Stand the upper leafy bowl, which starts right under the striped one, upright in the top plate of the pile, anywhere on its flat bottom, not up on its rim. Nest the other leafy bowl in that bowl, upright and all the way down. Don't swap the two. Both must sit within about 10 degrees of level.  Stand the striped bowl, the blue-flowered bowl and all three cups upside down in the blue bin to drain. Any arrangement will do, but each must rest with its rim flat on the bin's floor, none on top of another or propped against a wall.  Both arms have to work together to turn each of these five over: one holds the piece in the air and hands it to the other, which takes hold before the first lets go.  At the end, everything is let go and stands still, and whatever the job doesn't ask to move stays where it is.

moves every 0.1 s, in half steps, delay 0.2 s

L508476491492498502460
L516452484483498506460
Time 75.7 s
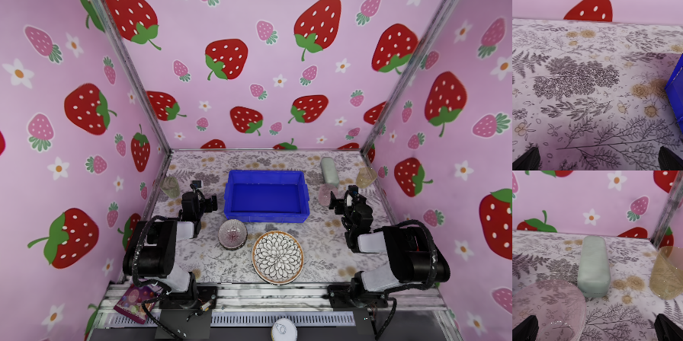C551 R596693375507520598599490495093 L441705382504548588600495498093

L531408472470496508460
L538380464461494511463
L546408434445490514472
L548458403430486516490
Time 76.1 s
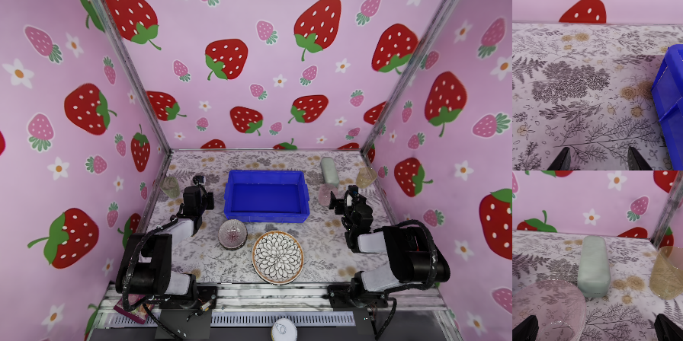C551 R596693375507520598599490495093 L448689382505553585600497496027

L544520384424484518500
L534544381430484519500
L529546389439482520500
L511538418456484516500
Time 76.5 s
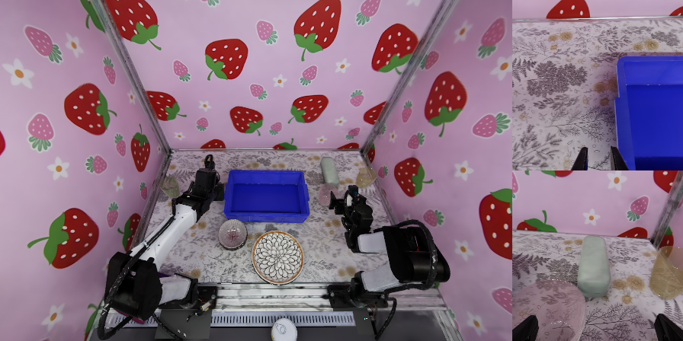C551 R596693375507520598599490495093 L460679373503569572600501496018

L514524429463484515500
L519518430466484515500
L537512426465486516500
L525512438471486513500
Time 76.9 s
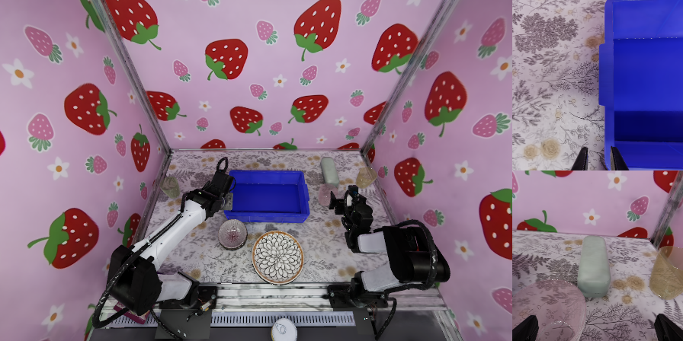C551 R596693375507520598599490495093 L467683360496584554600506498018

L520512435470484515500
L521512429466484517500
L533510424465486519500
L522510436471488518500
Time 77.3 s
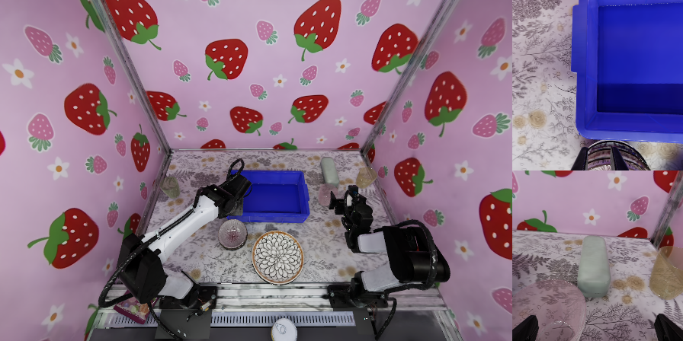C551 R596693375507520598599490495093 L476684352492591541600509498018

L516512430469486517500
L517510429467488516500
L523508430467488516500
L521508433470490515500
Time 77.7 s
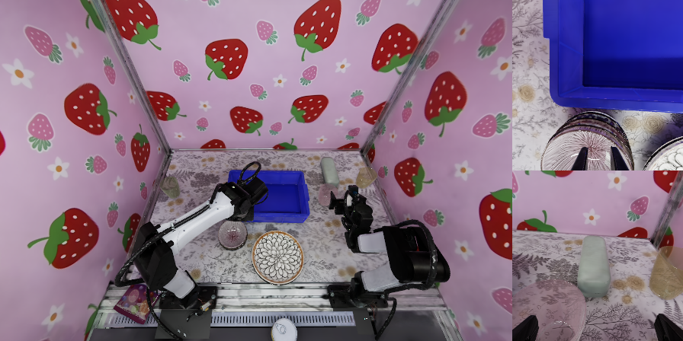C551 R596693375507520598599490495093 L484685344487594531599514499018

L503508444473490514500
L497506450476492513500
L494504455477492514500
L497504459480494514500
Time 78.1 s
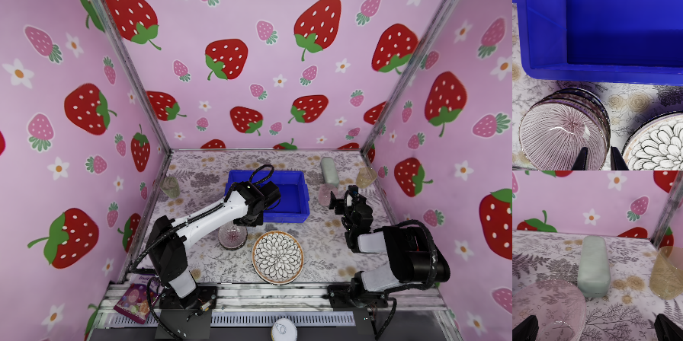C551 R596693375507520598599490495093 L490686339485596522599515500018

L495504462482496515500
L492504463483496513500
L493504465483496513500
L492504467485496514500
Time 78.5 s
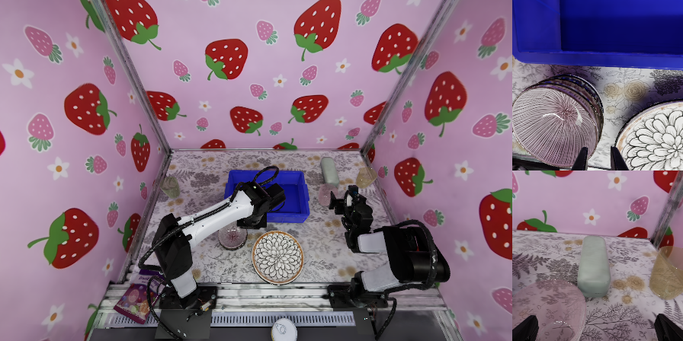C551 R596693375507520598599490495093 L493686335484597516599516500018

L491504469485496514500
L486502473486496515500
L481502477487496513500
L480500479490496513500
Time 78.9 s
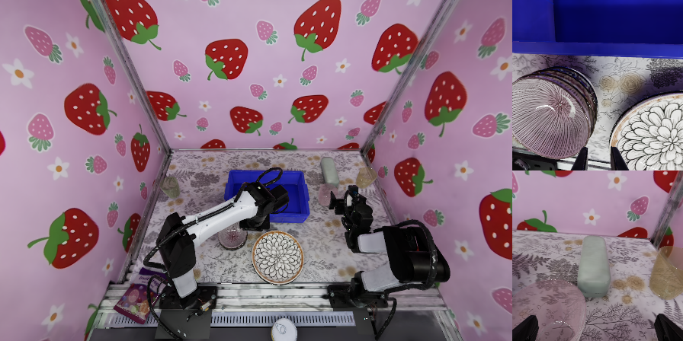C551 R596693375507520598599490495093 L495686333483598513599517500018

L477502479490498513500
L477502479490498513500
L479502481490498513500
L481502482491498511500
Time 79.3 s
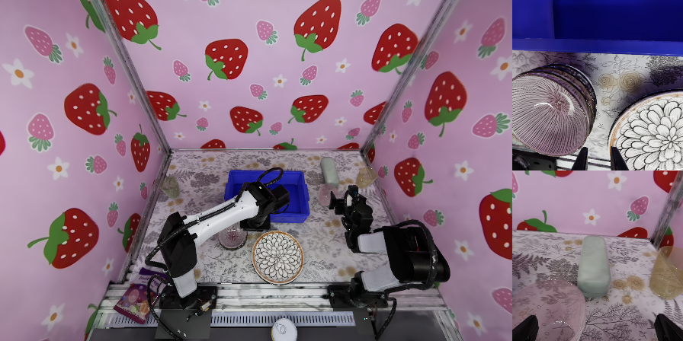C551 R596693375507520598599490495093 L495686333483598513598517500018

L485500486492498509500
L491498492496500507500
L495498497
hold
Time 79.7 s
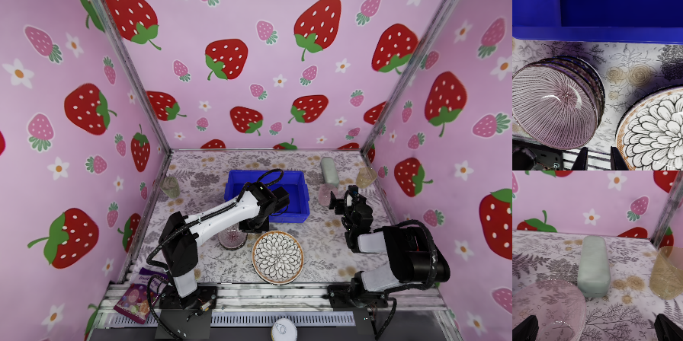C551 R596693375507520598599490495093 L493687331479597509598521500018

hold
hold
hold
L498520508
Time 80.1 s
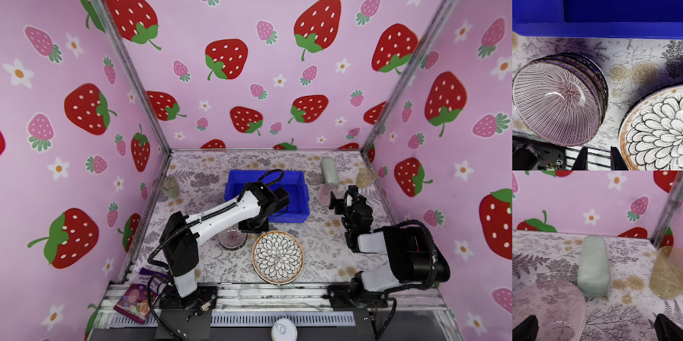C551 R596693375507520598599490495093 L493686330477597508597523500018

L495534513499500502500
L494540515
L492542514
L493538512
L491534511499500497500
L496526511
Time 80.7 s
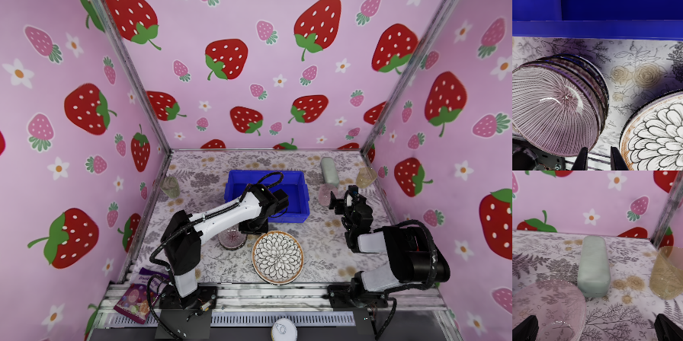C551 R596693375507520598599490495093 L492691331476597507597524500018

L496522511
L496522507
L493526503
L492526505
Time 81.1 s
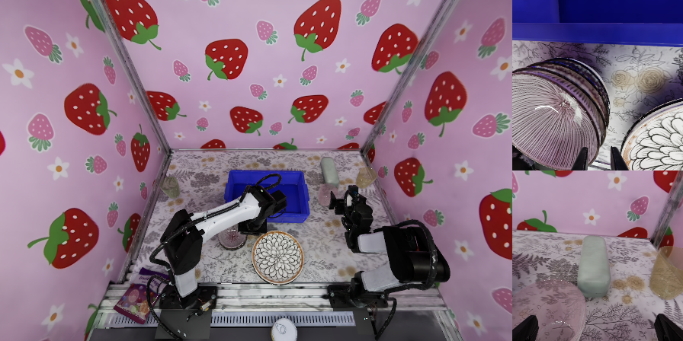C551 R596693375507520598599490495093 L491694331476597507597524501018

L494520506
L496512507
L497508505
L497506505
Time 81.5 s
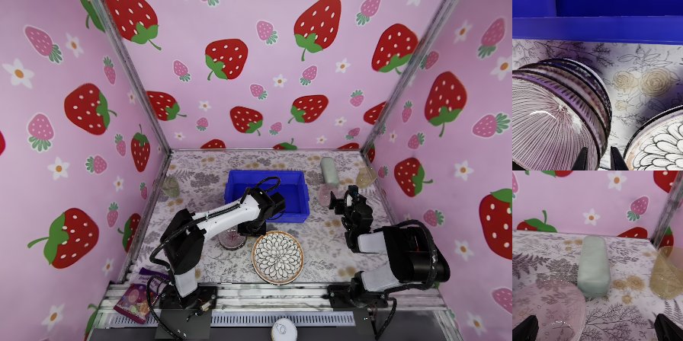C551 R596693375507520598599490495093 L490697331475597506597525500018

L495506504
L495504504
L496502502
L501498503501502498482
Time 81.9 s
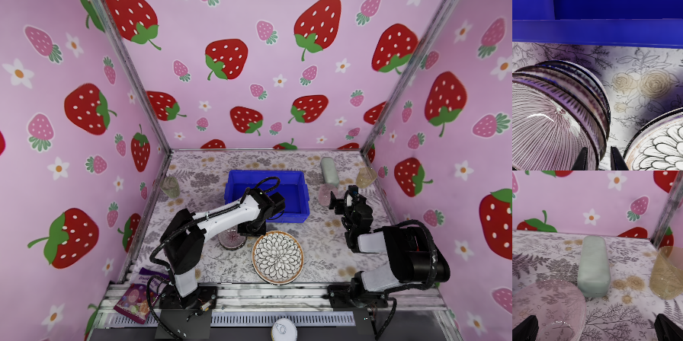C551 R596693375507520598599490495093 L490698332476597506597524500018

L502496501501502498482
L498494499502500501495
L500496500
hold
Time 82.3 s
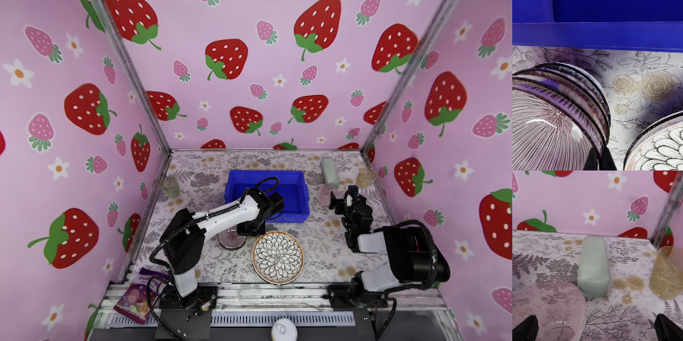C551 R596693375507520598599490495093 L490698332476597506597524500004

hold
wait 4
R493488500496496507468 L498476496502500497497
R487476499494492515468 L494456494
R475452499488486528482 L489424491501500482497
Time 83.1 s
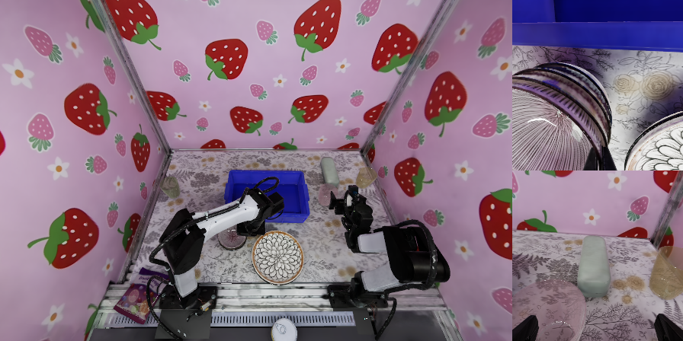C551 R596694375507521597599490495080 L490698332476597506597524500004

R465434505486480538500 L486402489499500471497
R460440501480476546500 L480392486497500461497
R454462496470474550500 L475394487496502460497
R446484489462472552500 L480406486494504459497
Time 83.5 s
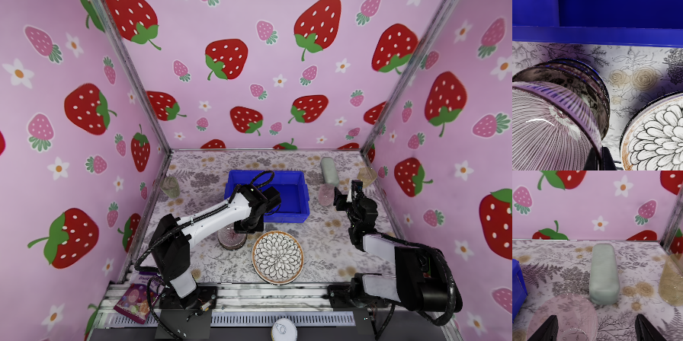C551 R593681375497521598600503502062 L489685332490599509600509502004

R440486487462472552500 L488414488492508458497
R434482486467472552500 L501422498493508456497
R432478485469472552500 L512428507495510453497
R426478484471472553500 L528440519498510452497
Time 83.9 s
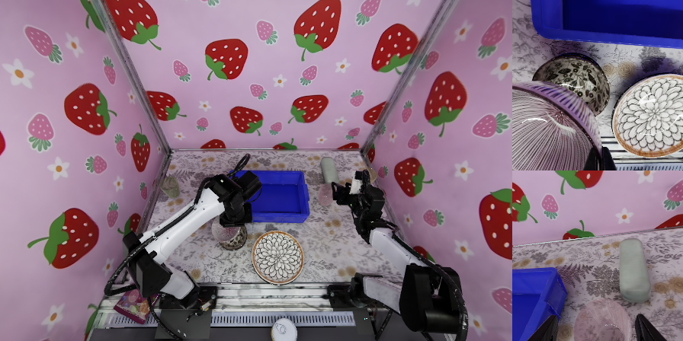C551 R586677375480533592596527511062 L484671331511599509599488505004

R420474485474472552500 L541448529500510449497
R416476485474472552500 L553454541501510447497
R409480485475472553500 L562456553504510442497
R409484488474472552500 L568456562508510440497
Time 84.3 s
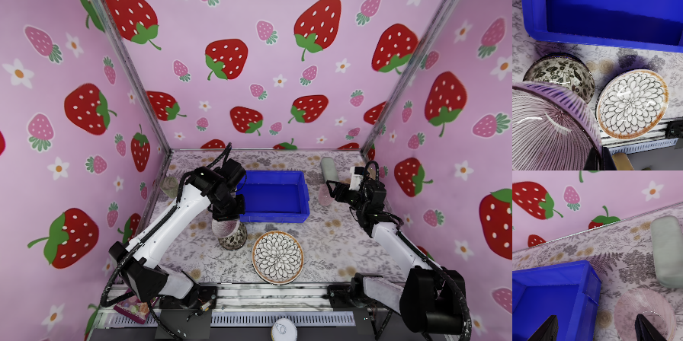C551 R577674374462537585585550516062 L485665334530595506595470506004

R412482487475472553500 L572460566508510440497
R413476490476472551500 L573462569509510438497
R413470490478472552500 L572464571509510438497
R414462493483472553500 L570466570510510436497
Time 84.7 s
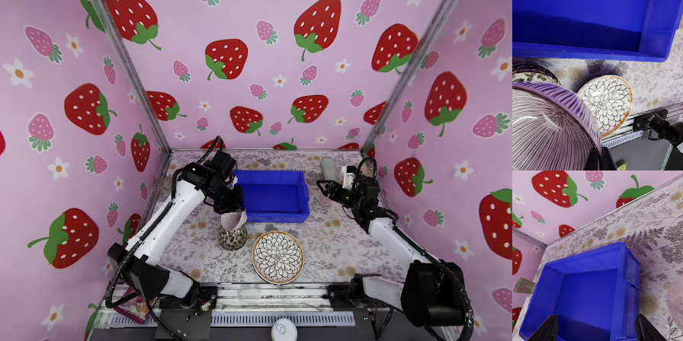C551 R565675372445537574568572515062 L490661341551586507585449508004

R415458494484472554500 L571468568510512436497
R415454494487472553500 L571468568510510436497
R415452494487472553500 L570462570511510434497
R415452491487472553500 L567460570511508434497
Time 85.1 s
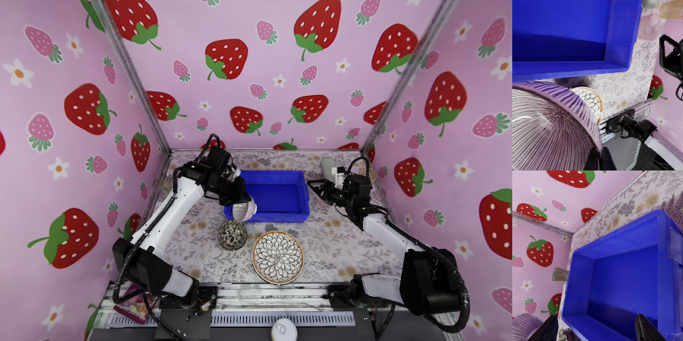C551 R553674371429531563547588510062 L496660349569572508571430508004

R419454491488474551500 L564456568511508434497
R441460490494480538500 L553458555511510446497
R450464491494482534500 L548456548514510450497
R455468489496484530500 L543456542515510455497
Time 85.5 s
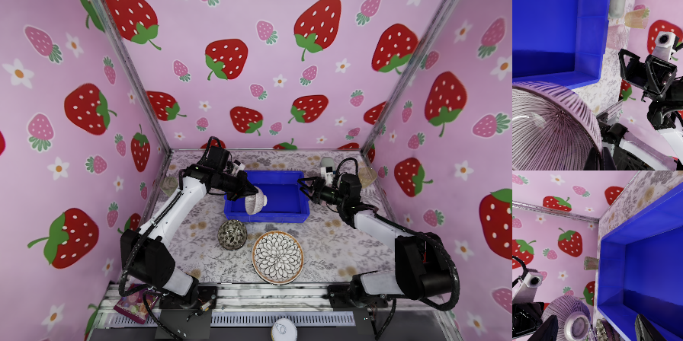C551 R542671371418518553525597505062 L503659357583555509554417510004

R456476488495484527500 L539460537514510457497
R459482487495484525500 L534464537514510462497
R470484487497488517500 L528466531515510467497
R475488487498490515500 L524466526516512470497
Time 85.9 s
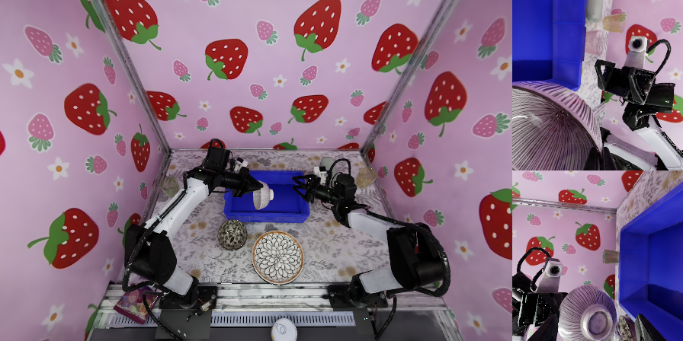C551 R536668371413509549512599502062 L507658361590543510543410510004

R477490488499490513500 L522466522515512471497
R476494490497490512500 L522468522514512473497
R474496489497490512500 L520472521514510473497
R477494488497490512500 L519474518514510476497
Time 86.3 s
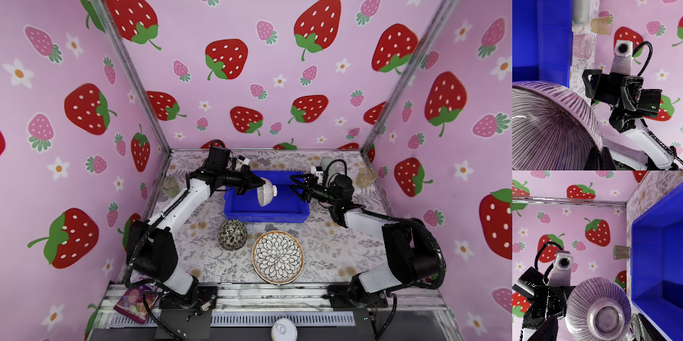C551 R533667371411504546505600501062 L509657363592537511536407509004

R483494490499492509500 L517474515515510479497
R489496491501494505500 L514472511516512481497
R492498490503494502500 L512472507515512483497
R492500490502494501500 L510476506514512485497
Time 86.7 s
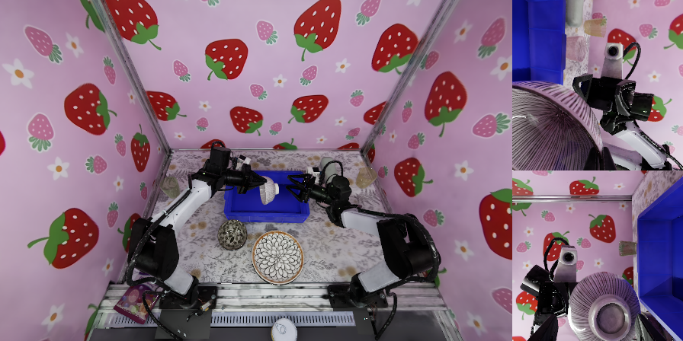C551 R531666370410501545501600499062 L510657365594533511532406510004

R492504490 L510478506513512487497
R493504491 L509480505514512488497
R493504491 L509480505513510489497
R496504495 L504478505515508490497
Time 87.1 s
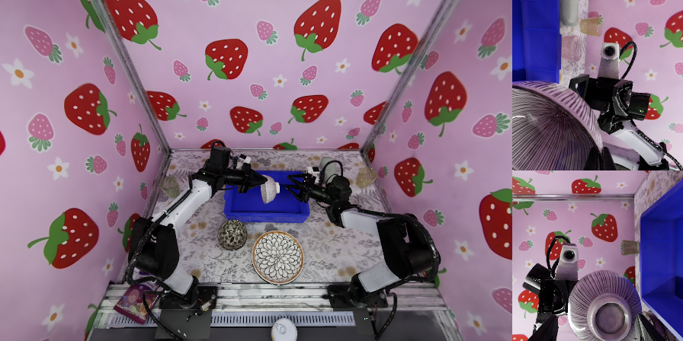C551 R531666370410500543500600499062 L511656365595530509530405509004

R498502496 L505478503514504492497
L502484504510502494497
L501492503505500499497
hold
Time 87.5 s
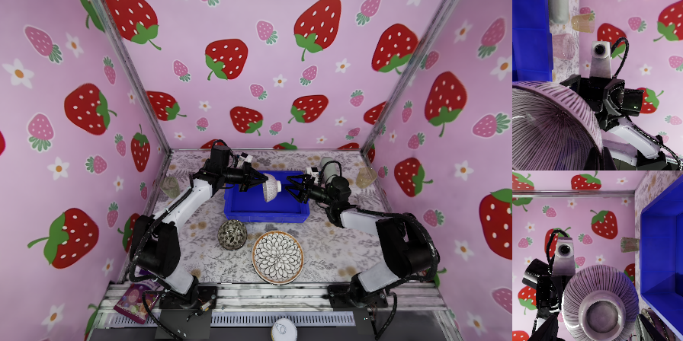C551 R530666369409500542500600499062 L511654366596526508525403503004

hold
hold
R490500497
R480500495
R474500494
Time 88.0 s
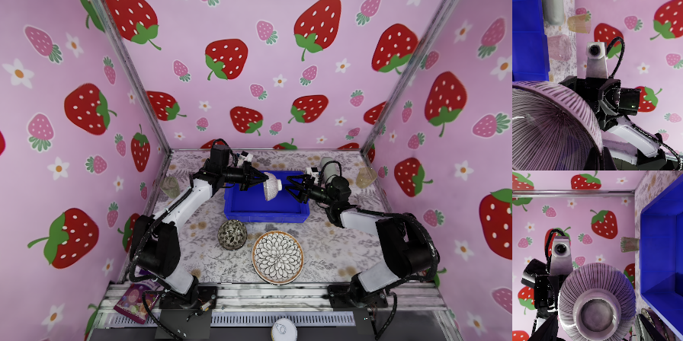C551 R530666369409500542500600499062 L511653366596525508525403502004

R482500499
R488500504501506498500
R490500508501508498500
R489500507501508498500
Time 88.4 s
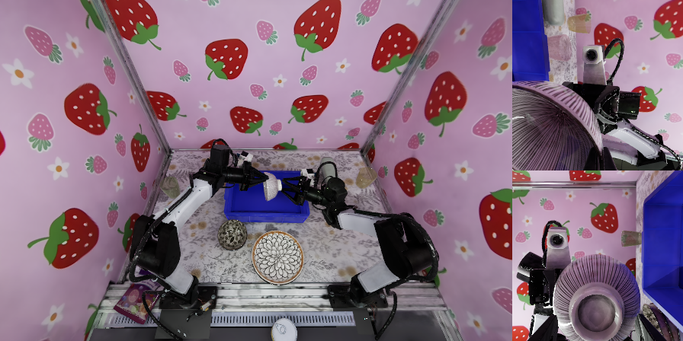C551 R526666367408500539500600499062 L511653366596525508525403502004

R487500506501506498500
R488500509501506498500
R494500510501506498500
R498500511501506498500
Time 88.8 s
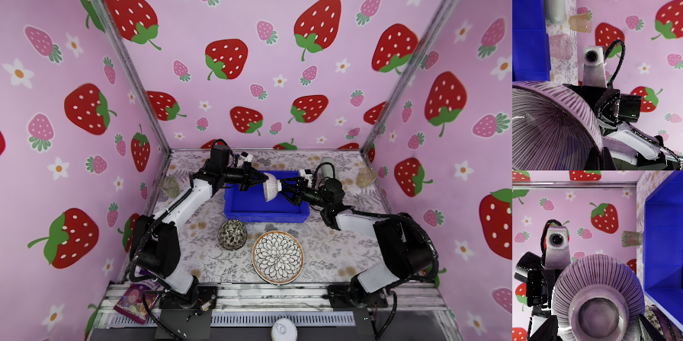C551 R523666366408500540500600499062 L511654366596526508526403503004

R502498513501506498500
R503498511
R503498511
R501498510
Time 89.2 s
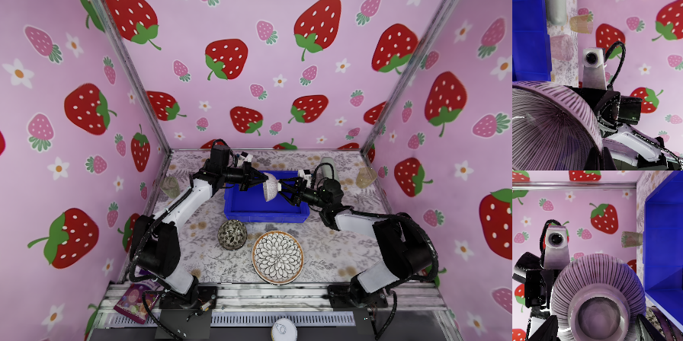C551 R523666366408500540500600499062 L511654366596526508526403503004

R501498510501504498460
R500496507500502500460
R499496506502502501460
R500494504502500501460
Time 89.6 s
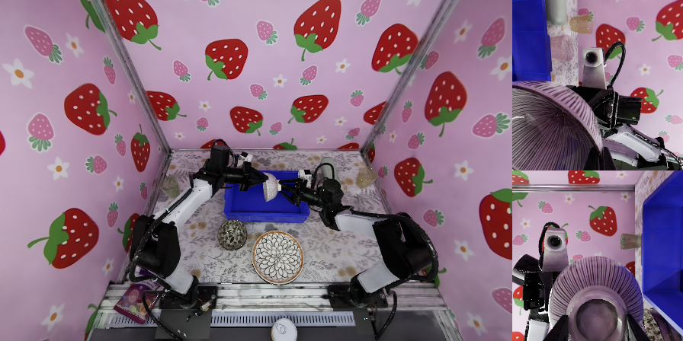C551 R523667367409501542501600499041 L511654366596526508526403503004

R500494504502500501460
R500494504502500501460
R501494503
R501496503
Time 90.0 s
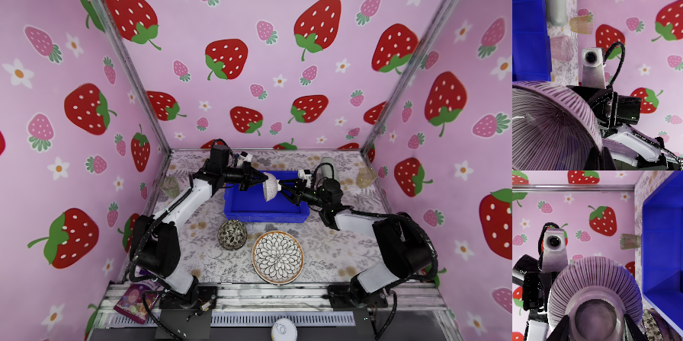C551 R523667367409501541501600499041 L511654366596526509526403503004

R502496501
R502496501
R502496501
R502496501
R502496501
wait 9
L500500500500500500517
L500500500500500500517
L501500498500500500513
hold
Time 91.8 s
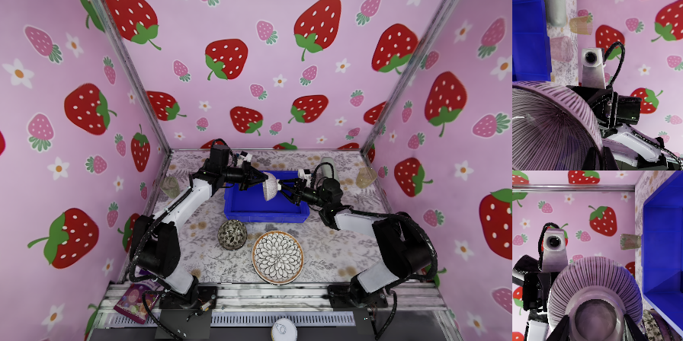C551 R523667367409501541501600499041 L511653366596526509526403502019

L500506500
L500506500
R515498502 L487504499
R531498502501500498490 L473500498
R534502506504500486490 L453504488499502506500
R534508506504498474490 L433508479498502511500
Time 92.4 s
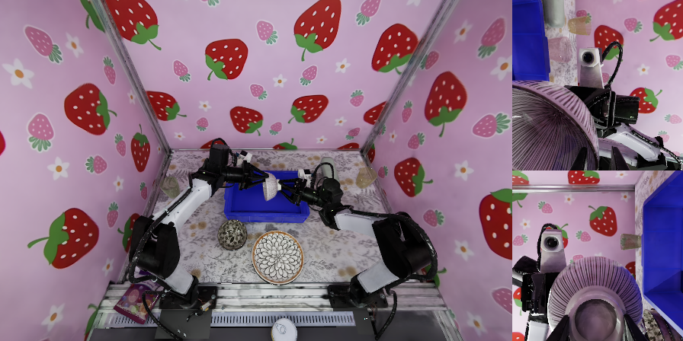C551 R524667368409501542500600499041 L510653366596526509525403501019

R520508502507496460490 L432524462499504521500
R514504499510492452490 L437540449497504528500
R511514497508492447490 L444554441496506535500
R514528497506494443490 L443564443495504539500
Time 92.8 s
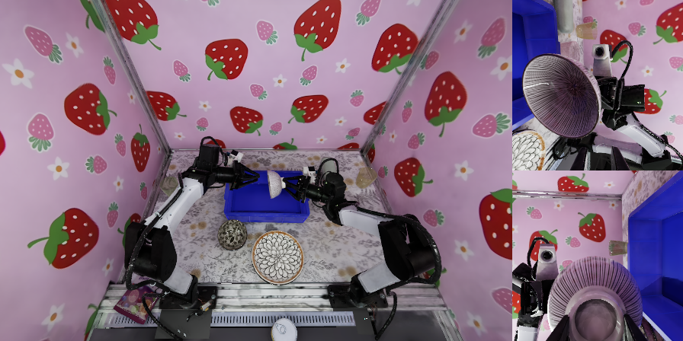C551 R528668371411511543512599500041 L501653365595530512531405499019

R516542496503496441490 L439568445495502544500
R516544493501496440490 L437570446497500545500
R516540493501496440490 L435568445497500545500
R511540493501494440490 L433570444494500545500
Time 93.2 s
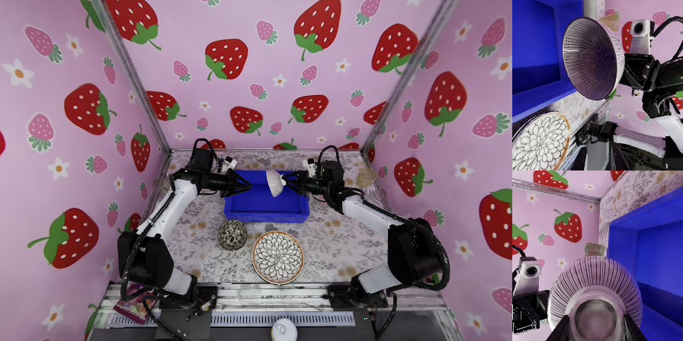C551 R529668374415530544536593505041 L494658358589545511545411497019

R506548490501494440490 L433580441491500546500
R506558490497494438490 L434586439488500547500
R509562489497494438490 L432588438488500547500
R511556490497496438490 L431582440488500547500
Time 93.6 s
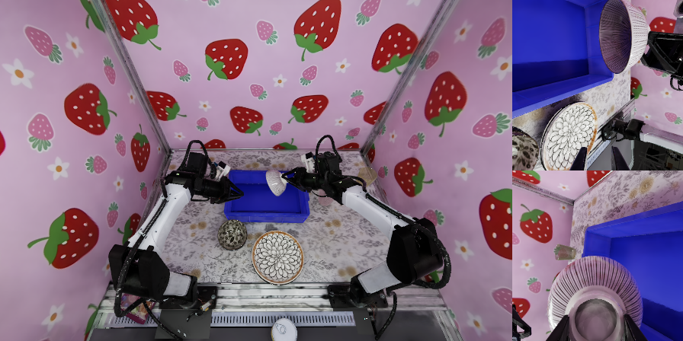C551 R530669376426550546559580509041 L486663352579559514561421493019

R511550490499496439490 L429580439488498547500
R509548489498496441490 L429580439488498547500
R509548489498496441490 L430580437488498547500
R511550490499498439490 L427580438488498547500
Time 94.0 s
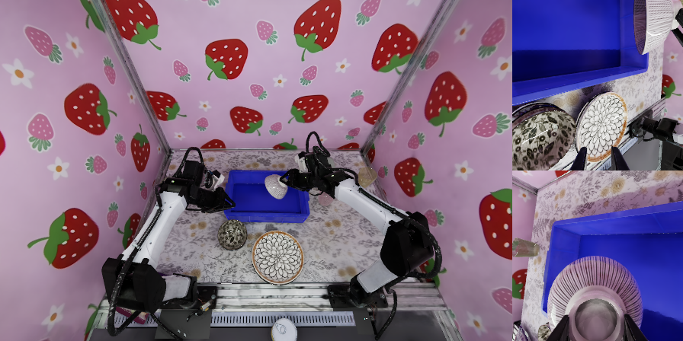C551 R529675378445569546581557512041 L477671345565574517576436492019

R512550488500498442490 L430578442487498546500
R513546487501498444490 L435576445486498543500
R514538488497498454490 L446566454486500536500
R516532489499500460490 L455564459485500533500
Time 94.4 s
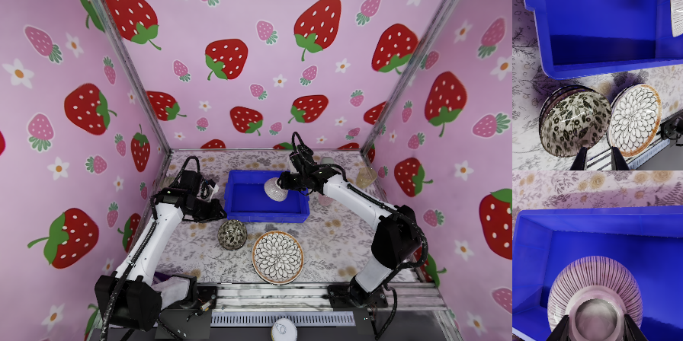C551 R528680378461579547592537514041 L469677339552584519586449492019

R514528488498500464490 L461558463487500530500
R513528487497500466490 L468556464486500527500
R511526486497498470490 L470550468488500523500
R513524487496498475490 L475544471488500521500
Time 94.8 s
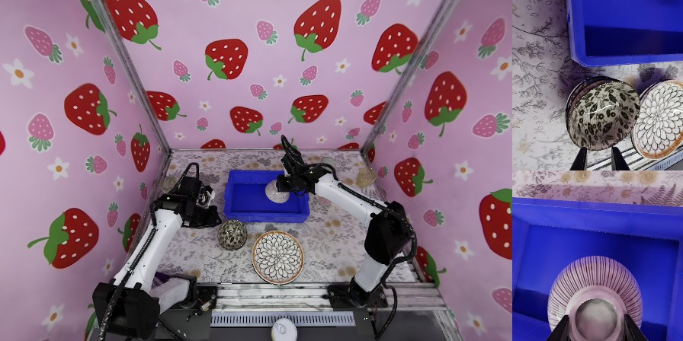C551 R528683378475584548597521515041 L464682336541589520591460493019

R514522485496500475490 L479544476489500519500
R511520486496500475490 L483546478489500519500
R508522486496500475490 L485546479489498519500
R509522485495500476490 L483542481488498516500
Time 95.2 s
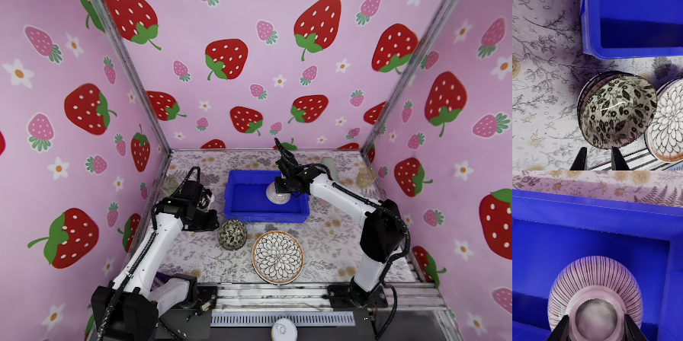C551 R527685378482585549598511515041 L462685334535592520594466492019

R514520485493500480490 L485534482488496512500
R516514484493500484490 L486530485488496509500
R515512486494500487490 L487528483488498509500
R514510485494500490490 L488528481486498508500
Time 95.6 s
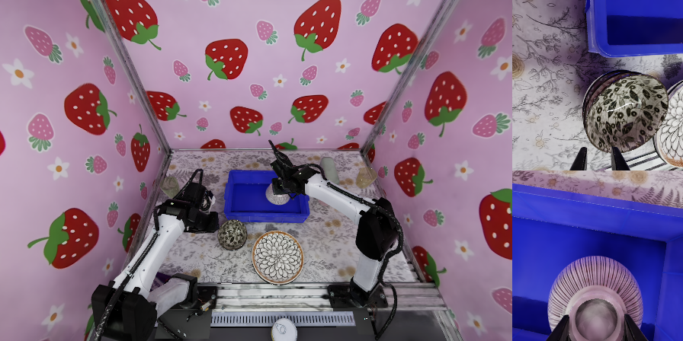C551 R527687378488586550599505516041 L462687334531593521595470491019

R514512485494498490490 L488528481486498508500
R511510486495498492490 L489528479486498508500
R507508488497498493490 L490526482486498508500
R505506491 L491520483490498506500
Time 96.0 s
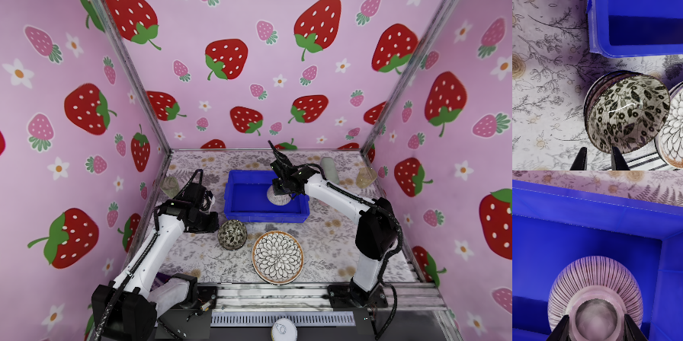C551 R528687377490587549599502516041 L461688334530593520595471492019

R503504495 L496512488491498504500
R504504498 L496506491
R504504498 L500500496
R504504498
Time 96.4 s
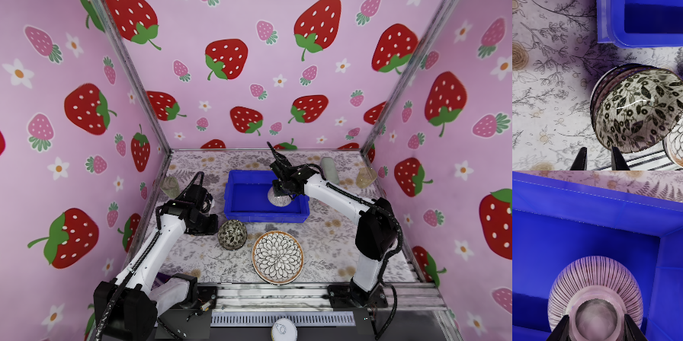C551 R528688376492587548599500516041 L460691332527595516596473494019

R503504499
hold
L501498503
L501498503
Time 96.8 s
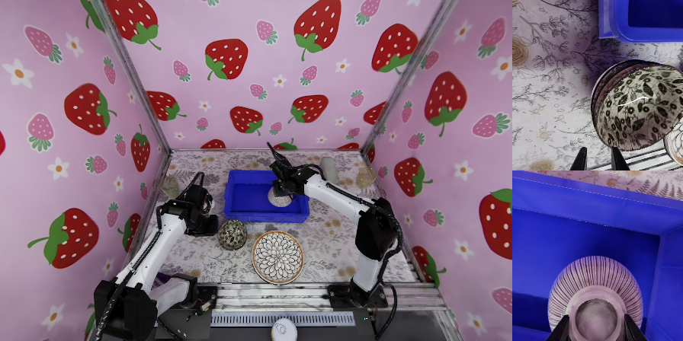C551 R528688376492588548599500517041 L460691331527595515596473495019

L501498503
L501498503
R499496502
R499496502
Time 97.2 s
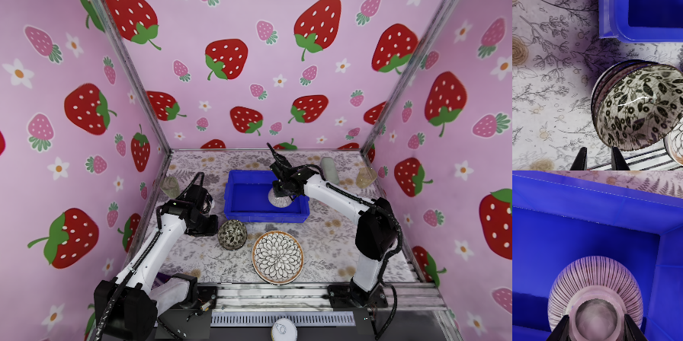C551 R528688376492588548599500517041 L460691331527595515596473495019

R499496502 L501498503
hold
L501498503
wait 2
R496514491 L503510507
R494530483 L507524509503500499500
R494548475 L507532509
R491546476 L506536506
R489532484504500505490 L505532503
R489510496508500507490 L504526505
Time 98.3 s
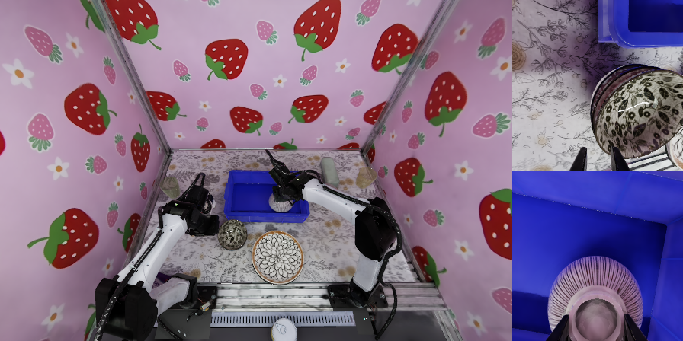C551 R529698372494589545598497518041 L461694332527595516596473494019

R490502501508502507490 L503524502
R493500500508502507490 L504524500
R495504497506502506490 L504524498
R496506495504500505490 L504524498502500501500
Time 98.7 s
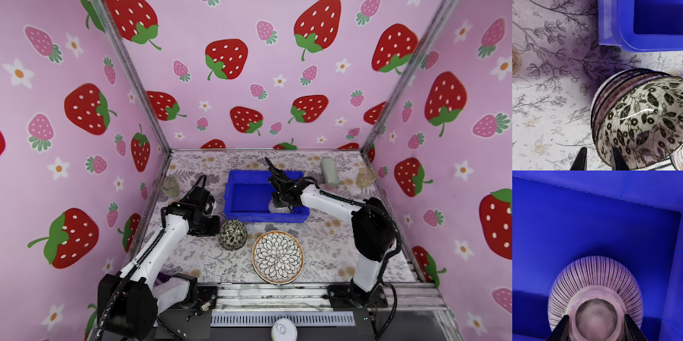C551 R529702371494589545598498518041 L461696333528595516596473494019

R495500497504500505490 L501520498
R494498499504500505490 L501522498
R494498499504500505490 L501522498
R495502497 L502526497
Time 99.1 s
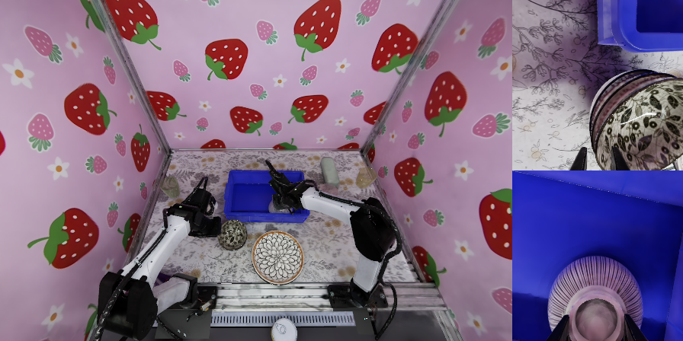C551 R529705371493588546598499517041 L462698334528594517596473494019

R496500495 L502522497
R496498495 L499516497
R497496493 L498512499
R497496493 L498512496
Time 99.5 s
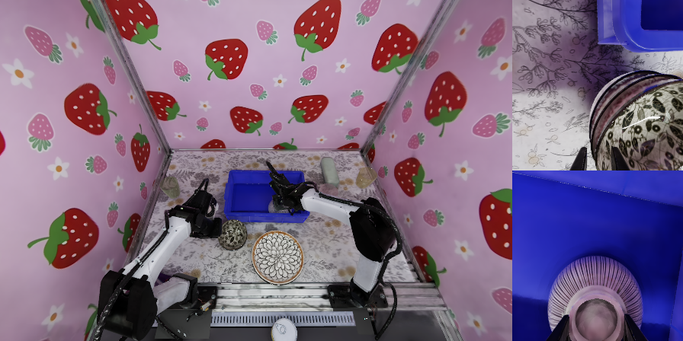C551 R529706371492588547598499517041 L463700334528594517596473493019

R497496493 L498512496
R497496493 L497512493
R497496493 L499510495
R497496493499500502514 L499506497497500501481
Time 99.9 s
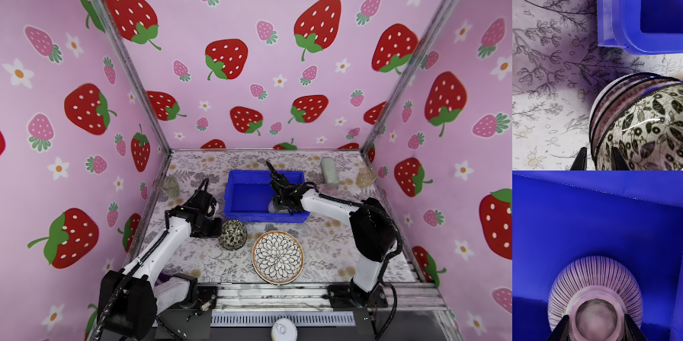C551 R529706371492587548598499517041 L462701334528594517596473493019

R498496496499500502514 L500502500500500500481
R499498497500500500513 L500500500500500500494
R501504498
R502510497
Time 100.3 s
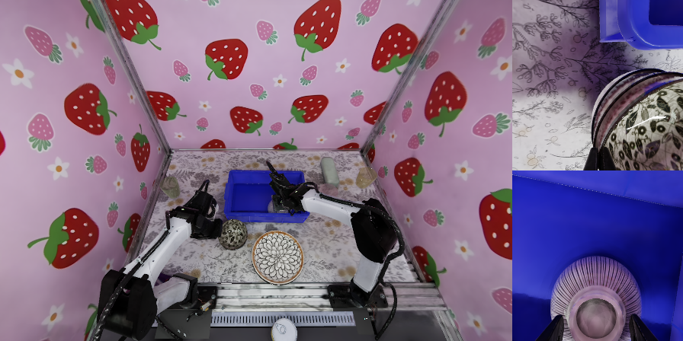C551 R528704371491587549598501517053 L462701333528595517596473494003

R502512497
R502512497
R502510497
R502510497
R502510497
R501510498
R503510499
R504510498
R503510499
R503510499
R503508499
R503504499
hold
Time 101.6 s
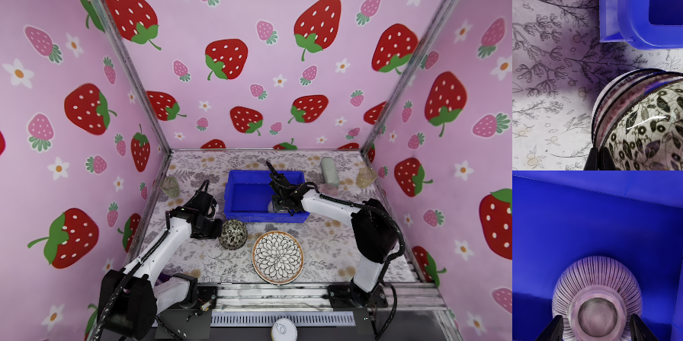C551 R528705370491587548598500518053 L462701333528595517596473494003

hold
R506474494 L496478495
R509450489 L493456491
R508406491502502501500 L490412485497500501497
R502358497509504505500 L491372483496500500497
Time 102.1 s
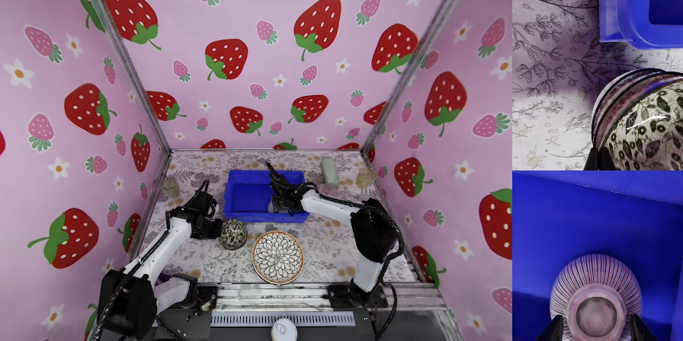C551 R529706369493589546598498518053 L462701333527595516596474494003

R529338506518508509500 L524368475495502497497
R563350503518510509500 L553388457490502497497
R595404496514510504500 L575442440483500497497
R605446500511508502500 L579478442480496498497
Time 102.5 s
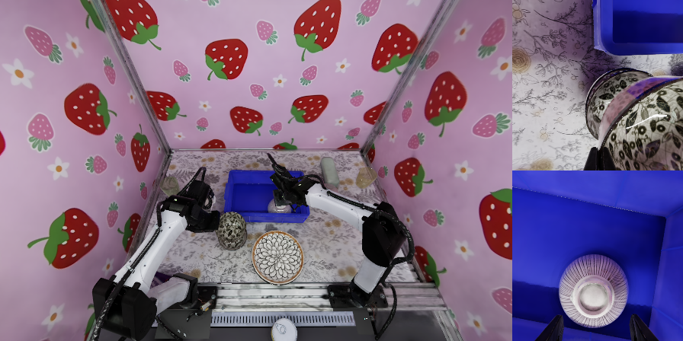C551 R531689369492586550599500516053 L465683332526595517596475492003

R605476500508504498500 L575498456482488499497
R567484500507500500500 L553494478489486498497
R556474508510498503539 L558490485496486495497
R557468510514496508539 L567486489500488493497
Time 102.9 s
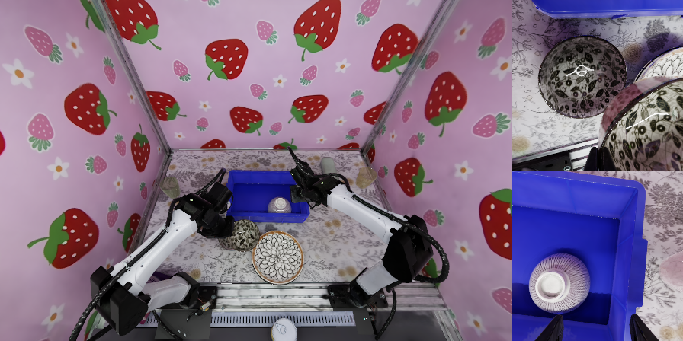C551 R549685368498586551600497509053 L477683323524597506597477490003

R575468510515498509522 L585486486501490491497
R557466510515498509500 L569484494499490490497
R551464512516496507500 L570484495500488488497
R553466513516494507500 L576484494500490488497
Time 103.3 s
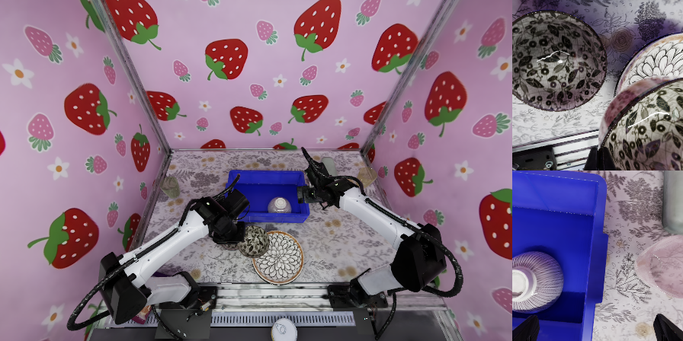C551 R561685368499585553600497506092 L486685319522598503597479492003

R568472510515496506500 L593486485499494490497
R554468511515498506500 L575484491499494490497
R546474516518494506500 L568496496500492488497
R543482518518494506500 L561504495500492488497
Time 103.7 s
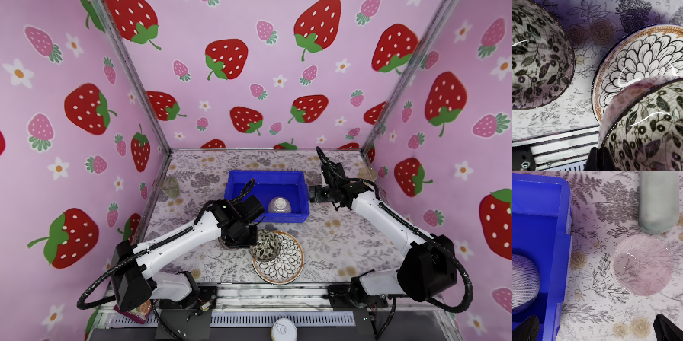C551 R573684368501584555600497503092 L496687315521598501598479493003

R546488516518494506500 L561512495499492490497
R544484519518496506500 L558514493496496491497
R525476520519494507500 L547508495496494491497
R512478523519492507500 L533508499496496491497
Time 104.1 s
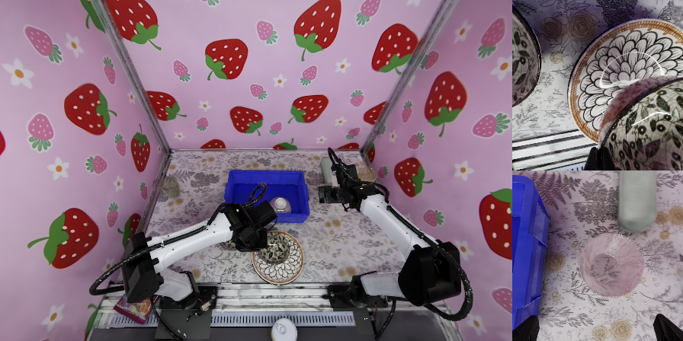C551 R580687368501583556600497502092 L502690315522598502598478496003

R503484523518494506500 L524508498498498492497
R500486523518494506500 L520510498498498492497
R498486522518496506500 L516512496497500493497
R500488523516496505500 L516512496497500493497
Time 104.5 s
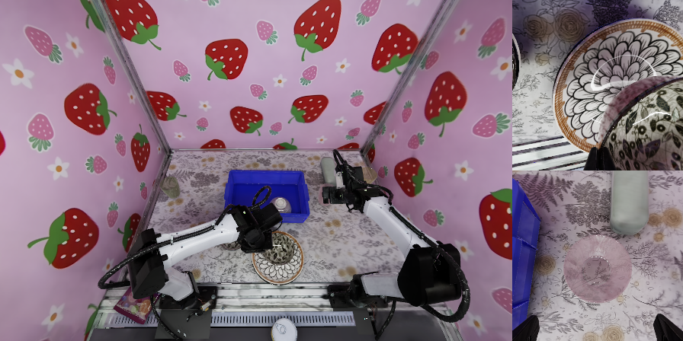C551 R584688369500582557600498503092 L505693315523597502597477498003

R500490523516498505500 L516510496497500493497
R502490524514498504500 L517510494495500492497
R501490522513498505500 L516506493495500492497
R499488521511498504500 L515500495497500493497
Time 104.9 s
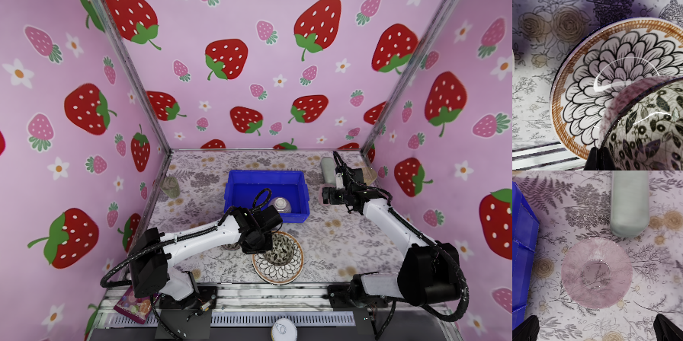C551 R584690371499580560600498503092 L506696315523597502597478498003

R499486518511498504500 L513496494497500493497
R497484517510496503500 L513494494497502493497
R496486514510496503500 L511494493497502493497
R496486514510496503500 L511494493496502495497
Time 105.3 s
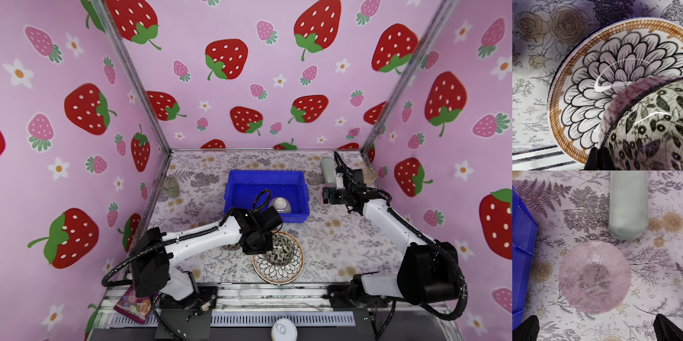C551 R584691371500580561600499502092 L506697315523597502597477499003

R497486512508498502500 L510494492496502495497
R498490508505498503500 L508496495
R500492504 L507496497
R499494502 L504496500
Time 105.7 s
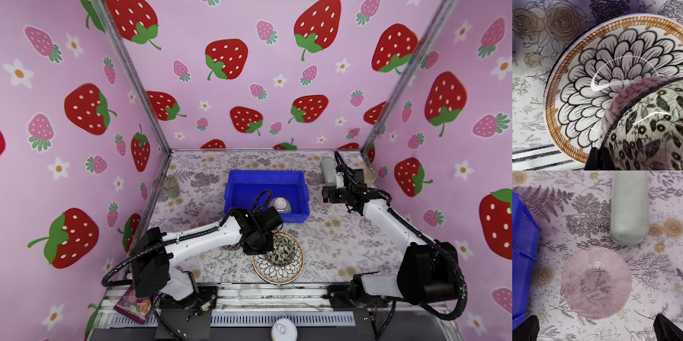C551 R584690373498578563600500504092 L507697314524597500597476498003

R500496500 L503496502
R500496500 L503496502
L503496502
L501496503
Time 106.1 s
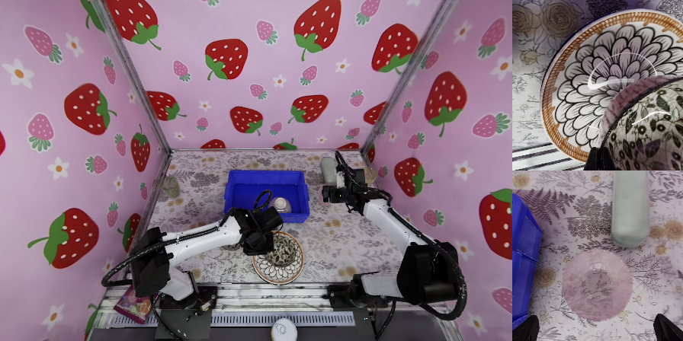C551 R584689373497577563600500504092 L507697314525597499597475498003

L502496504
L502496504
L503496502
L502496501
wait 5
R501512510 L497508501
R499528521 L497516501
R499546532 L497526501
R500564535 L496536500
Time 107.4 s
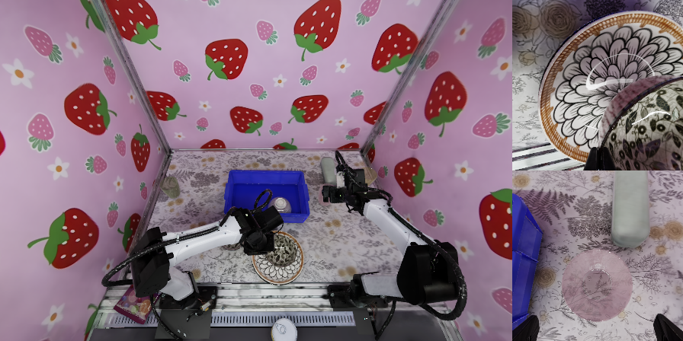C551 R584689374497577564600500504092 L508696314526597500597474498003

R499558525 L492536498
R498550522 L490534497
R497540521 L492528498
R497544521 L492526498
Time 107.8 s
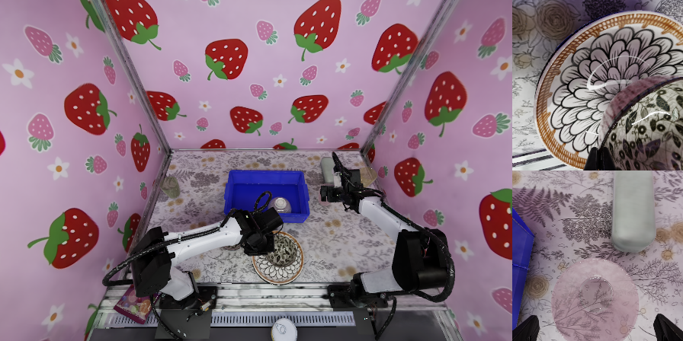C551 R584695378498577563600500504092 L508698314526597500596474498003

R498544515 L490526497
R498542511 L490524497
R499536509 L489524496
R498538508 L489524496
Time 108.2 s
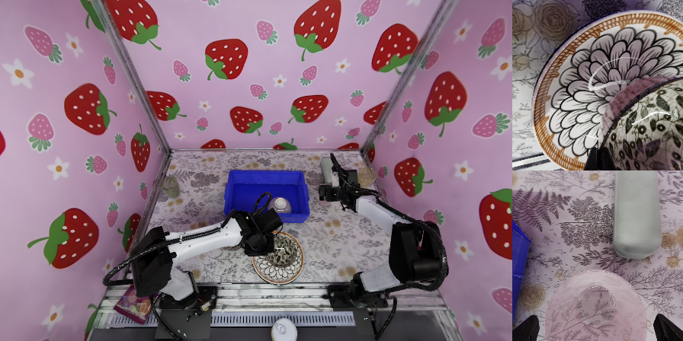C551 R584699381497576565600500504092 L508700314527596500596473498003

R499540506 L489526496
R497542505 L489526496
R498538503 L489524496
R497532501 L488522497
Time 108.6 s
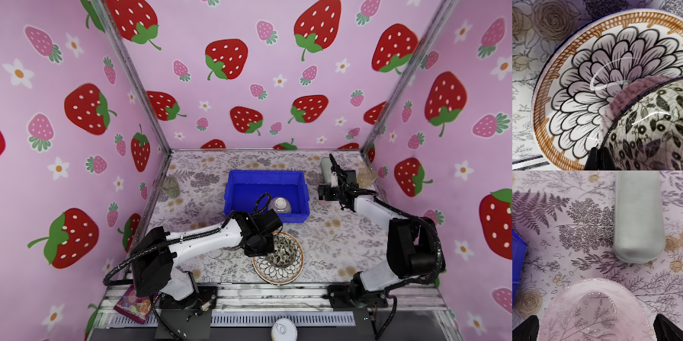C551 R584701383497576565600500504092 L508701314527596500596473498003

R498528499 L489520496
R498526496 L489520496
R499526495 L489520496
R499526495 L489520496
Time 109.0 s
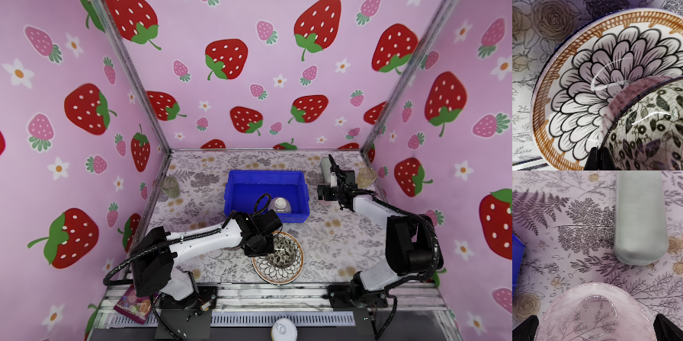C551 R584702384497575566600500504092 L508701314527596500596473498003

R499528495 L490514497
R499524495496500500460 L496508500500500500515
R499516495496500500460 L499502502501500498515
R499506497498500499460 L497502501501500498511
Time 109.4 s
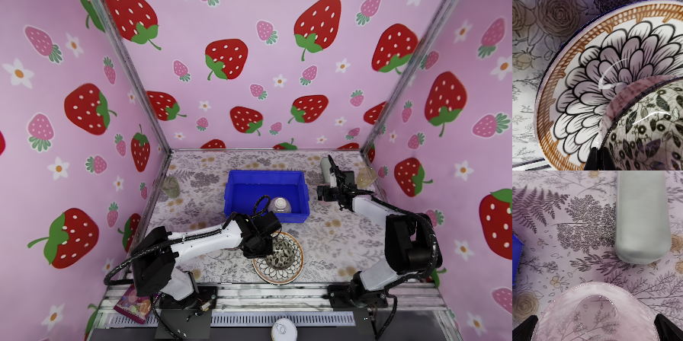C551 R584704383497576564600500504086 L507703313525597500597475498004

R499506497498500499460 L492502498
R499506497498500499460 L490502497
R499506497 L492498498
R499506497 L494498499
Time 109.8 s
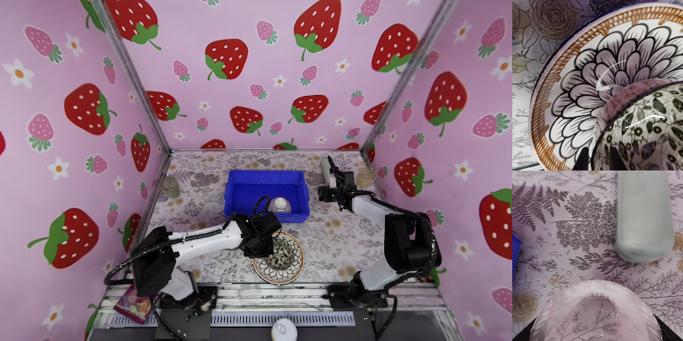C551 R584705383497576564600500504080 L508704314527596500596473498016

R499506497 L494498499
R501504498 L493498496
R502504497 L495500497
R502506497 L497500498
R502504497
R500504496
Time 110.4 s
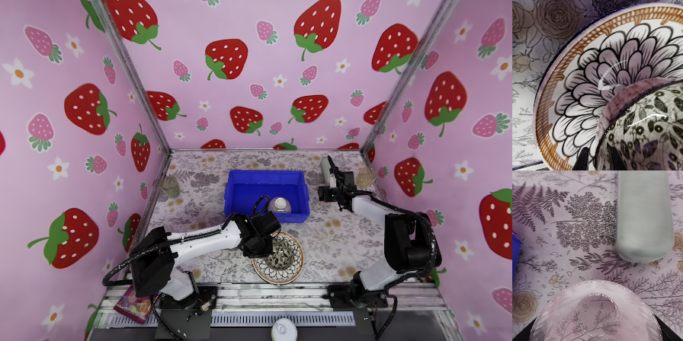C551 R584705383497576564600500504080 L507703314527596500596473498016

R500504496
R500504496
R502478492498500503490 L489478498
R502450485499500506490 L480456495
R504414481498500522490 L479422497504496489500
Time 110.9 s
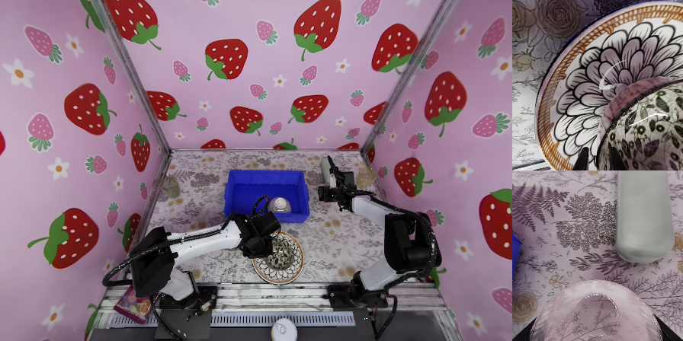C551 R584705384497576565600500504080 L507703313526597500597474498016

R507376484498500538490 L487394502508490475500
R509342496506500552490 L492396525511486462500
R501324503512500558490 L494410545511482458500
R486338496511498560490 L494438569510482459500
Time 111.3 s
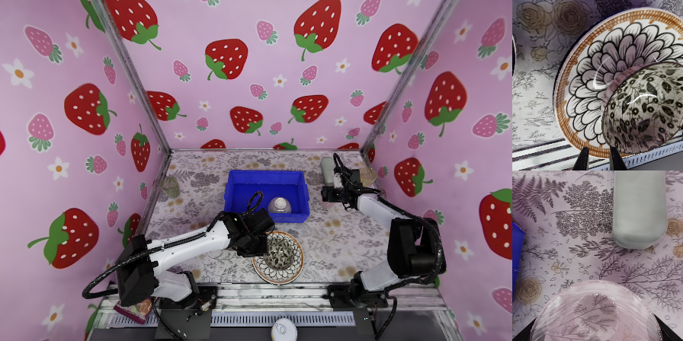C551 R588697380490580560599512501080 L503691313535593504594465500016

R475356487508494561490 L498458578510486459500
R470384487507494551490 L505474566511494467500
R454396487508494549490 L508472568513496463540
R438398491511496551490 L511464576518496457540
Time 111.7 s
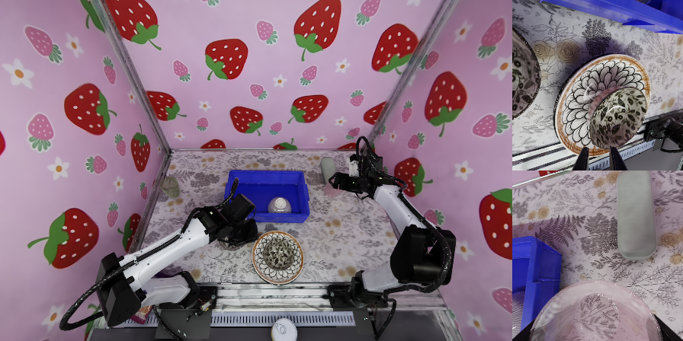C551 R589681381472574561593536498080 L498684324549586513586450511016

R442402496513496545490 L509464571516496461540
R427404501516498547490 L510458573520498458526
R412412503519498551490 L511452579522498455517
R414416504520496545490 L511458572519498460505
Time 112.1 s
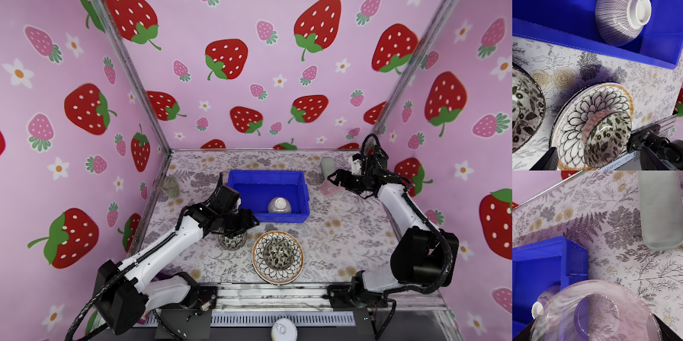C551 R584678379461571559585552495080 L495683333559579519578439514071

R407426503521496547490 L511454576522498459500
R407426507520500549490 L512452582523498458500
R419426507520500545490 L509462575520496463500
R413420509522500548490 L507462579519496460500
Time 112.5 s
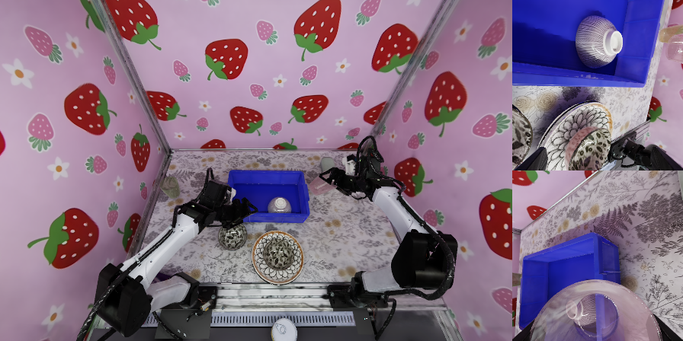C551 R572676379449562559574567494080 L494679343569567527565426515081

R411414512526500550490 L506454583521496457500
R419416510524498545490 L506454576521496461500
R414412512525498548490 L504452579522494459500
R411408512526500550490 L503446581524494456500
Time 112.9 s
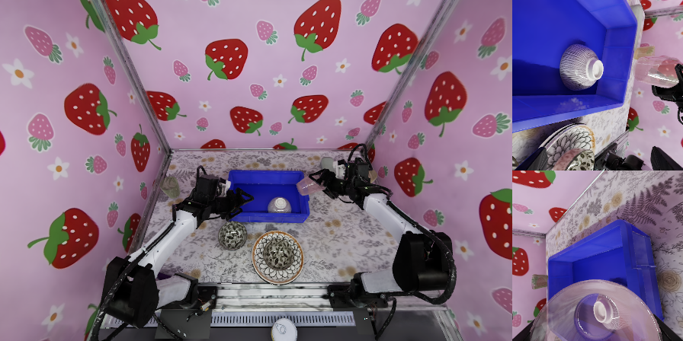C551 R558678378438551560558581490080 L491677356577552536550415515081

R421416511523500547490 L501450577522494459500
R417418511522500548490 L503450576522494459500
R417420518523504551490 L509442575526494457500
R425426516522504546490 L508446565525494462500
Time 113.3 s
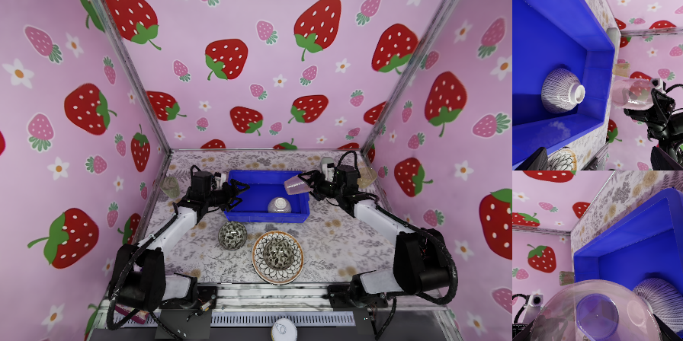C551 R546675378430538561541591492080 L489675366582538543535407514081

R428426515522504546490 L516448556524492463500
R440416518523506544490 L523446544525494466500
R443414517524506542490 L527448537524494468500
R449418511524506538490 L524452533522494471500
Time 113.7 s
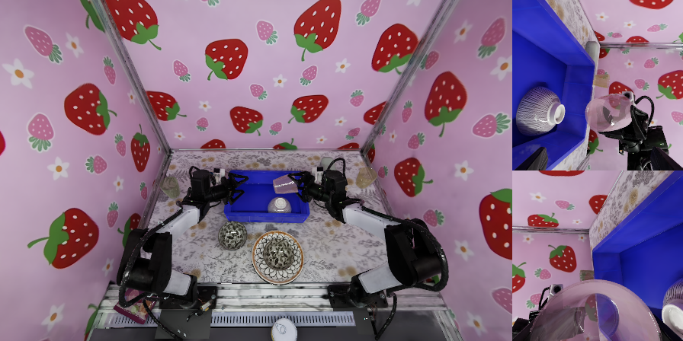C551 R536676378426527561527596490080 L490673373584525548522403512081

R465420512523506532490 L520458526521494477500
R473422510523504528490 L518460520518494481500
R478424510522504525490 L519466516517494482500
R477428507522502522490 L521470512516494484500
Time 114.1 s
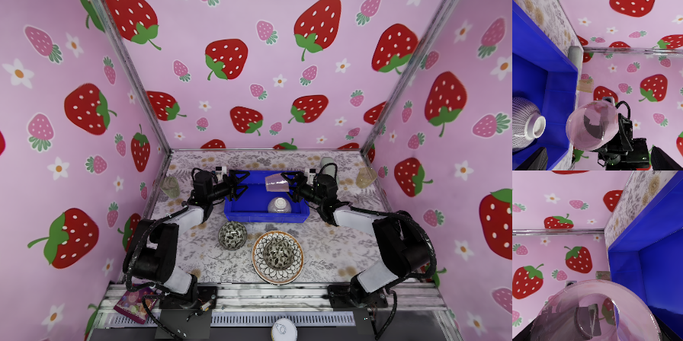C551 R528675379425517564514599491080 L493670377585512552510401508081

R475432504520502521490 L521476512515494486500
R477434503520502521490 L519476511514494488500
R477434503520502521490 L517474510514494488500
R479434504518500520490 L515474509514494488500
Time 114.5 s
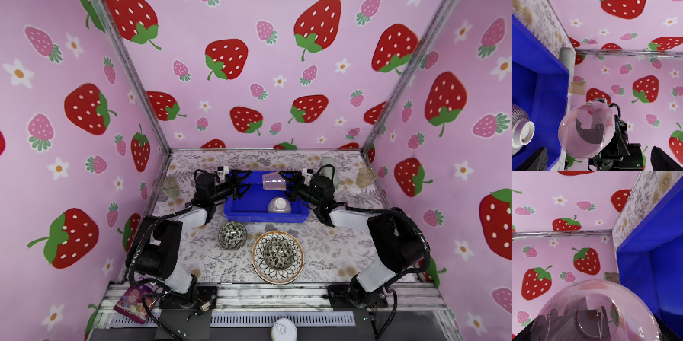C551 R525674380425512565508599491080 L496669378584508553505400506081

R485436502519500518490 L511476509513494489500
R490434501520500514490 L508480510512496491500
R493432500521500512490 L505480508511496493500
R493434500521500512490 L505480508510498494500
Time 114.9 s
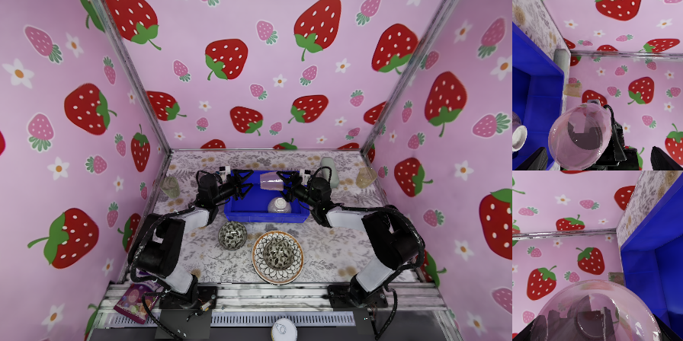C551 R523674380424509565505599491080 L497669378584505555502400505081

R493434500519500511490 L506482506512498496500
R493434500519500511490 L506482506512498496500
R496440500517500510490 L504482505510498494500
R497446501515500509490 L502482504509500496500
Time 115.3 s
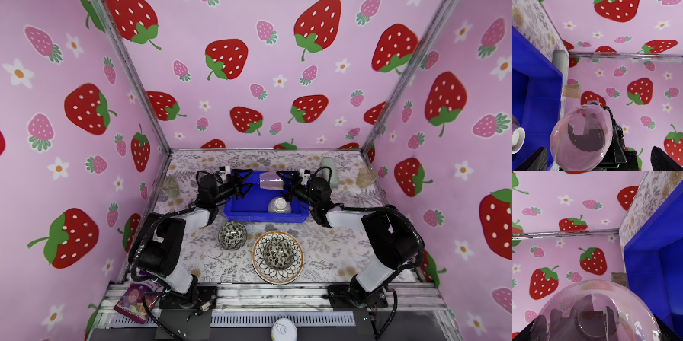C551 R522673380424508565504600493080 L497668379584504555502400504081

R499454502512500507490 L501484503507500497500
R499460502510500506490 L501490503
R499470502507500504490 L500496500
R500484500 L500498500
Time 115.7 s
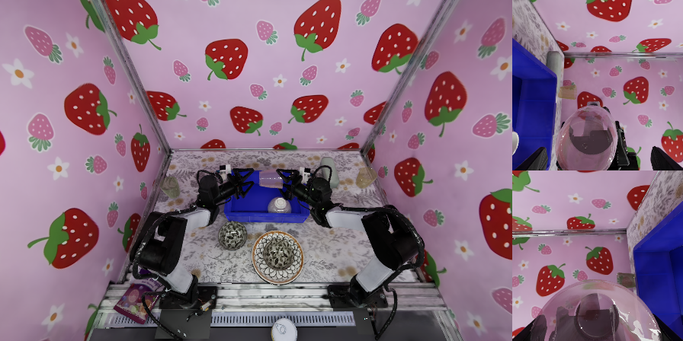C551 R522668380424502565500600498080 L498667379583500555500400500081

L500498500
R500506500
R500508500
R500508500
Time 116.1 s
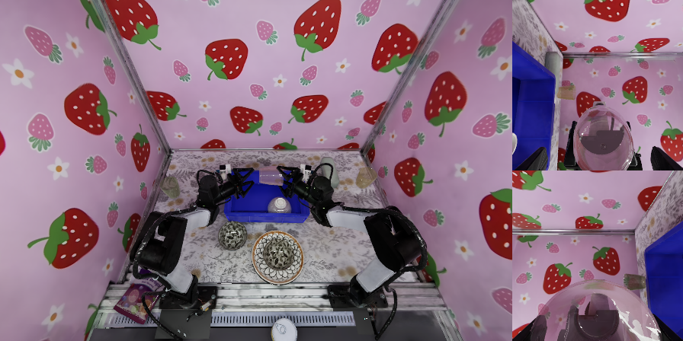C551 R522665380424499565499600501080 L498666379583500555500400500081

R500508500
R500508500
R500508500
R500508500
R500508500
R500508500
R500506500
R500506500
R500504500
hold
L514496504
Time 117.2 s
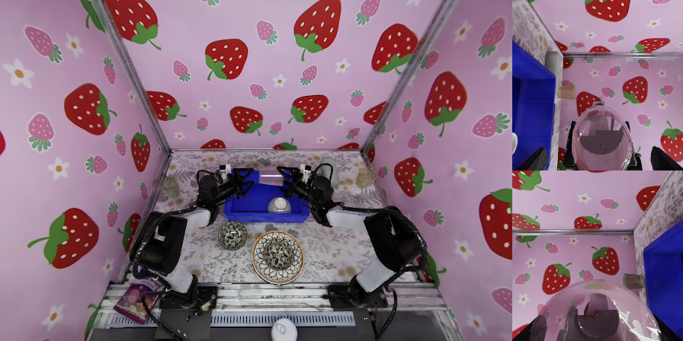C551 R522666380424500565499600500080 L498667379583500555500400500081

L527494505
L526494504
L527504502
L523512504
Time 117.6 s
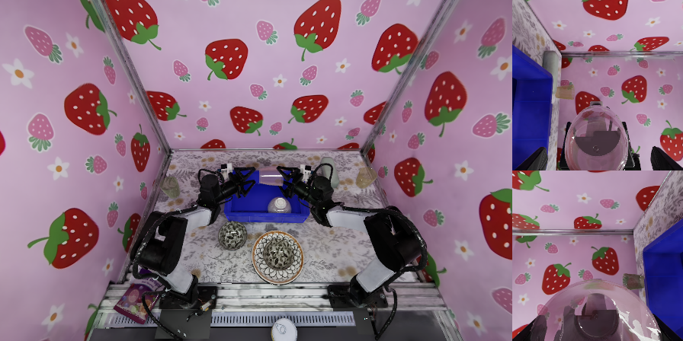C551 R522666380424500565499600500080 L501664379584499554499400499081

L525512505
L520510505
L516508505
L514508504
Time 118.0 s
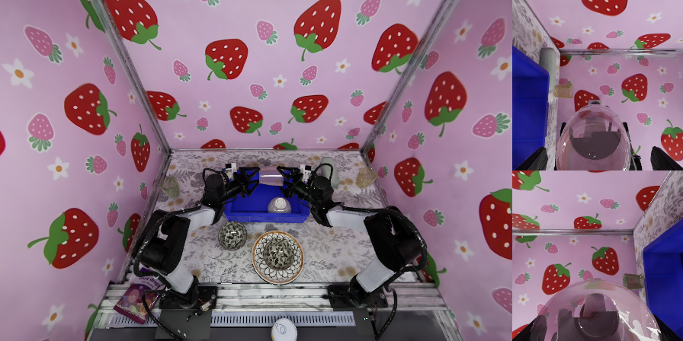C551 R522666380424500565499600500080 L504665379584499554499400499081

L519510504
L520510502
L514510504
L508508502
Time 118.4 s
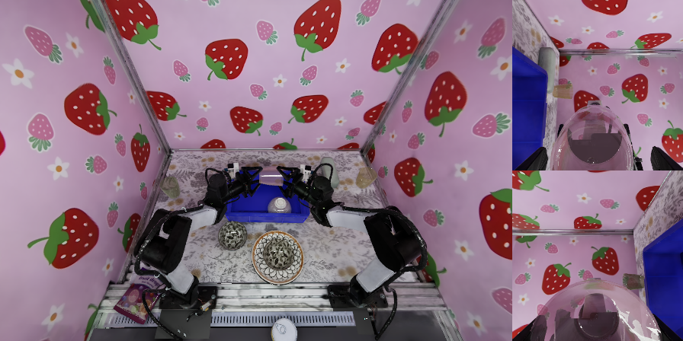C551 R522666380424500565499600500080 L507665379584499554499400500081

L502506504
L502508504
L503508502
L503506502
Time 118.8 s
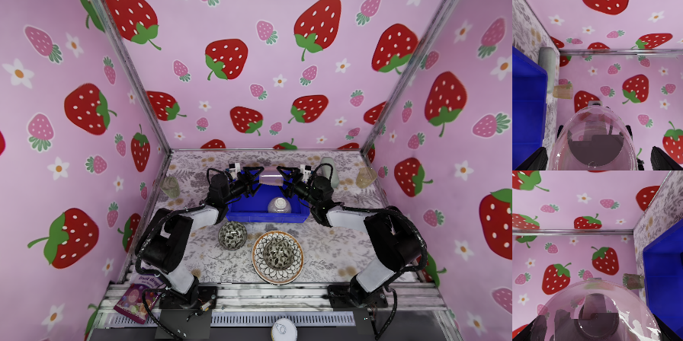C551 R522666380424500565499600500080 L507665379584499555500400500081

L503506502
L502502501502500501460
L500502500502500501460
L500500500502500501460
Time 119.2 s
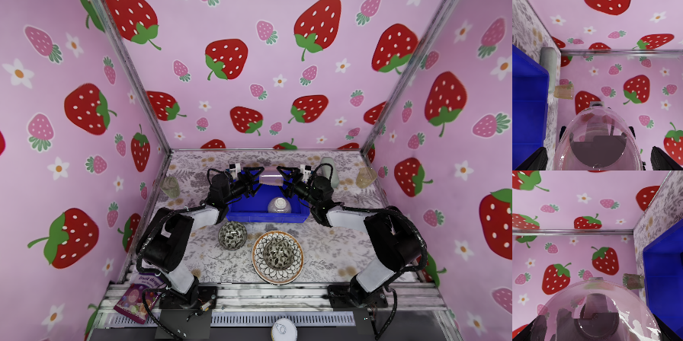C551 R522666380424500565499600500080 L508666379584500555500400501072

L500498500502500501460
L500498500502500501460
L500498500502500501460
hold
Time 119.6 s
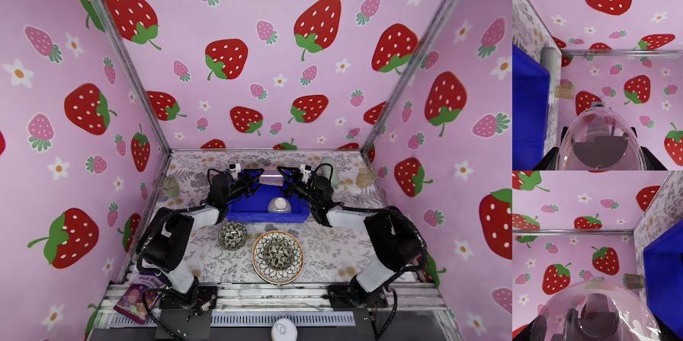C551 R522666380424500565499600500080 L508666380584500555500400501062

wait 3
R500502500501500498514
R500502500501500498514
R500502500501500498512
hold
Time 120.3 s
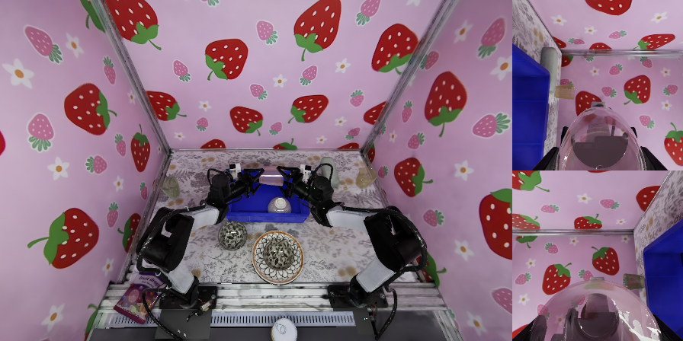C551 R522666380424500565499600500086 L508666380584501555501400500062

L500494500
L500494500
R526502495 L484496500
R556504489 L468496499
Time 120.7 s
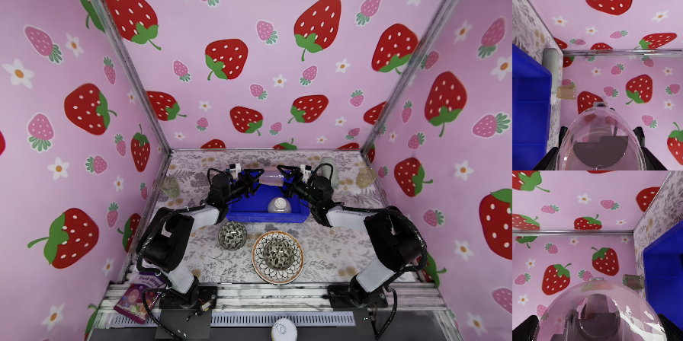C551 R522666380425500566500600500092 L508666380584501555502400500062

R578506486497500493500 L464498502499500506490
R593498488497502489500 L462500501499502513490
R591494489498500485500 L469496498502502520490
R556504484497496486500 L481488493504506516490
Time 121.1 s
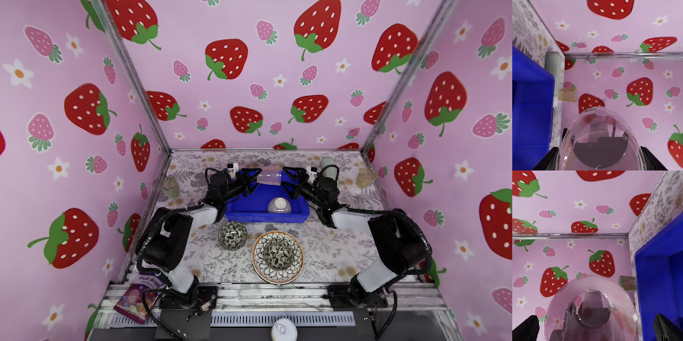C551 R532667381427502568502600499092 L504668381582504557504400502062

R554522488490496478500 L484488495504506521490
R560536494485498470500 L482494499502504527490
R568534499484500467500 L479498499502504532490
R580520506487502464500 L477498500502504536490
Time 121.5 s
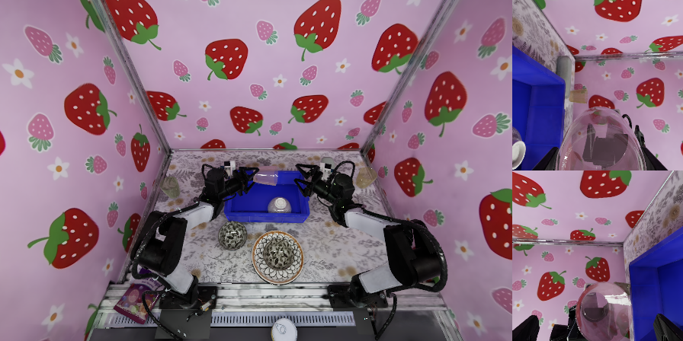C551 R543667380428509569511599498092 L501667382582512556514401501062

R578514507488500462500 L474504501500502539490
R570512504488500465500 L475506499499502537490
R572518501487500464500 L473510498500500539490
R574524497484500460500 L472514500499500541490
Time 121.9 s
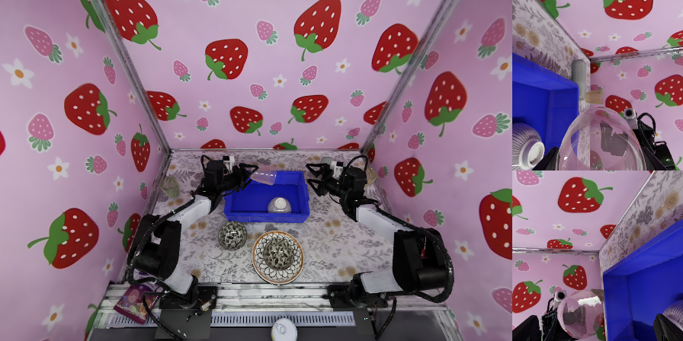C551 R558668384436524572528596493092 L500666384579525555531405498062

R568520496487500464500 L472510500498500538490
R572520496485500463500 L471508501500500539490
R575526498483502462500 L471514501499498541490
R573526502484504465500 L474518501498498538490
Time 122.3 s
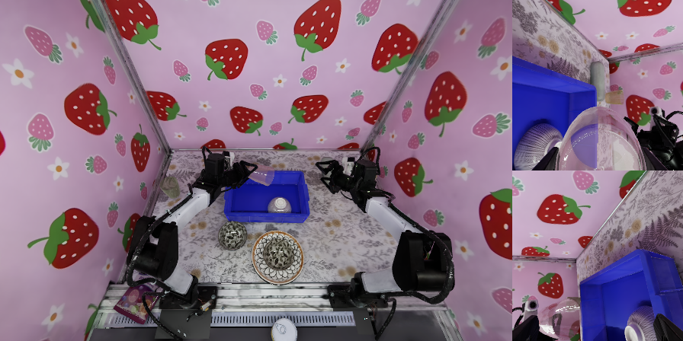C551 R569670386443538573545589488092 L497666386574538555548412497062

R579532505482506464500 L477524500495498539490
R582540503479506462500 L476530502493500543490
R576536501480506467500 L481532500493500540490
R581532501481508465500 L481534500492500542490
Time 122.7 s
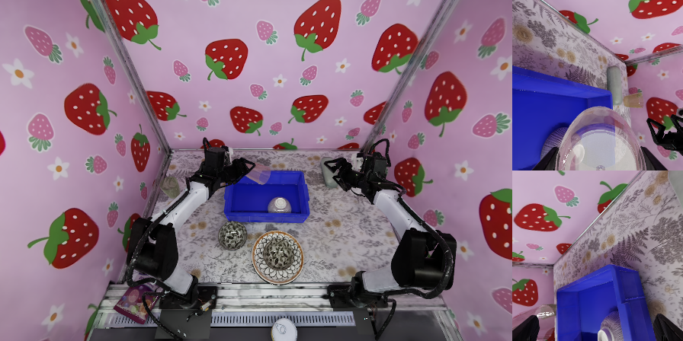C551 R581671388454551573560578483092 L494665388565549558562422496062

R583532501480508463500 L479538499492500544490
R577528504483508466500 L481534500493500540490
R581528504482508464500 L481534500494500541490
R587530503482508464500 L478534501493498543490
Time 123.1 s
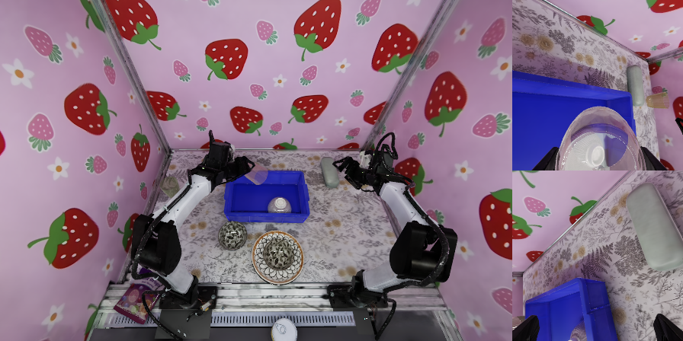C551 R592673390466560572571567477092 L493665389556559558574433496062

R582526503483508466500 L479532499493498540490
R587526503483510466500 L478532501493498540490
R589526504482510464500 L476534502493498543490
R584524504483510466500 L477532500493498540490
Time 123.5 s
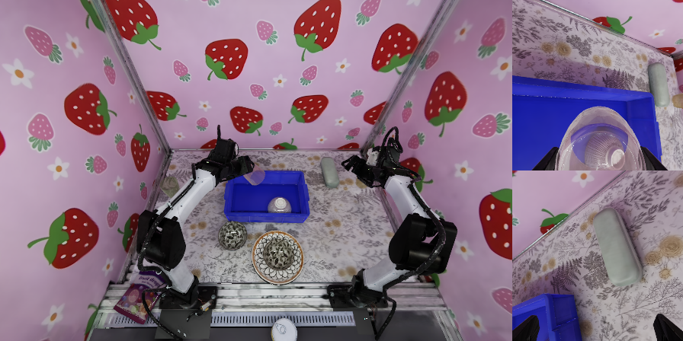C551 R604675392481569570581552471092 L491667391545568558585448496062

R589524504484510465500 L477534500494498541490
R591526503484510465500 L474534501493498543490
R586524505484510467500 L474532501494496541490
R578530507484510467500 L475530504494496541490
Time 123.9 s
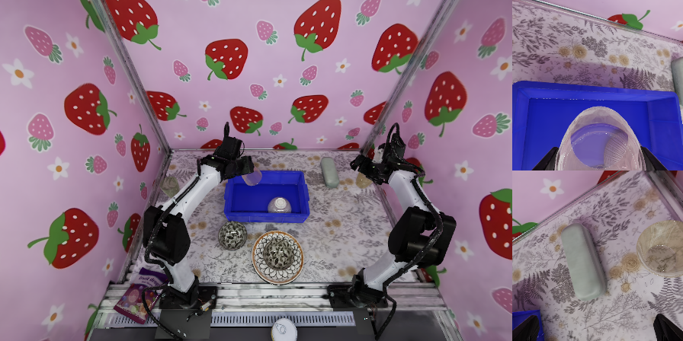C551 R618677394499575567588533465092 L490669392531575558594466495062

R564536506485510470500 L475530499494496538490
R556536508488510474500 L475528499493496535490
R549528511491510476500 L475526499493496531490
R539516509496508484500 L477524496493496524490
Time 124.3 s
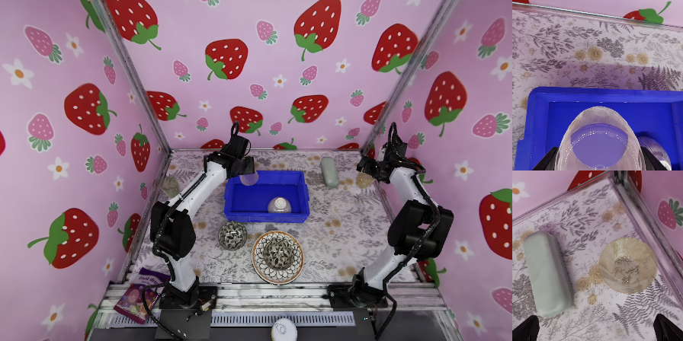C551 R628682396513578561591516461092 L489670394518579559598481495062

R531512511499506486500 L478524494493496519490
R523512512500506488500 L481522493494498518490
R519518511499506490500 L484522495494498518490
R515528509496506491500 L486520496494498518490
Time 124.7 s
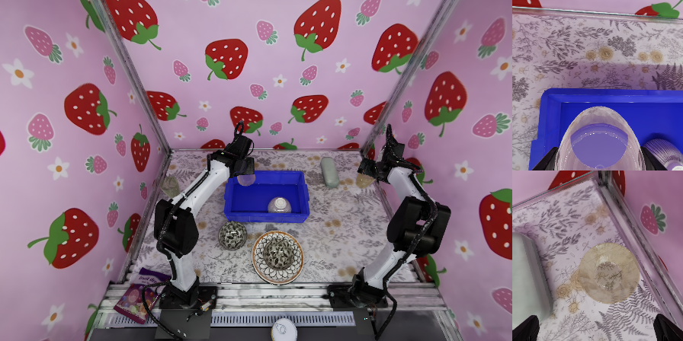C551 R631684397520578560591508459092 L487671394512580559599488496062

R513532505495506492500 L486520496493496516490
R511534504495506492500 L486520496494496515490
R506534501494504494500 L484520495494496515490
R503532499494504499500 L485520494493498512490
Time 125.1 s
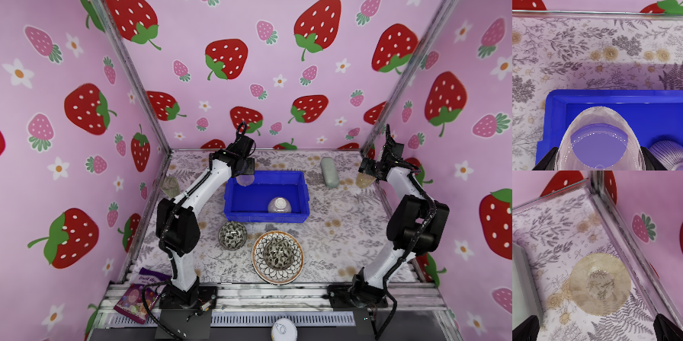C551 R635685398526575560590503457092 L487672395507580559600494496061

R498528499493502500500 L486518492494498510490
R497526498495502501500 L488518493493498508490
R497524498495502501500 L488518493494496506490
R495524497495502504500 L490516494494498506490
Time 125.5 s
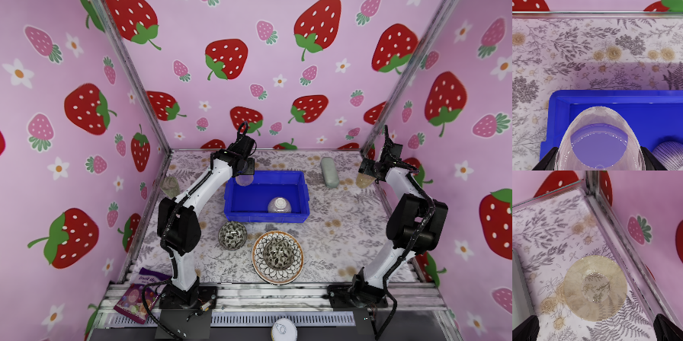C551 R636686399528575559590501456092 L486672395505581559600497496061

R495522497495502504500 L491514495495498504490
R496518495 L496512495
R498510496 L497508498
R499504497 L498504499
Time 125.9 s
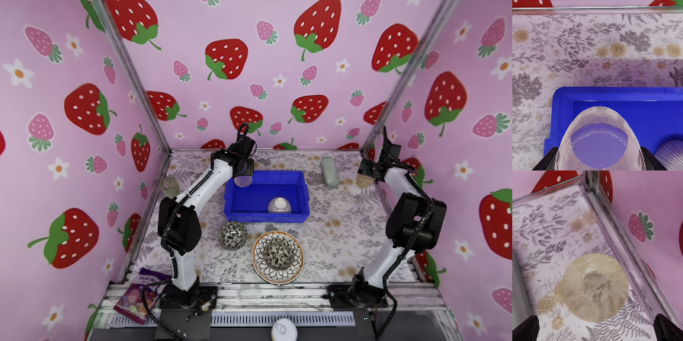C551 R635688399528577558590500456092 L485674394503582557600499496061

L498504499
hold
hold
hold
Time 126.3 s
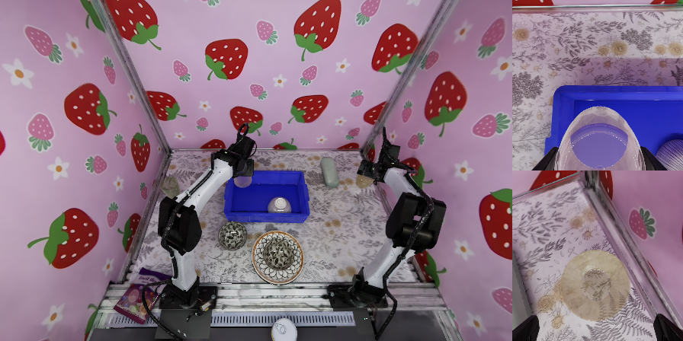C551 R635689398528577558590501456092 L485674394503582557600499497061

hold
hold
hold
hold
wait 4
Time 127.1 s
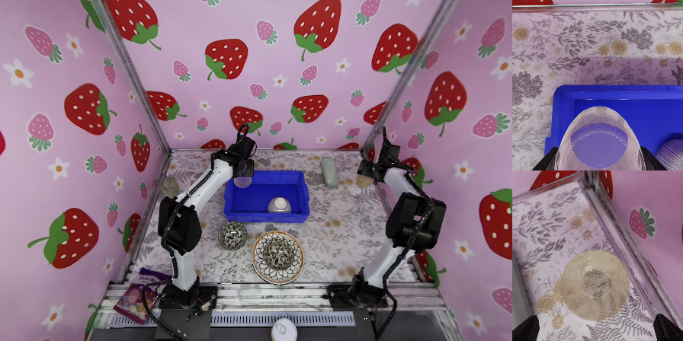C551 R635689398528577558590501456092 L485674394503582557600499497061

R504514509 L499526509
R506530517 L497550517
R511544525 L498574520
R515544530 L499578525
R515534530 L500562528508500495490
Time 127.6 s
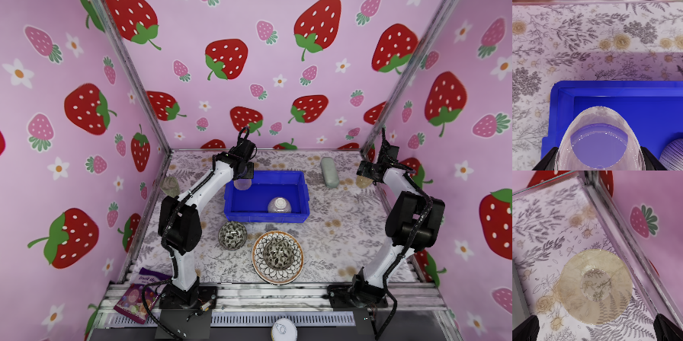C551 R635693399527578556590500456092 L485682394501584554600501497061

R513522529507500497500 L504544528510502494490
R513514529507500497500 L508530526513502494490
R512510526507500497500 L508522521511502493490
R513508524507500497500 L506520517510502494490
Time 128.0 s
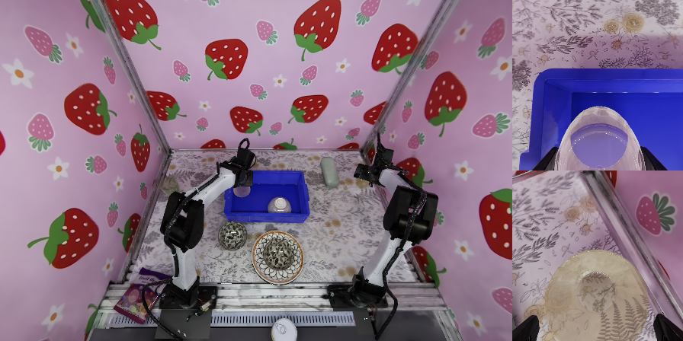C551 R636700402527579555590500456092 L484693394500585553600502497061

R512498523509500496500 L506512517508502495490
R512494523509500496500 L504506516508502495490
R512494523509500496500 L503504514508502495490
R510500522507500497500 L503506511505500496490
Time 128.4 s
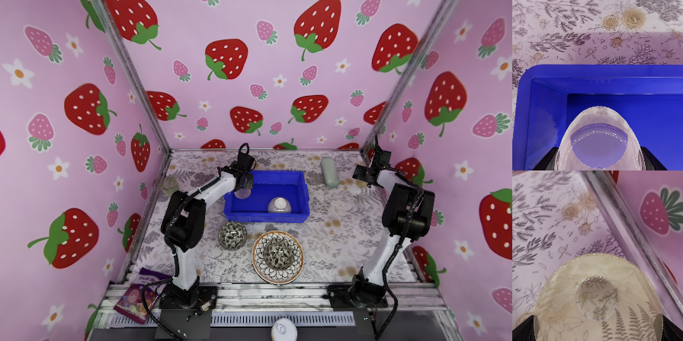C551 R637704404527579555590500456092 L484698395501584555600501497061

R510504522 L501506510505500496490
R510502522 L501502510505500496490
R511494521507498497500 L501502510505500496490
R511484521507498497500 L501500510
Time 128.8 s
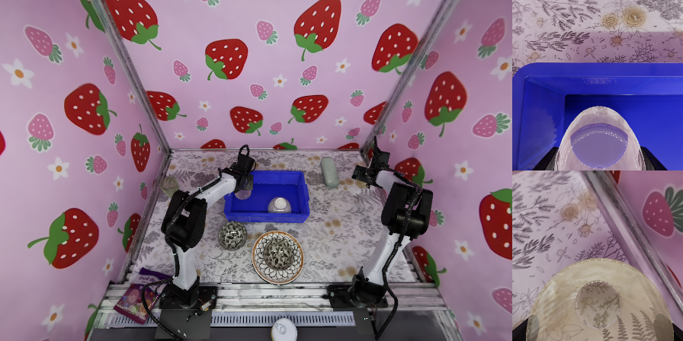C551 R637707405527579555590500456092 L484700395501583555600501497061

R509478520509500496500 L501496510
R509478520509500496500 L501496510
R509480517507500497500 L500496507
R508482514507498497500 L499496509
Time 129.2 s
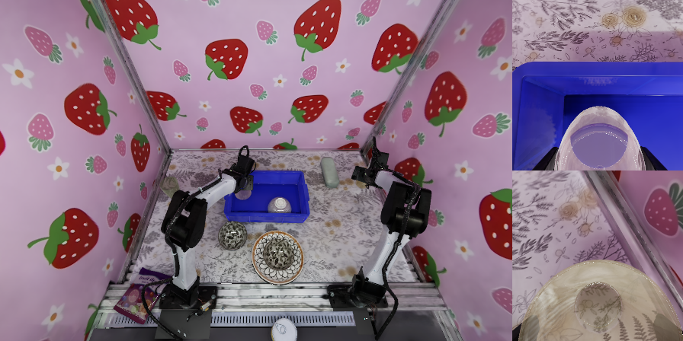C551 R637708405527579555590500456092 L484700395502583555600500497061

R508482514505500499500 L500496507
R507490509504500498460 L501496505502502497514
R504494505503500499460 L503498502501502498514
R502500501500500500460 L503498502501502498513
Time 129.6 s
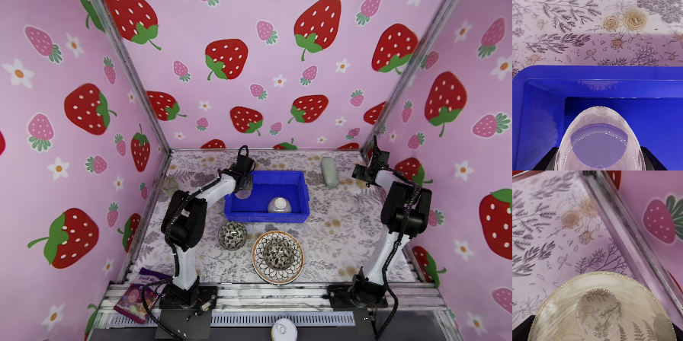C551 R638706407528577557590500456080 L484700396502582556600499497062

R503500499500500500460
R503500499500500500460
L499502497
hold
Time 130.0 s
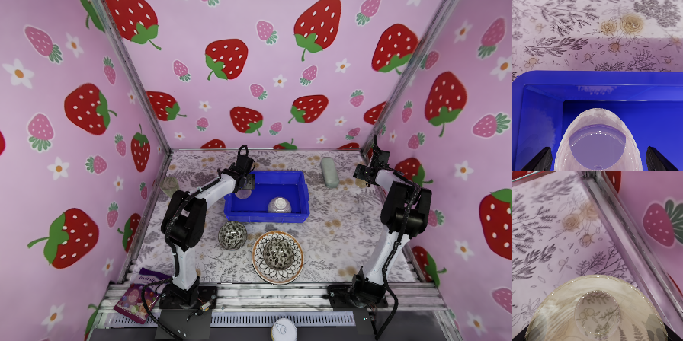C551 R638706407528577557590500456080 L485700396503582557600498497074

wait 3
R499472495501498503490 L497478493
R494446490 L496456488
R497418486503496511490 L496446488500500493500
R495392485507494520490 L498432492502500485500
R493370484511494525490 L501418498505500475500
R491384483511494521490 L503422502507498476500
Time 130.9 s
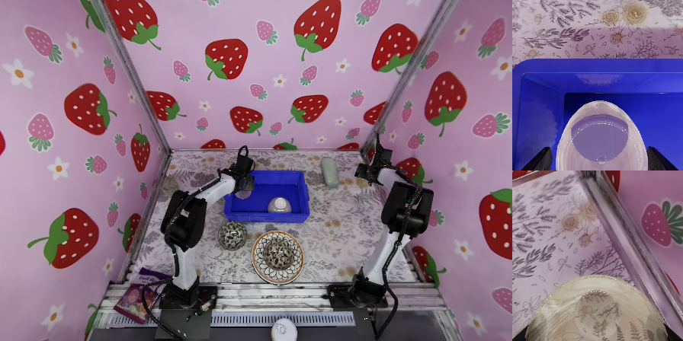C551 R639703407525579556590503456080 L484700394503584554600499496074

R482388480509494524490 L508428502506498474500
R474398477504492528490 L511436502506500471500
R475392476504490533490 L509436501504500465500
R478410478505492526490 L508440502506498471500
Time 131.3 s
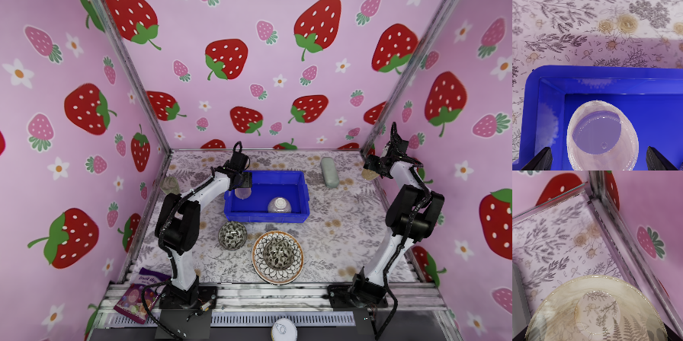C551 R641688407517578561590513458080 L483695394511583554599490496074

R456426469504492533490 L512440500506498466500
R429442462501490540490 L515442498505500464500
R419436464503488541490 L515444498505500464500
R407430468510490538490 L513444498506500462500
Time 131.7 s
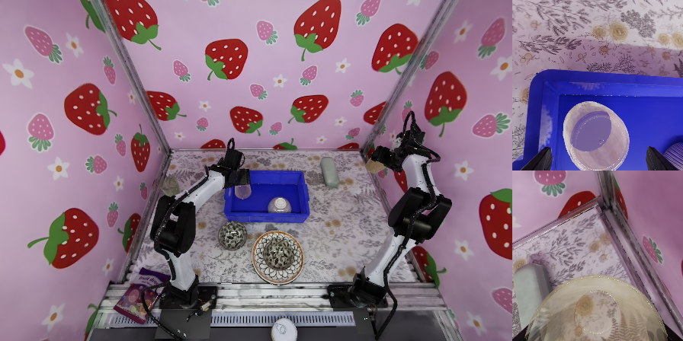C551 R640677406504577563588526462080 L483691394522582554597476497074

R397434466512490535490 L516444496506500462500
R383446465512490535490 L519444495507500460500
R404464470509492528490 L518448497508500467500
R399474477509490528490 L521446496508500467500
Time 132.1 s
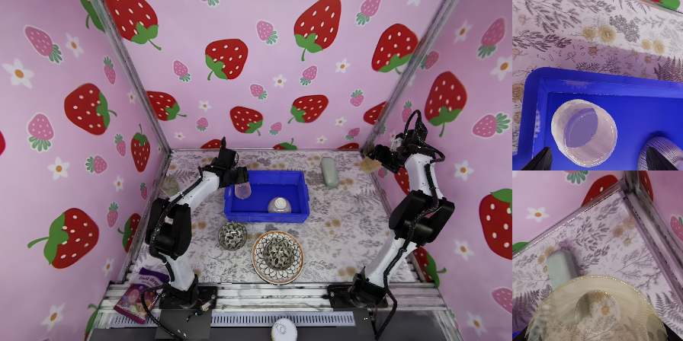C551 R632671403492576565585539464080 L483688394532579553593463499074

R398478479510490529490 L521446496509500466500
R387476475513490533490 L520444493508500463500
R406468481512492526490 L516446496508500470500
R407460484516492528490 L520444498510502468500
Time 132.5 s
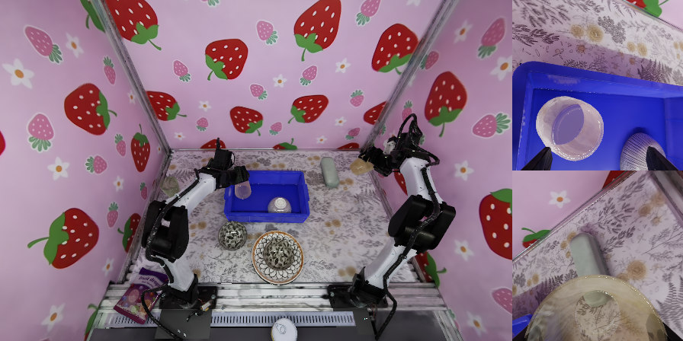C551 R620672399481573565580550466080 L484686392541574553587451500074

R405462483516492528490 L521444496511502467500
R390470474515490534490 L521444492509502461500
R407470480511490528490 L517446494510502468500
R408466482513490529490 L522442494511502467508
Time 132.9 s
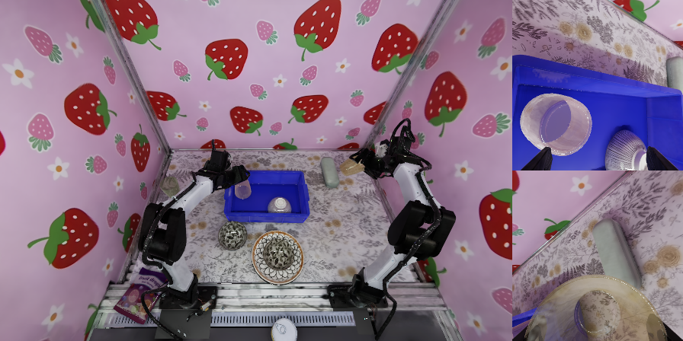C551 R606671397470568567573562470080 L485685391551568553580440501074

R406466481515492530490 L525440494511502467508
R391472472515490534490 L525442489511502462500
R409470476514490527490 L520442493510502468500
R412464480516490528490 L519442495511502467500
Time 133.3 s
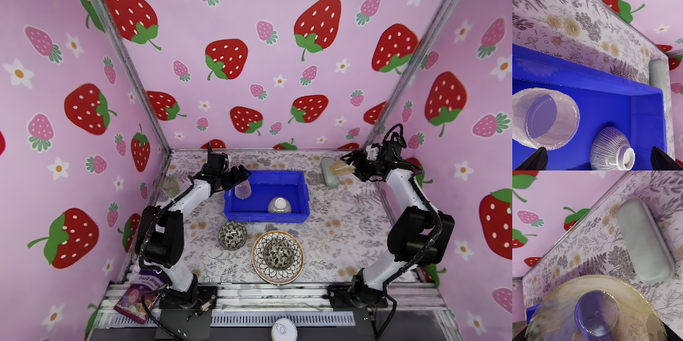C551 R596671395462562568566570473080 L487683390558562553573431502081

R411464482515492530490 L520438493512502465500
R394470474515490534490 L521440489511502462500
R411468477513490529490 L519442492511502469500
R415464479516490528490 L520436493512502468500
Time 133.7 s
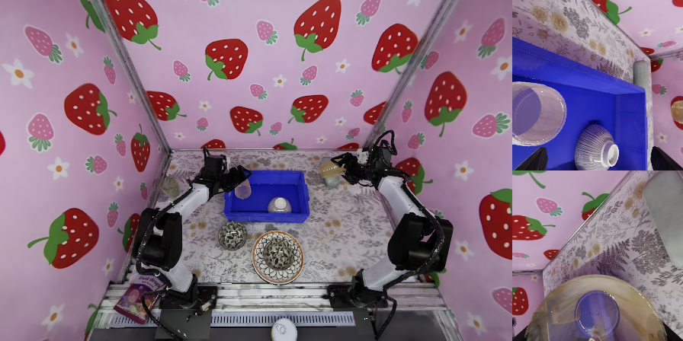C551 R584671393453555570558578477080 L489682388564555553563423503081

R414462481518492529490 L520436493512502465500
R399466475516490533490 L521436489511502462500
R415466475514490527490 L519440492511502469500
R418462477516492528490 L519436492512502468500
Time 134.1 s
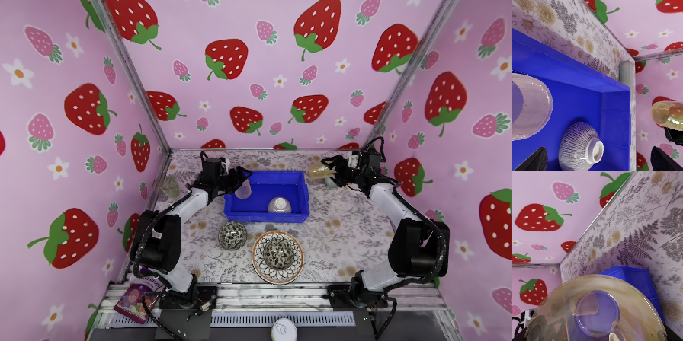C551 R572671391445546570548586481080 L490680387570547554553415504081

R417460479517494531490 L520434491513504466500
R403464472517492534490 L520434486513504463500
R420464478515494525490 L518436490514504469500
R428460480517498526490 L518434490514504469500
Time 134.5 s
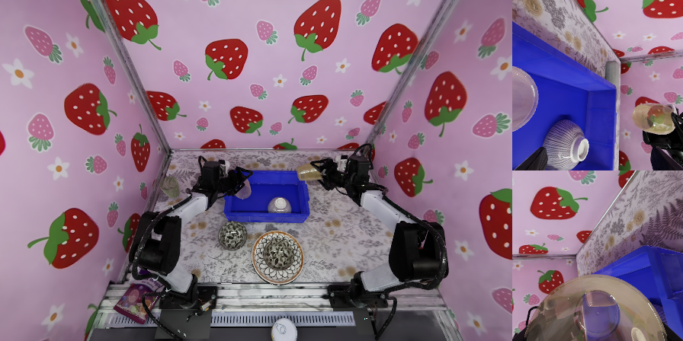C551 R559671389437537568537591485080 L492679385575538554542409505081

R429458483518500529490 L519430488513504466500
R413464478518498532490 L519430483514504462500
R428468480514498527490 L518434485514504469500
R432470485514498527490 L520432486515504467500
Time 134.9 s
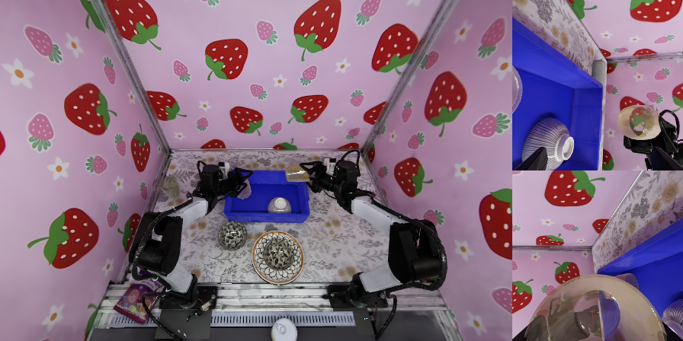C551 R545670385430525567525596490080 L494677384579527555529404506081

R437478488512500526490 L520432486515504467500
R435486484511500525490 L519436483514504469500
R437488481509498524490 L519444483512506472500
R459482487509502520490 L520448486512506477500
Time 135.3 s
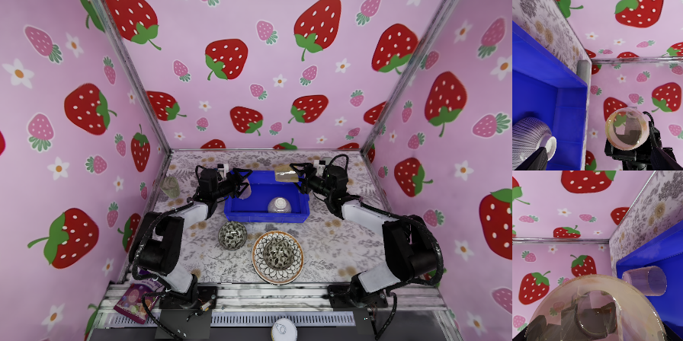C551 R535668384427516566516599494080 L494674383580518557518402505081

R468478490510502518490 L517454487511506481500
R474480489510502515490 L516462489510506483500
R473486486508502514490 L516468489508506486500
R476490486504500512490 L515472490507504488500
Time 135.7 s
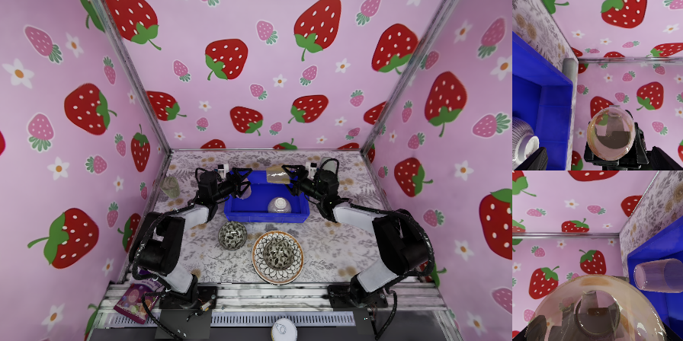C551 R528668383425509565508600496080 L495670382582509557509400503081

R478492487506500510490 L515478490506504490500
R479492488506500510490 L515480490506504490500
R478492487506500510490 L513482494506504490500
R479492485504500509490 L513482494506504490500
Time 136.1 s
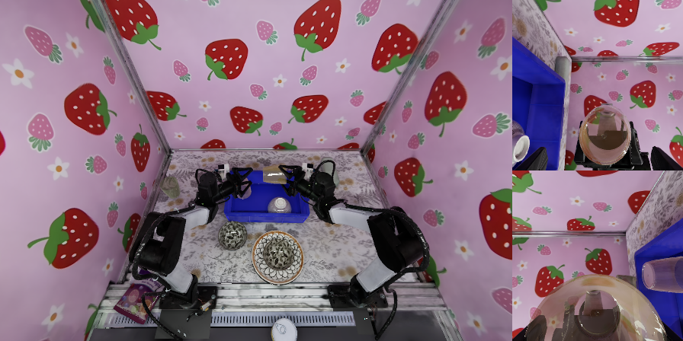C551 R524667382424505565504600497080 L496669381582505557505400502081

R486490485505500508490 L510482494505504491500
R494490487504502505490 L510482494506504494500
R497492489504502505490 L510482494506504494500
R497494489 L510484494505504496500
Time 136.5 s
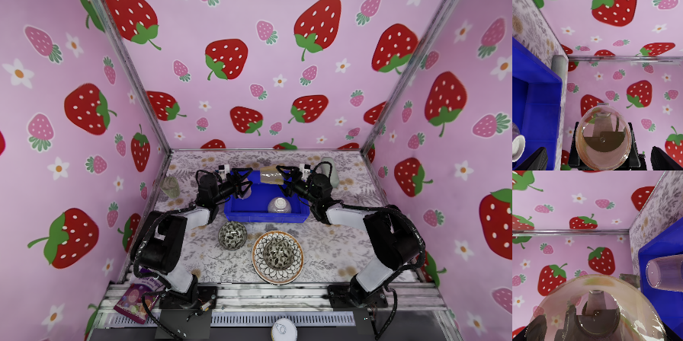C551 R522667382424502565502600498080 L496668381582503557502400502081

R496494488 L509486496505502496500
R496496488 L507492497
R498494492 L503496499
R500492496
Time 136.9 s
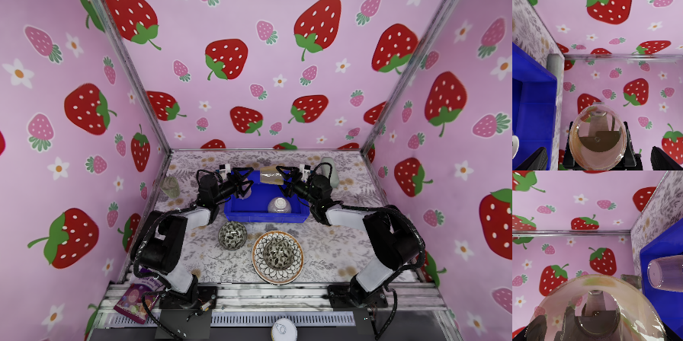C551 R521667381424501565501600499080 L497667380583500556500400500081

R501490498
R501492498
R501494498
R501494498
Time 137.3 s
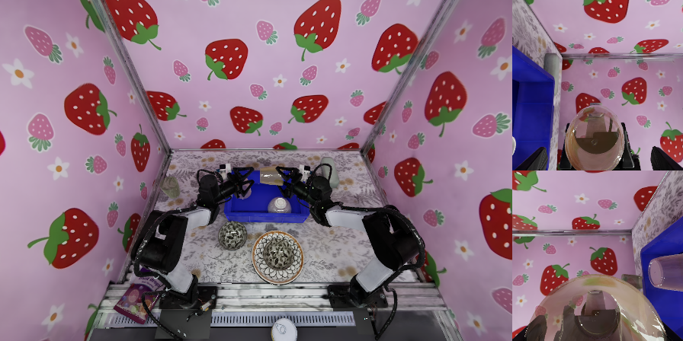C551 R521667381424501565500600499080 L498666380583499556499400500081

R501494498
R501494498
R501494498
R501496498
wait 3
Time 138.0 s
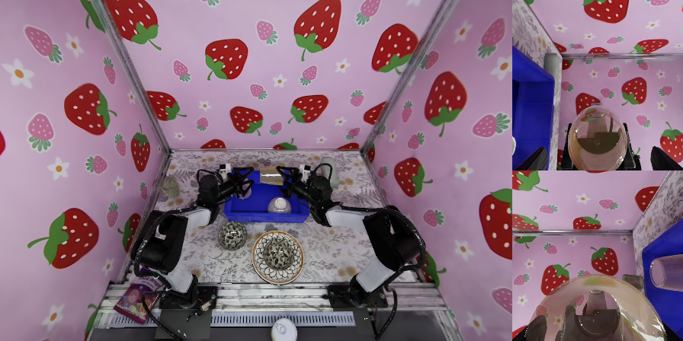C551 R521666381424500566500600500080 L498666380583499556499400500081

hold
L515502502
L529502506
L529500506
L528492507
L523482512
L525478513505498499500
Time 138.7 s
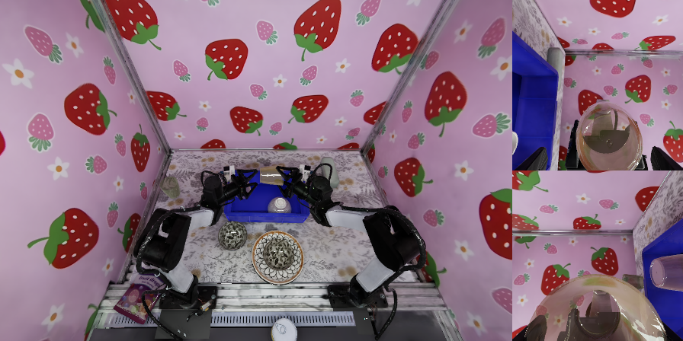C551 R521666381424500566500600500080 L502669379584501554500400502081

L521480512
L518480513
L516480512
L522480511
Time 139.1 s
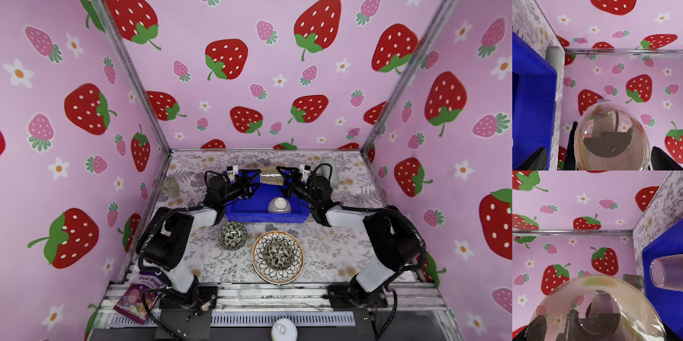C551 R521666381424500566500600500080 L505669379584501554500400502081

L522480511
L517480510
L510480511
L504480512
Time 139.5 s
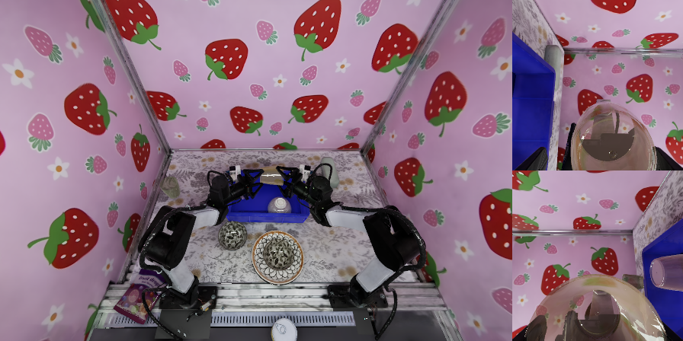C551 R521666381424500566500600500080 L508669379584501554500400502081

L503482511
L504482509
L503486507
L502494504
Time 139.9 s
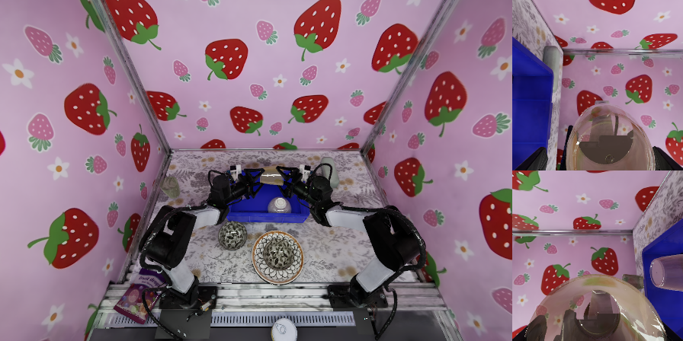C551 R521666381424500566500600500080 L508668380584500555500400501081

L502500501499500502460
L502502501499500502460
L500500500502500501460
L500500500502500501460
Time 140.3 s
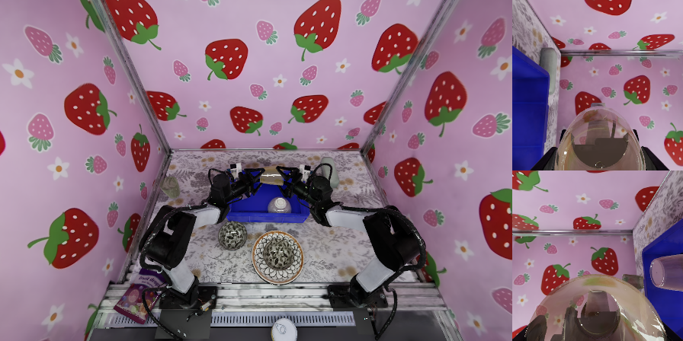C551 R521666381424500566500600500080 L508667380584500555499400500063

L500500500502500501460
L500500500502500501460
hold
hold
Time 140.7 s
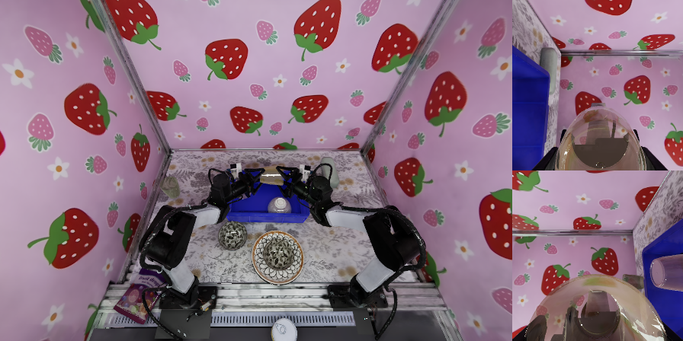C551 R521666381425500566500600499080 L508667380584500555500400500062

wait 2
R500500500500500500514
R500500500500500500513
R500500500500500500512
hold
L500494500
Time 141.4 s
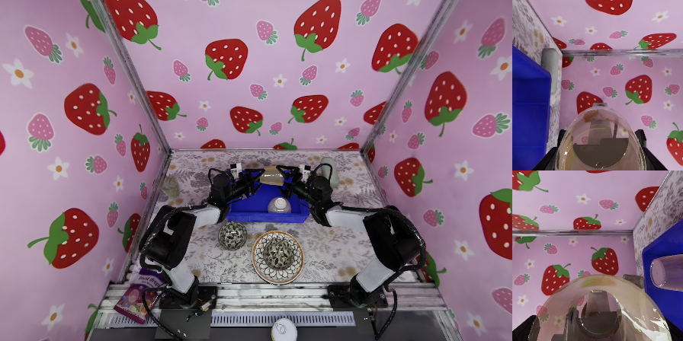C551 R521666381425500566500600499091 L509667380584501555501400499062

L500494500
R521502496 L484496500
R545502492 L469496500498500499490
R568502484501496498500 L470496503500502507490
R584498485 L472498504502504515490
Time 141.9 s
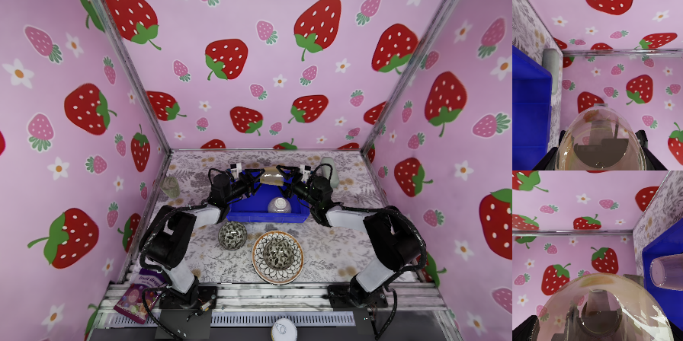C551 R523667380425500566500600499092 L508667381583501555501400499062

R581498481501492498500 L483494501506506522490
R575502480500484500500 L493482500510510527490
R573506479498480499500 L496476500512510530490
R572510480498476499500 L496480500513510533490
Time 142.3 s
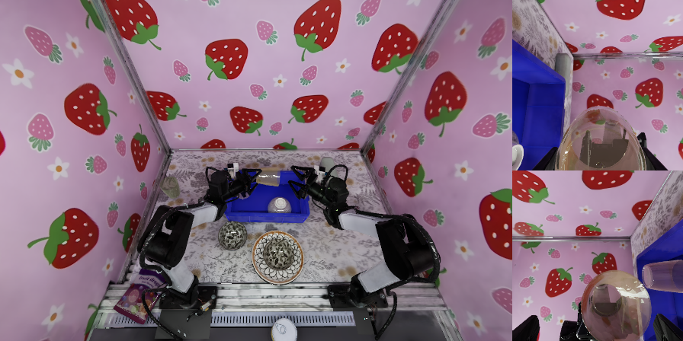C551 R539665379426499567500600501092 L505670383583509555511401500062

R563510477496476500500 L496490500510512541490
R555508474496474500500 L497496501509512547490
R529508475496478500500 L496498502510512553490
R508508479496482500500 L497502501509512555490
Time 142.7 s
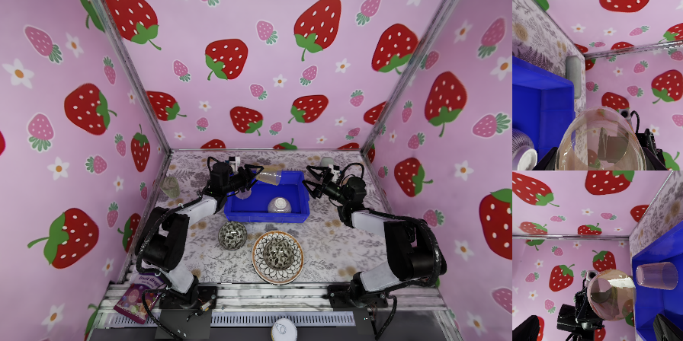C551 R553665378422499563500600501092 L506668386583521552528404494062

R493508484495486501500 L498512499508510556490
R493508489495490501500 L499522497507510558490
R494508494495494501500 L501532498505510559490
R496508495495496501500 L499542502502510559490
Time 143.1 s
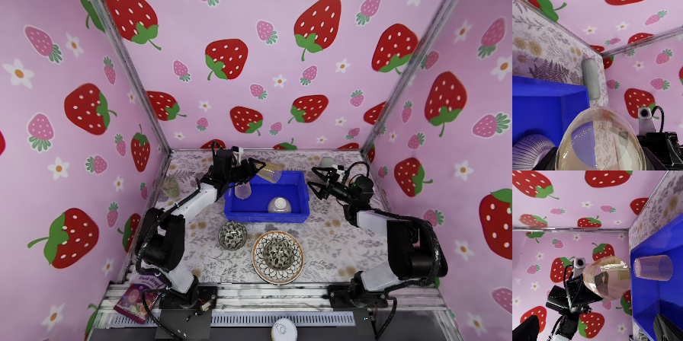C551 R555665377419499559500600502092 L506664388579534551547413485062

R497508498 L498544503501508561490
R498508499 L497542501501508561490
R500508500 L497538501504508560490
R502508501 L496536500504508560490
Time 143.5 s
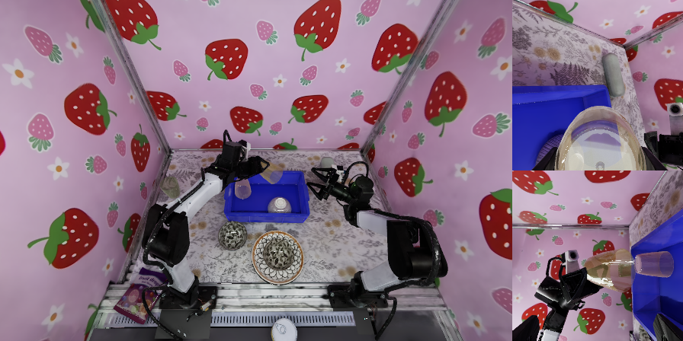C551 R554665376418499558500600501092 L509666390570551550568430478062

R501506503 L495536501504508560490
R499506502 L492536502504506560490
R499506502 L492536502504506560490
R502506501 L490536501504506560490
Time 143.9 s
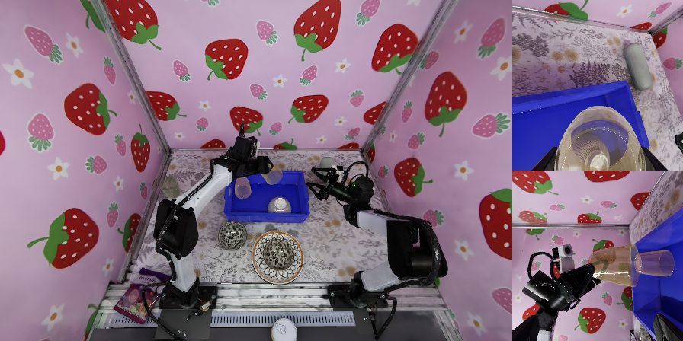C551 R554665376418499557500600501092 L512667392556566550583452471062

R502506501 L485532498500504547490
R502506501 L483530497500502542490
R499504502 L481528496499502541490
R499504502 L486522501503502539490
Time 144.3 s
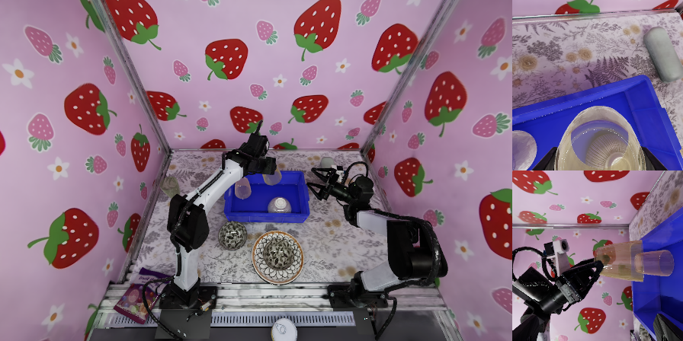C551 R554666376418500557500600500092 L514670394540576551590475465062

L491522499501502538490
L488526497501502538490
L485520498499500530490
L480518495497498521490
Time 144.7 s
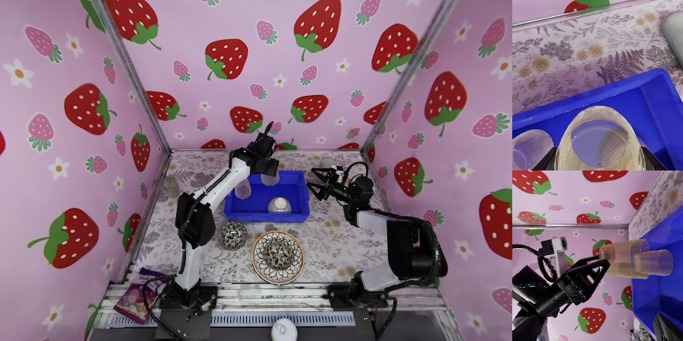C551 R554666376418500557500600500092 L515672395529579553592491462062

L478514494495498513490
L482508494497498510490
L486508496496498507490
L486508496497496505490
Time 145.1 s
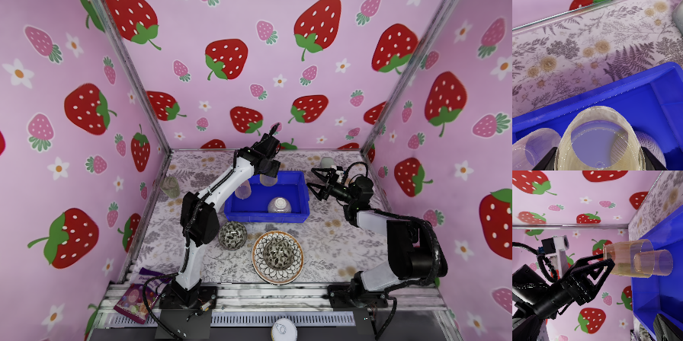C551 R554666376418500557500600499092 L515673395525581553592497462062

L488506497
L492506498
L495506497
L499504497
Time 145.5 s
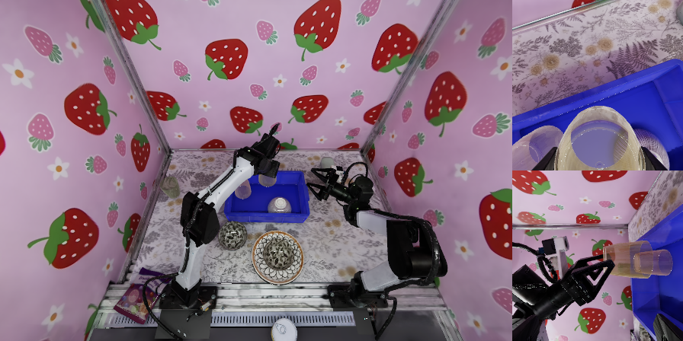C551 R554666376418500557500600499092 L514673394523582553593499462062

hold
hold
hold
hold
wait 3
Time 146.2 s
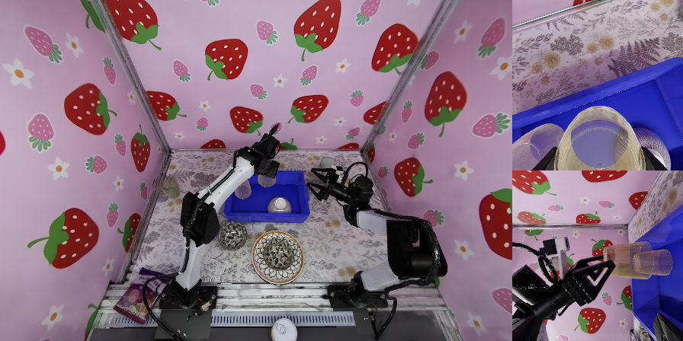C551 R554666376418500557500600499092 L513674394522582553593499463062

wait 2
L499528506
L500554512
L501578514
L503572518
L507558523509502493490
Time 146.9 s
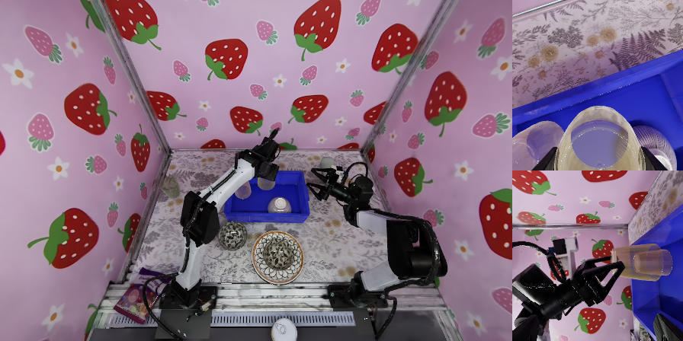C551 R554666376418500557500600499092 L513680393520584550593500463062

L506540525511502493490
L509526524511502493490
L508518521511502493490
L508514519509502493490
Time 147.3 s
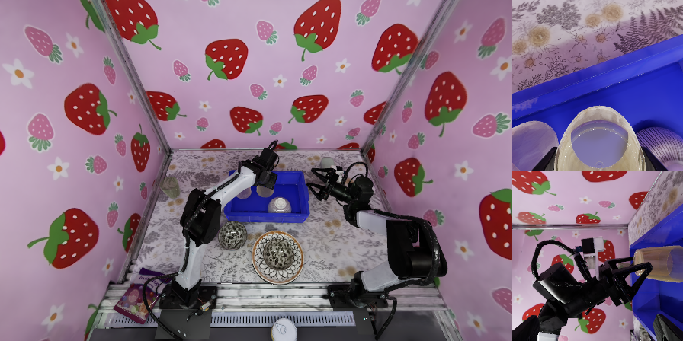C551 R554666376418500557500600499092 L512694393519585549593500463062

L504514516508502495490
L503508514507502497490
L502510513505502496490
L500512512505502496490
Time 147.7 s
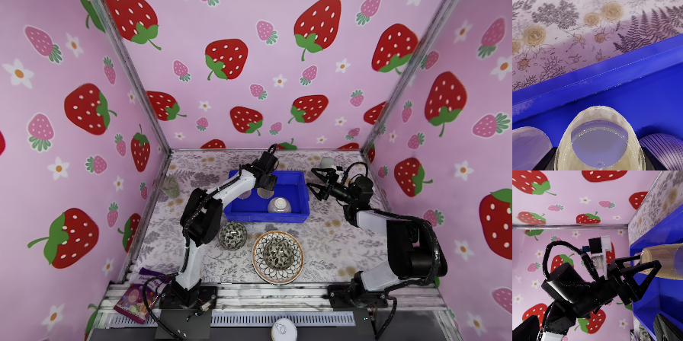C551 R554666376418500557500600499092 L513697394520584550593500463062

L499514509
L500514507
L502504508
L503498511505502496490
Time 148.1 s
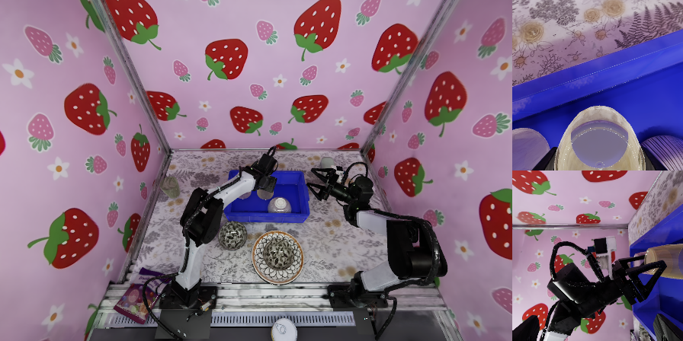C551 R554666376418500557500600499092 L512700394520584551593500463062

L503496511
L502496508
L502496508
L500496507
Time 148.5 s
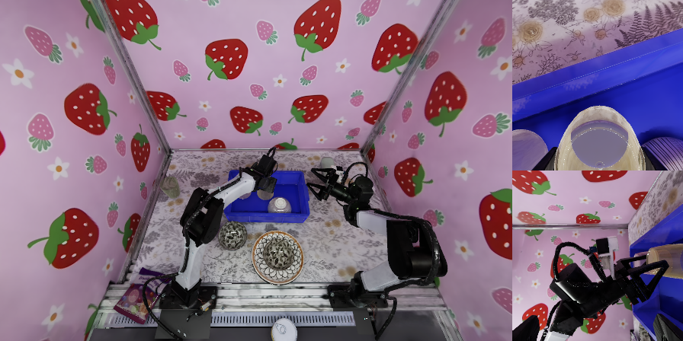C551 R554666376418500557500600499092 L513700394521583551593499463062

L500496507503502499514
L502498504501502498514
L503498502501502498513
hold
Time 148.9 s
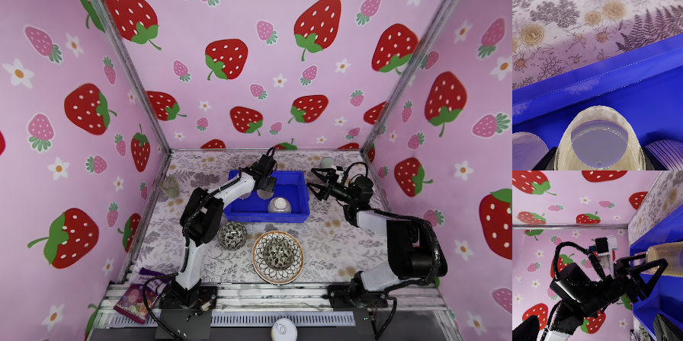C551 R554666376418500557500600499092 L512700395521582552593499463068

hold
hold
L498502496
L498502496
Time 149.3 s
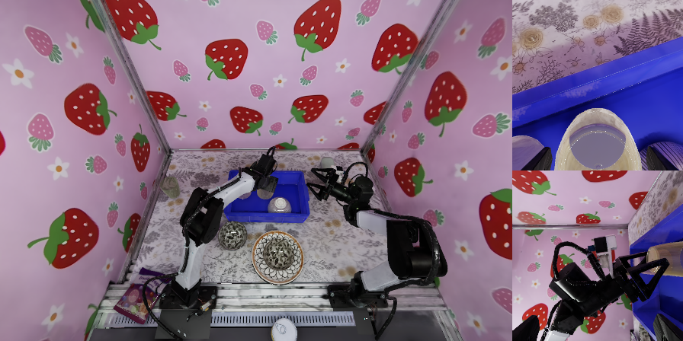C551 R554666376418500557500600499092 L513700395523582553593499462074

L497502498
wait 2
L497476493
L493454489
L490412485494498499500
L490368485490494497500
L475368469491492492500
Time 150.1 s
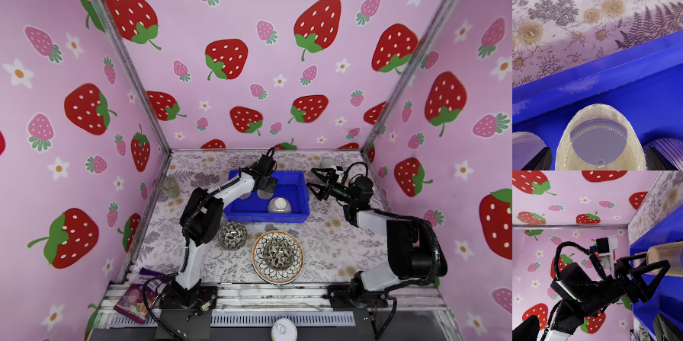C551 R554666376418500557500600499092 L512700394521584550593499462074

L453406442486490492500
L433460413476488497500
L430486410473488498500
L435492414477490496500
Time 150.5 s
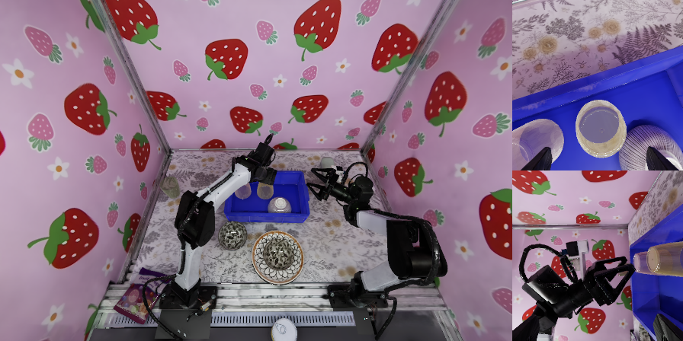C551 R554666376418500557500600499092 L507684390522585548594495466074

L436494415480490495500
L438488416484490493460
L440484420486490492460
L442484421486490492461
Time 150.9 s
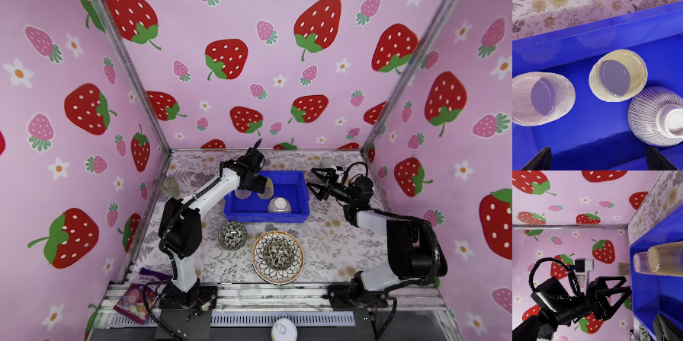C551 R554666376418500557500600499092 L498685379520590539595492470065

L442486421486490492481
L442492421484490493490
L442494417482492494500
L441496416481492493500
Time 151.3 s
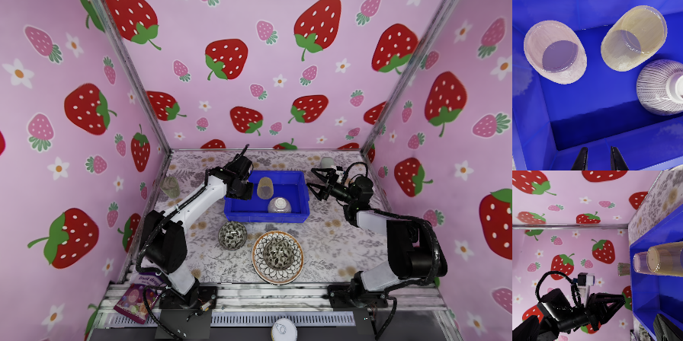C551 R554666376418500557500600499092 L487685366521592534596487476017

L442498414481492493500
L440498413480492495500
L442500414480492495500
L443500412480494495500
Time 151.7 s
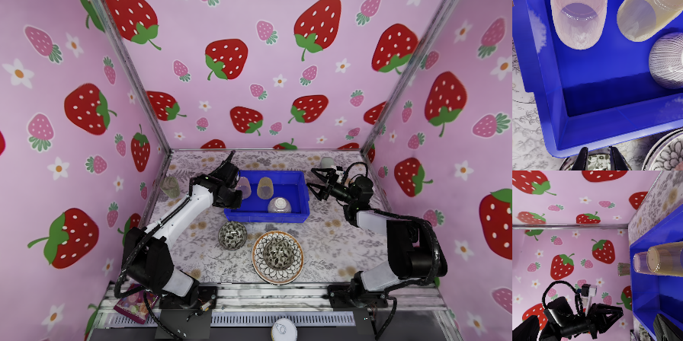C551 R554666376418500557500600499092 L478685357522593529597483481017

L442504410479494497500
L462502431483498497500
L466510433481498496500
L466516436481500496500
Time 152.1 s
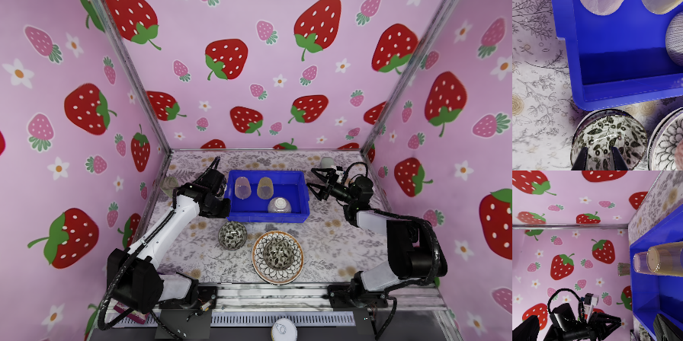C551 R554666376418500557500600499092 L469685346523594524597479488017

L463522434480498498500
L470516438483500497500
L480510448486500496500
L487516460486500496500
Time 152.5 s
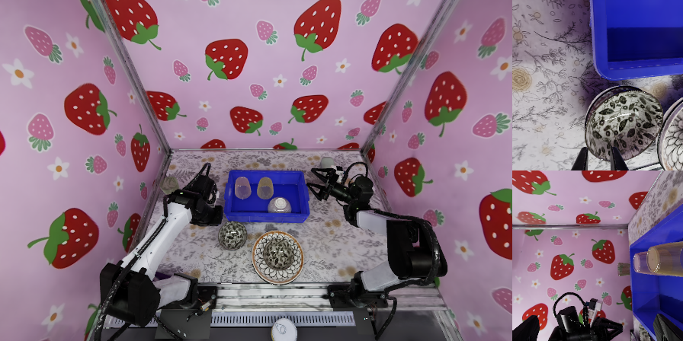C551 R554666376418500557500600499092 L462688338524595518597477492017

L493518468488502497500
L498520473488502497500
L498518476490500497500
L498516480490500497500
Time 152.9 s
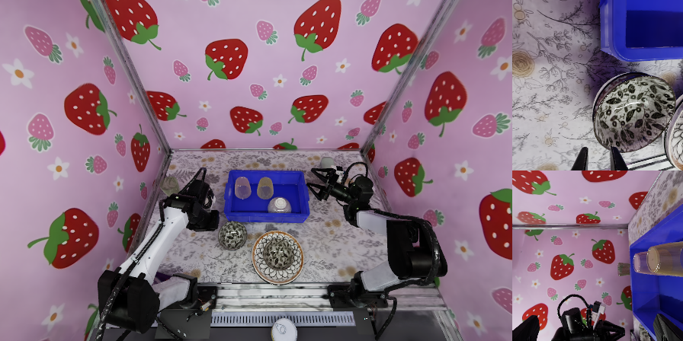C551 R554666376418500557500600499092 L460691335524596514597476494017

L499516483493500496500
L501514487493500496500
L503510488495500497500
L503504490
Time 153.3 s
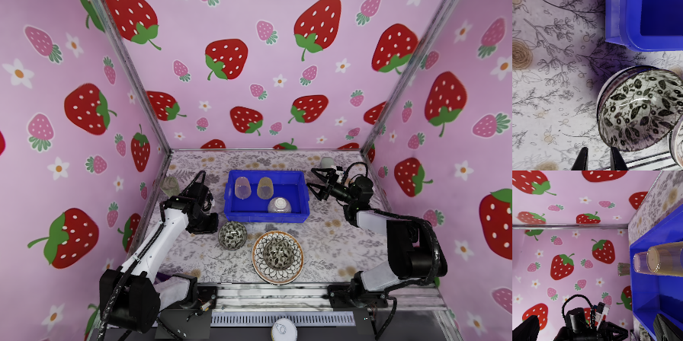C551 R554666376418500557500600499092 L459694333525596511597476495017

L503502490
L502502489
L502502489
L502500489
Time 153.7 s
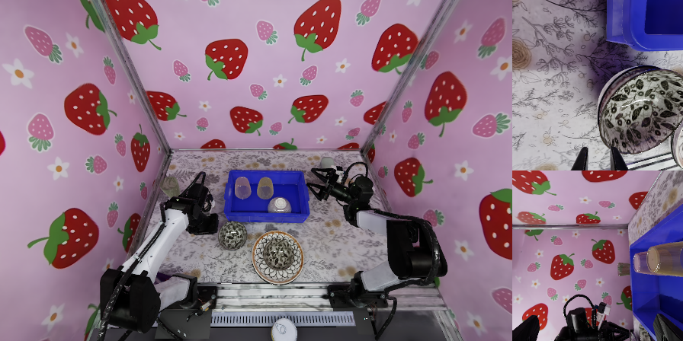C551 R554666376418500557500600499092 L459694333525596512597475495017

L502500489
L502500489
L501500491
L500500493
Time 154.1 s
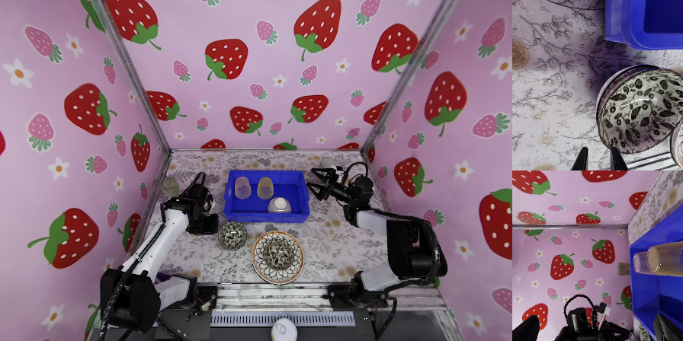C551 R554666376418500557500600499092 L459694333526596511597474495017

L499500495
hold
hold
hold
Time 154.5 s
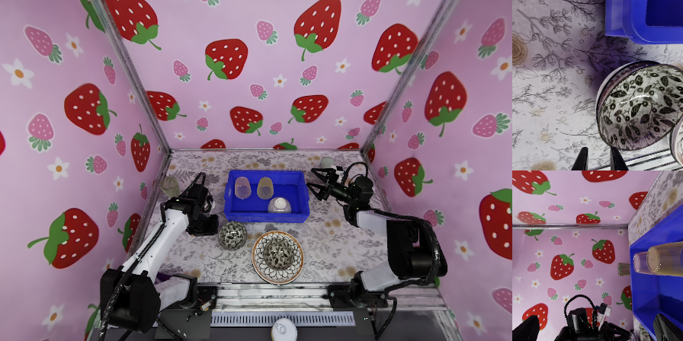C551 R554666376418500557500600499092 L459695332526596510597474496017

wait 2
L506516506
L509528508503500502500
L512530512
L511528516506500501500
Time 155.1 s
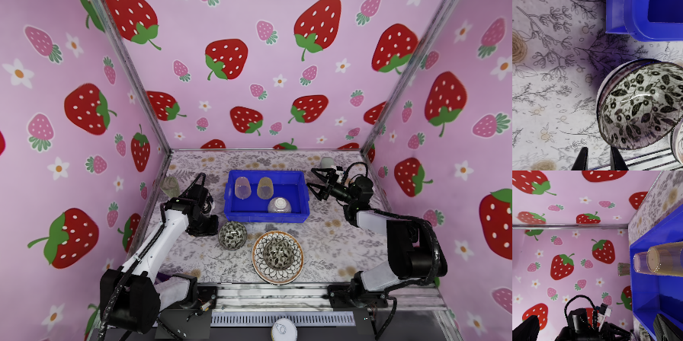C551 R554666376418500557500600499092 L459696331526596509597474496017

L510524522508498502500
L507524520505498503500
L506520517505496503500
L504518516505496503500
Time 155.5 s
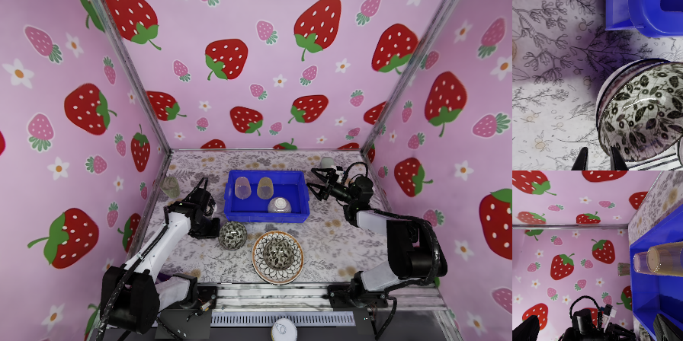C551 R554666376418500557500600499092 L461700331527596509596474495017

L505520515504498505500
L503520514
L502520515
L501516514
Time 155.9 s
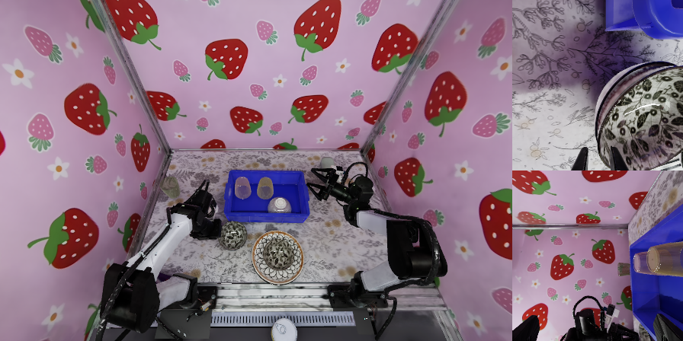C551 R554666376418500557500600499092 L462702332527596510596474495017

L501510514
L502506513
L500506512
L499506509
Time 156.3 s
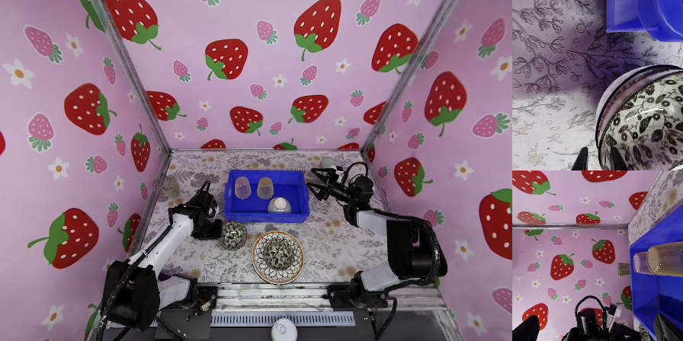C551 R554666376418500557500600499092 L462704332526596511596474494017

L499506509
L499506509501498503482
L499504506502498501482
L500502504502498501495
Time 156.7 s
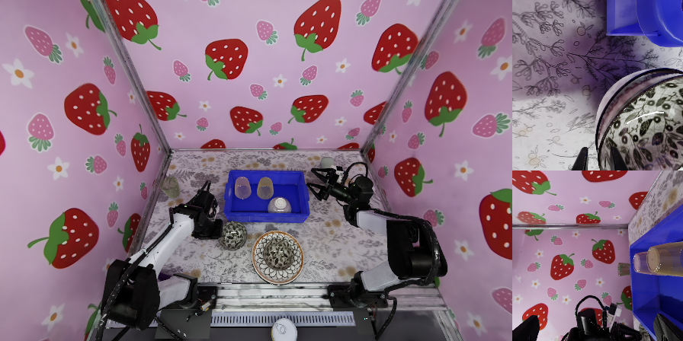C551 R554666376418500557500600499092 L462704333525596511597475495011

hold
hold
hold
hold
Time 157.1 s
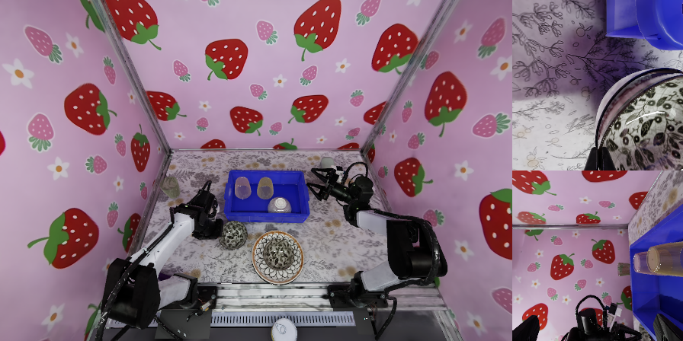C551 R554666376418500557500600499092 L462704333526596511597475495003

hold
hold
hold
hold
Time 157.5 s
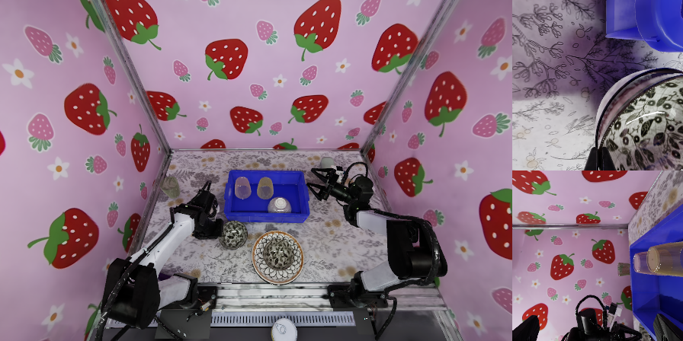C551 R554666376418500557500600499092 L462704333526596511597475495003

L494478494
L492456490
L488414486497500501498
L490374482496500500498
L514354476496502495498
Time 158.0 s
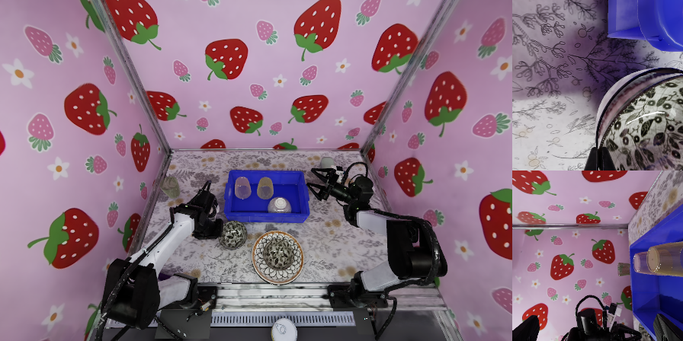C551 R554666376418500557500600499092 L461703333524597511597477496003

L535358460492502493498
L560408443485502494498
L574448435484500493498
L578478439484496495498
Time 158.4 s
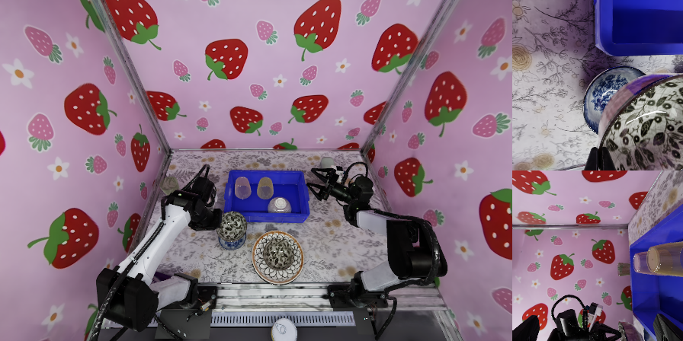C551 R554666376418500557500600499092 L465683333523597512597478494003

L580482452487492495498
L583482463490490494498
L586478472493490491498
L590476477497490489498
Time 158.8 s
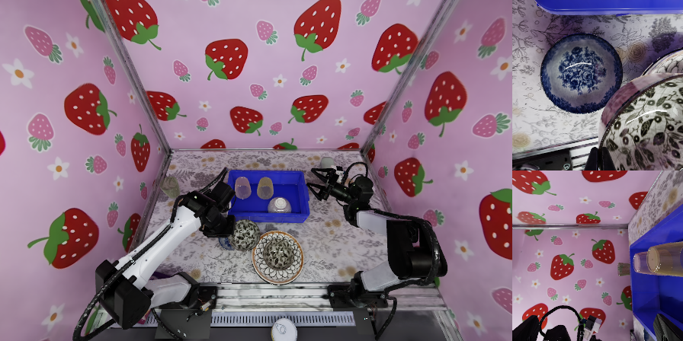C551 R554666376418500557500600499092 L478684323521598504598479493003

L594474479498490487498
L594474479498490487498
L592480483498490487498
L584486485498492487498
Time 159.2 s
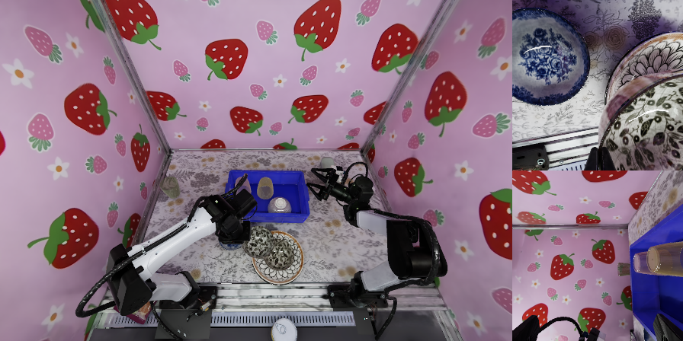C551 R554666376418500557500600499092 L491685318520598502598480494003

L573490487498492487498
L562488490498494487498
L552482494498494487498
L540482499498496487498
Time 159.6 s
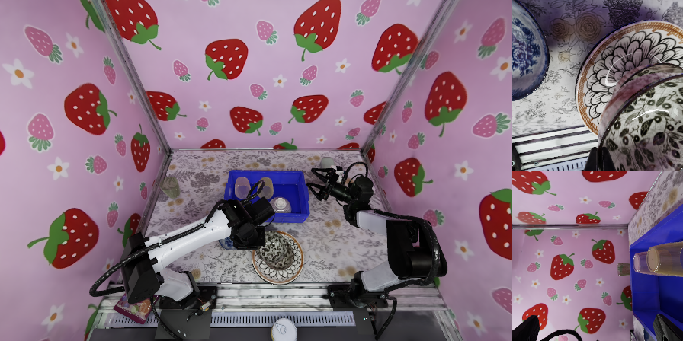C551 R554666376418500557500600499092 L500688315520598500598480496003

L532486501500498488498
L526488499500500488498
L523492497499502490498
L517498494496502491498
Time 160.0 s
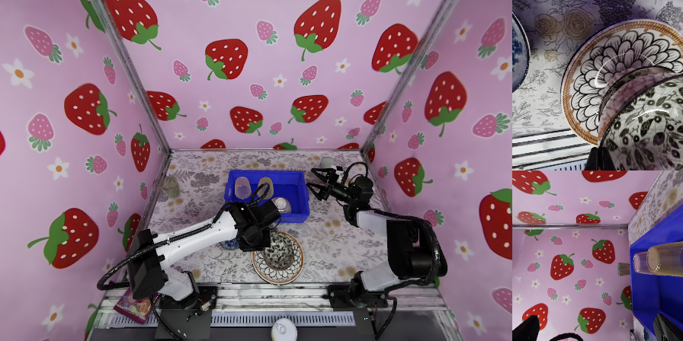C551 R554666376418500557500600499092 L504689315522598501598478499003

L514504492495502492498
L514506492494502494498
L513498494497504493498
L513492494497504493498
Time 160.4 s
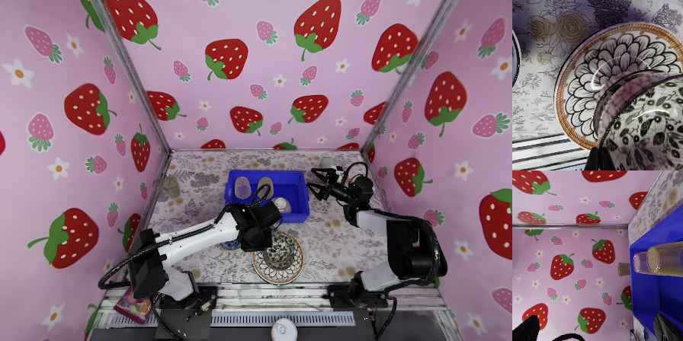C551 R554666376418500557500600499092 L505691315522597501597478500003

L511486493497504493498
L510486492497504493498
L510486492497504493498
L510486492497504493498
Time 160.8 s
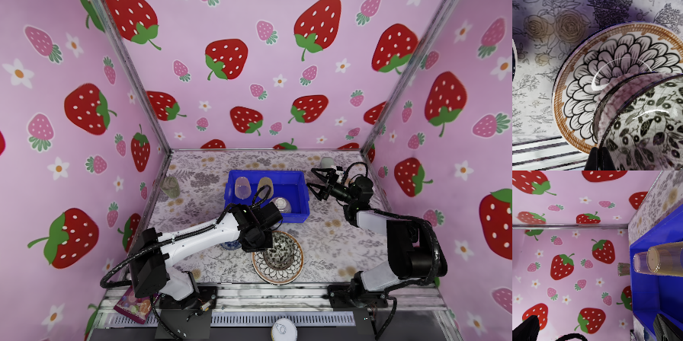C551 R554666376418500557500600499092 L506692315523597501597477499003

L509486493497504493498
L509486493497502493498
L508486495499502495498
L505486499
L504488500
L503488502
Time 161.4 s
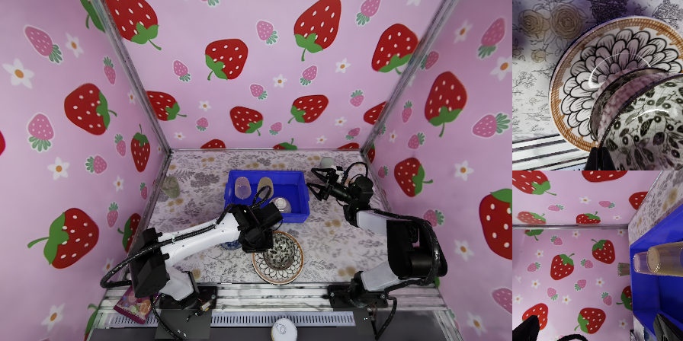C551 R554666376418500557500600499092 L506692314524597499597476499003

L500492500
L499494502
L497496501
hold
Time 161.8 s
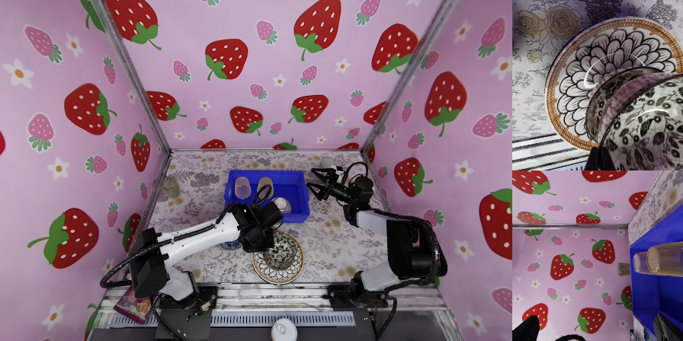C551 R554666376418500557500600499092 L507691315525597500597475499003

hold
hold
hold
hold
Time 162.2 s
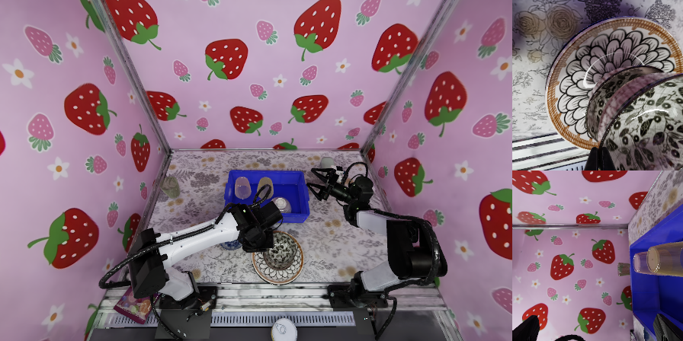C551 R554666376418500557500600499092 L507691314525597500597475499003

L500514500
L501526498501500498498
L501532498
L499538497
L499538497
L501536498
L501532498
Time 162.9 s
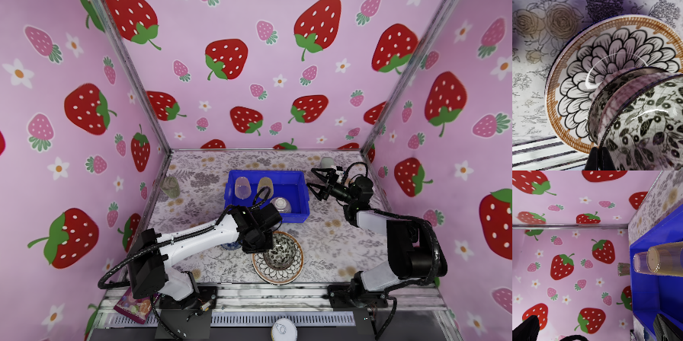C551 R554666376418500557500600499092 L507694314526597500597474498003

L499530497
L498532499
L495534497
L497528498
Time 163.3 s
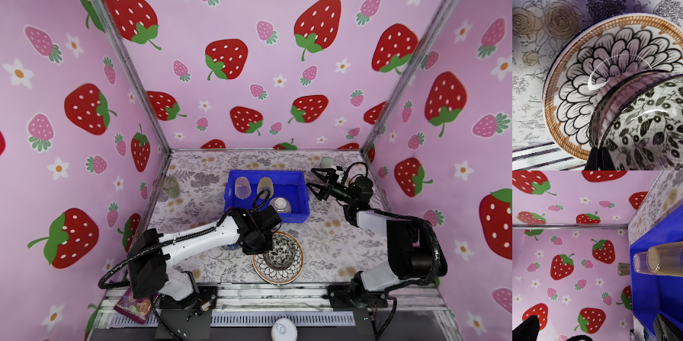C551 R554666376418500557500600499092 L507696314526596500596474498003

L497520498
L498516499
L498516499
L498516499
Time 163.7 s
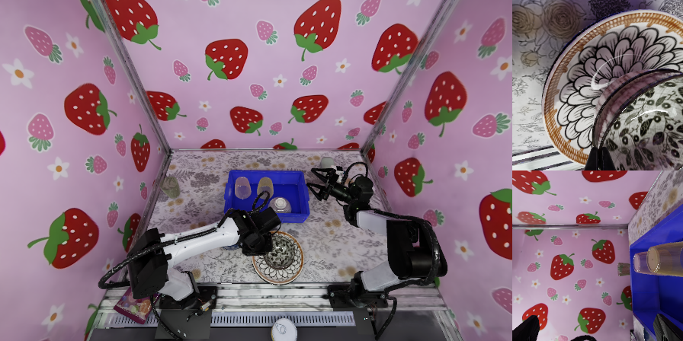C551 R554666376418500557500600499092 L507698314526596500596474498003

L497516498
L497514498500498500515
L498508499500498500515
L498504499500498500512
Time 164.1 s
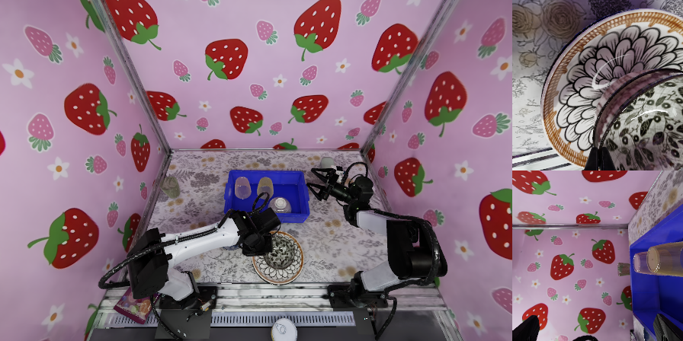C551 R554666376418500557500600499092 L507699314527596500596473498004

L492508498
L490510497
L490508497
L492506498
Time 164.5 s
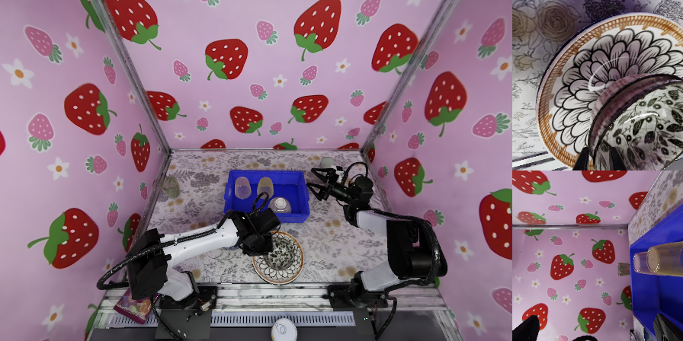C551 R554666376418500557500600499092 L507699314529596501596471498016

L492506498
L494506499
L495504497
L497502498
L497502498
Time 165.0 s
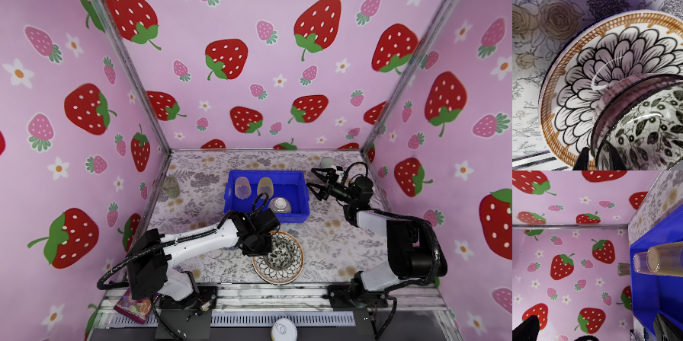C551 R554666376418500557500600499092 L507699314528596501596472499016

hold
hold
hold
L491480499
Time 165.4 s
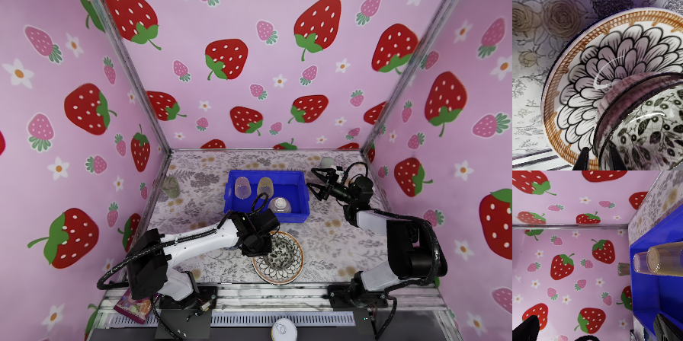C551 R554666376418500557500600499092 L506699314527596500596473499016

L480460498
L474430501508500510500
L478402510516502516500
L467414536522500525500
L447448557525500536500
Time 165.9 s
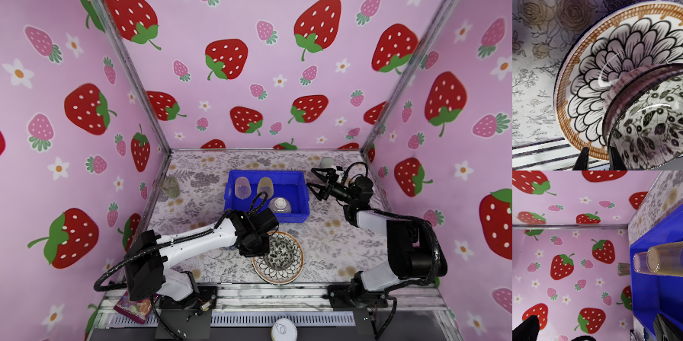C551 R554666376418500557500600499092 L504693313523597501597477498016

L444486548518500536500
L440510557519500542500
L445512561521502538500
L459506557522502529500
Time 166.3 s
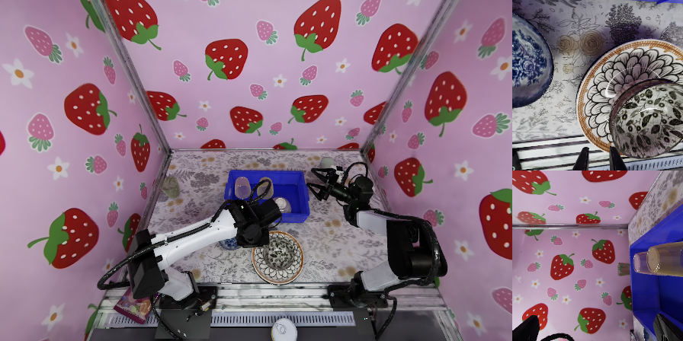C551 R554666376418500557500600499092 L499687319510599510599490498016

L469514549521502527506
L479520539520502526506
L481528535520502526500
L483530529518502525500
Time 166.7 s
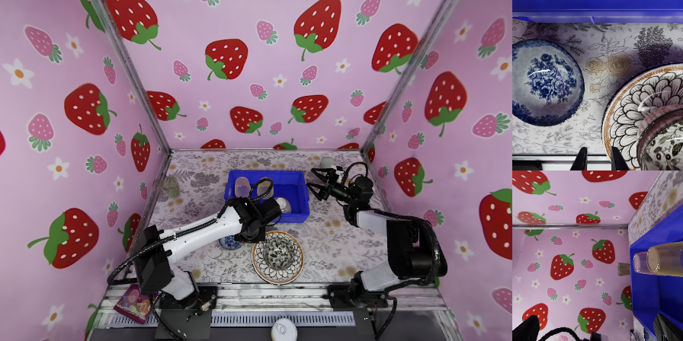C551 R554666376418500557500600499092 L494690326497598518600504498021

L487520522516502516500
L494516518513502513500
L496514514512502512500
L497520512512500512500
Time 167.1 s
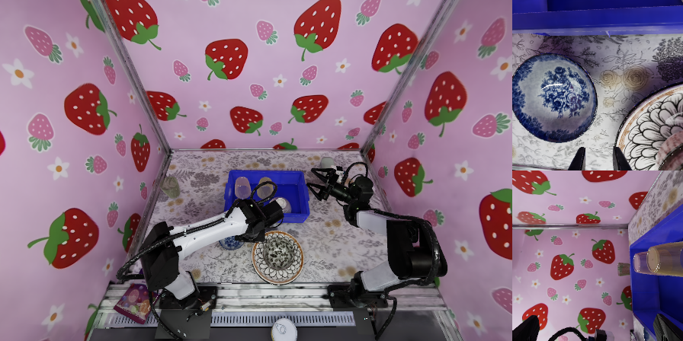C551 R554666376418500557500600499092 L492693328488597523599513498021

L496522511509500512500
L496522511510500511500
L496518511510500511500
L497514510509500508500
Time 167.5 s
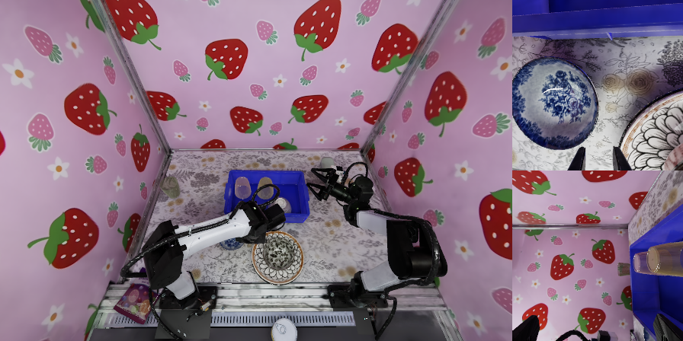C551 R554666376418500557500600499092 L492696328484595526599517497021

L497508510508500507500
L497504510508500507500
L497504510506500506500
L498504508506500506500
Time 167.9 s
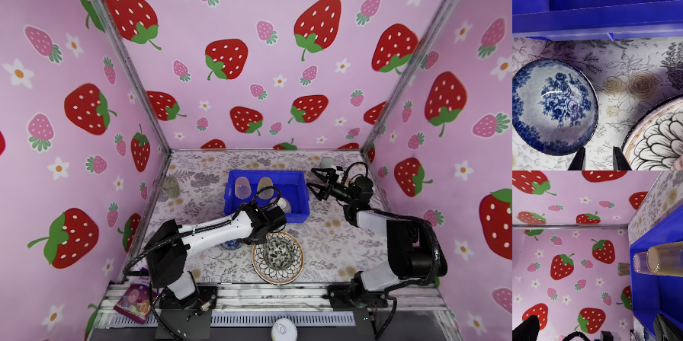C551 R554666376418500557500600499092 L492697329483595527598518498021

L498502508504500505500
L497502505
L498500503
hold
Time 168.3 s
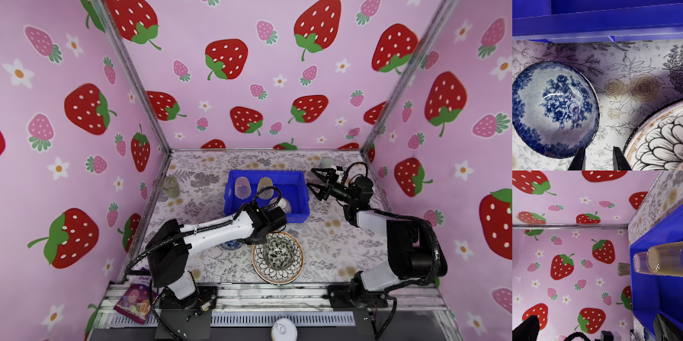C551 R554666376418500557500600499092 L492698329481594528598520498021

hold
hold
hold
L499516506
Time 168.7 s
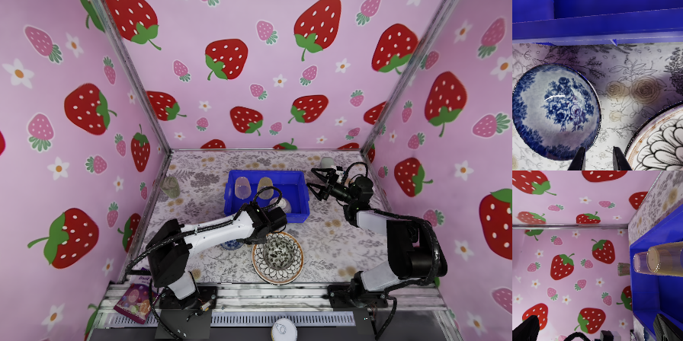C551 R554666376418500557500600499092 L491698330481594529598521498021

L498532515
L496530514
L496532514499500497500
L497528517
L496522514
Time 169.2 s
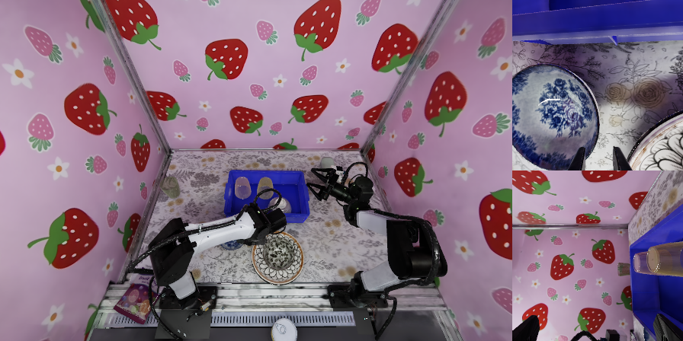C551 R554666376418500557500600499092 L491702330480594529598521498021

L497520512
L498518511
L497520510
L495516509
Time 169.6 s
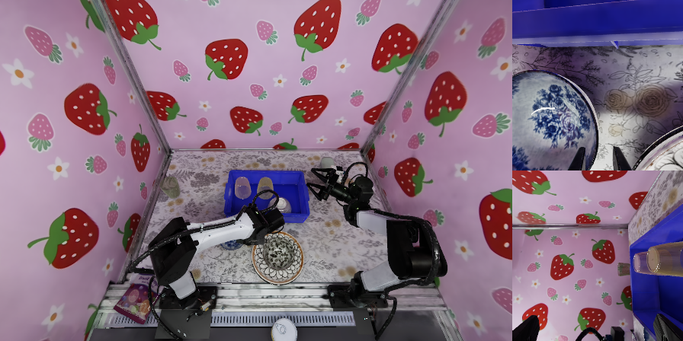C551 R554666376418500557500600499092 L491705332481594529598520499021

L498514508
L496516507
L493518508
L493518508
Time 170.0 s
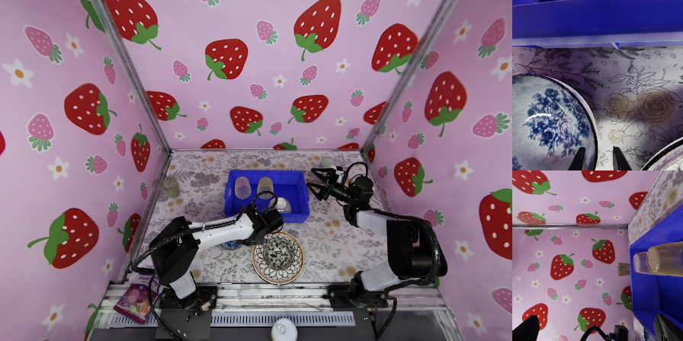C551 R554666376418500557500600499092 L490708332482594530598520499021

L496512507
L499506506
L498502503
L496502502
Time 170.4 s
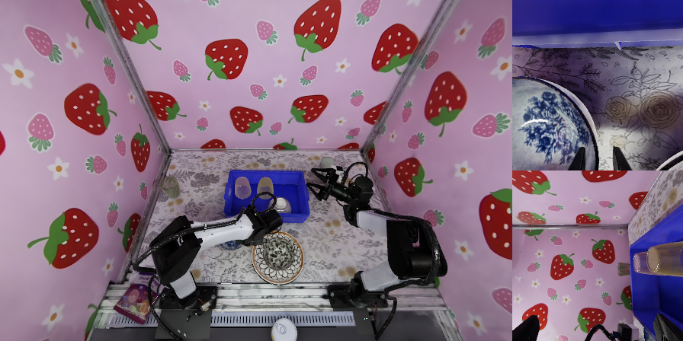C551 R554666376418500557500600499092 L490710333482594530598520499021

L496502502
hold
L500500500498500499478
L501500498498500499478
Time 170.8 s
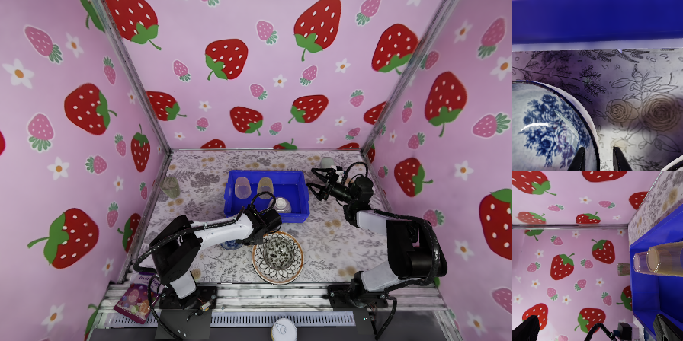C551 R554666376418500557500600499092 L489710334482594530598520498021

L501500498498500499492
L502502497
L502502497
L502502497
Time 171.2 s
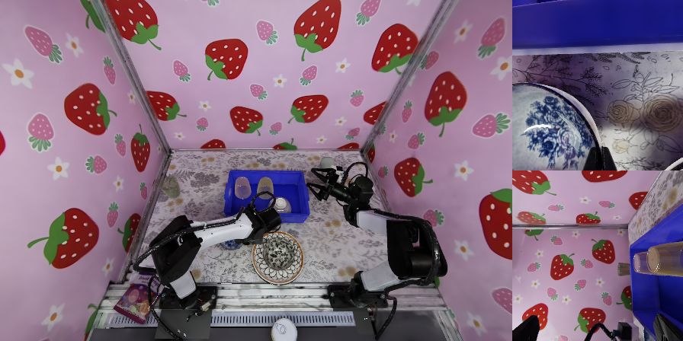C551 R554666376418500557500600499092 L489710334481594530598521497004

L502502497
L502502497
L502502497
L502502497
L502502497
L502502497
L502502497
L502502497
R498500499500500500474 L499474490499498495497
R494500499500498500474 L495448485498498492497
R490500497500498500485 L493420484498496480497
R487500495 L491394488501496468497
R486500496 L494388494504496463497
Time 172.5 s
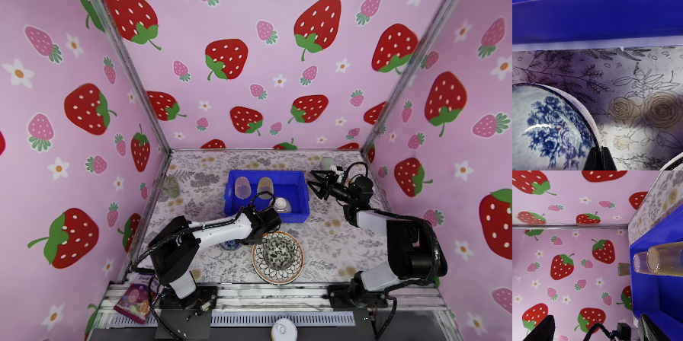C551 R554666376418500557500600499067 L488708333482594528598520497004

R486500496500496500500 L494386494503496460497
R484500495 L495392492500498461497
R484500495 L495400492499500462497
R480500495500496500500 L498396492501502459497
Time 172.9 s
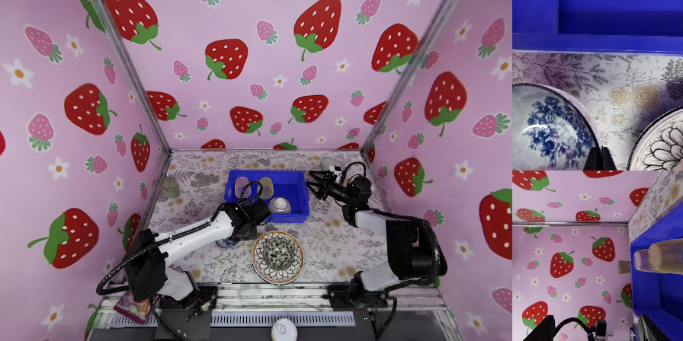C551 R552666375417500556500600499067 L486693332499596529600500502004

R478500494 L500392493501502456497
R480500495500496500500 L504398493502502457497
R474500494500496500500 L514394504504502451497
R472500493500494500500 L522394511504504446497
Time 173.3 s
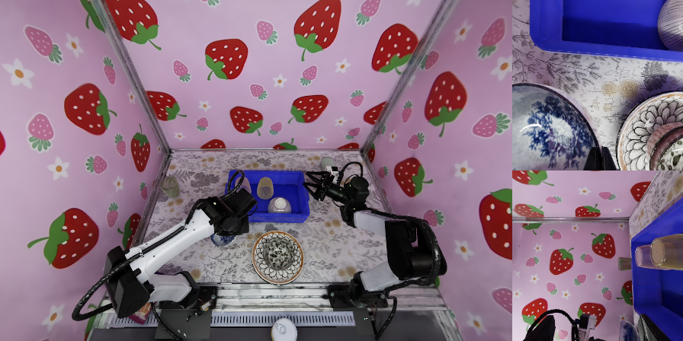C551 R548666374415500553500600499067 L483680332515595528598483505004

R466500491500494500500 L538400530504502439497
R465500493500494500500 L556406543507504434497
R464500495500494500500 L572414555511506430497
R465500496500494500500 L584416566515506428497
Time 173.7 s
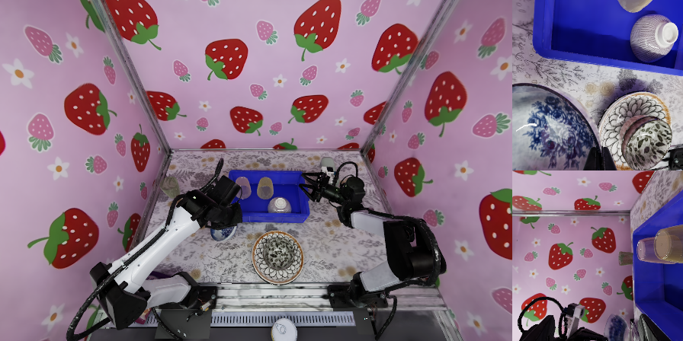C551 R543666372413500550500600499067 L483671335532591527593464511004

R465498496502494501500 L590416575517506424497
R464494497 L592416580517504424497
R466492498504496500500 L591418578517504421497
R468488499504496500500 L589416577517504421497
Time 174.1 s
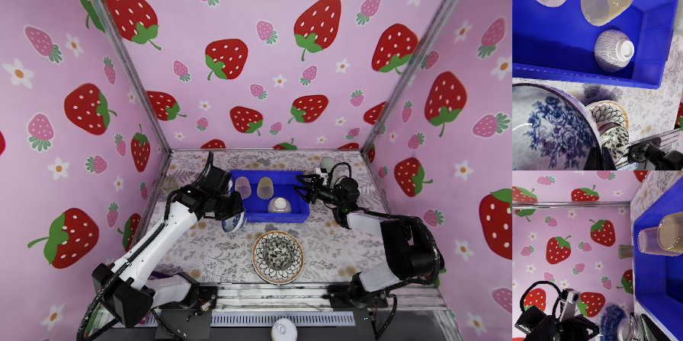C551 R538667370411501547500600498067 L489667343552581529581443513004

R473488502504496500500 L588414576519504421497
R475486504504496500500 L583408572520504423497
R481486505 L567408556522506436497
R485488505 L562404549523506442497
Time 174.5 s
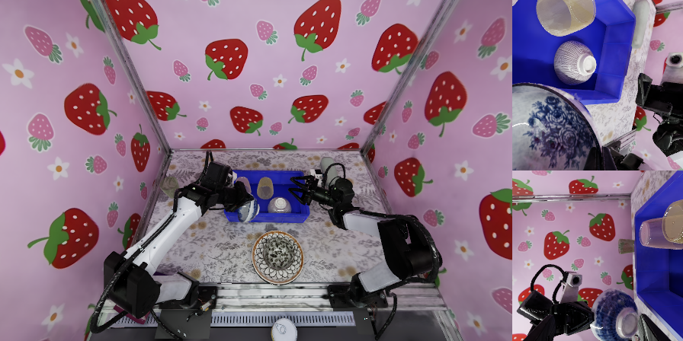C551 R533668369410501544500600497067 L498666353570564531562424517004

R490490506 L556406543524506444497
R490490506 L551412540524506449497
R490490506 L545416534523506453497
R491490507504498500500 L536416526524508460497
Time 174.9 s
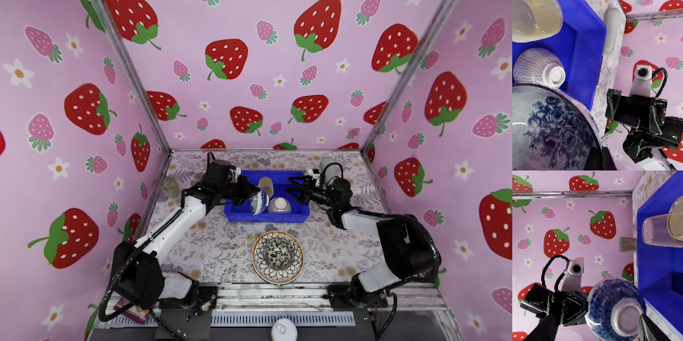C551 R532667368410501543500600498067 L504664360580549534546413518004

R491490507 L533414519524508463497
R491490507 L531416518523508465497
R492488505 L530420516522508467497
R491486504 L530424516521510468497
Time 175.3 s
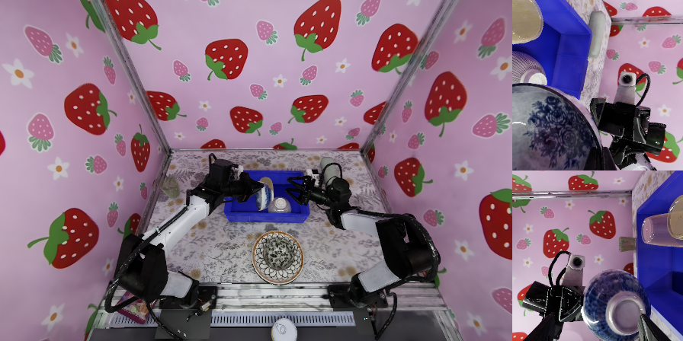C551 R531668368409501543500600497067 L507663364584540536536408518004

R492486505 L529424515523510469497
R492486505 L525424508524510472497
R494486506 L521426503524510475497
R494486506 L517426499523510477497
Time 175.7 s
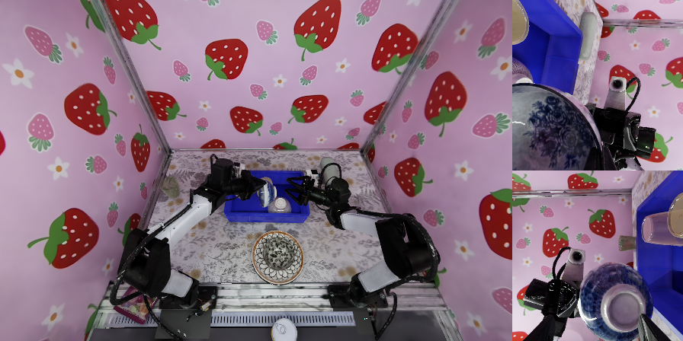C551 R530668368409501542500600497067 L509662367586535537530406519004

R494488506 L516428496524510479497
R498494503 L516430496523510481497
L515432495522510483497
L514436497521510485497
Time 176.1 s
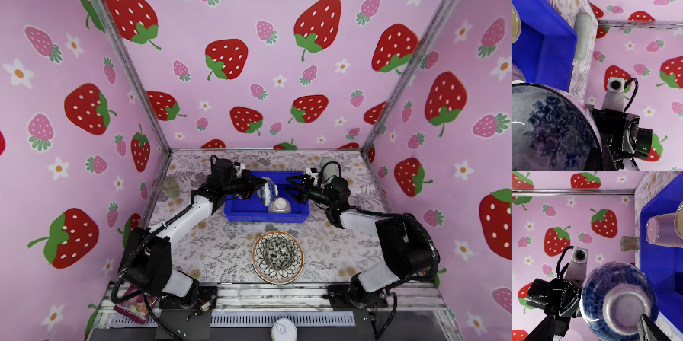C551 R530666369409500542500600499067 L510661368587532537527405518004

L510442499519506488497
L506450501518504490497
L505458503514502492497
L503464502512500496497
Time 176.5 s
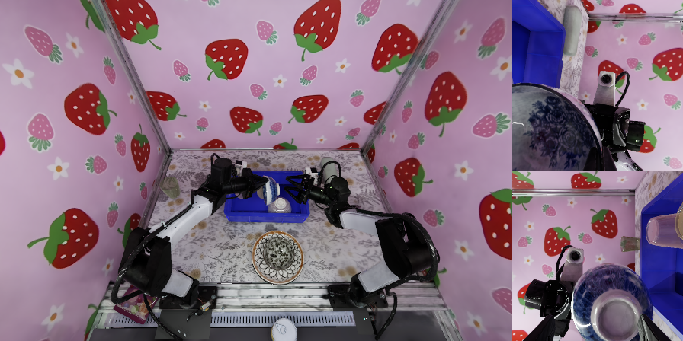C551 R530666369409500542500600500067 L512658367590526535522403513004

L501474503508500498497
L499482502
L497492501
hold
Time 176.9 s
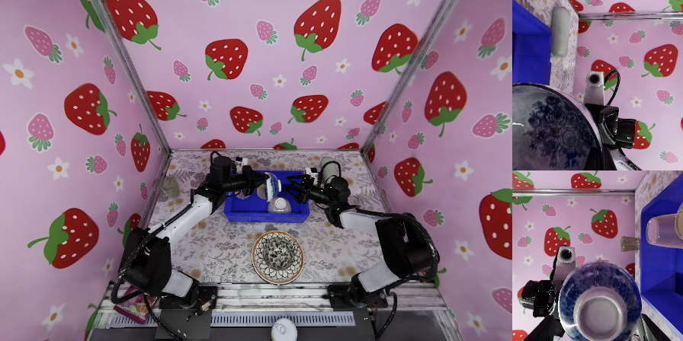C551 R530666369409500542500600500067 L512653368591522535520402509004

hold
hold
L498504499
hold
L500504500
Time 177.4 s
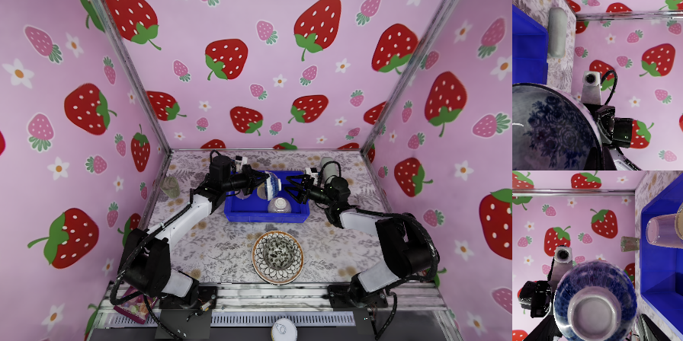C551 R530666369409500542500600500067 L512653368591521536520402508004

L500504500
L499506502
L499506502
L499506502
L499504502
L499504502
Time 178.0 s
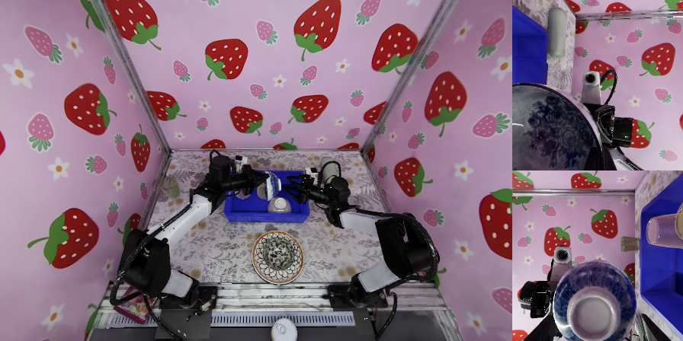C551 R530666369409500542500600500067 L512653368591521536520402507004

hold
hold
hold
R489500498
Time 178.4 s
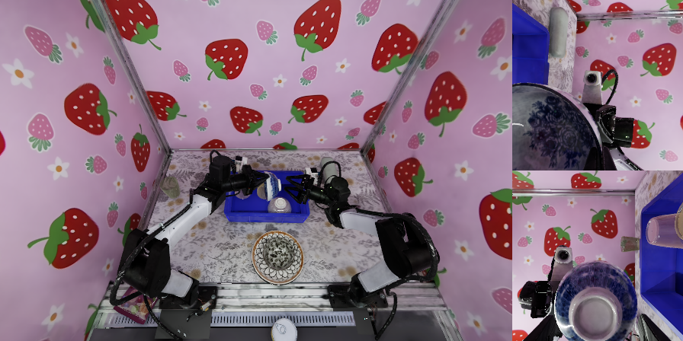C551 R530666369409500542500600500067 L512653368591522536520402508004

R480498495
R474498494
R478498494
R482498499
R483498501
R481498500
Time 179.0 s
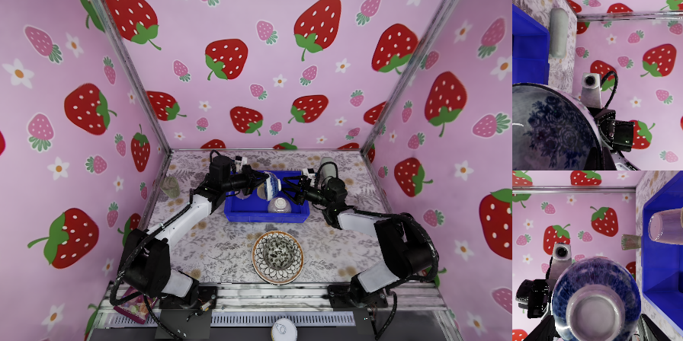C551 R526666367409500541500600500067 L512653368591522536520402508004

R479500499
R484502500
R489502503
R493500503
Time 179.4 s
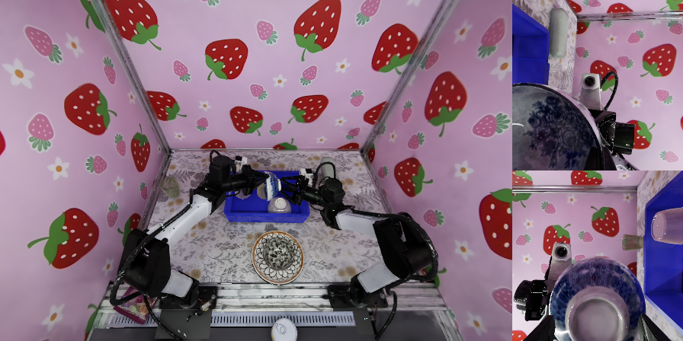C551 R524666367409500541499600500067 L512653368591522536520402508004

R496500502
hold
R496500500
R496500500
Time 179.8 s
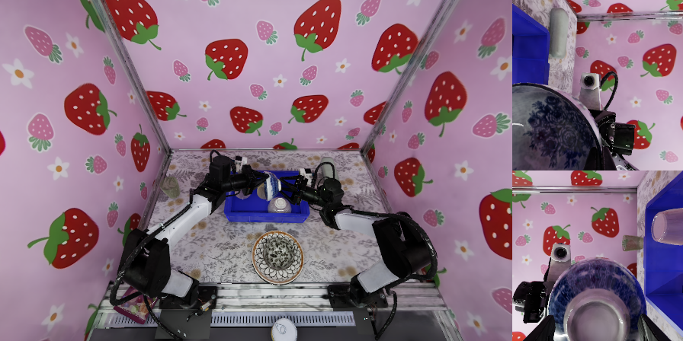C551 R523666368409499542500600500067 L512653368591522536520402508004

R498502499498500499460
R498504499498500499460
R498502499498500499460
R499502497500500500460
R499502497500500500460
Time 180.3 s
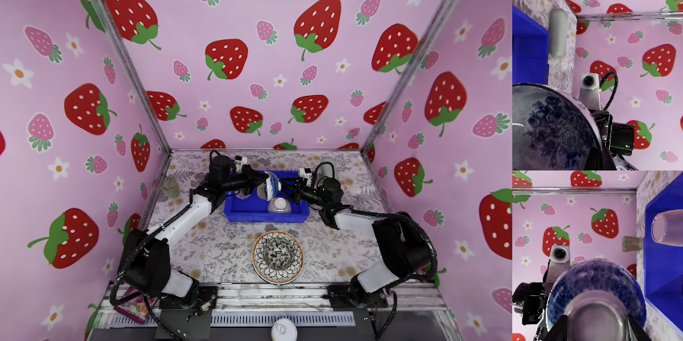C551 R523666368409500543500600500045 L512653368591522536520402508004

R499502497500500500460
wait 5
L500502500500500500517
L500502500500500500517
L500502500500500500513
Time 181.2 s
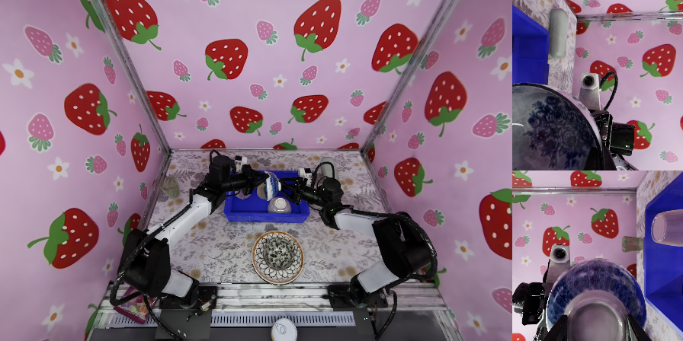C551 R523666368410500543500600500045 L512653368591522536520402508006

R506496501 L500504500
R505494503 L500504500
R505494503 L500504500
R521496503 L479500492
R535496504 L459496483
R527498505503500490490 L432504485499498509500
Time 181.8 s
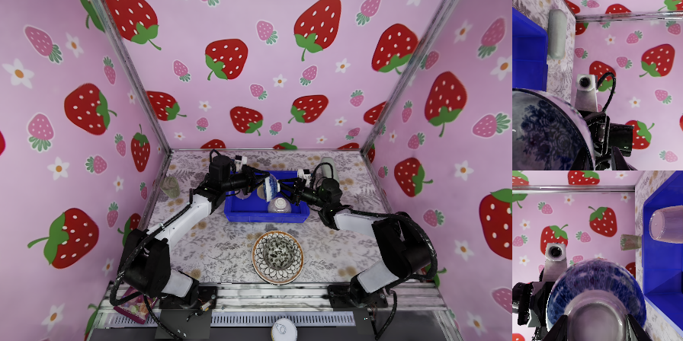C551 R522667367409501542500600499045 L512652368591521536520402507019

R514496504504498481490 L412512487500496519500
R498492499506494478490 L416528489497496524500
R488478500511494474490 L421548492492498530500
R482470503515494471490 L421550495492498533500
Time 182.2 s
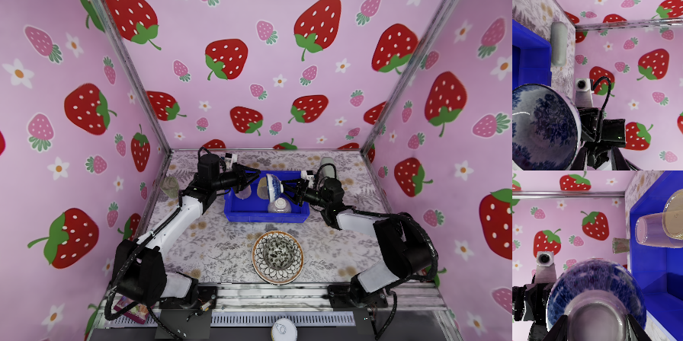C551 R526671368410507544506600496045 L501649368589522541523403504019

R481470505514494469490 L420546494494498534500
R476476502513494466490 L417546495496500535540
R477484500513494463490 L416548492495500536540
R479486499512496465490 L422548491493500535540
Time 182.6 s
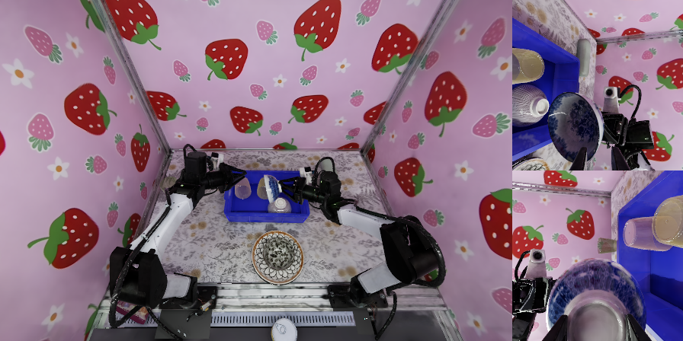C551 R524671370411519542521598500045 L488653371582534545536407505028

R481484500510496464490 L421554492492500537535
R480482502511496462490 L417560495489498538525
R480480502512496465490 L418564497487496537508
R480488502510496464490 L415566498487494537500
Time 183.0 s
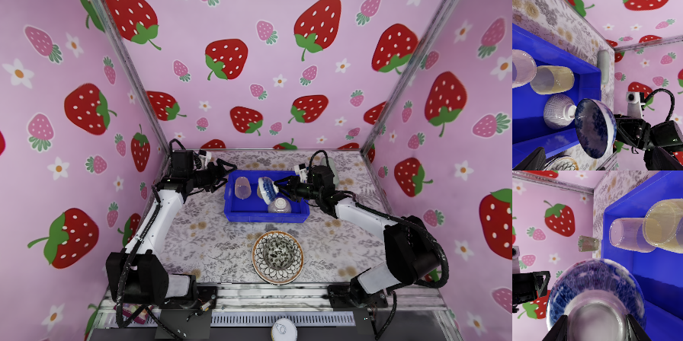C551 R520672370415534541539592503045 L475655372575545549550413503088

R480498502506498462490 L413564497489494538500
R480504502504498465490 L418560497488494535500
R479504504505498464490 L417558499489494538500
R479504504505498464490 L415556498489494538500
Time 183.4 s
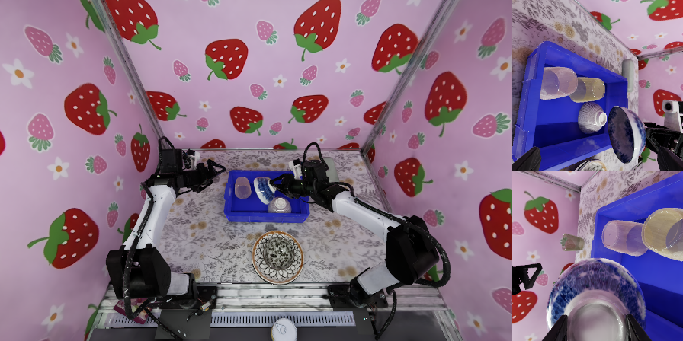C551 R517671370422546541554584509045 L462659375564556553564423504092

R481498505505498464490 L418554497488494535500
R481496505507498465490 L413556497488492535500
R481498505505498464490 L412556499490492536500
R484498504504498465490 L418554497489492533500
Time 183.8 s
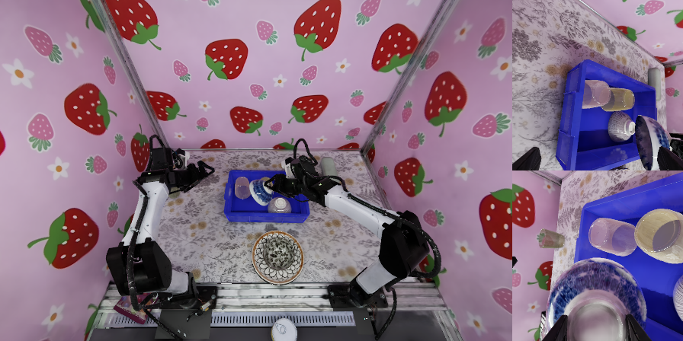C551 R512674371432561542570570512045 L448663377549565558577436507092

R482500503505498464490 L414552500488492535500
R483502501505498464490 L411550501490492536500
R483500501504500465490 L414548500489492533500
R483500501505500464490 L412550499491492534500
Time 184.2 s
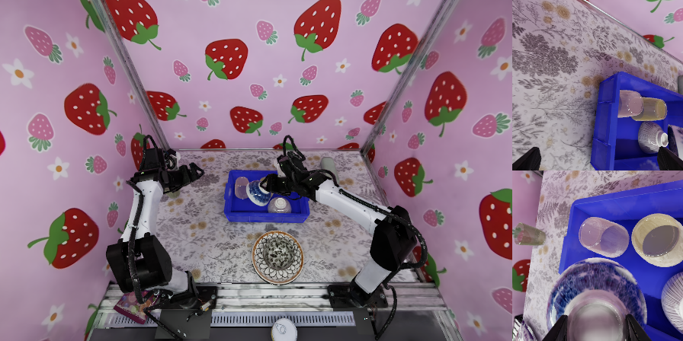C551 R509675371442569542580558515045 L437667379537571560585448509092

R485502502505500464490 L409548504491492534500
R487500502505500464490 L410544507494492534500
R486502501504500463490 L406546509495492536500
R487504499505500461490 L405546511496492537500
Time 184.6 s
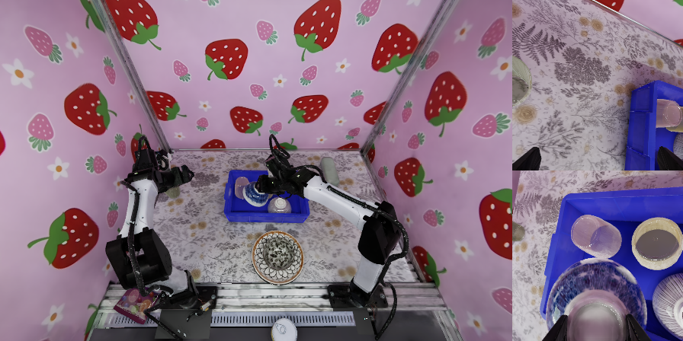C551 R504677372455578544589541519045 L422672381520576562592464514092

R488504500504502463490 L409546508496492535500
R492508498504502463490 L419556510495490532500
R497506498503502464490 L435564508493492528500
R502504497503502467490 L448568506492492525500
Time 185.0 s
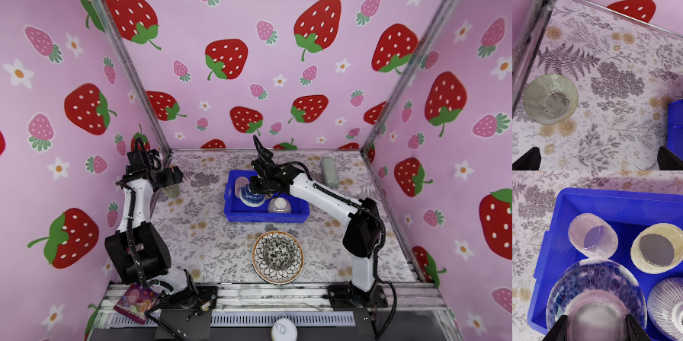C551 R499678373466583545594527521045 L411673383507576565596477517092

R505502496503502472490 L454566503491492523500
R510500494502504478490 L462556498491492518500
R509498496501504479490 L470554496492492514500
R509496496501504482490 L477552496491494511500
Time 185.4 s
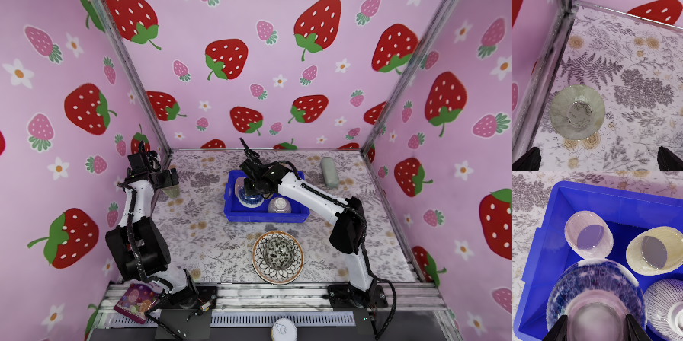C551 R496681373478586546597513523045 L404679386494575566598490519092

R507496497500502484490 L482556494490494508500
R508498495500502484490 L485558494489494507500
R508498495500502484490 L488558493489494507500
R508498495502504485490 L491558492489496507500
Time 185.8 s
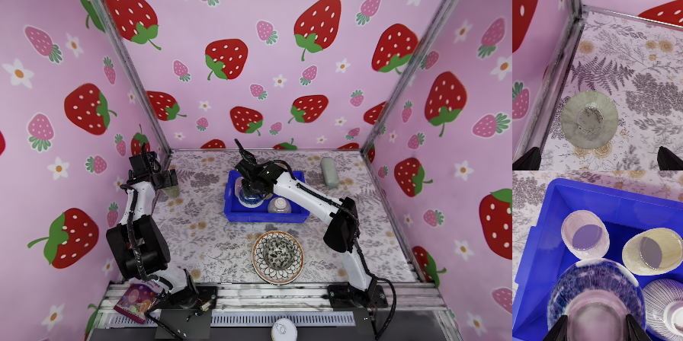C551 R496681373482587547597507523045 L401681387489574567598495521092

R509496493501504487490 L492554490490496506500
R510494494500504488490 L496548491489496503500
R512492496501504491490 L499542490488498500500
R514492497500504493490 L500540488488498500500
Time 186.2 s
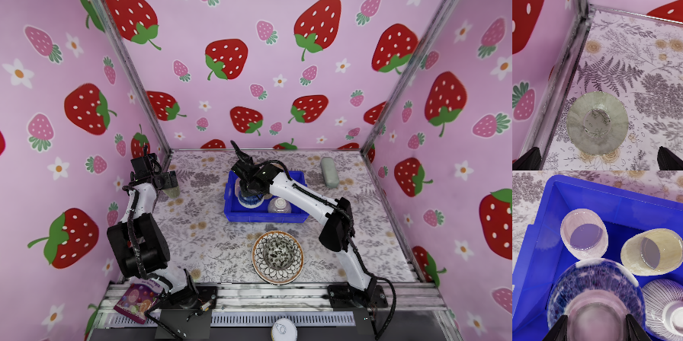C551 R495682373485587547597504523045 L399683388486573567597498523092

R514494497500504493490 L503540488487498499500
R512494496500502493490 L503540488488498500500
R509494496 L504538486489498498500
R507498497 L503526488492500498500
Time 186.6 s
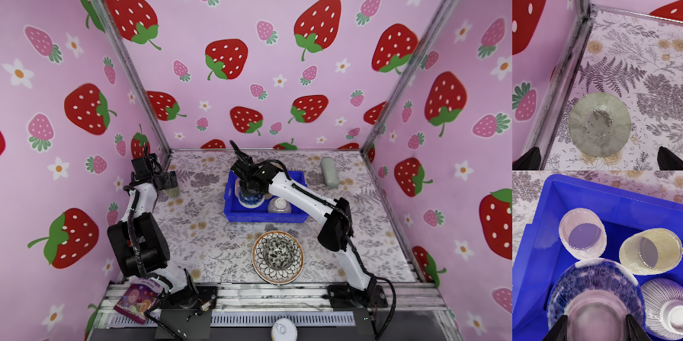C551 R495681373487587547597502523045 L399684388485573566597499523092

R504500498 L500512496
L499502497
hold
hold
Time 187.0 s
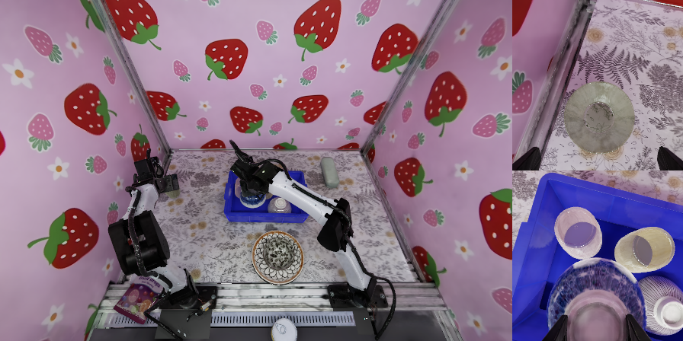C551 R497681373490587547597500522045 L400688387485576563597500523092

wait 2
R493526503 L499514509
R490552506 L496530519
R491580504501502503490 L493542528
R492592502 L489544533
R491574504 L489530533
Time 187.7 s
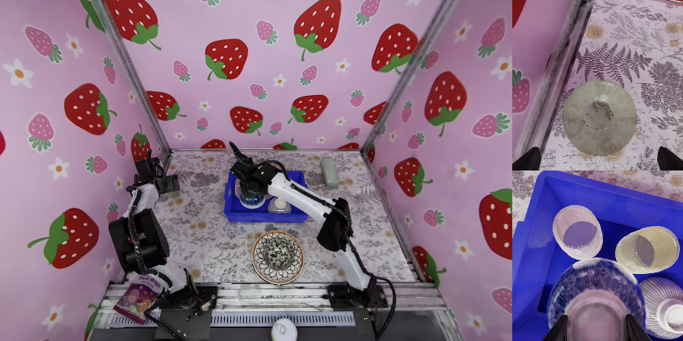C551 R496687373491588547597498522045 L399693388486578561597499523092

R489548507506502510490 L490522532508500502500
R488532509507502511490 L492516530508500502500
R492528505506502510490 L494516529508500502500
R495524501505502508490 L496514526505500503500
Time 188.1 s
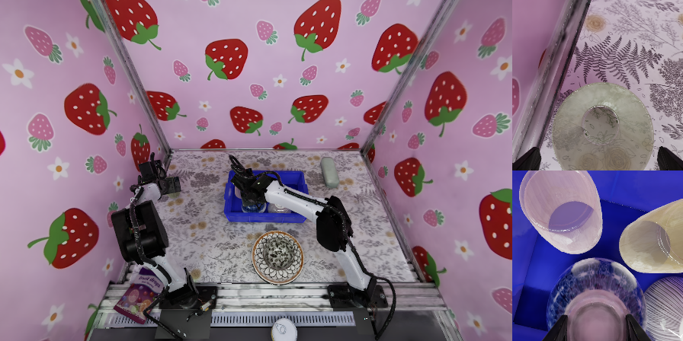C551 R497700372492589546597497522045 L398699391486578561597499523092

R497514501505502508490 L497508521505500503500
R497508501505502508490 L498506520505498503500
R498506499503502507490 L495504520506498501500
R501504498503502507490 L495506520506498501500
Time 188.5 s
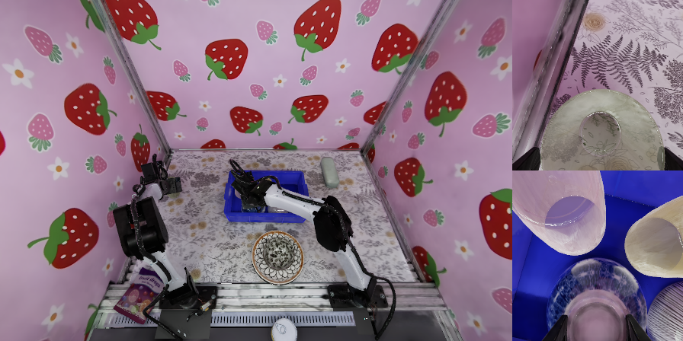C551 R496705372491588546597498522045 L398702393486578561597499523092

R502504497 L495508520
R505506496 L495508520506498501500
R505502496 L495502520506498501500
R507500492 L497498517506498501500
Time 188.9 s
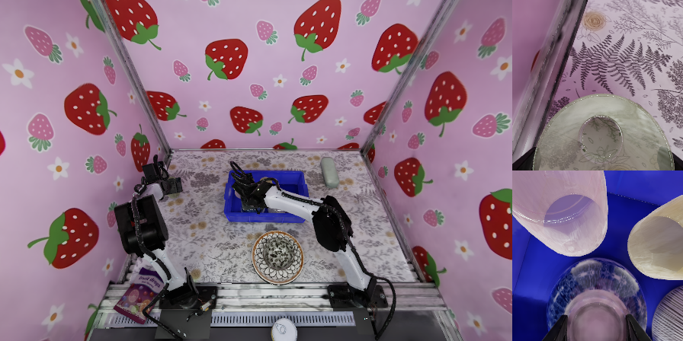C551 R496706373490587547598499522045 L397704394486578561597500523092

R511500490 L496494514506498501500
R511500490 L497490512506498501500
R511500490 L497492512
R511500490 L498492511
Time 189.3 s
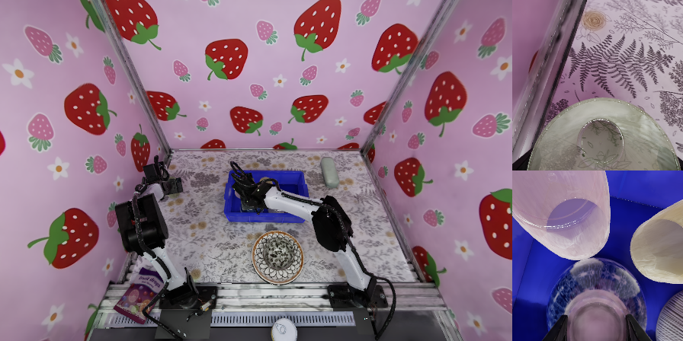C551 R495707373489587548598500522045 L397705395486578561597500523092

R511500490 L497492510
R510500492497498498514 L498494508502498501460
R507500492497498498512 L497496505502498501460
R506498494497498498511 L498496503502500501460
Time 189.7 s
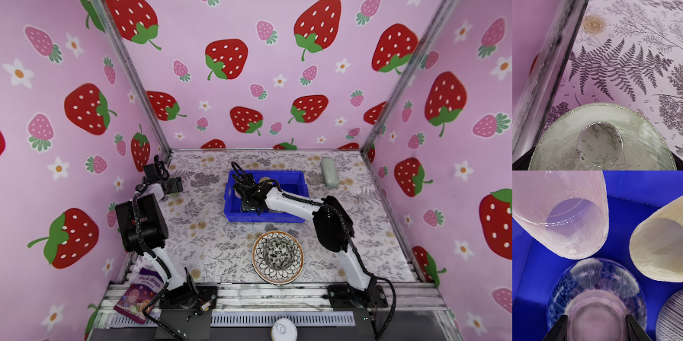C551 R496707373489587549598501521045 L397705396485577562597500523081

R502496497 L498496503502500501460
R501496498 L498496503502500501460
L498496503
L498496503
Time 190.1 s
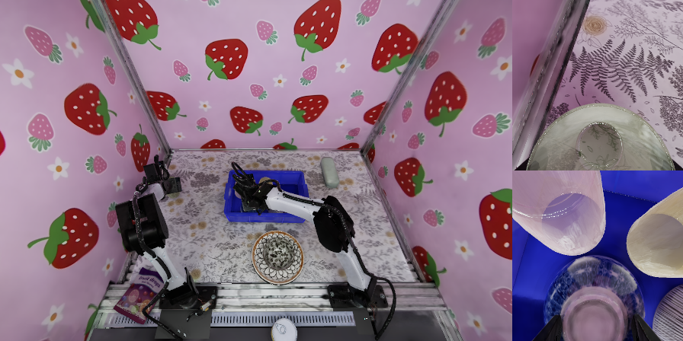C551 R497707372490587548598500521056 L397705396485577562597500524081

R497496501 L499496502
R497496501 L499496502
R498496503 L499496502
R498496503 L499496502
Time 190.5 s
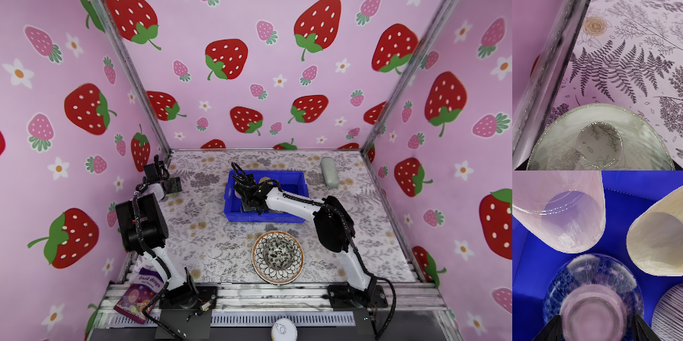C551 R497707372490588547598500522056 L397705396485577562597500524081

R496496502 L499496502
R496496502
R496496502
R498496503
R498496503
R498496503
R496496502
R496496502
R498496503
hold
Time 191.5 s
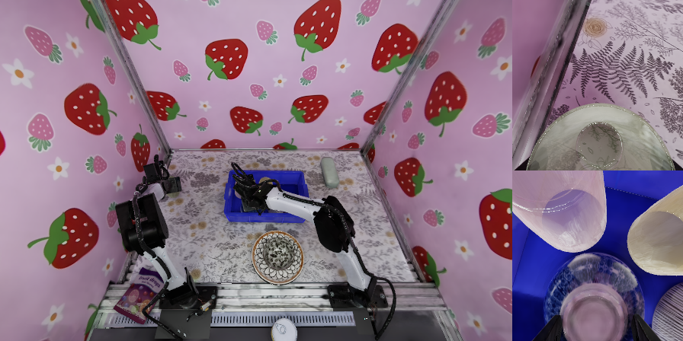C551 R497707372489588547598500522056 L397705396485576563597500524081

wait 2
R502478497 L501474494499500497490
R507456492 L503448490
R508430491500502512500 L505404484501504482490
R510412492500504523500 L506368478502506469490
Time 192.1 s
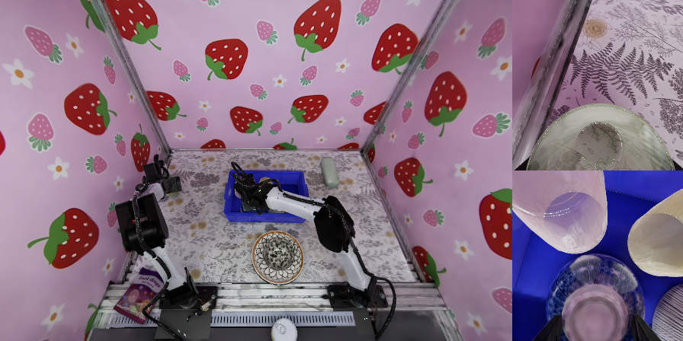C551 R496705372489587547598500522056 L397703397485576563597500524081

R507412492497506536500 L506344474505508456490
R505424491494508541500 L512342465503508448490
R516452496491508543500 L548376454498512441490
R522470499488508544500 L583408447492514435490
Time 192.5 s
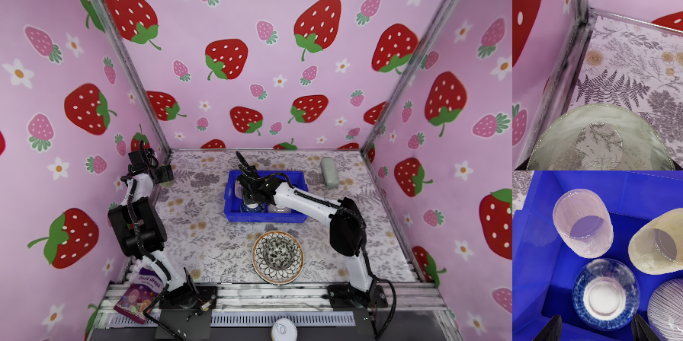C551 R496687371475583550596516522056 L392679399494573569597488522081

R525486501489506542500 L615456448490514436490
R525486505493504540500 L627480450491512441490
R521488508495504539500 L627488455496510449490
R523490509496502537500 L630494461498510452490
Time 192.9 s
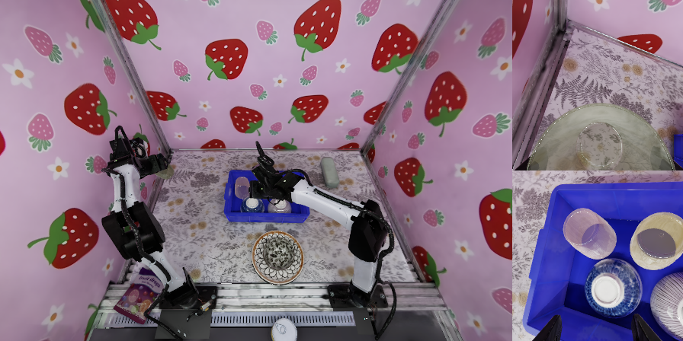C551 R501681371463579548593533516056 L399668396511572569593468519081

R527492509496502537500 L624494467499510455490
R532494510496502537500 L616492474501508456490
R532492510498502538525 L611490478504508458490
R529490510498502538525 L611488478504506458490
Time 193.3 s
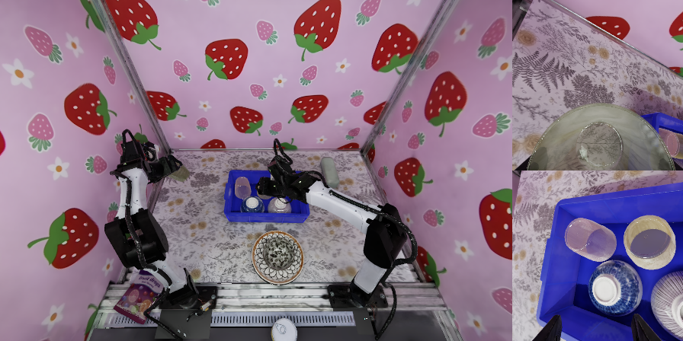C551 R509678372451572549586550512056 L418668392529569567584449516081

R527488509500500539515 L610486479506506459490
R529488510500500539500 L610484479507506457490
R530490508500500539500 L607484480507506457490
R530488508500498539500 L606484482507506457490
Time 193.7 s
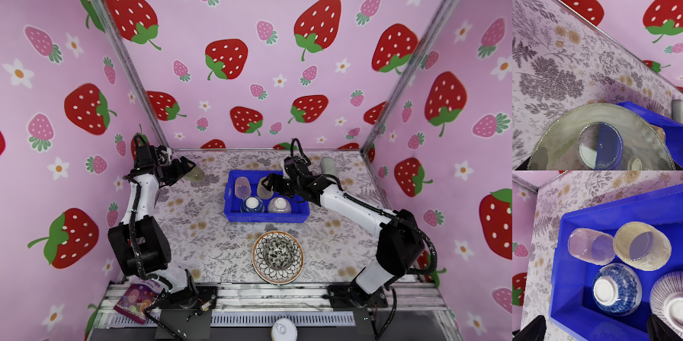C551 R517676373442564550577564508081 L433668390541562567575435514081

R528486507500498539500 L606482482507508457490
R529486506500498539500 L606482482508508458490
R529486506500498539500 L605480481508506458490
R515490502500496531500 L572480485507506469490
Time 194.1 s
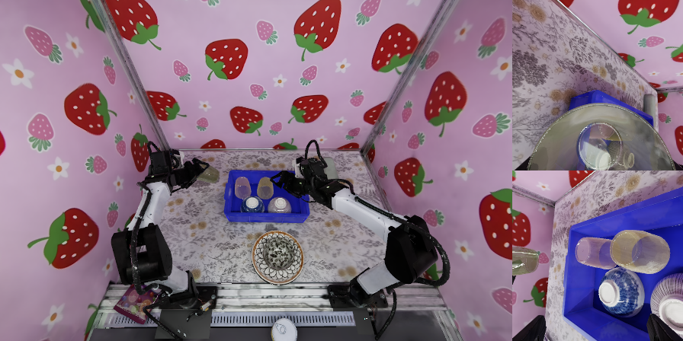C551 R524674375433554552565576505081 L449669388552553567563423511081

R517490503501496529500 L571478486507504469490
R521488501500496531500 L575478487508506467490
R534490502500498535500 L591486480505506464490
R524494503501496526500 L571486482506506471490
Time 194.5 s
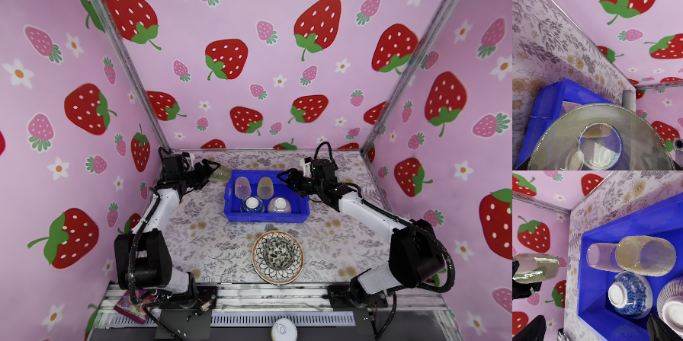C551 R529671376427544553554584503081 L460668387560543567552415509081

R518492501501496529500 L568482484507504472490
R516490500501496529500 L571478486508502470490
R526494499499498532500 L585480483508502467490
R519494500501496526500 L565482485506502474490
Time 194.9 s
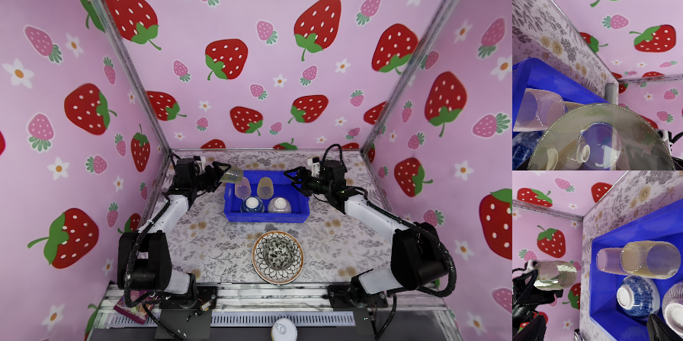C551 R534669377423534554542591502081 L473669385567535566540409507081

R510490499502496527500 L559480491509500473490
R504490498503496530500 L562484493507498472490
R508494498501498533500 L578494491507500469490
R507500500501498526500 L562502490503502476490
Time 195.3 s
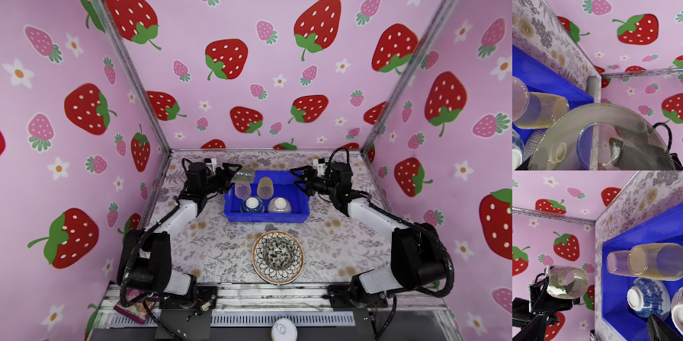C551 R537668378421526555532595501081 L484666384572525565530405504081

R497500501501498526500 L555502493503498476490
R489506503499498525500 L551496496504496474490
R487516502496500526500 L557498494504498474490
R487522502496500523500 L555502491503500476490
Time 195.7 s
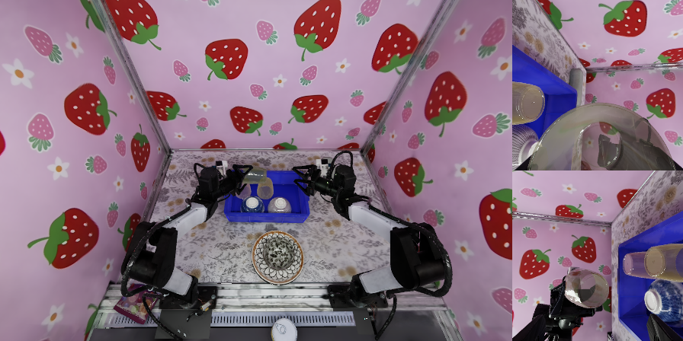C551 R539664378419514557519598502081 L495666382576516564518402502081

R490522501496500519500 L534500494503498483490
R487518502498500515500 L524498495504496486490
R484520500497500512500 L519498495504498486490
R484526500497500510500 L519504495503498488490
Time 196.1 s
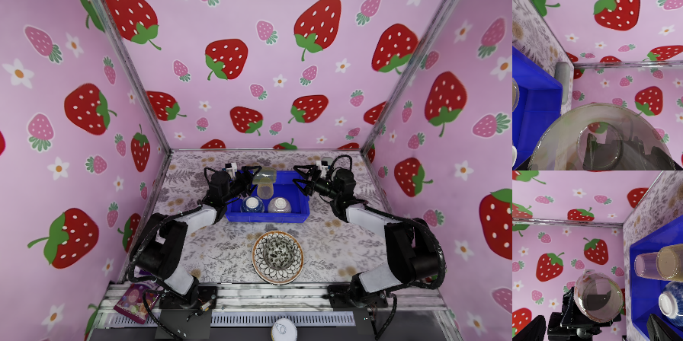C551 R538663379418506557508600501081 L505666381578508563509400502081

R486530501496500507500 L517508494501500491490
R487532502496500507500 L517508491501500491490
R489534503494502506500 L516506493502500492490
R488534500494502506500 L516506493501500494490
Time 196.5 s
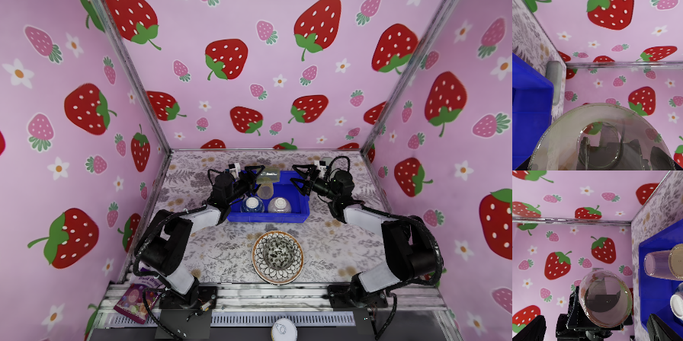C551 R536662378418501557502600502081 L508665381578503563503400500081

R490534501495502504500 L513508494501500494490
R493534500 L506504494
R495536501 L501504494
R496538500 L499504495
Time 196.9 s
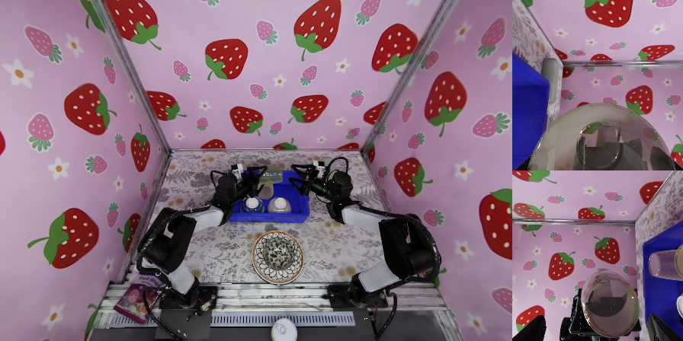C551 R535662378418499557500600502081 L511666381578501563501400500081

R496538500 L499506495
R496540500494500499500 L500508493
R496534500494500499500 L500508493
R497516501 L500510493
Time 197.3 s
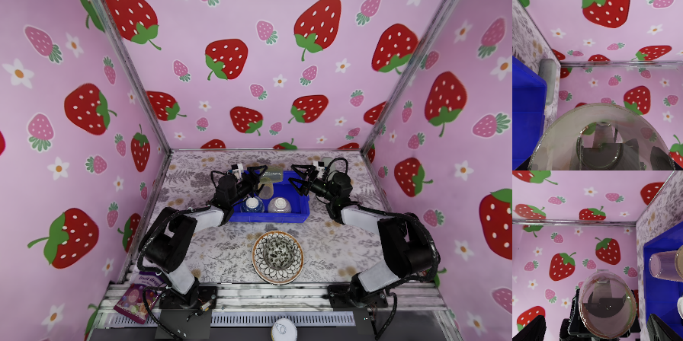C551 R535664378418499557500600501081 L511665381578499563500400499081

L500510496
R500496500 L501506498
hold
hold
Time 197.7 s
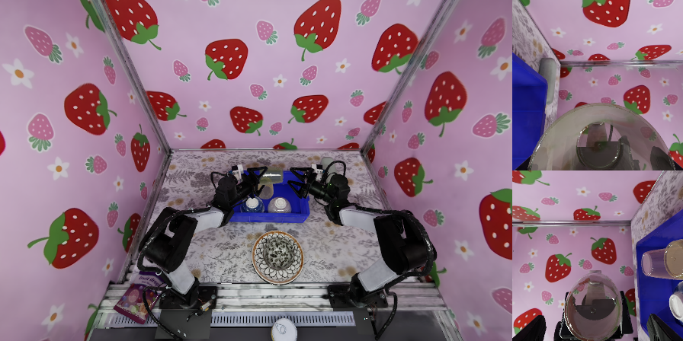C551 R534666378418500558500600500081 L511666380578499563500400499081

hold
R485500502
R469498505
R471498506
R473494510
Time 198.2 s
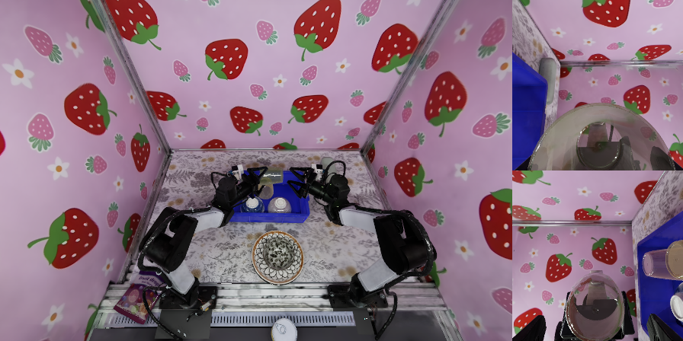C551 R533666378418500557500600500081 L511666380578499563499400499081

R477486514
R476482513
R480484514
R485488514
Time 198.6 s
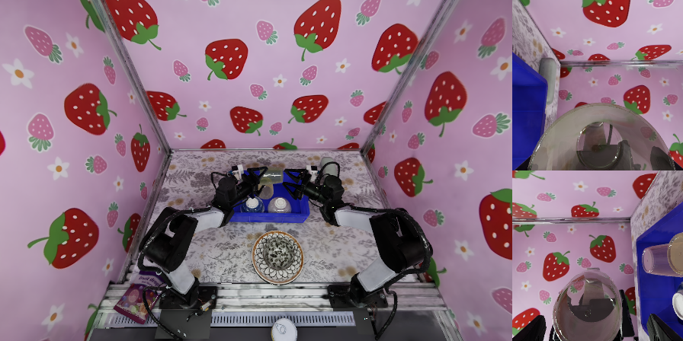C551 R528667378418501557500600499081 L511666380578499563499400499081

R486490512
R482490510
R480490509
R484490511
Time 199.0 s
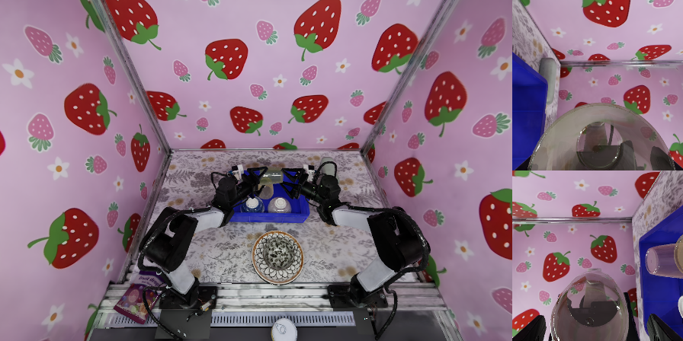C551 R525667378418500557500600499081 L511666380578499563499400499081

R490490513
R496490511
R498490511
R497490510
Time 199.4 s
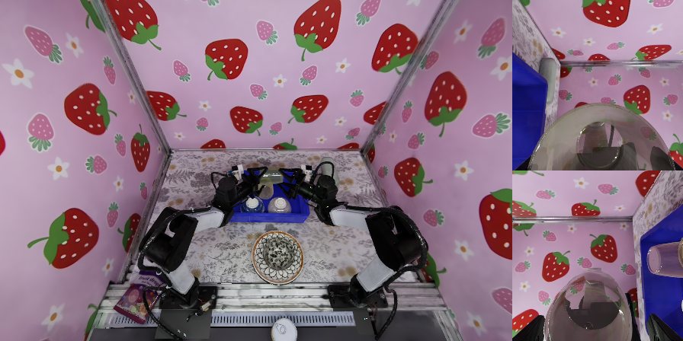C551 R523667378418500557500600499081 L511666380578499563499400499081

R497490510
R498492508
R498498503501500498460
R499504502501500498460
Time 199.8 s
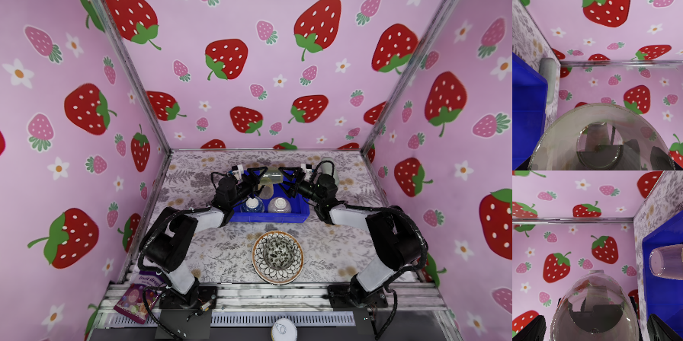C551 R523666379418500558499600500081 L511666380578499563499400499081

R500504500500500500460
R500500500500500500460
R500500500501500498460
R500500500501500498460
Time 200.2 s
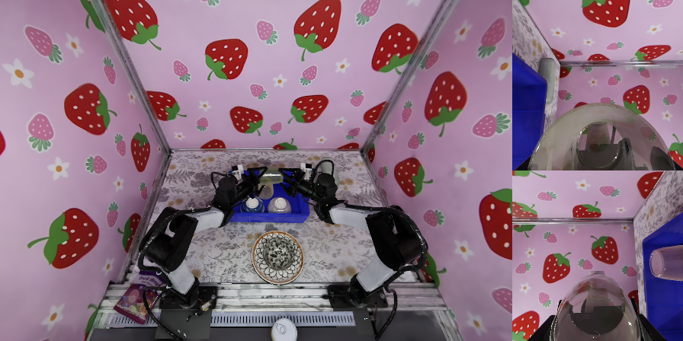C551 R523666379418500558500600499062 L511666380578499563499400499081

hold
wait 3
L500502500499500502514
L500502500499500502513
L500502500499500502512
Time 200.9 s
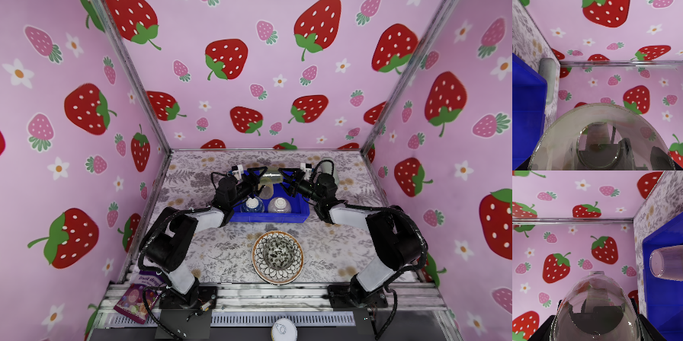C551 R523666379418500558500600499062 L511666380578499563499400499081

R500496500
R500492500
R500492500
R516492500 L477496496
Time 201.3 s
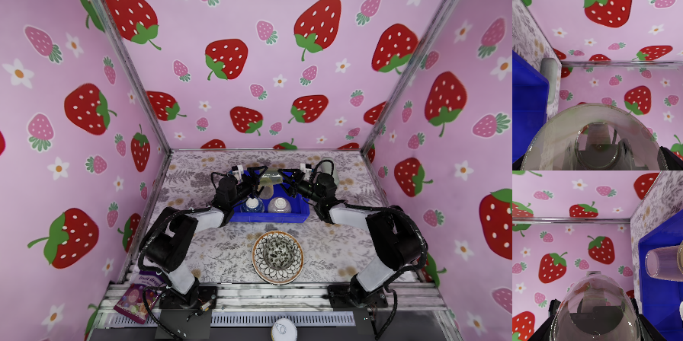C551 R523667379418502558502600499062 L511667380578500563500400500092

R532492501 L454496491
R538494502500500496490 L427496486
R538494502501500487490 L410488483503504499500
R532494498501500479490 L411482482505508499500
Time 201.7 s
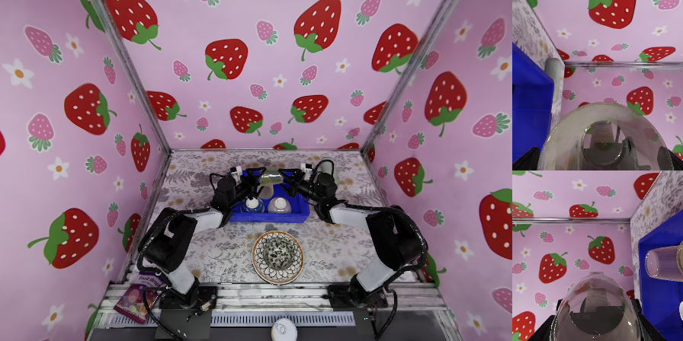C551 R524667380418502558502600499062 L508668380577502564501400502092

R524488498502498473490 L417484479505514499500
R521482501504496470490 L420490478503520499500
R521488503503496467490 L423492477503522499500
R524498503501498459490 L429490474503524499500
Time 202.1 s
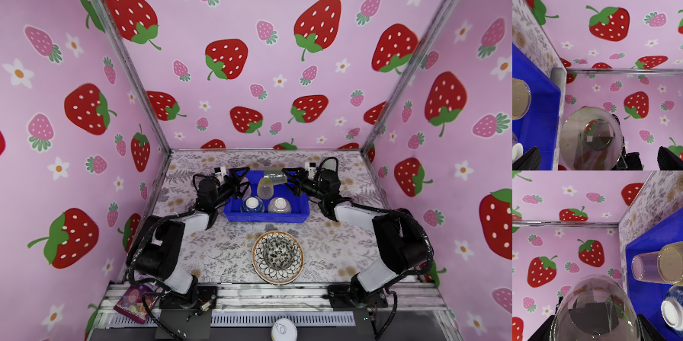C551 R528668382420512559514599498062 L490668380576501564500400501092

R525506501498498452490 L439492470503524499500
R527506502497500447490 L466492471503522499500
R530508504498502445490 L488492474503518499500
R531512502497502442490 L504492477503514499500
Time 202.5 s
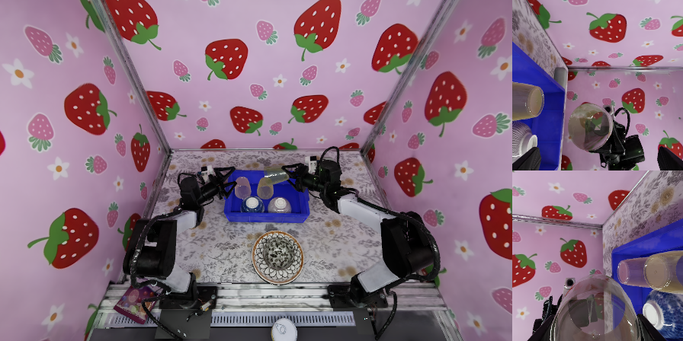C551 R530667384423528558534594500062 L477667380580501560500400501092

R531518500495502441490 L506492482503510499500
R531522500494502440490 L503492488503506499500
R526530499492502439490 L502492489
R523542497489500440490 L501492491
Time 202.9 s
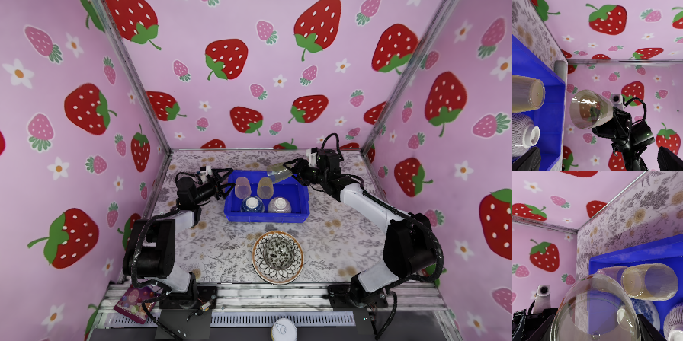C551 R534665387434545560557582501062 L478667378583500556500400501092

R523548497487502439490 L499494495
R527546498487502439490 L498494496
R526538499489502440490 L497498501
R528536500489502440490 L496498502
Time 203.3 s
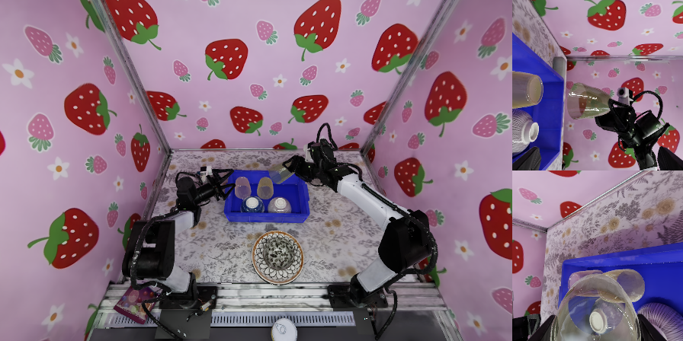C551 R535667389449562560577563500062 L478667377584500555500400500092

R528536500490504438490 L496498502
R531538500490504438490
R532536498491504441490
R532530493492504455490
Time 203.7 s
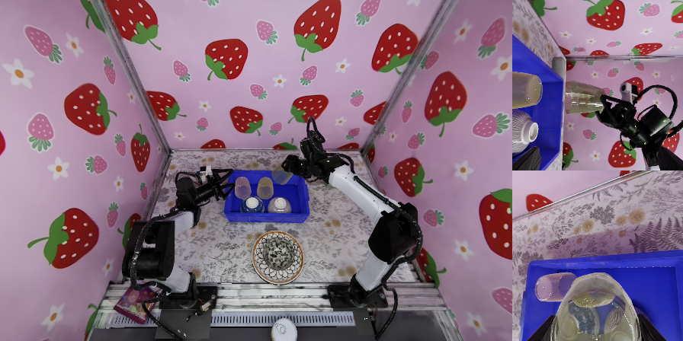C551 R535669391468574559592540499062 L478666377584500555500400499092

R533528496492506458490
R530526497492506458490
R523522500493504461490
R523522497494504464490
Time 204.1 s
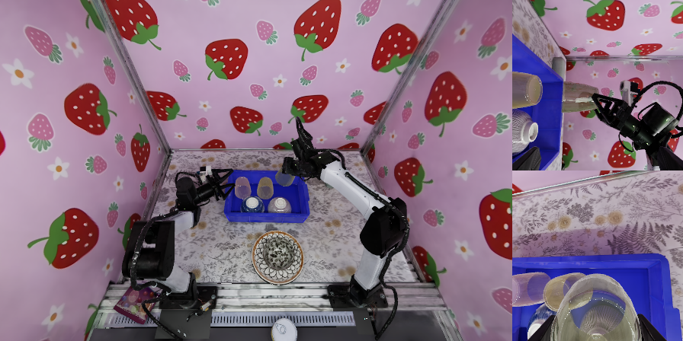C551 R537672392482579558597523499062 L478666377584500555500400500092

R526524495493504465490
R525518494493504473490
R521514492493504480490
R520512491494504487490
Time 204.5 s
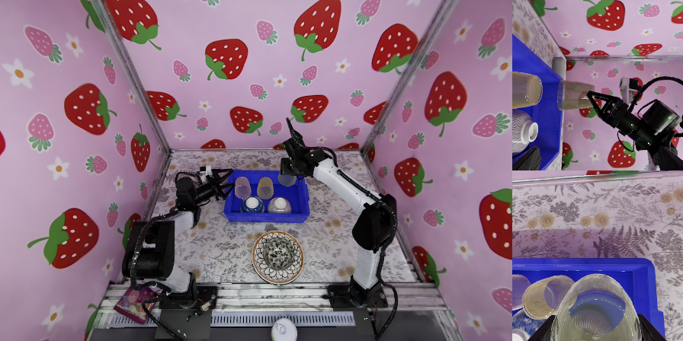C551 R538674394496582558600506499062 L478666377584500555500400500092

R518508490493504491490
R512508491494504494490
R512508491496504495490
R511510493496504495490
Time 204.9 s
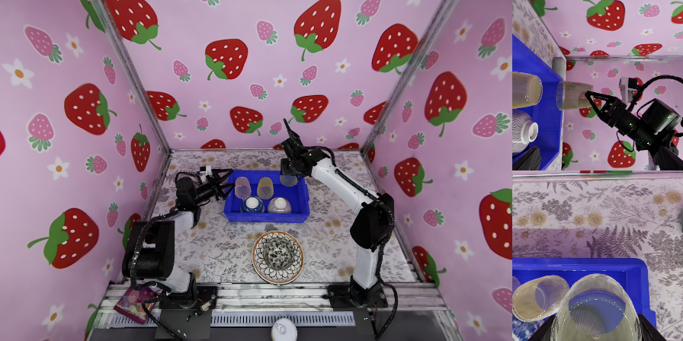C551 R539674394499582557600503498062 L478666377584500555500400500092

R508510495
R505508496
R502506497
R501504498
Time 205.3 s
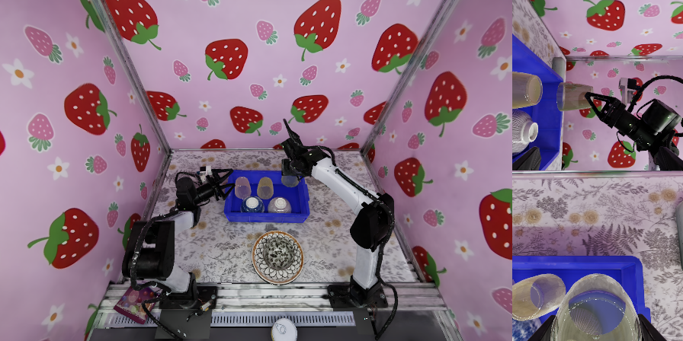C551 R540675393501583556600500498062 L478666377584500555500400500092

hold
hold
R500528507
R501554514
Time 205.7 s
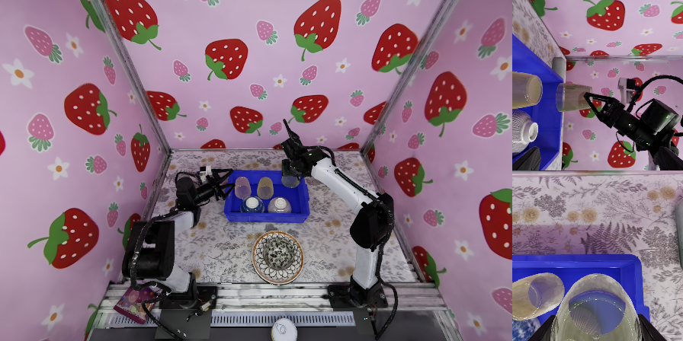C551 R540675393502583556600500497062 L478666377584500555500400500092

R502580515
R501588517
R498576520
R495556520506498506490
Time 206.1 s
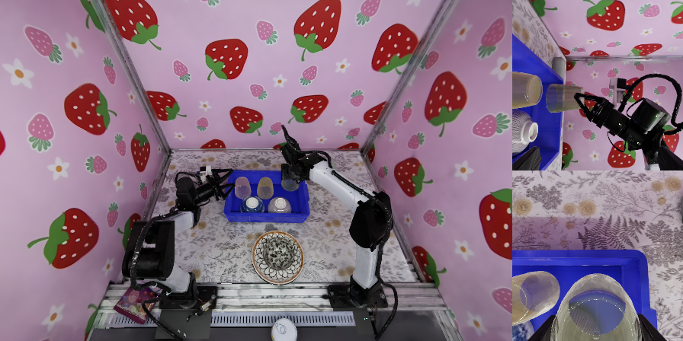C551 R541684392503584554600499497062 L478666377584500555500400500092

R495540520508498507490
R497532517508498507490
R499530513506498506490
R500526512504498505490
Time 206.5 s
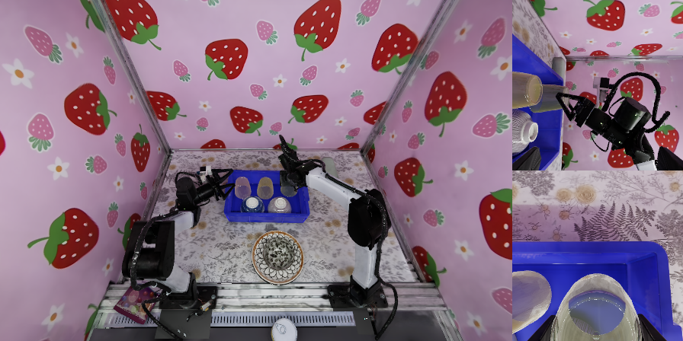C551 R540694393503584554600498497062 L478666377584500555500400500092

R501520510
R502518508
R501522505
R502524504
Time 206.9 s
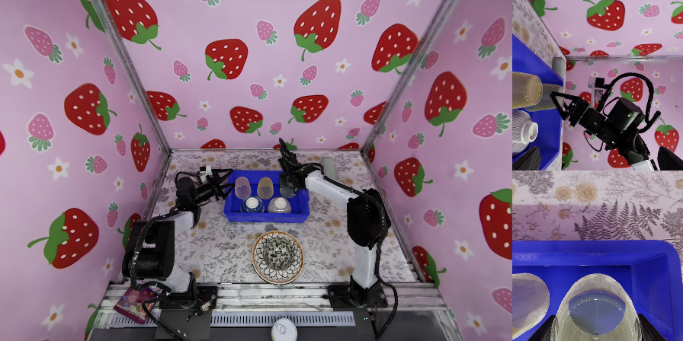C551 R540697393502583555600499497062 L478666377584500555500400500092

R503524502
R502518504
R502512504
R503508507
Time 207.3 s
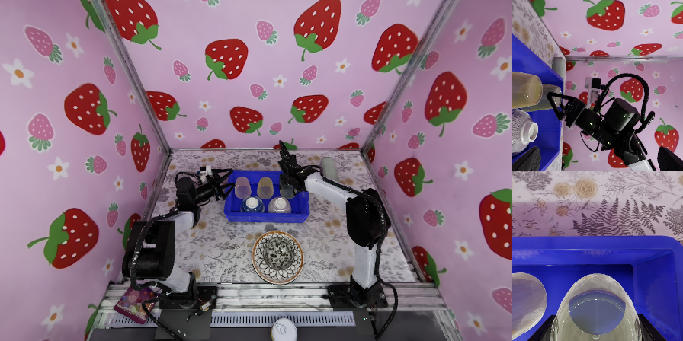C551 R540700393502583555600499497062 L478666377584500555500400500092

R501508505
R502508504
R502508504
R503506502499498502514
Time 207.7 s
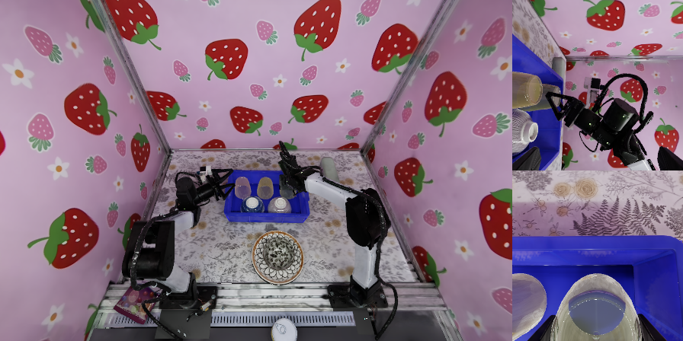C551 R540700393502583556600500497062 L478666377584500555500400500092

R502504504499498502514
R499502502500498500513
hold
R499504497
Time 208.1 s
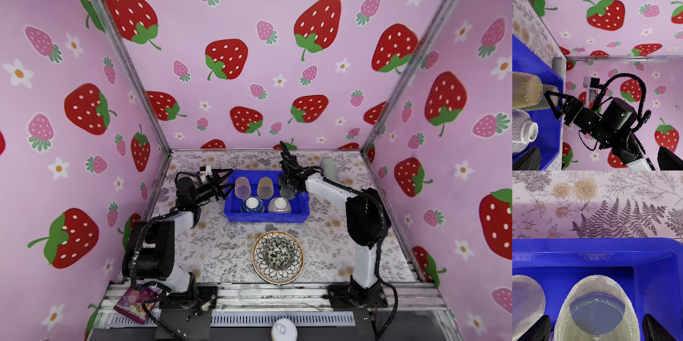C551 R541701394501583556600501497074 L478666377584500555500400500092

R500504496
R500504496
R500504496
R499504497
hold
R502480492
R504454489
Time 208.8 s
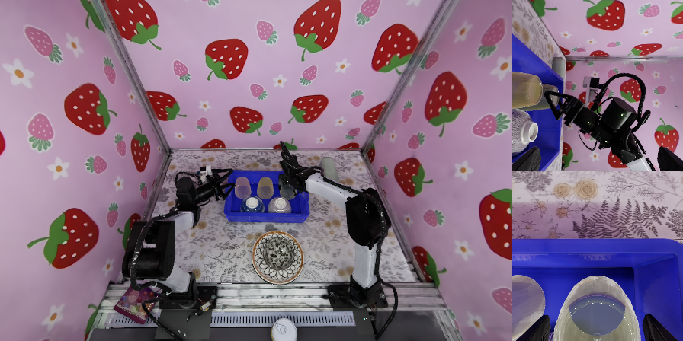C551 R541701394501583556600501498074 L478666377584500555500400500092

R505414487
R503370490
R498356485509502505500
R498366468509502505500
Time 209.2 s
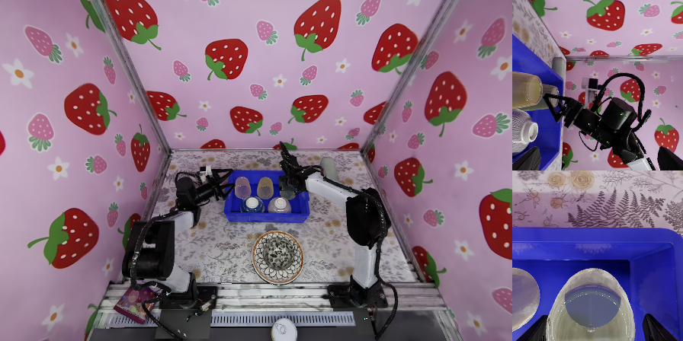C551 R542700392503585552600498498074 L478666377584500555500400500092

R504408463
R500440472
R502458485
R504458493506504501500
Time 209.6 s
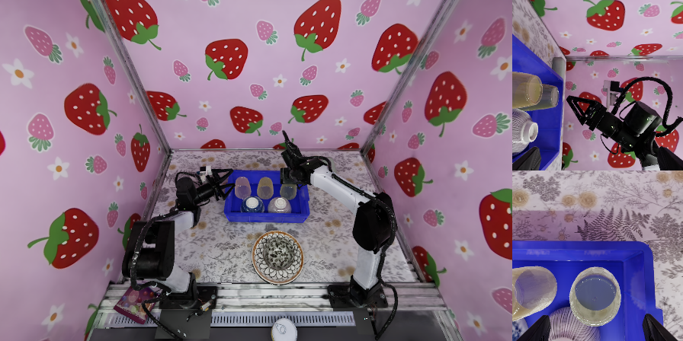C551 R541686390501584554600500498074 L478666377584500555500400500092

R503456499508504502500
R503456499508504502500
R500456500510502503500
R500464500508502502500
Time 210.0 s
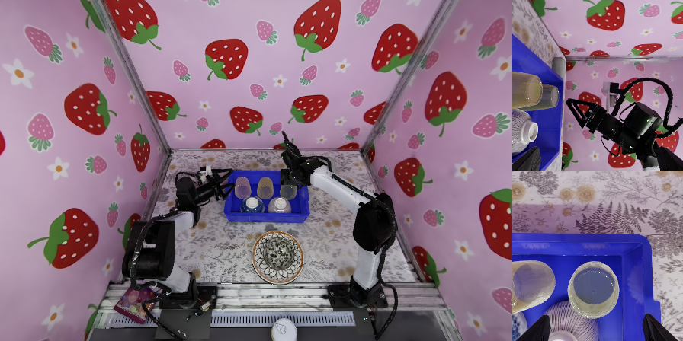C551 R541686389502585552600499498074 L478666377584500555500400500092

R500478500505500503500
R499492502
R499504502
R499508502
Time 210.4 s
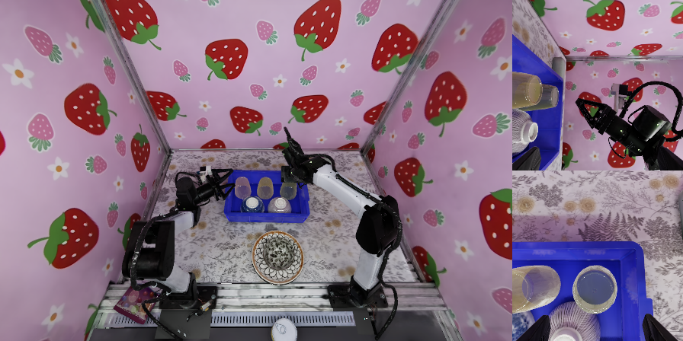C551 R541680389501583556600501497074 L478666377584500555500400500092

R499506502
R499506502
R499506502
R499506502
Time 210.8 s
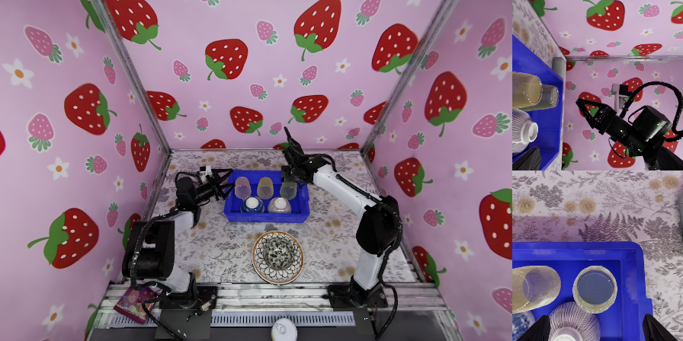C551 R541680389501583556600501497074 L478666377584500555500400500092

R499506502
R499506502
R500506500
R499506502
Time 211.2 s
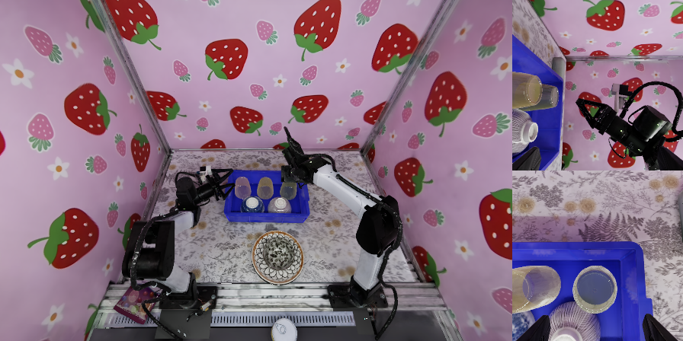C551 R541680389501583556600501497074 L478666377584500555500400500092

R499506502
R497506501
R497506501
R497506501
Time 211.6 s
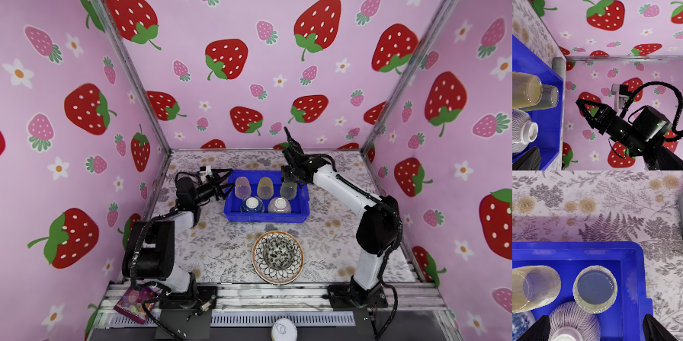C551 R541680389501583556600501497074 L478666377584500555500400500092

R500506500
R500506500
R500504500
R500504500
R500504500
R500504500
done
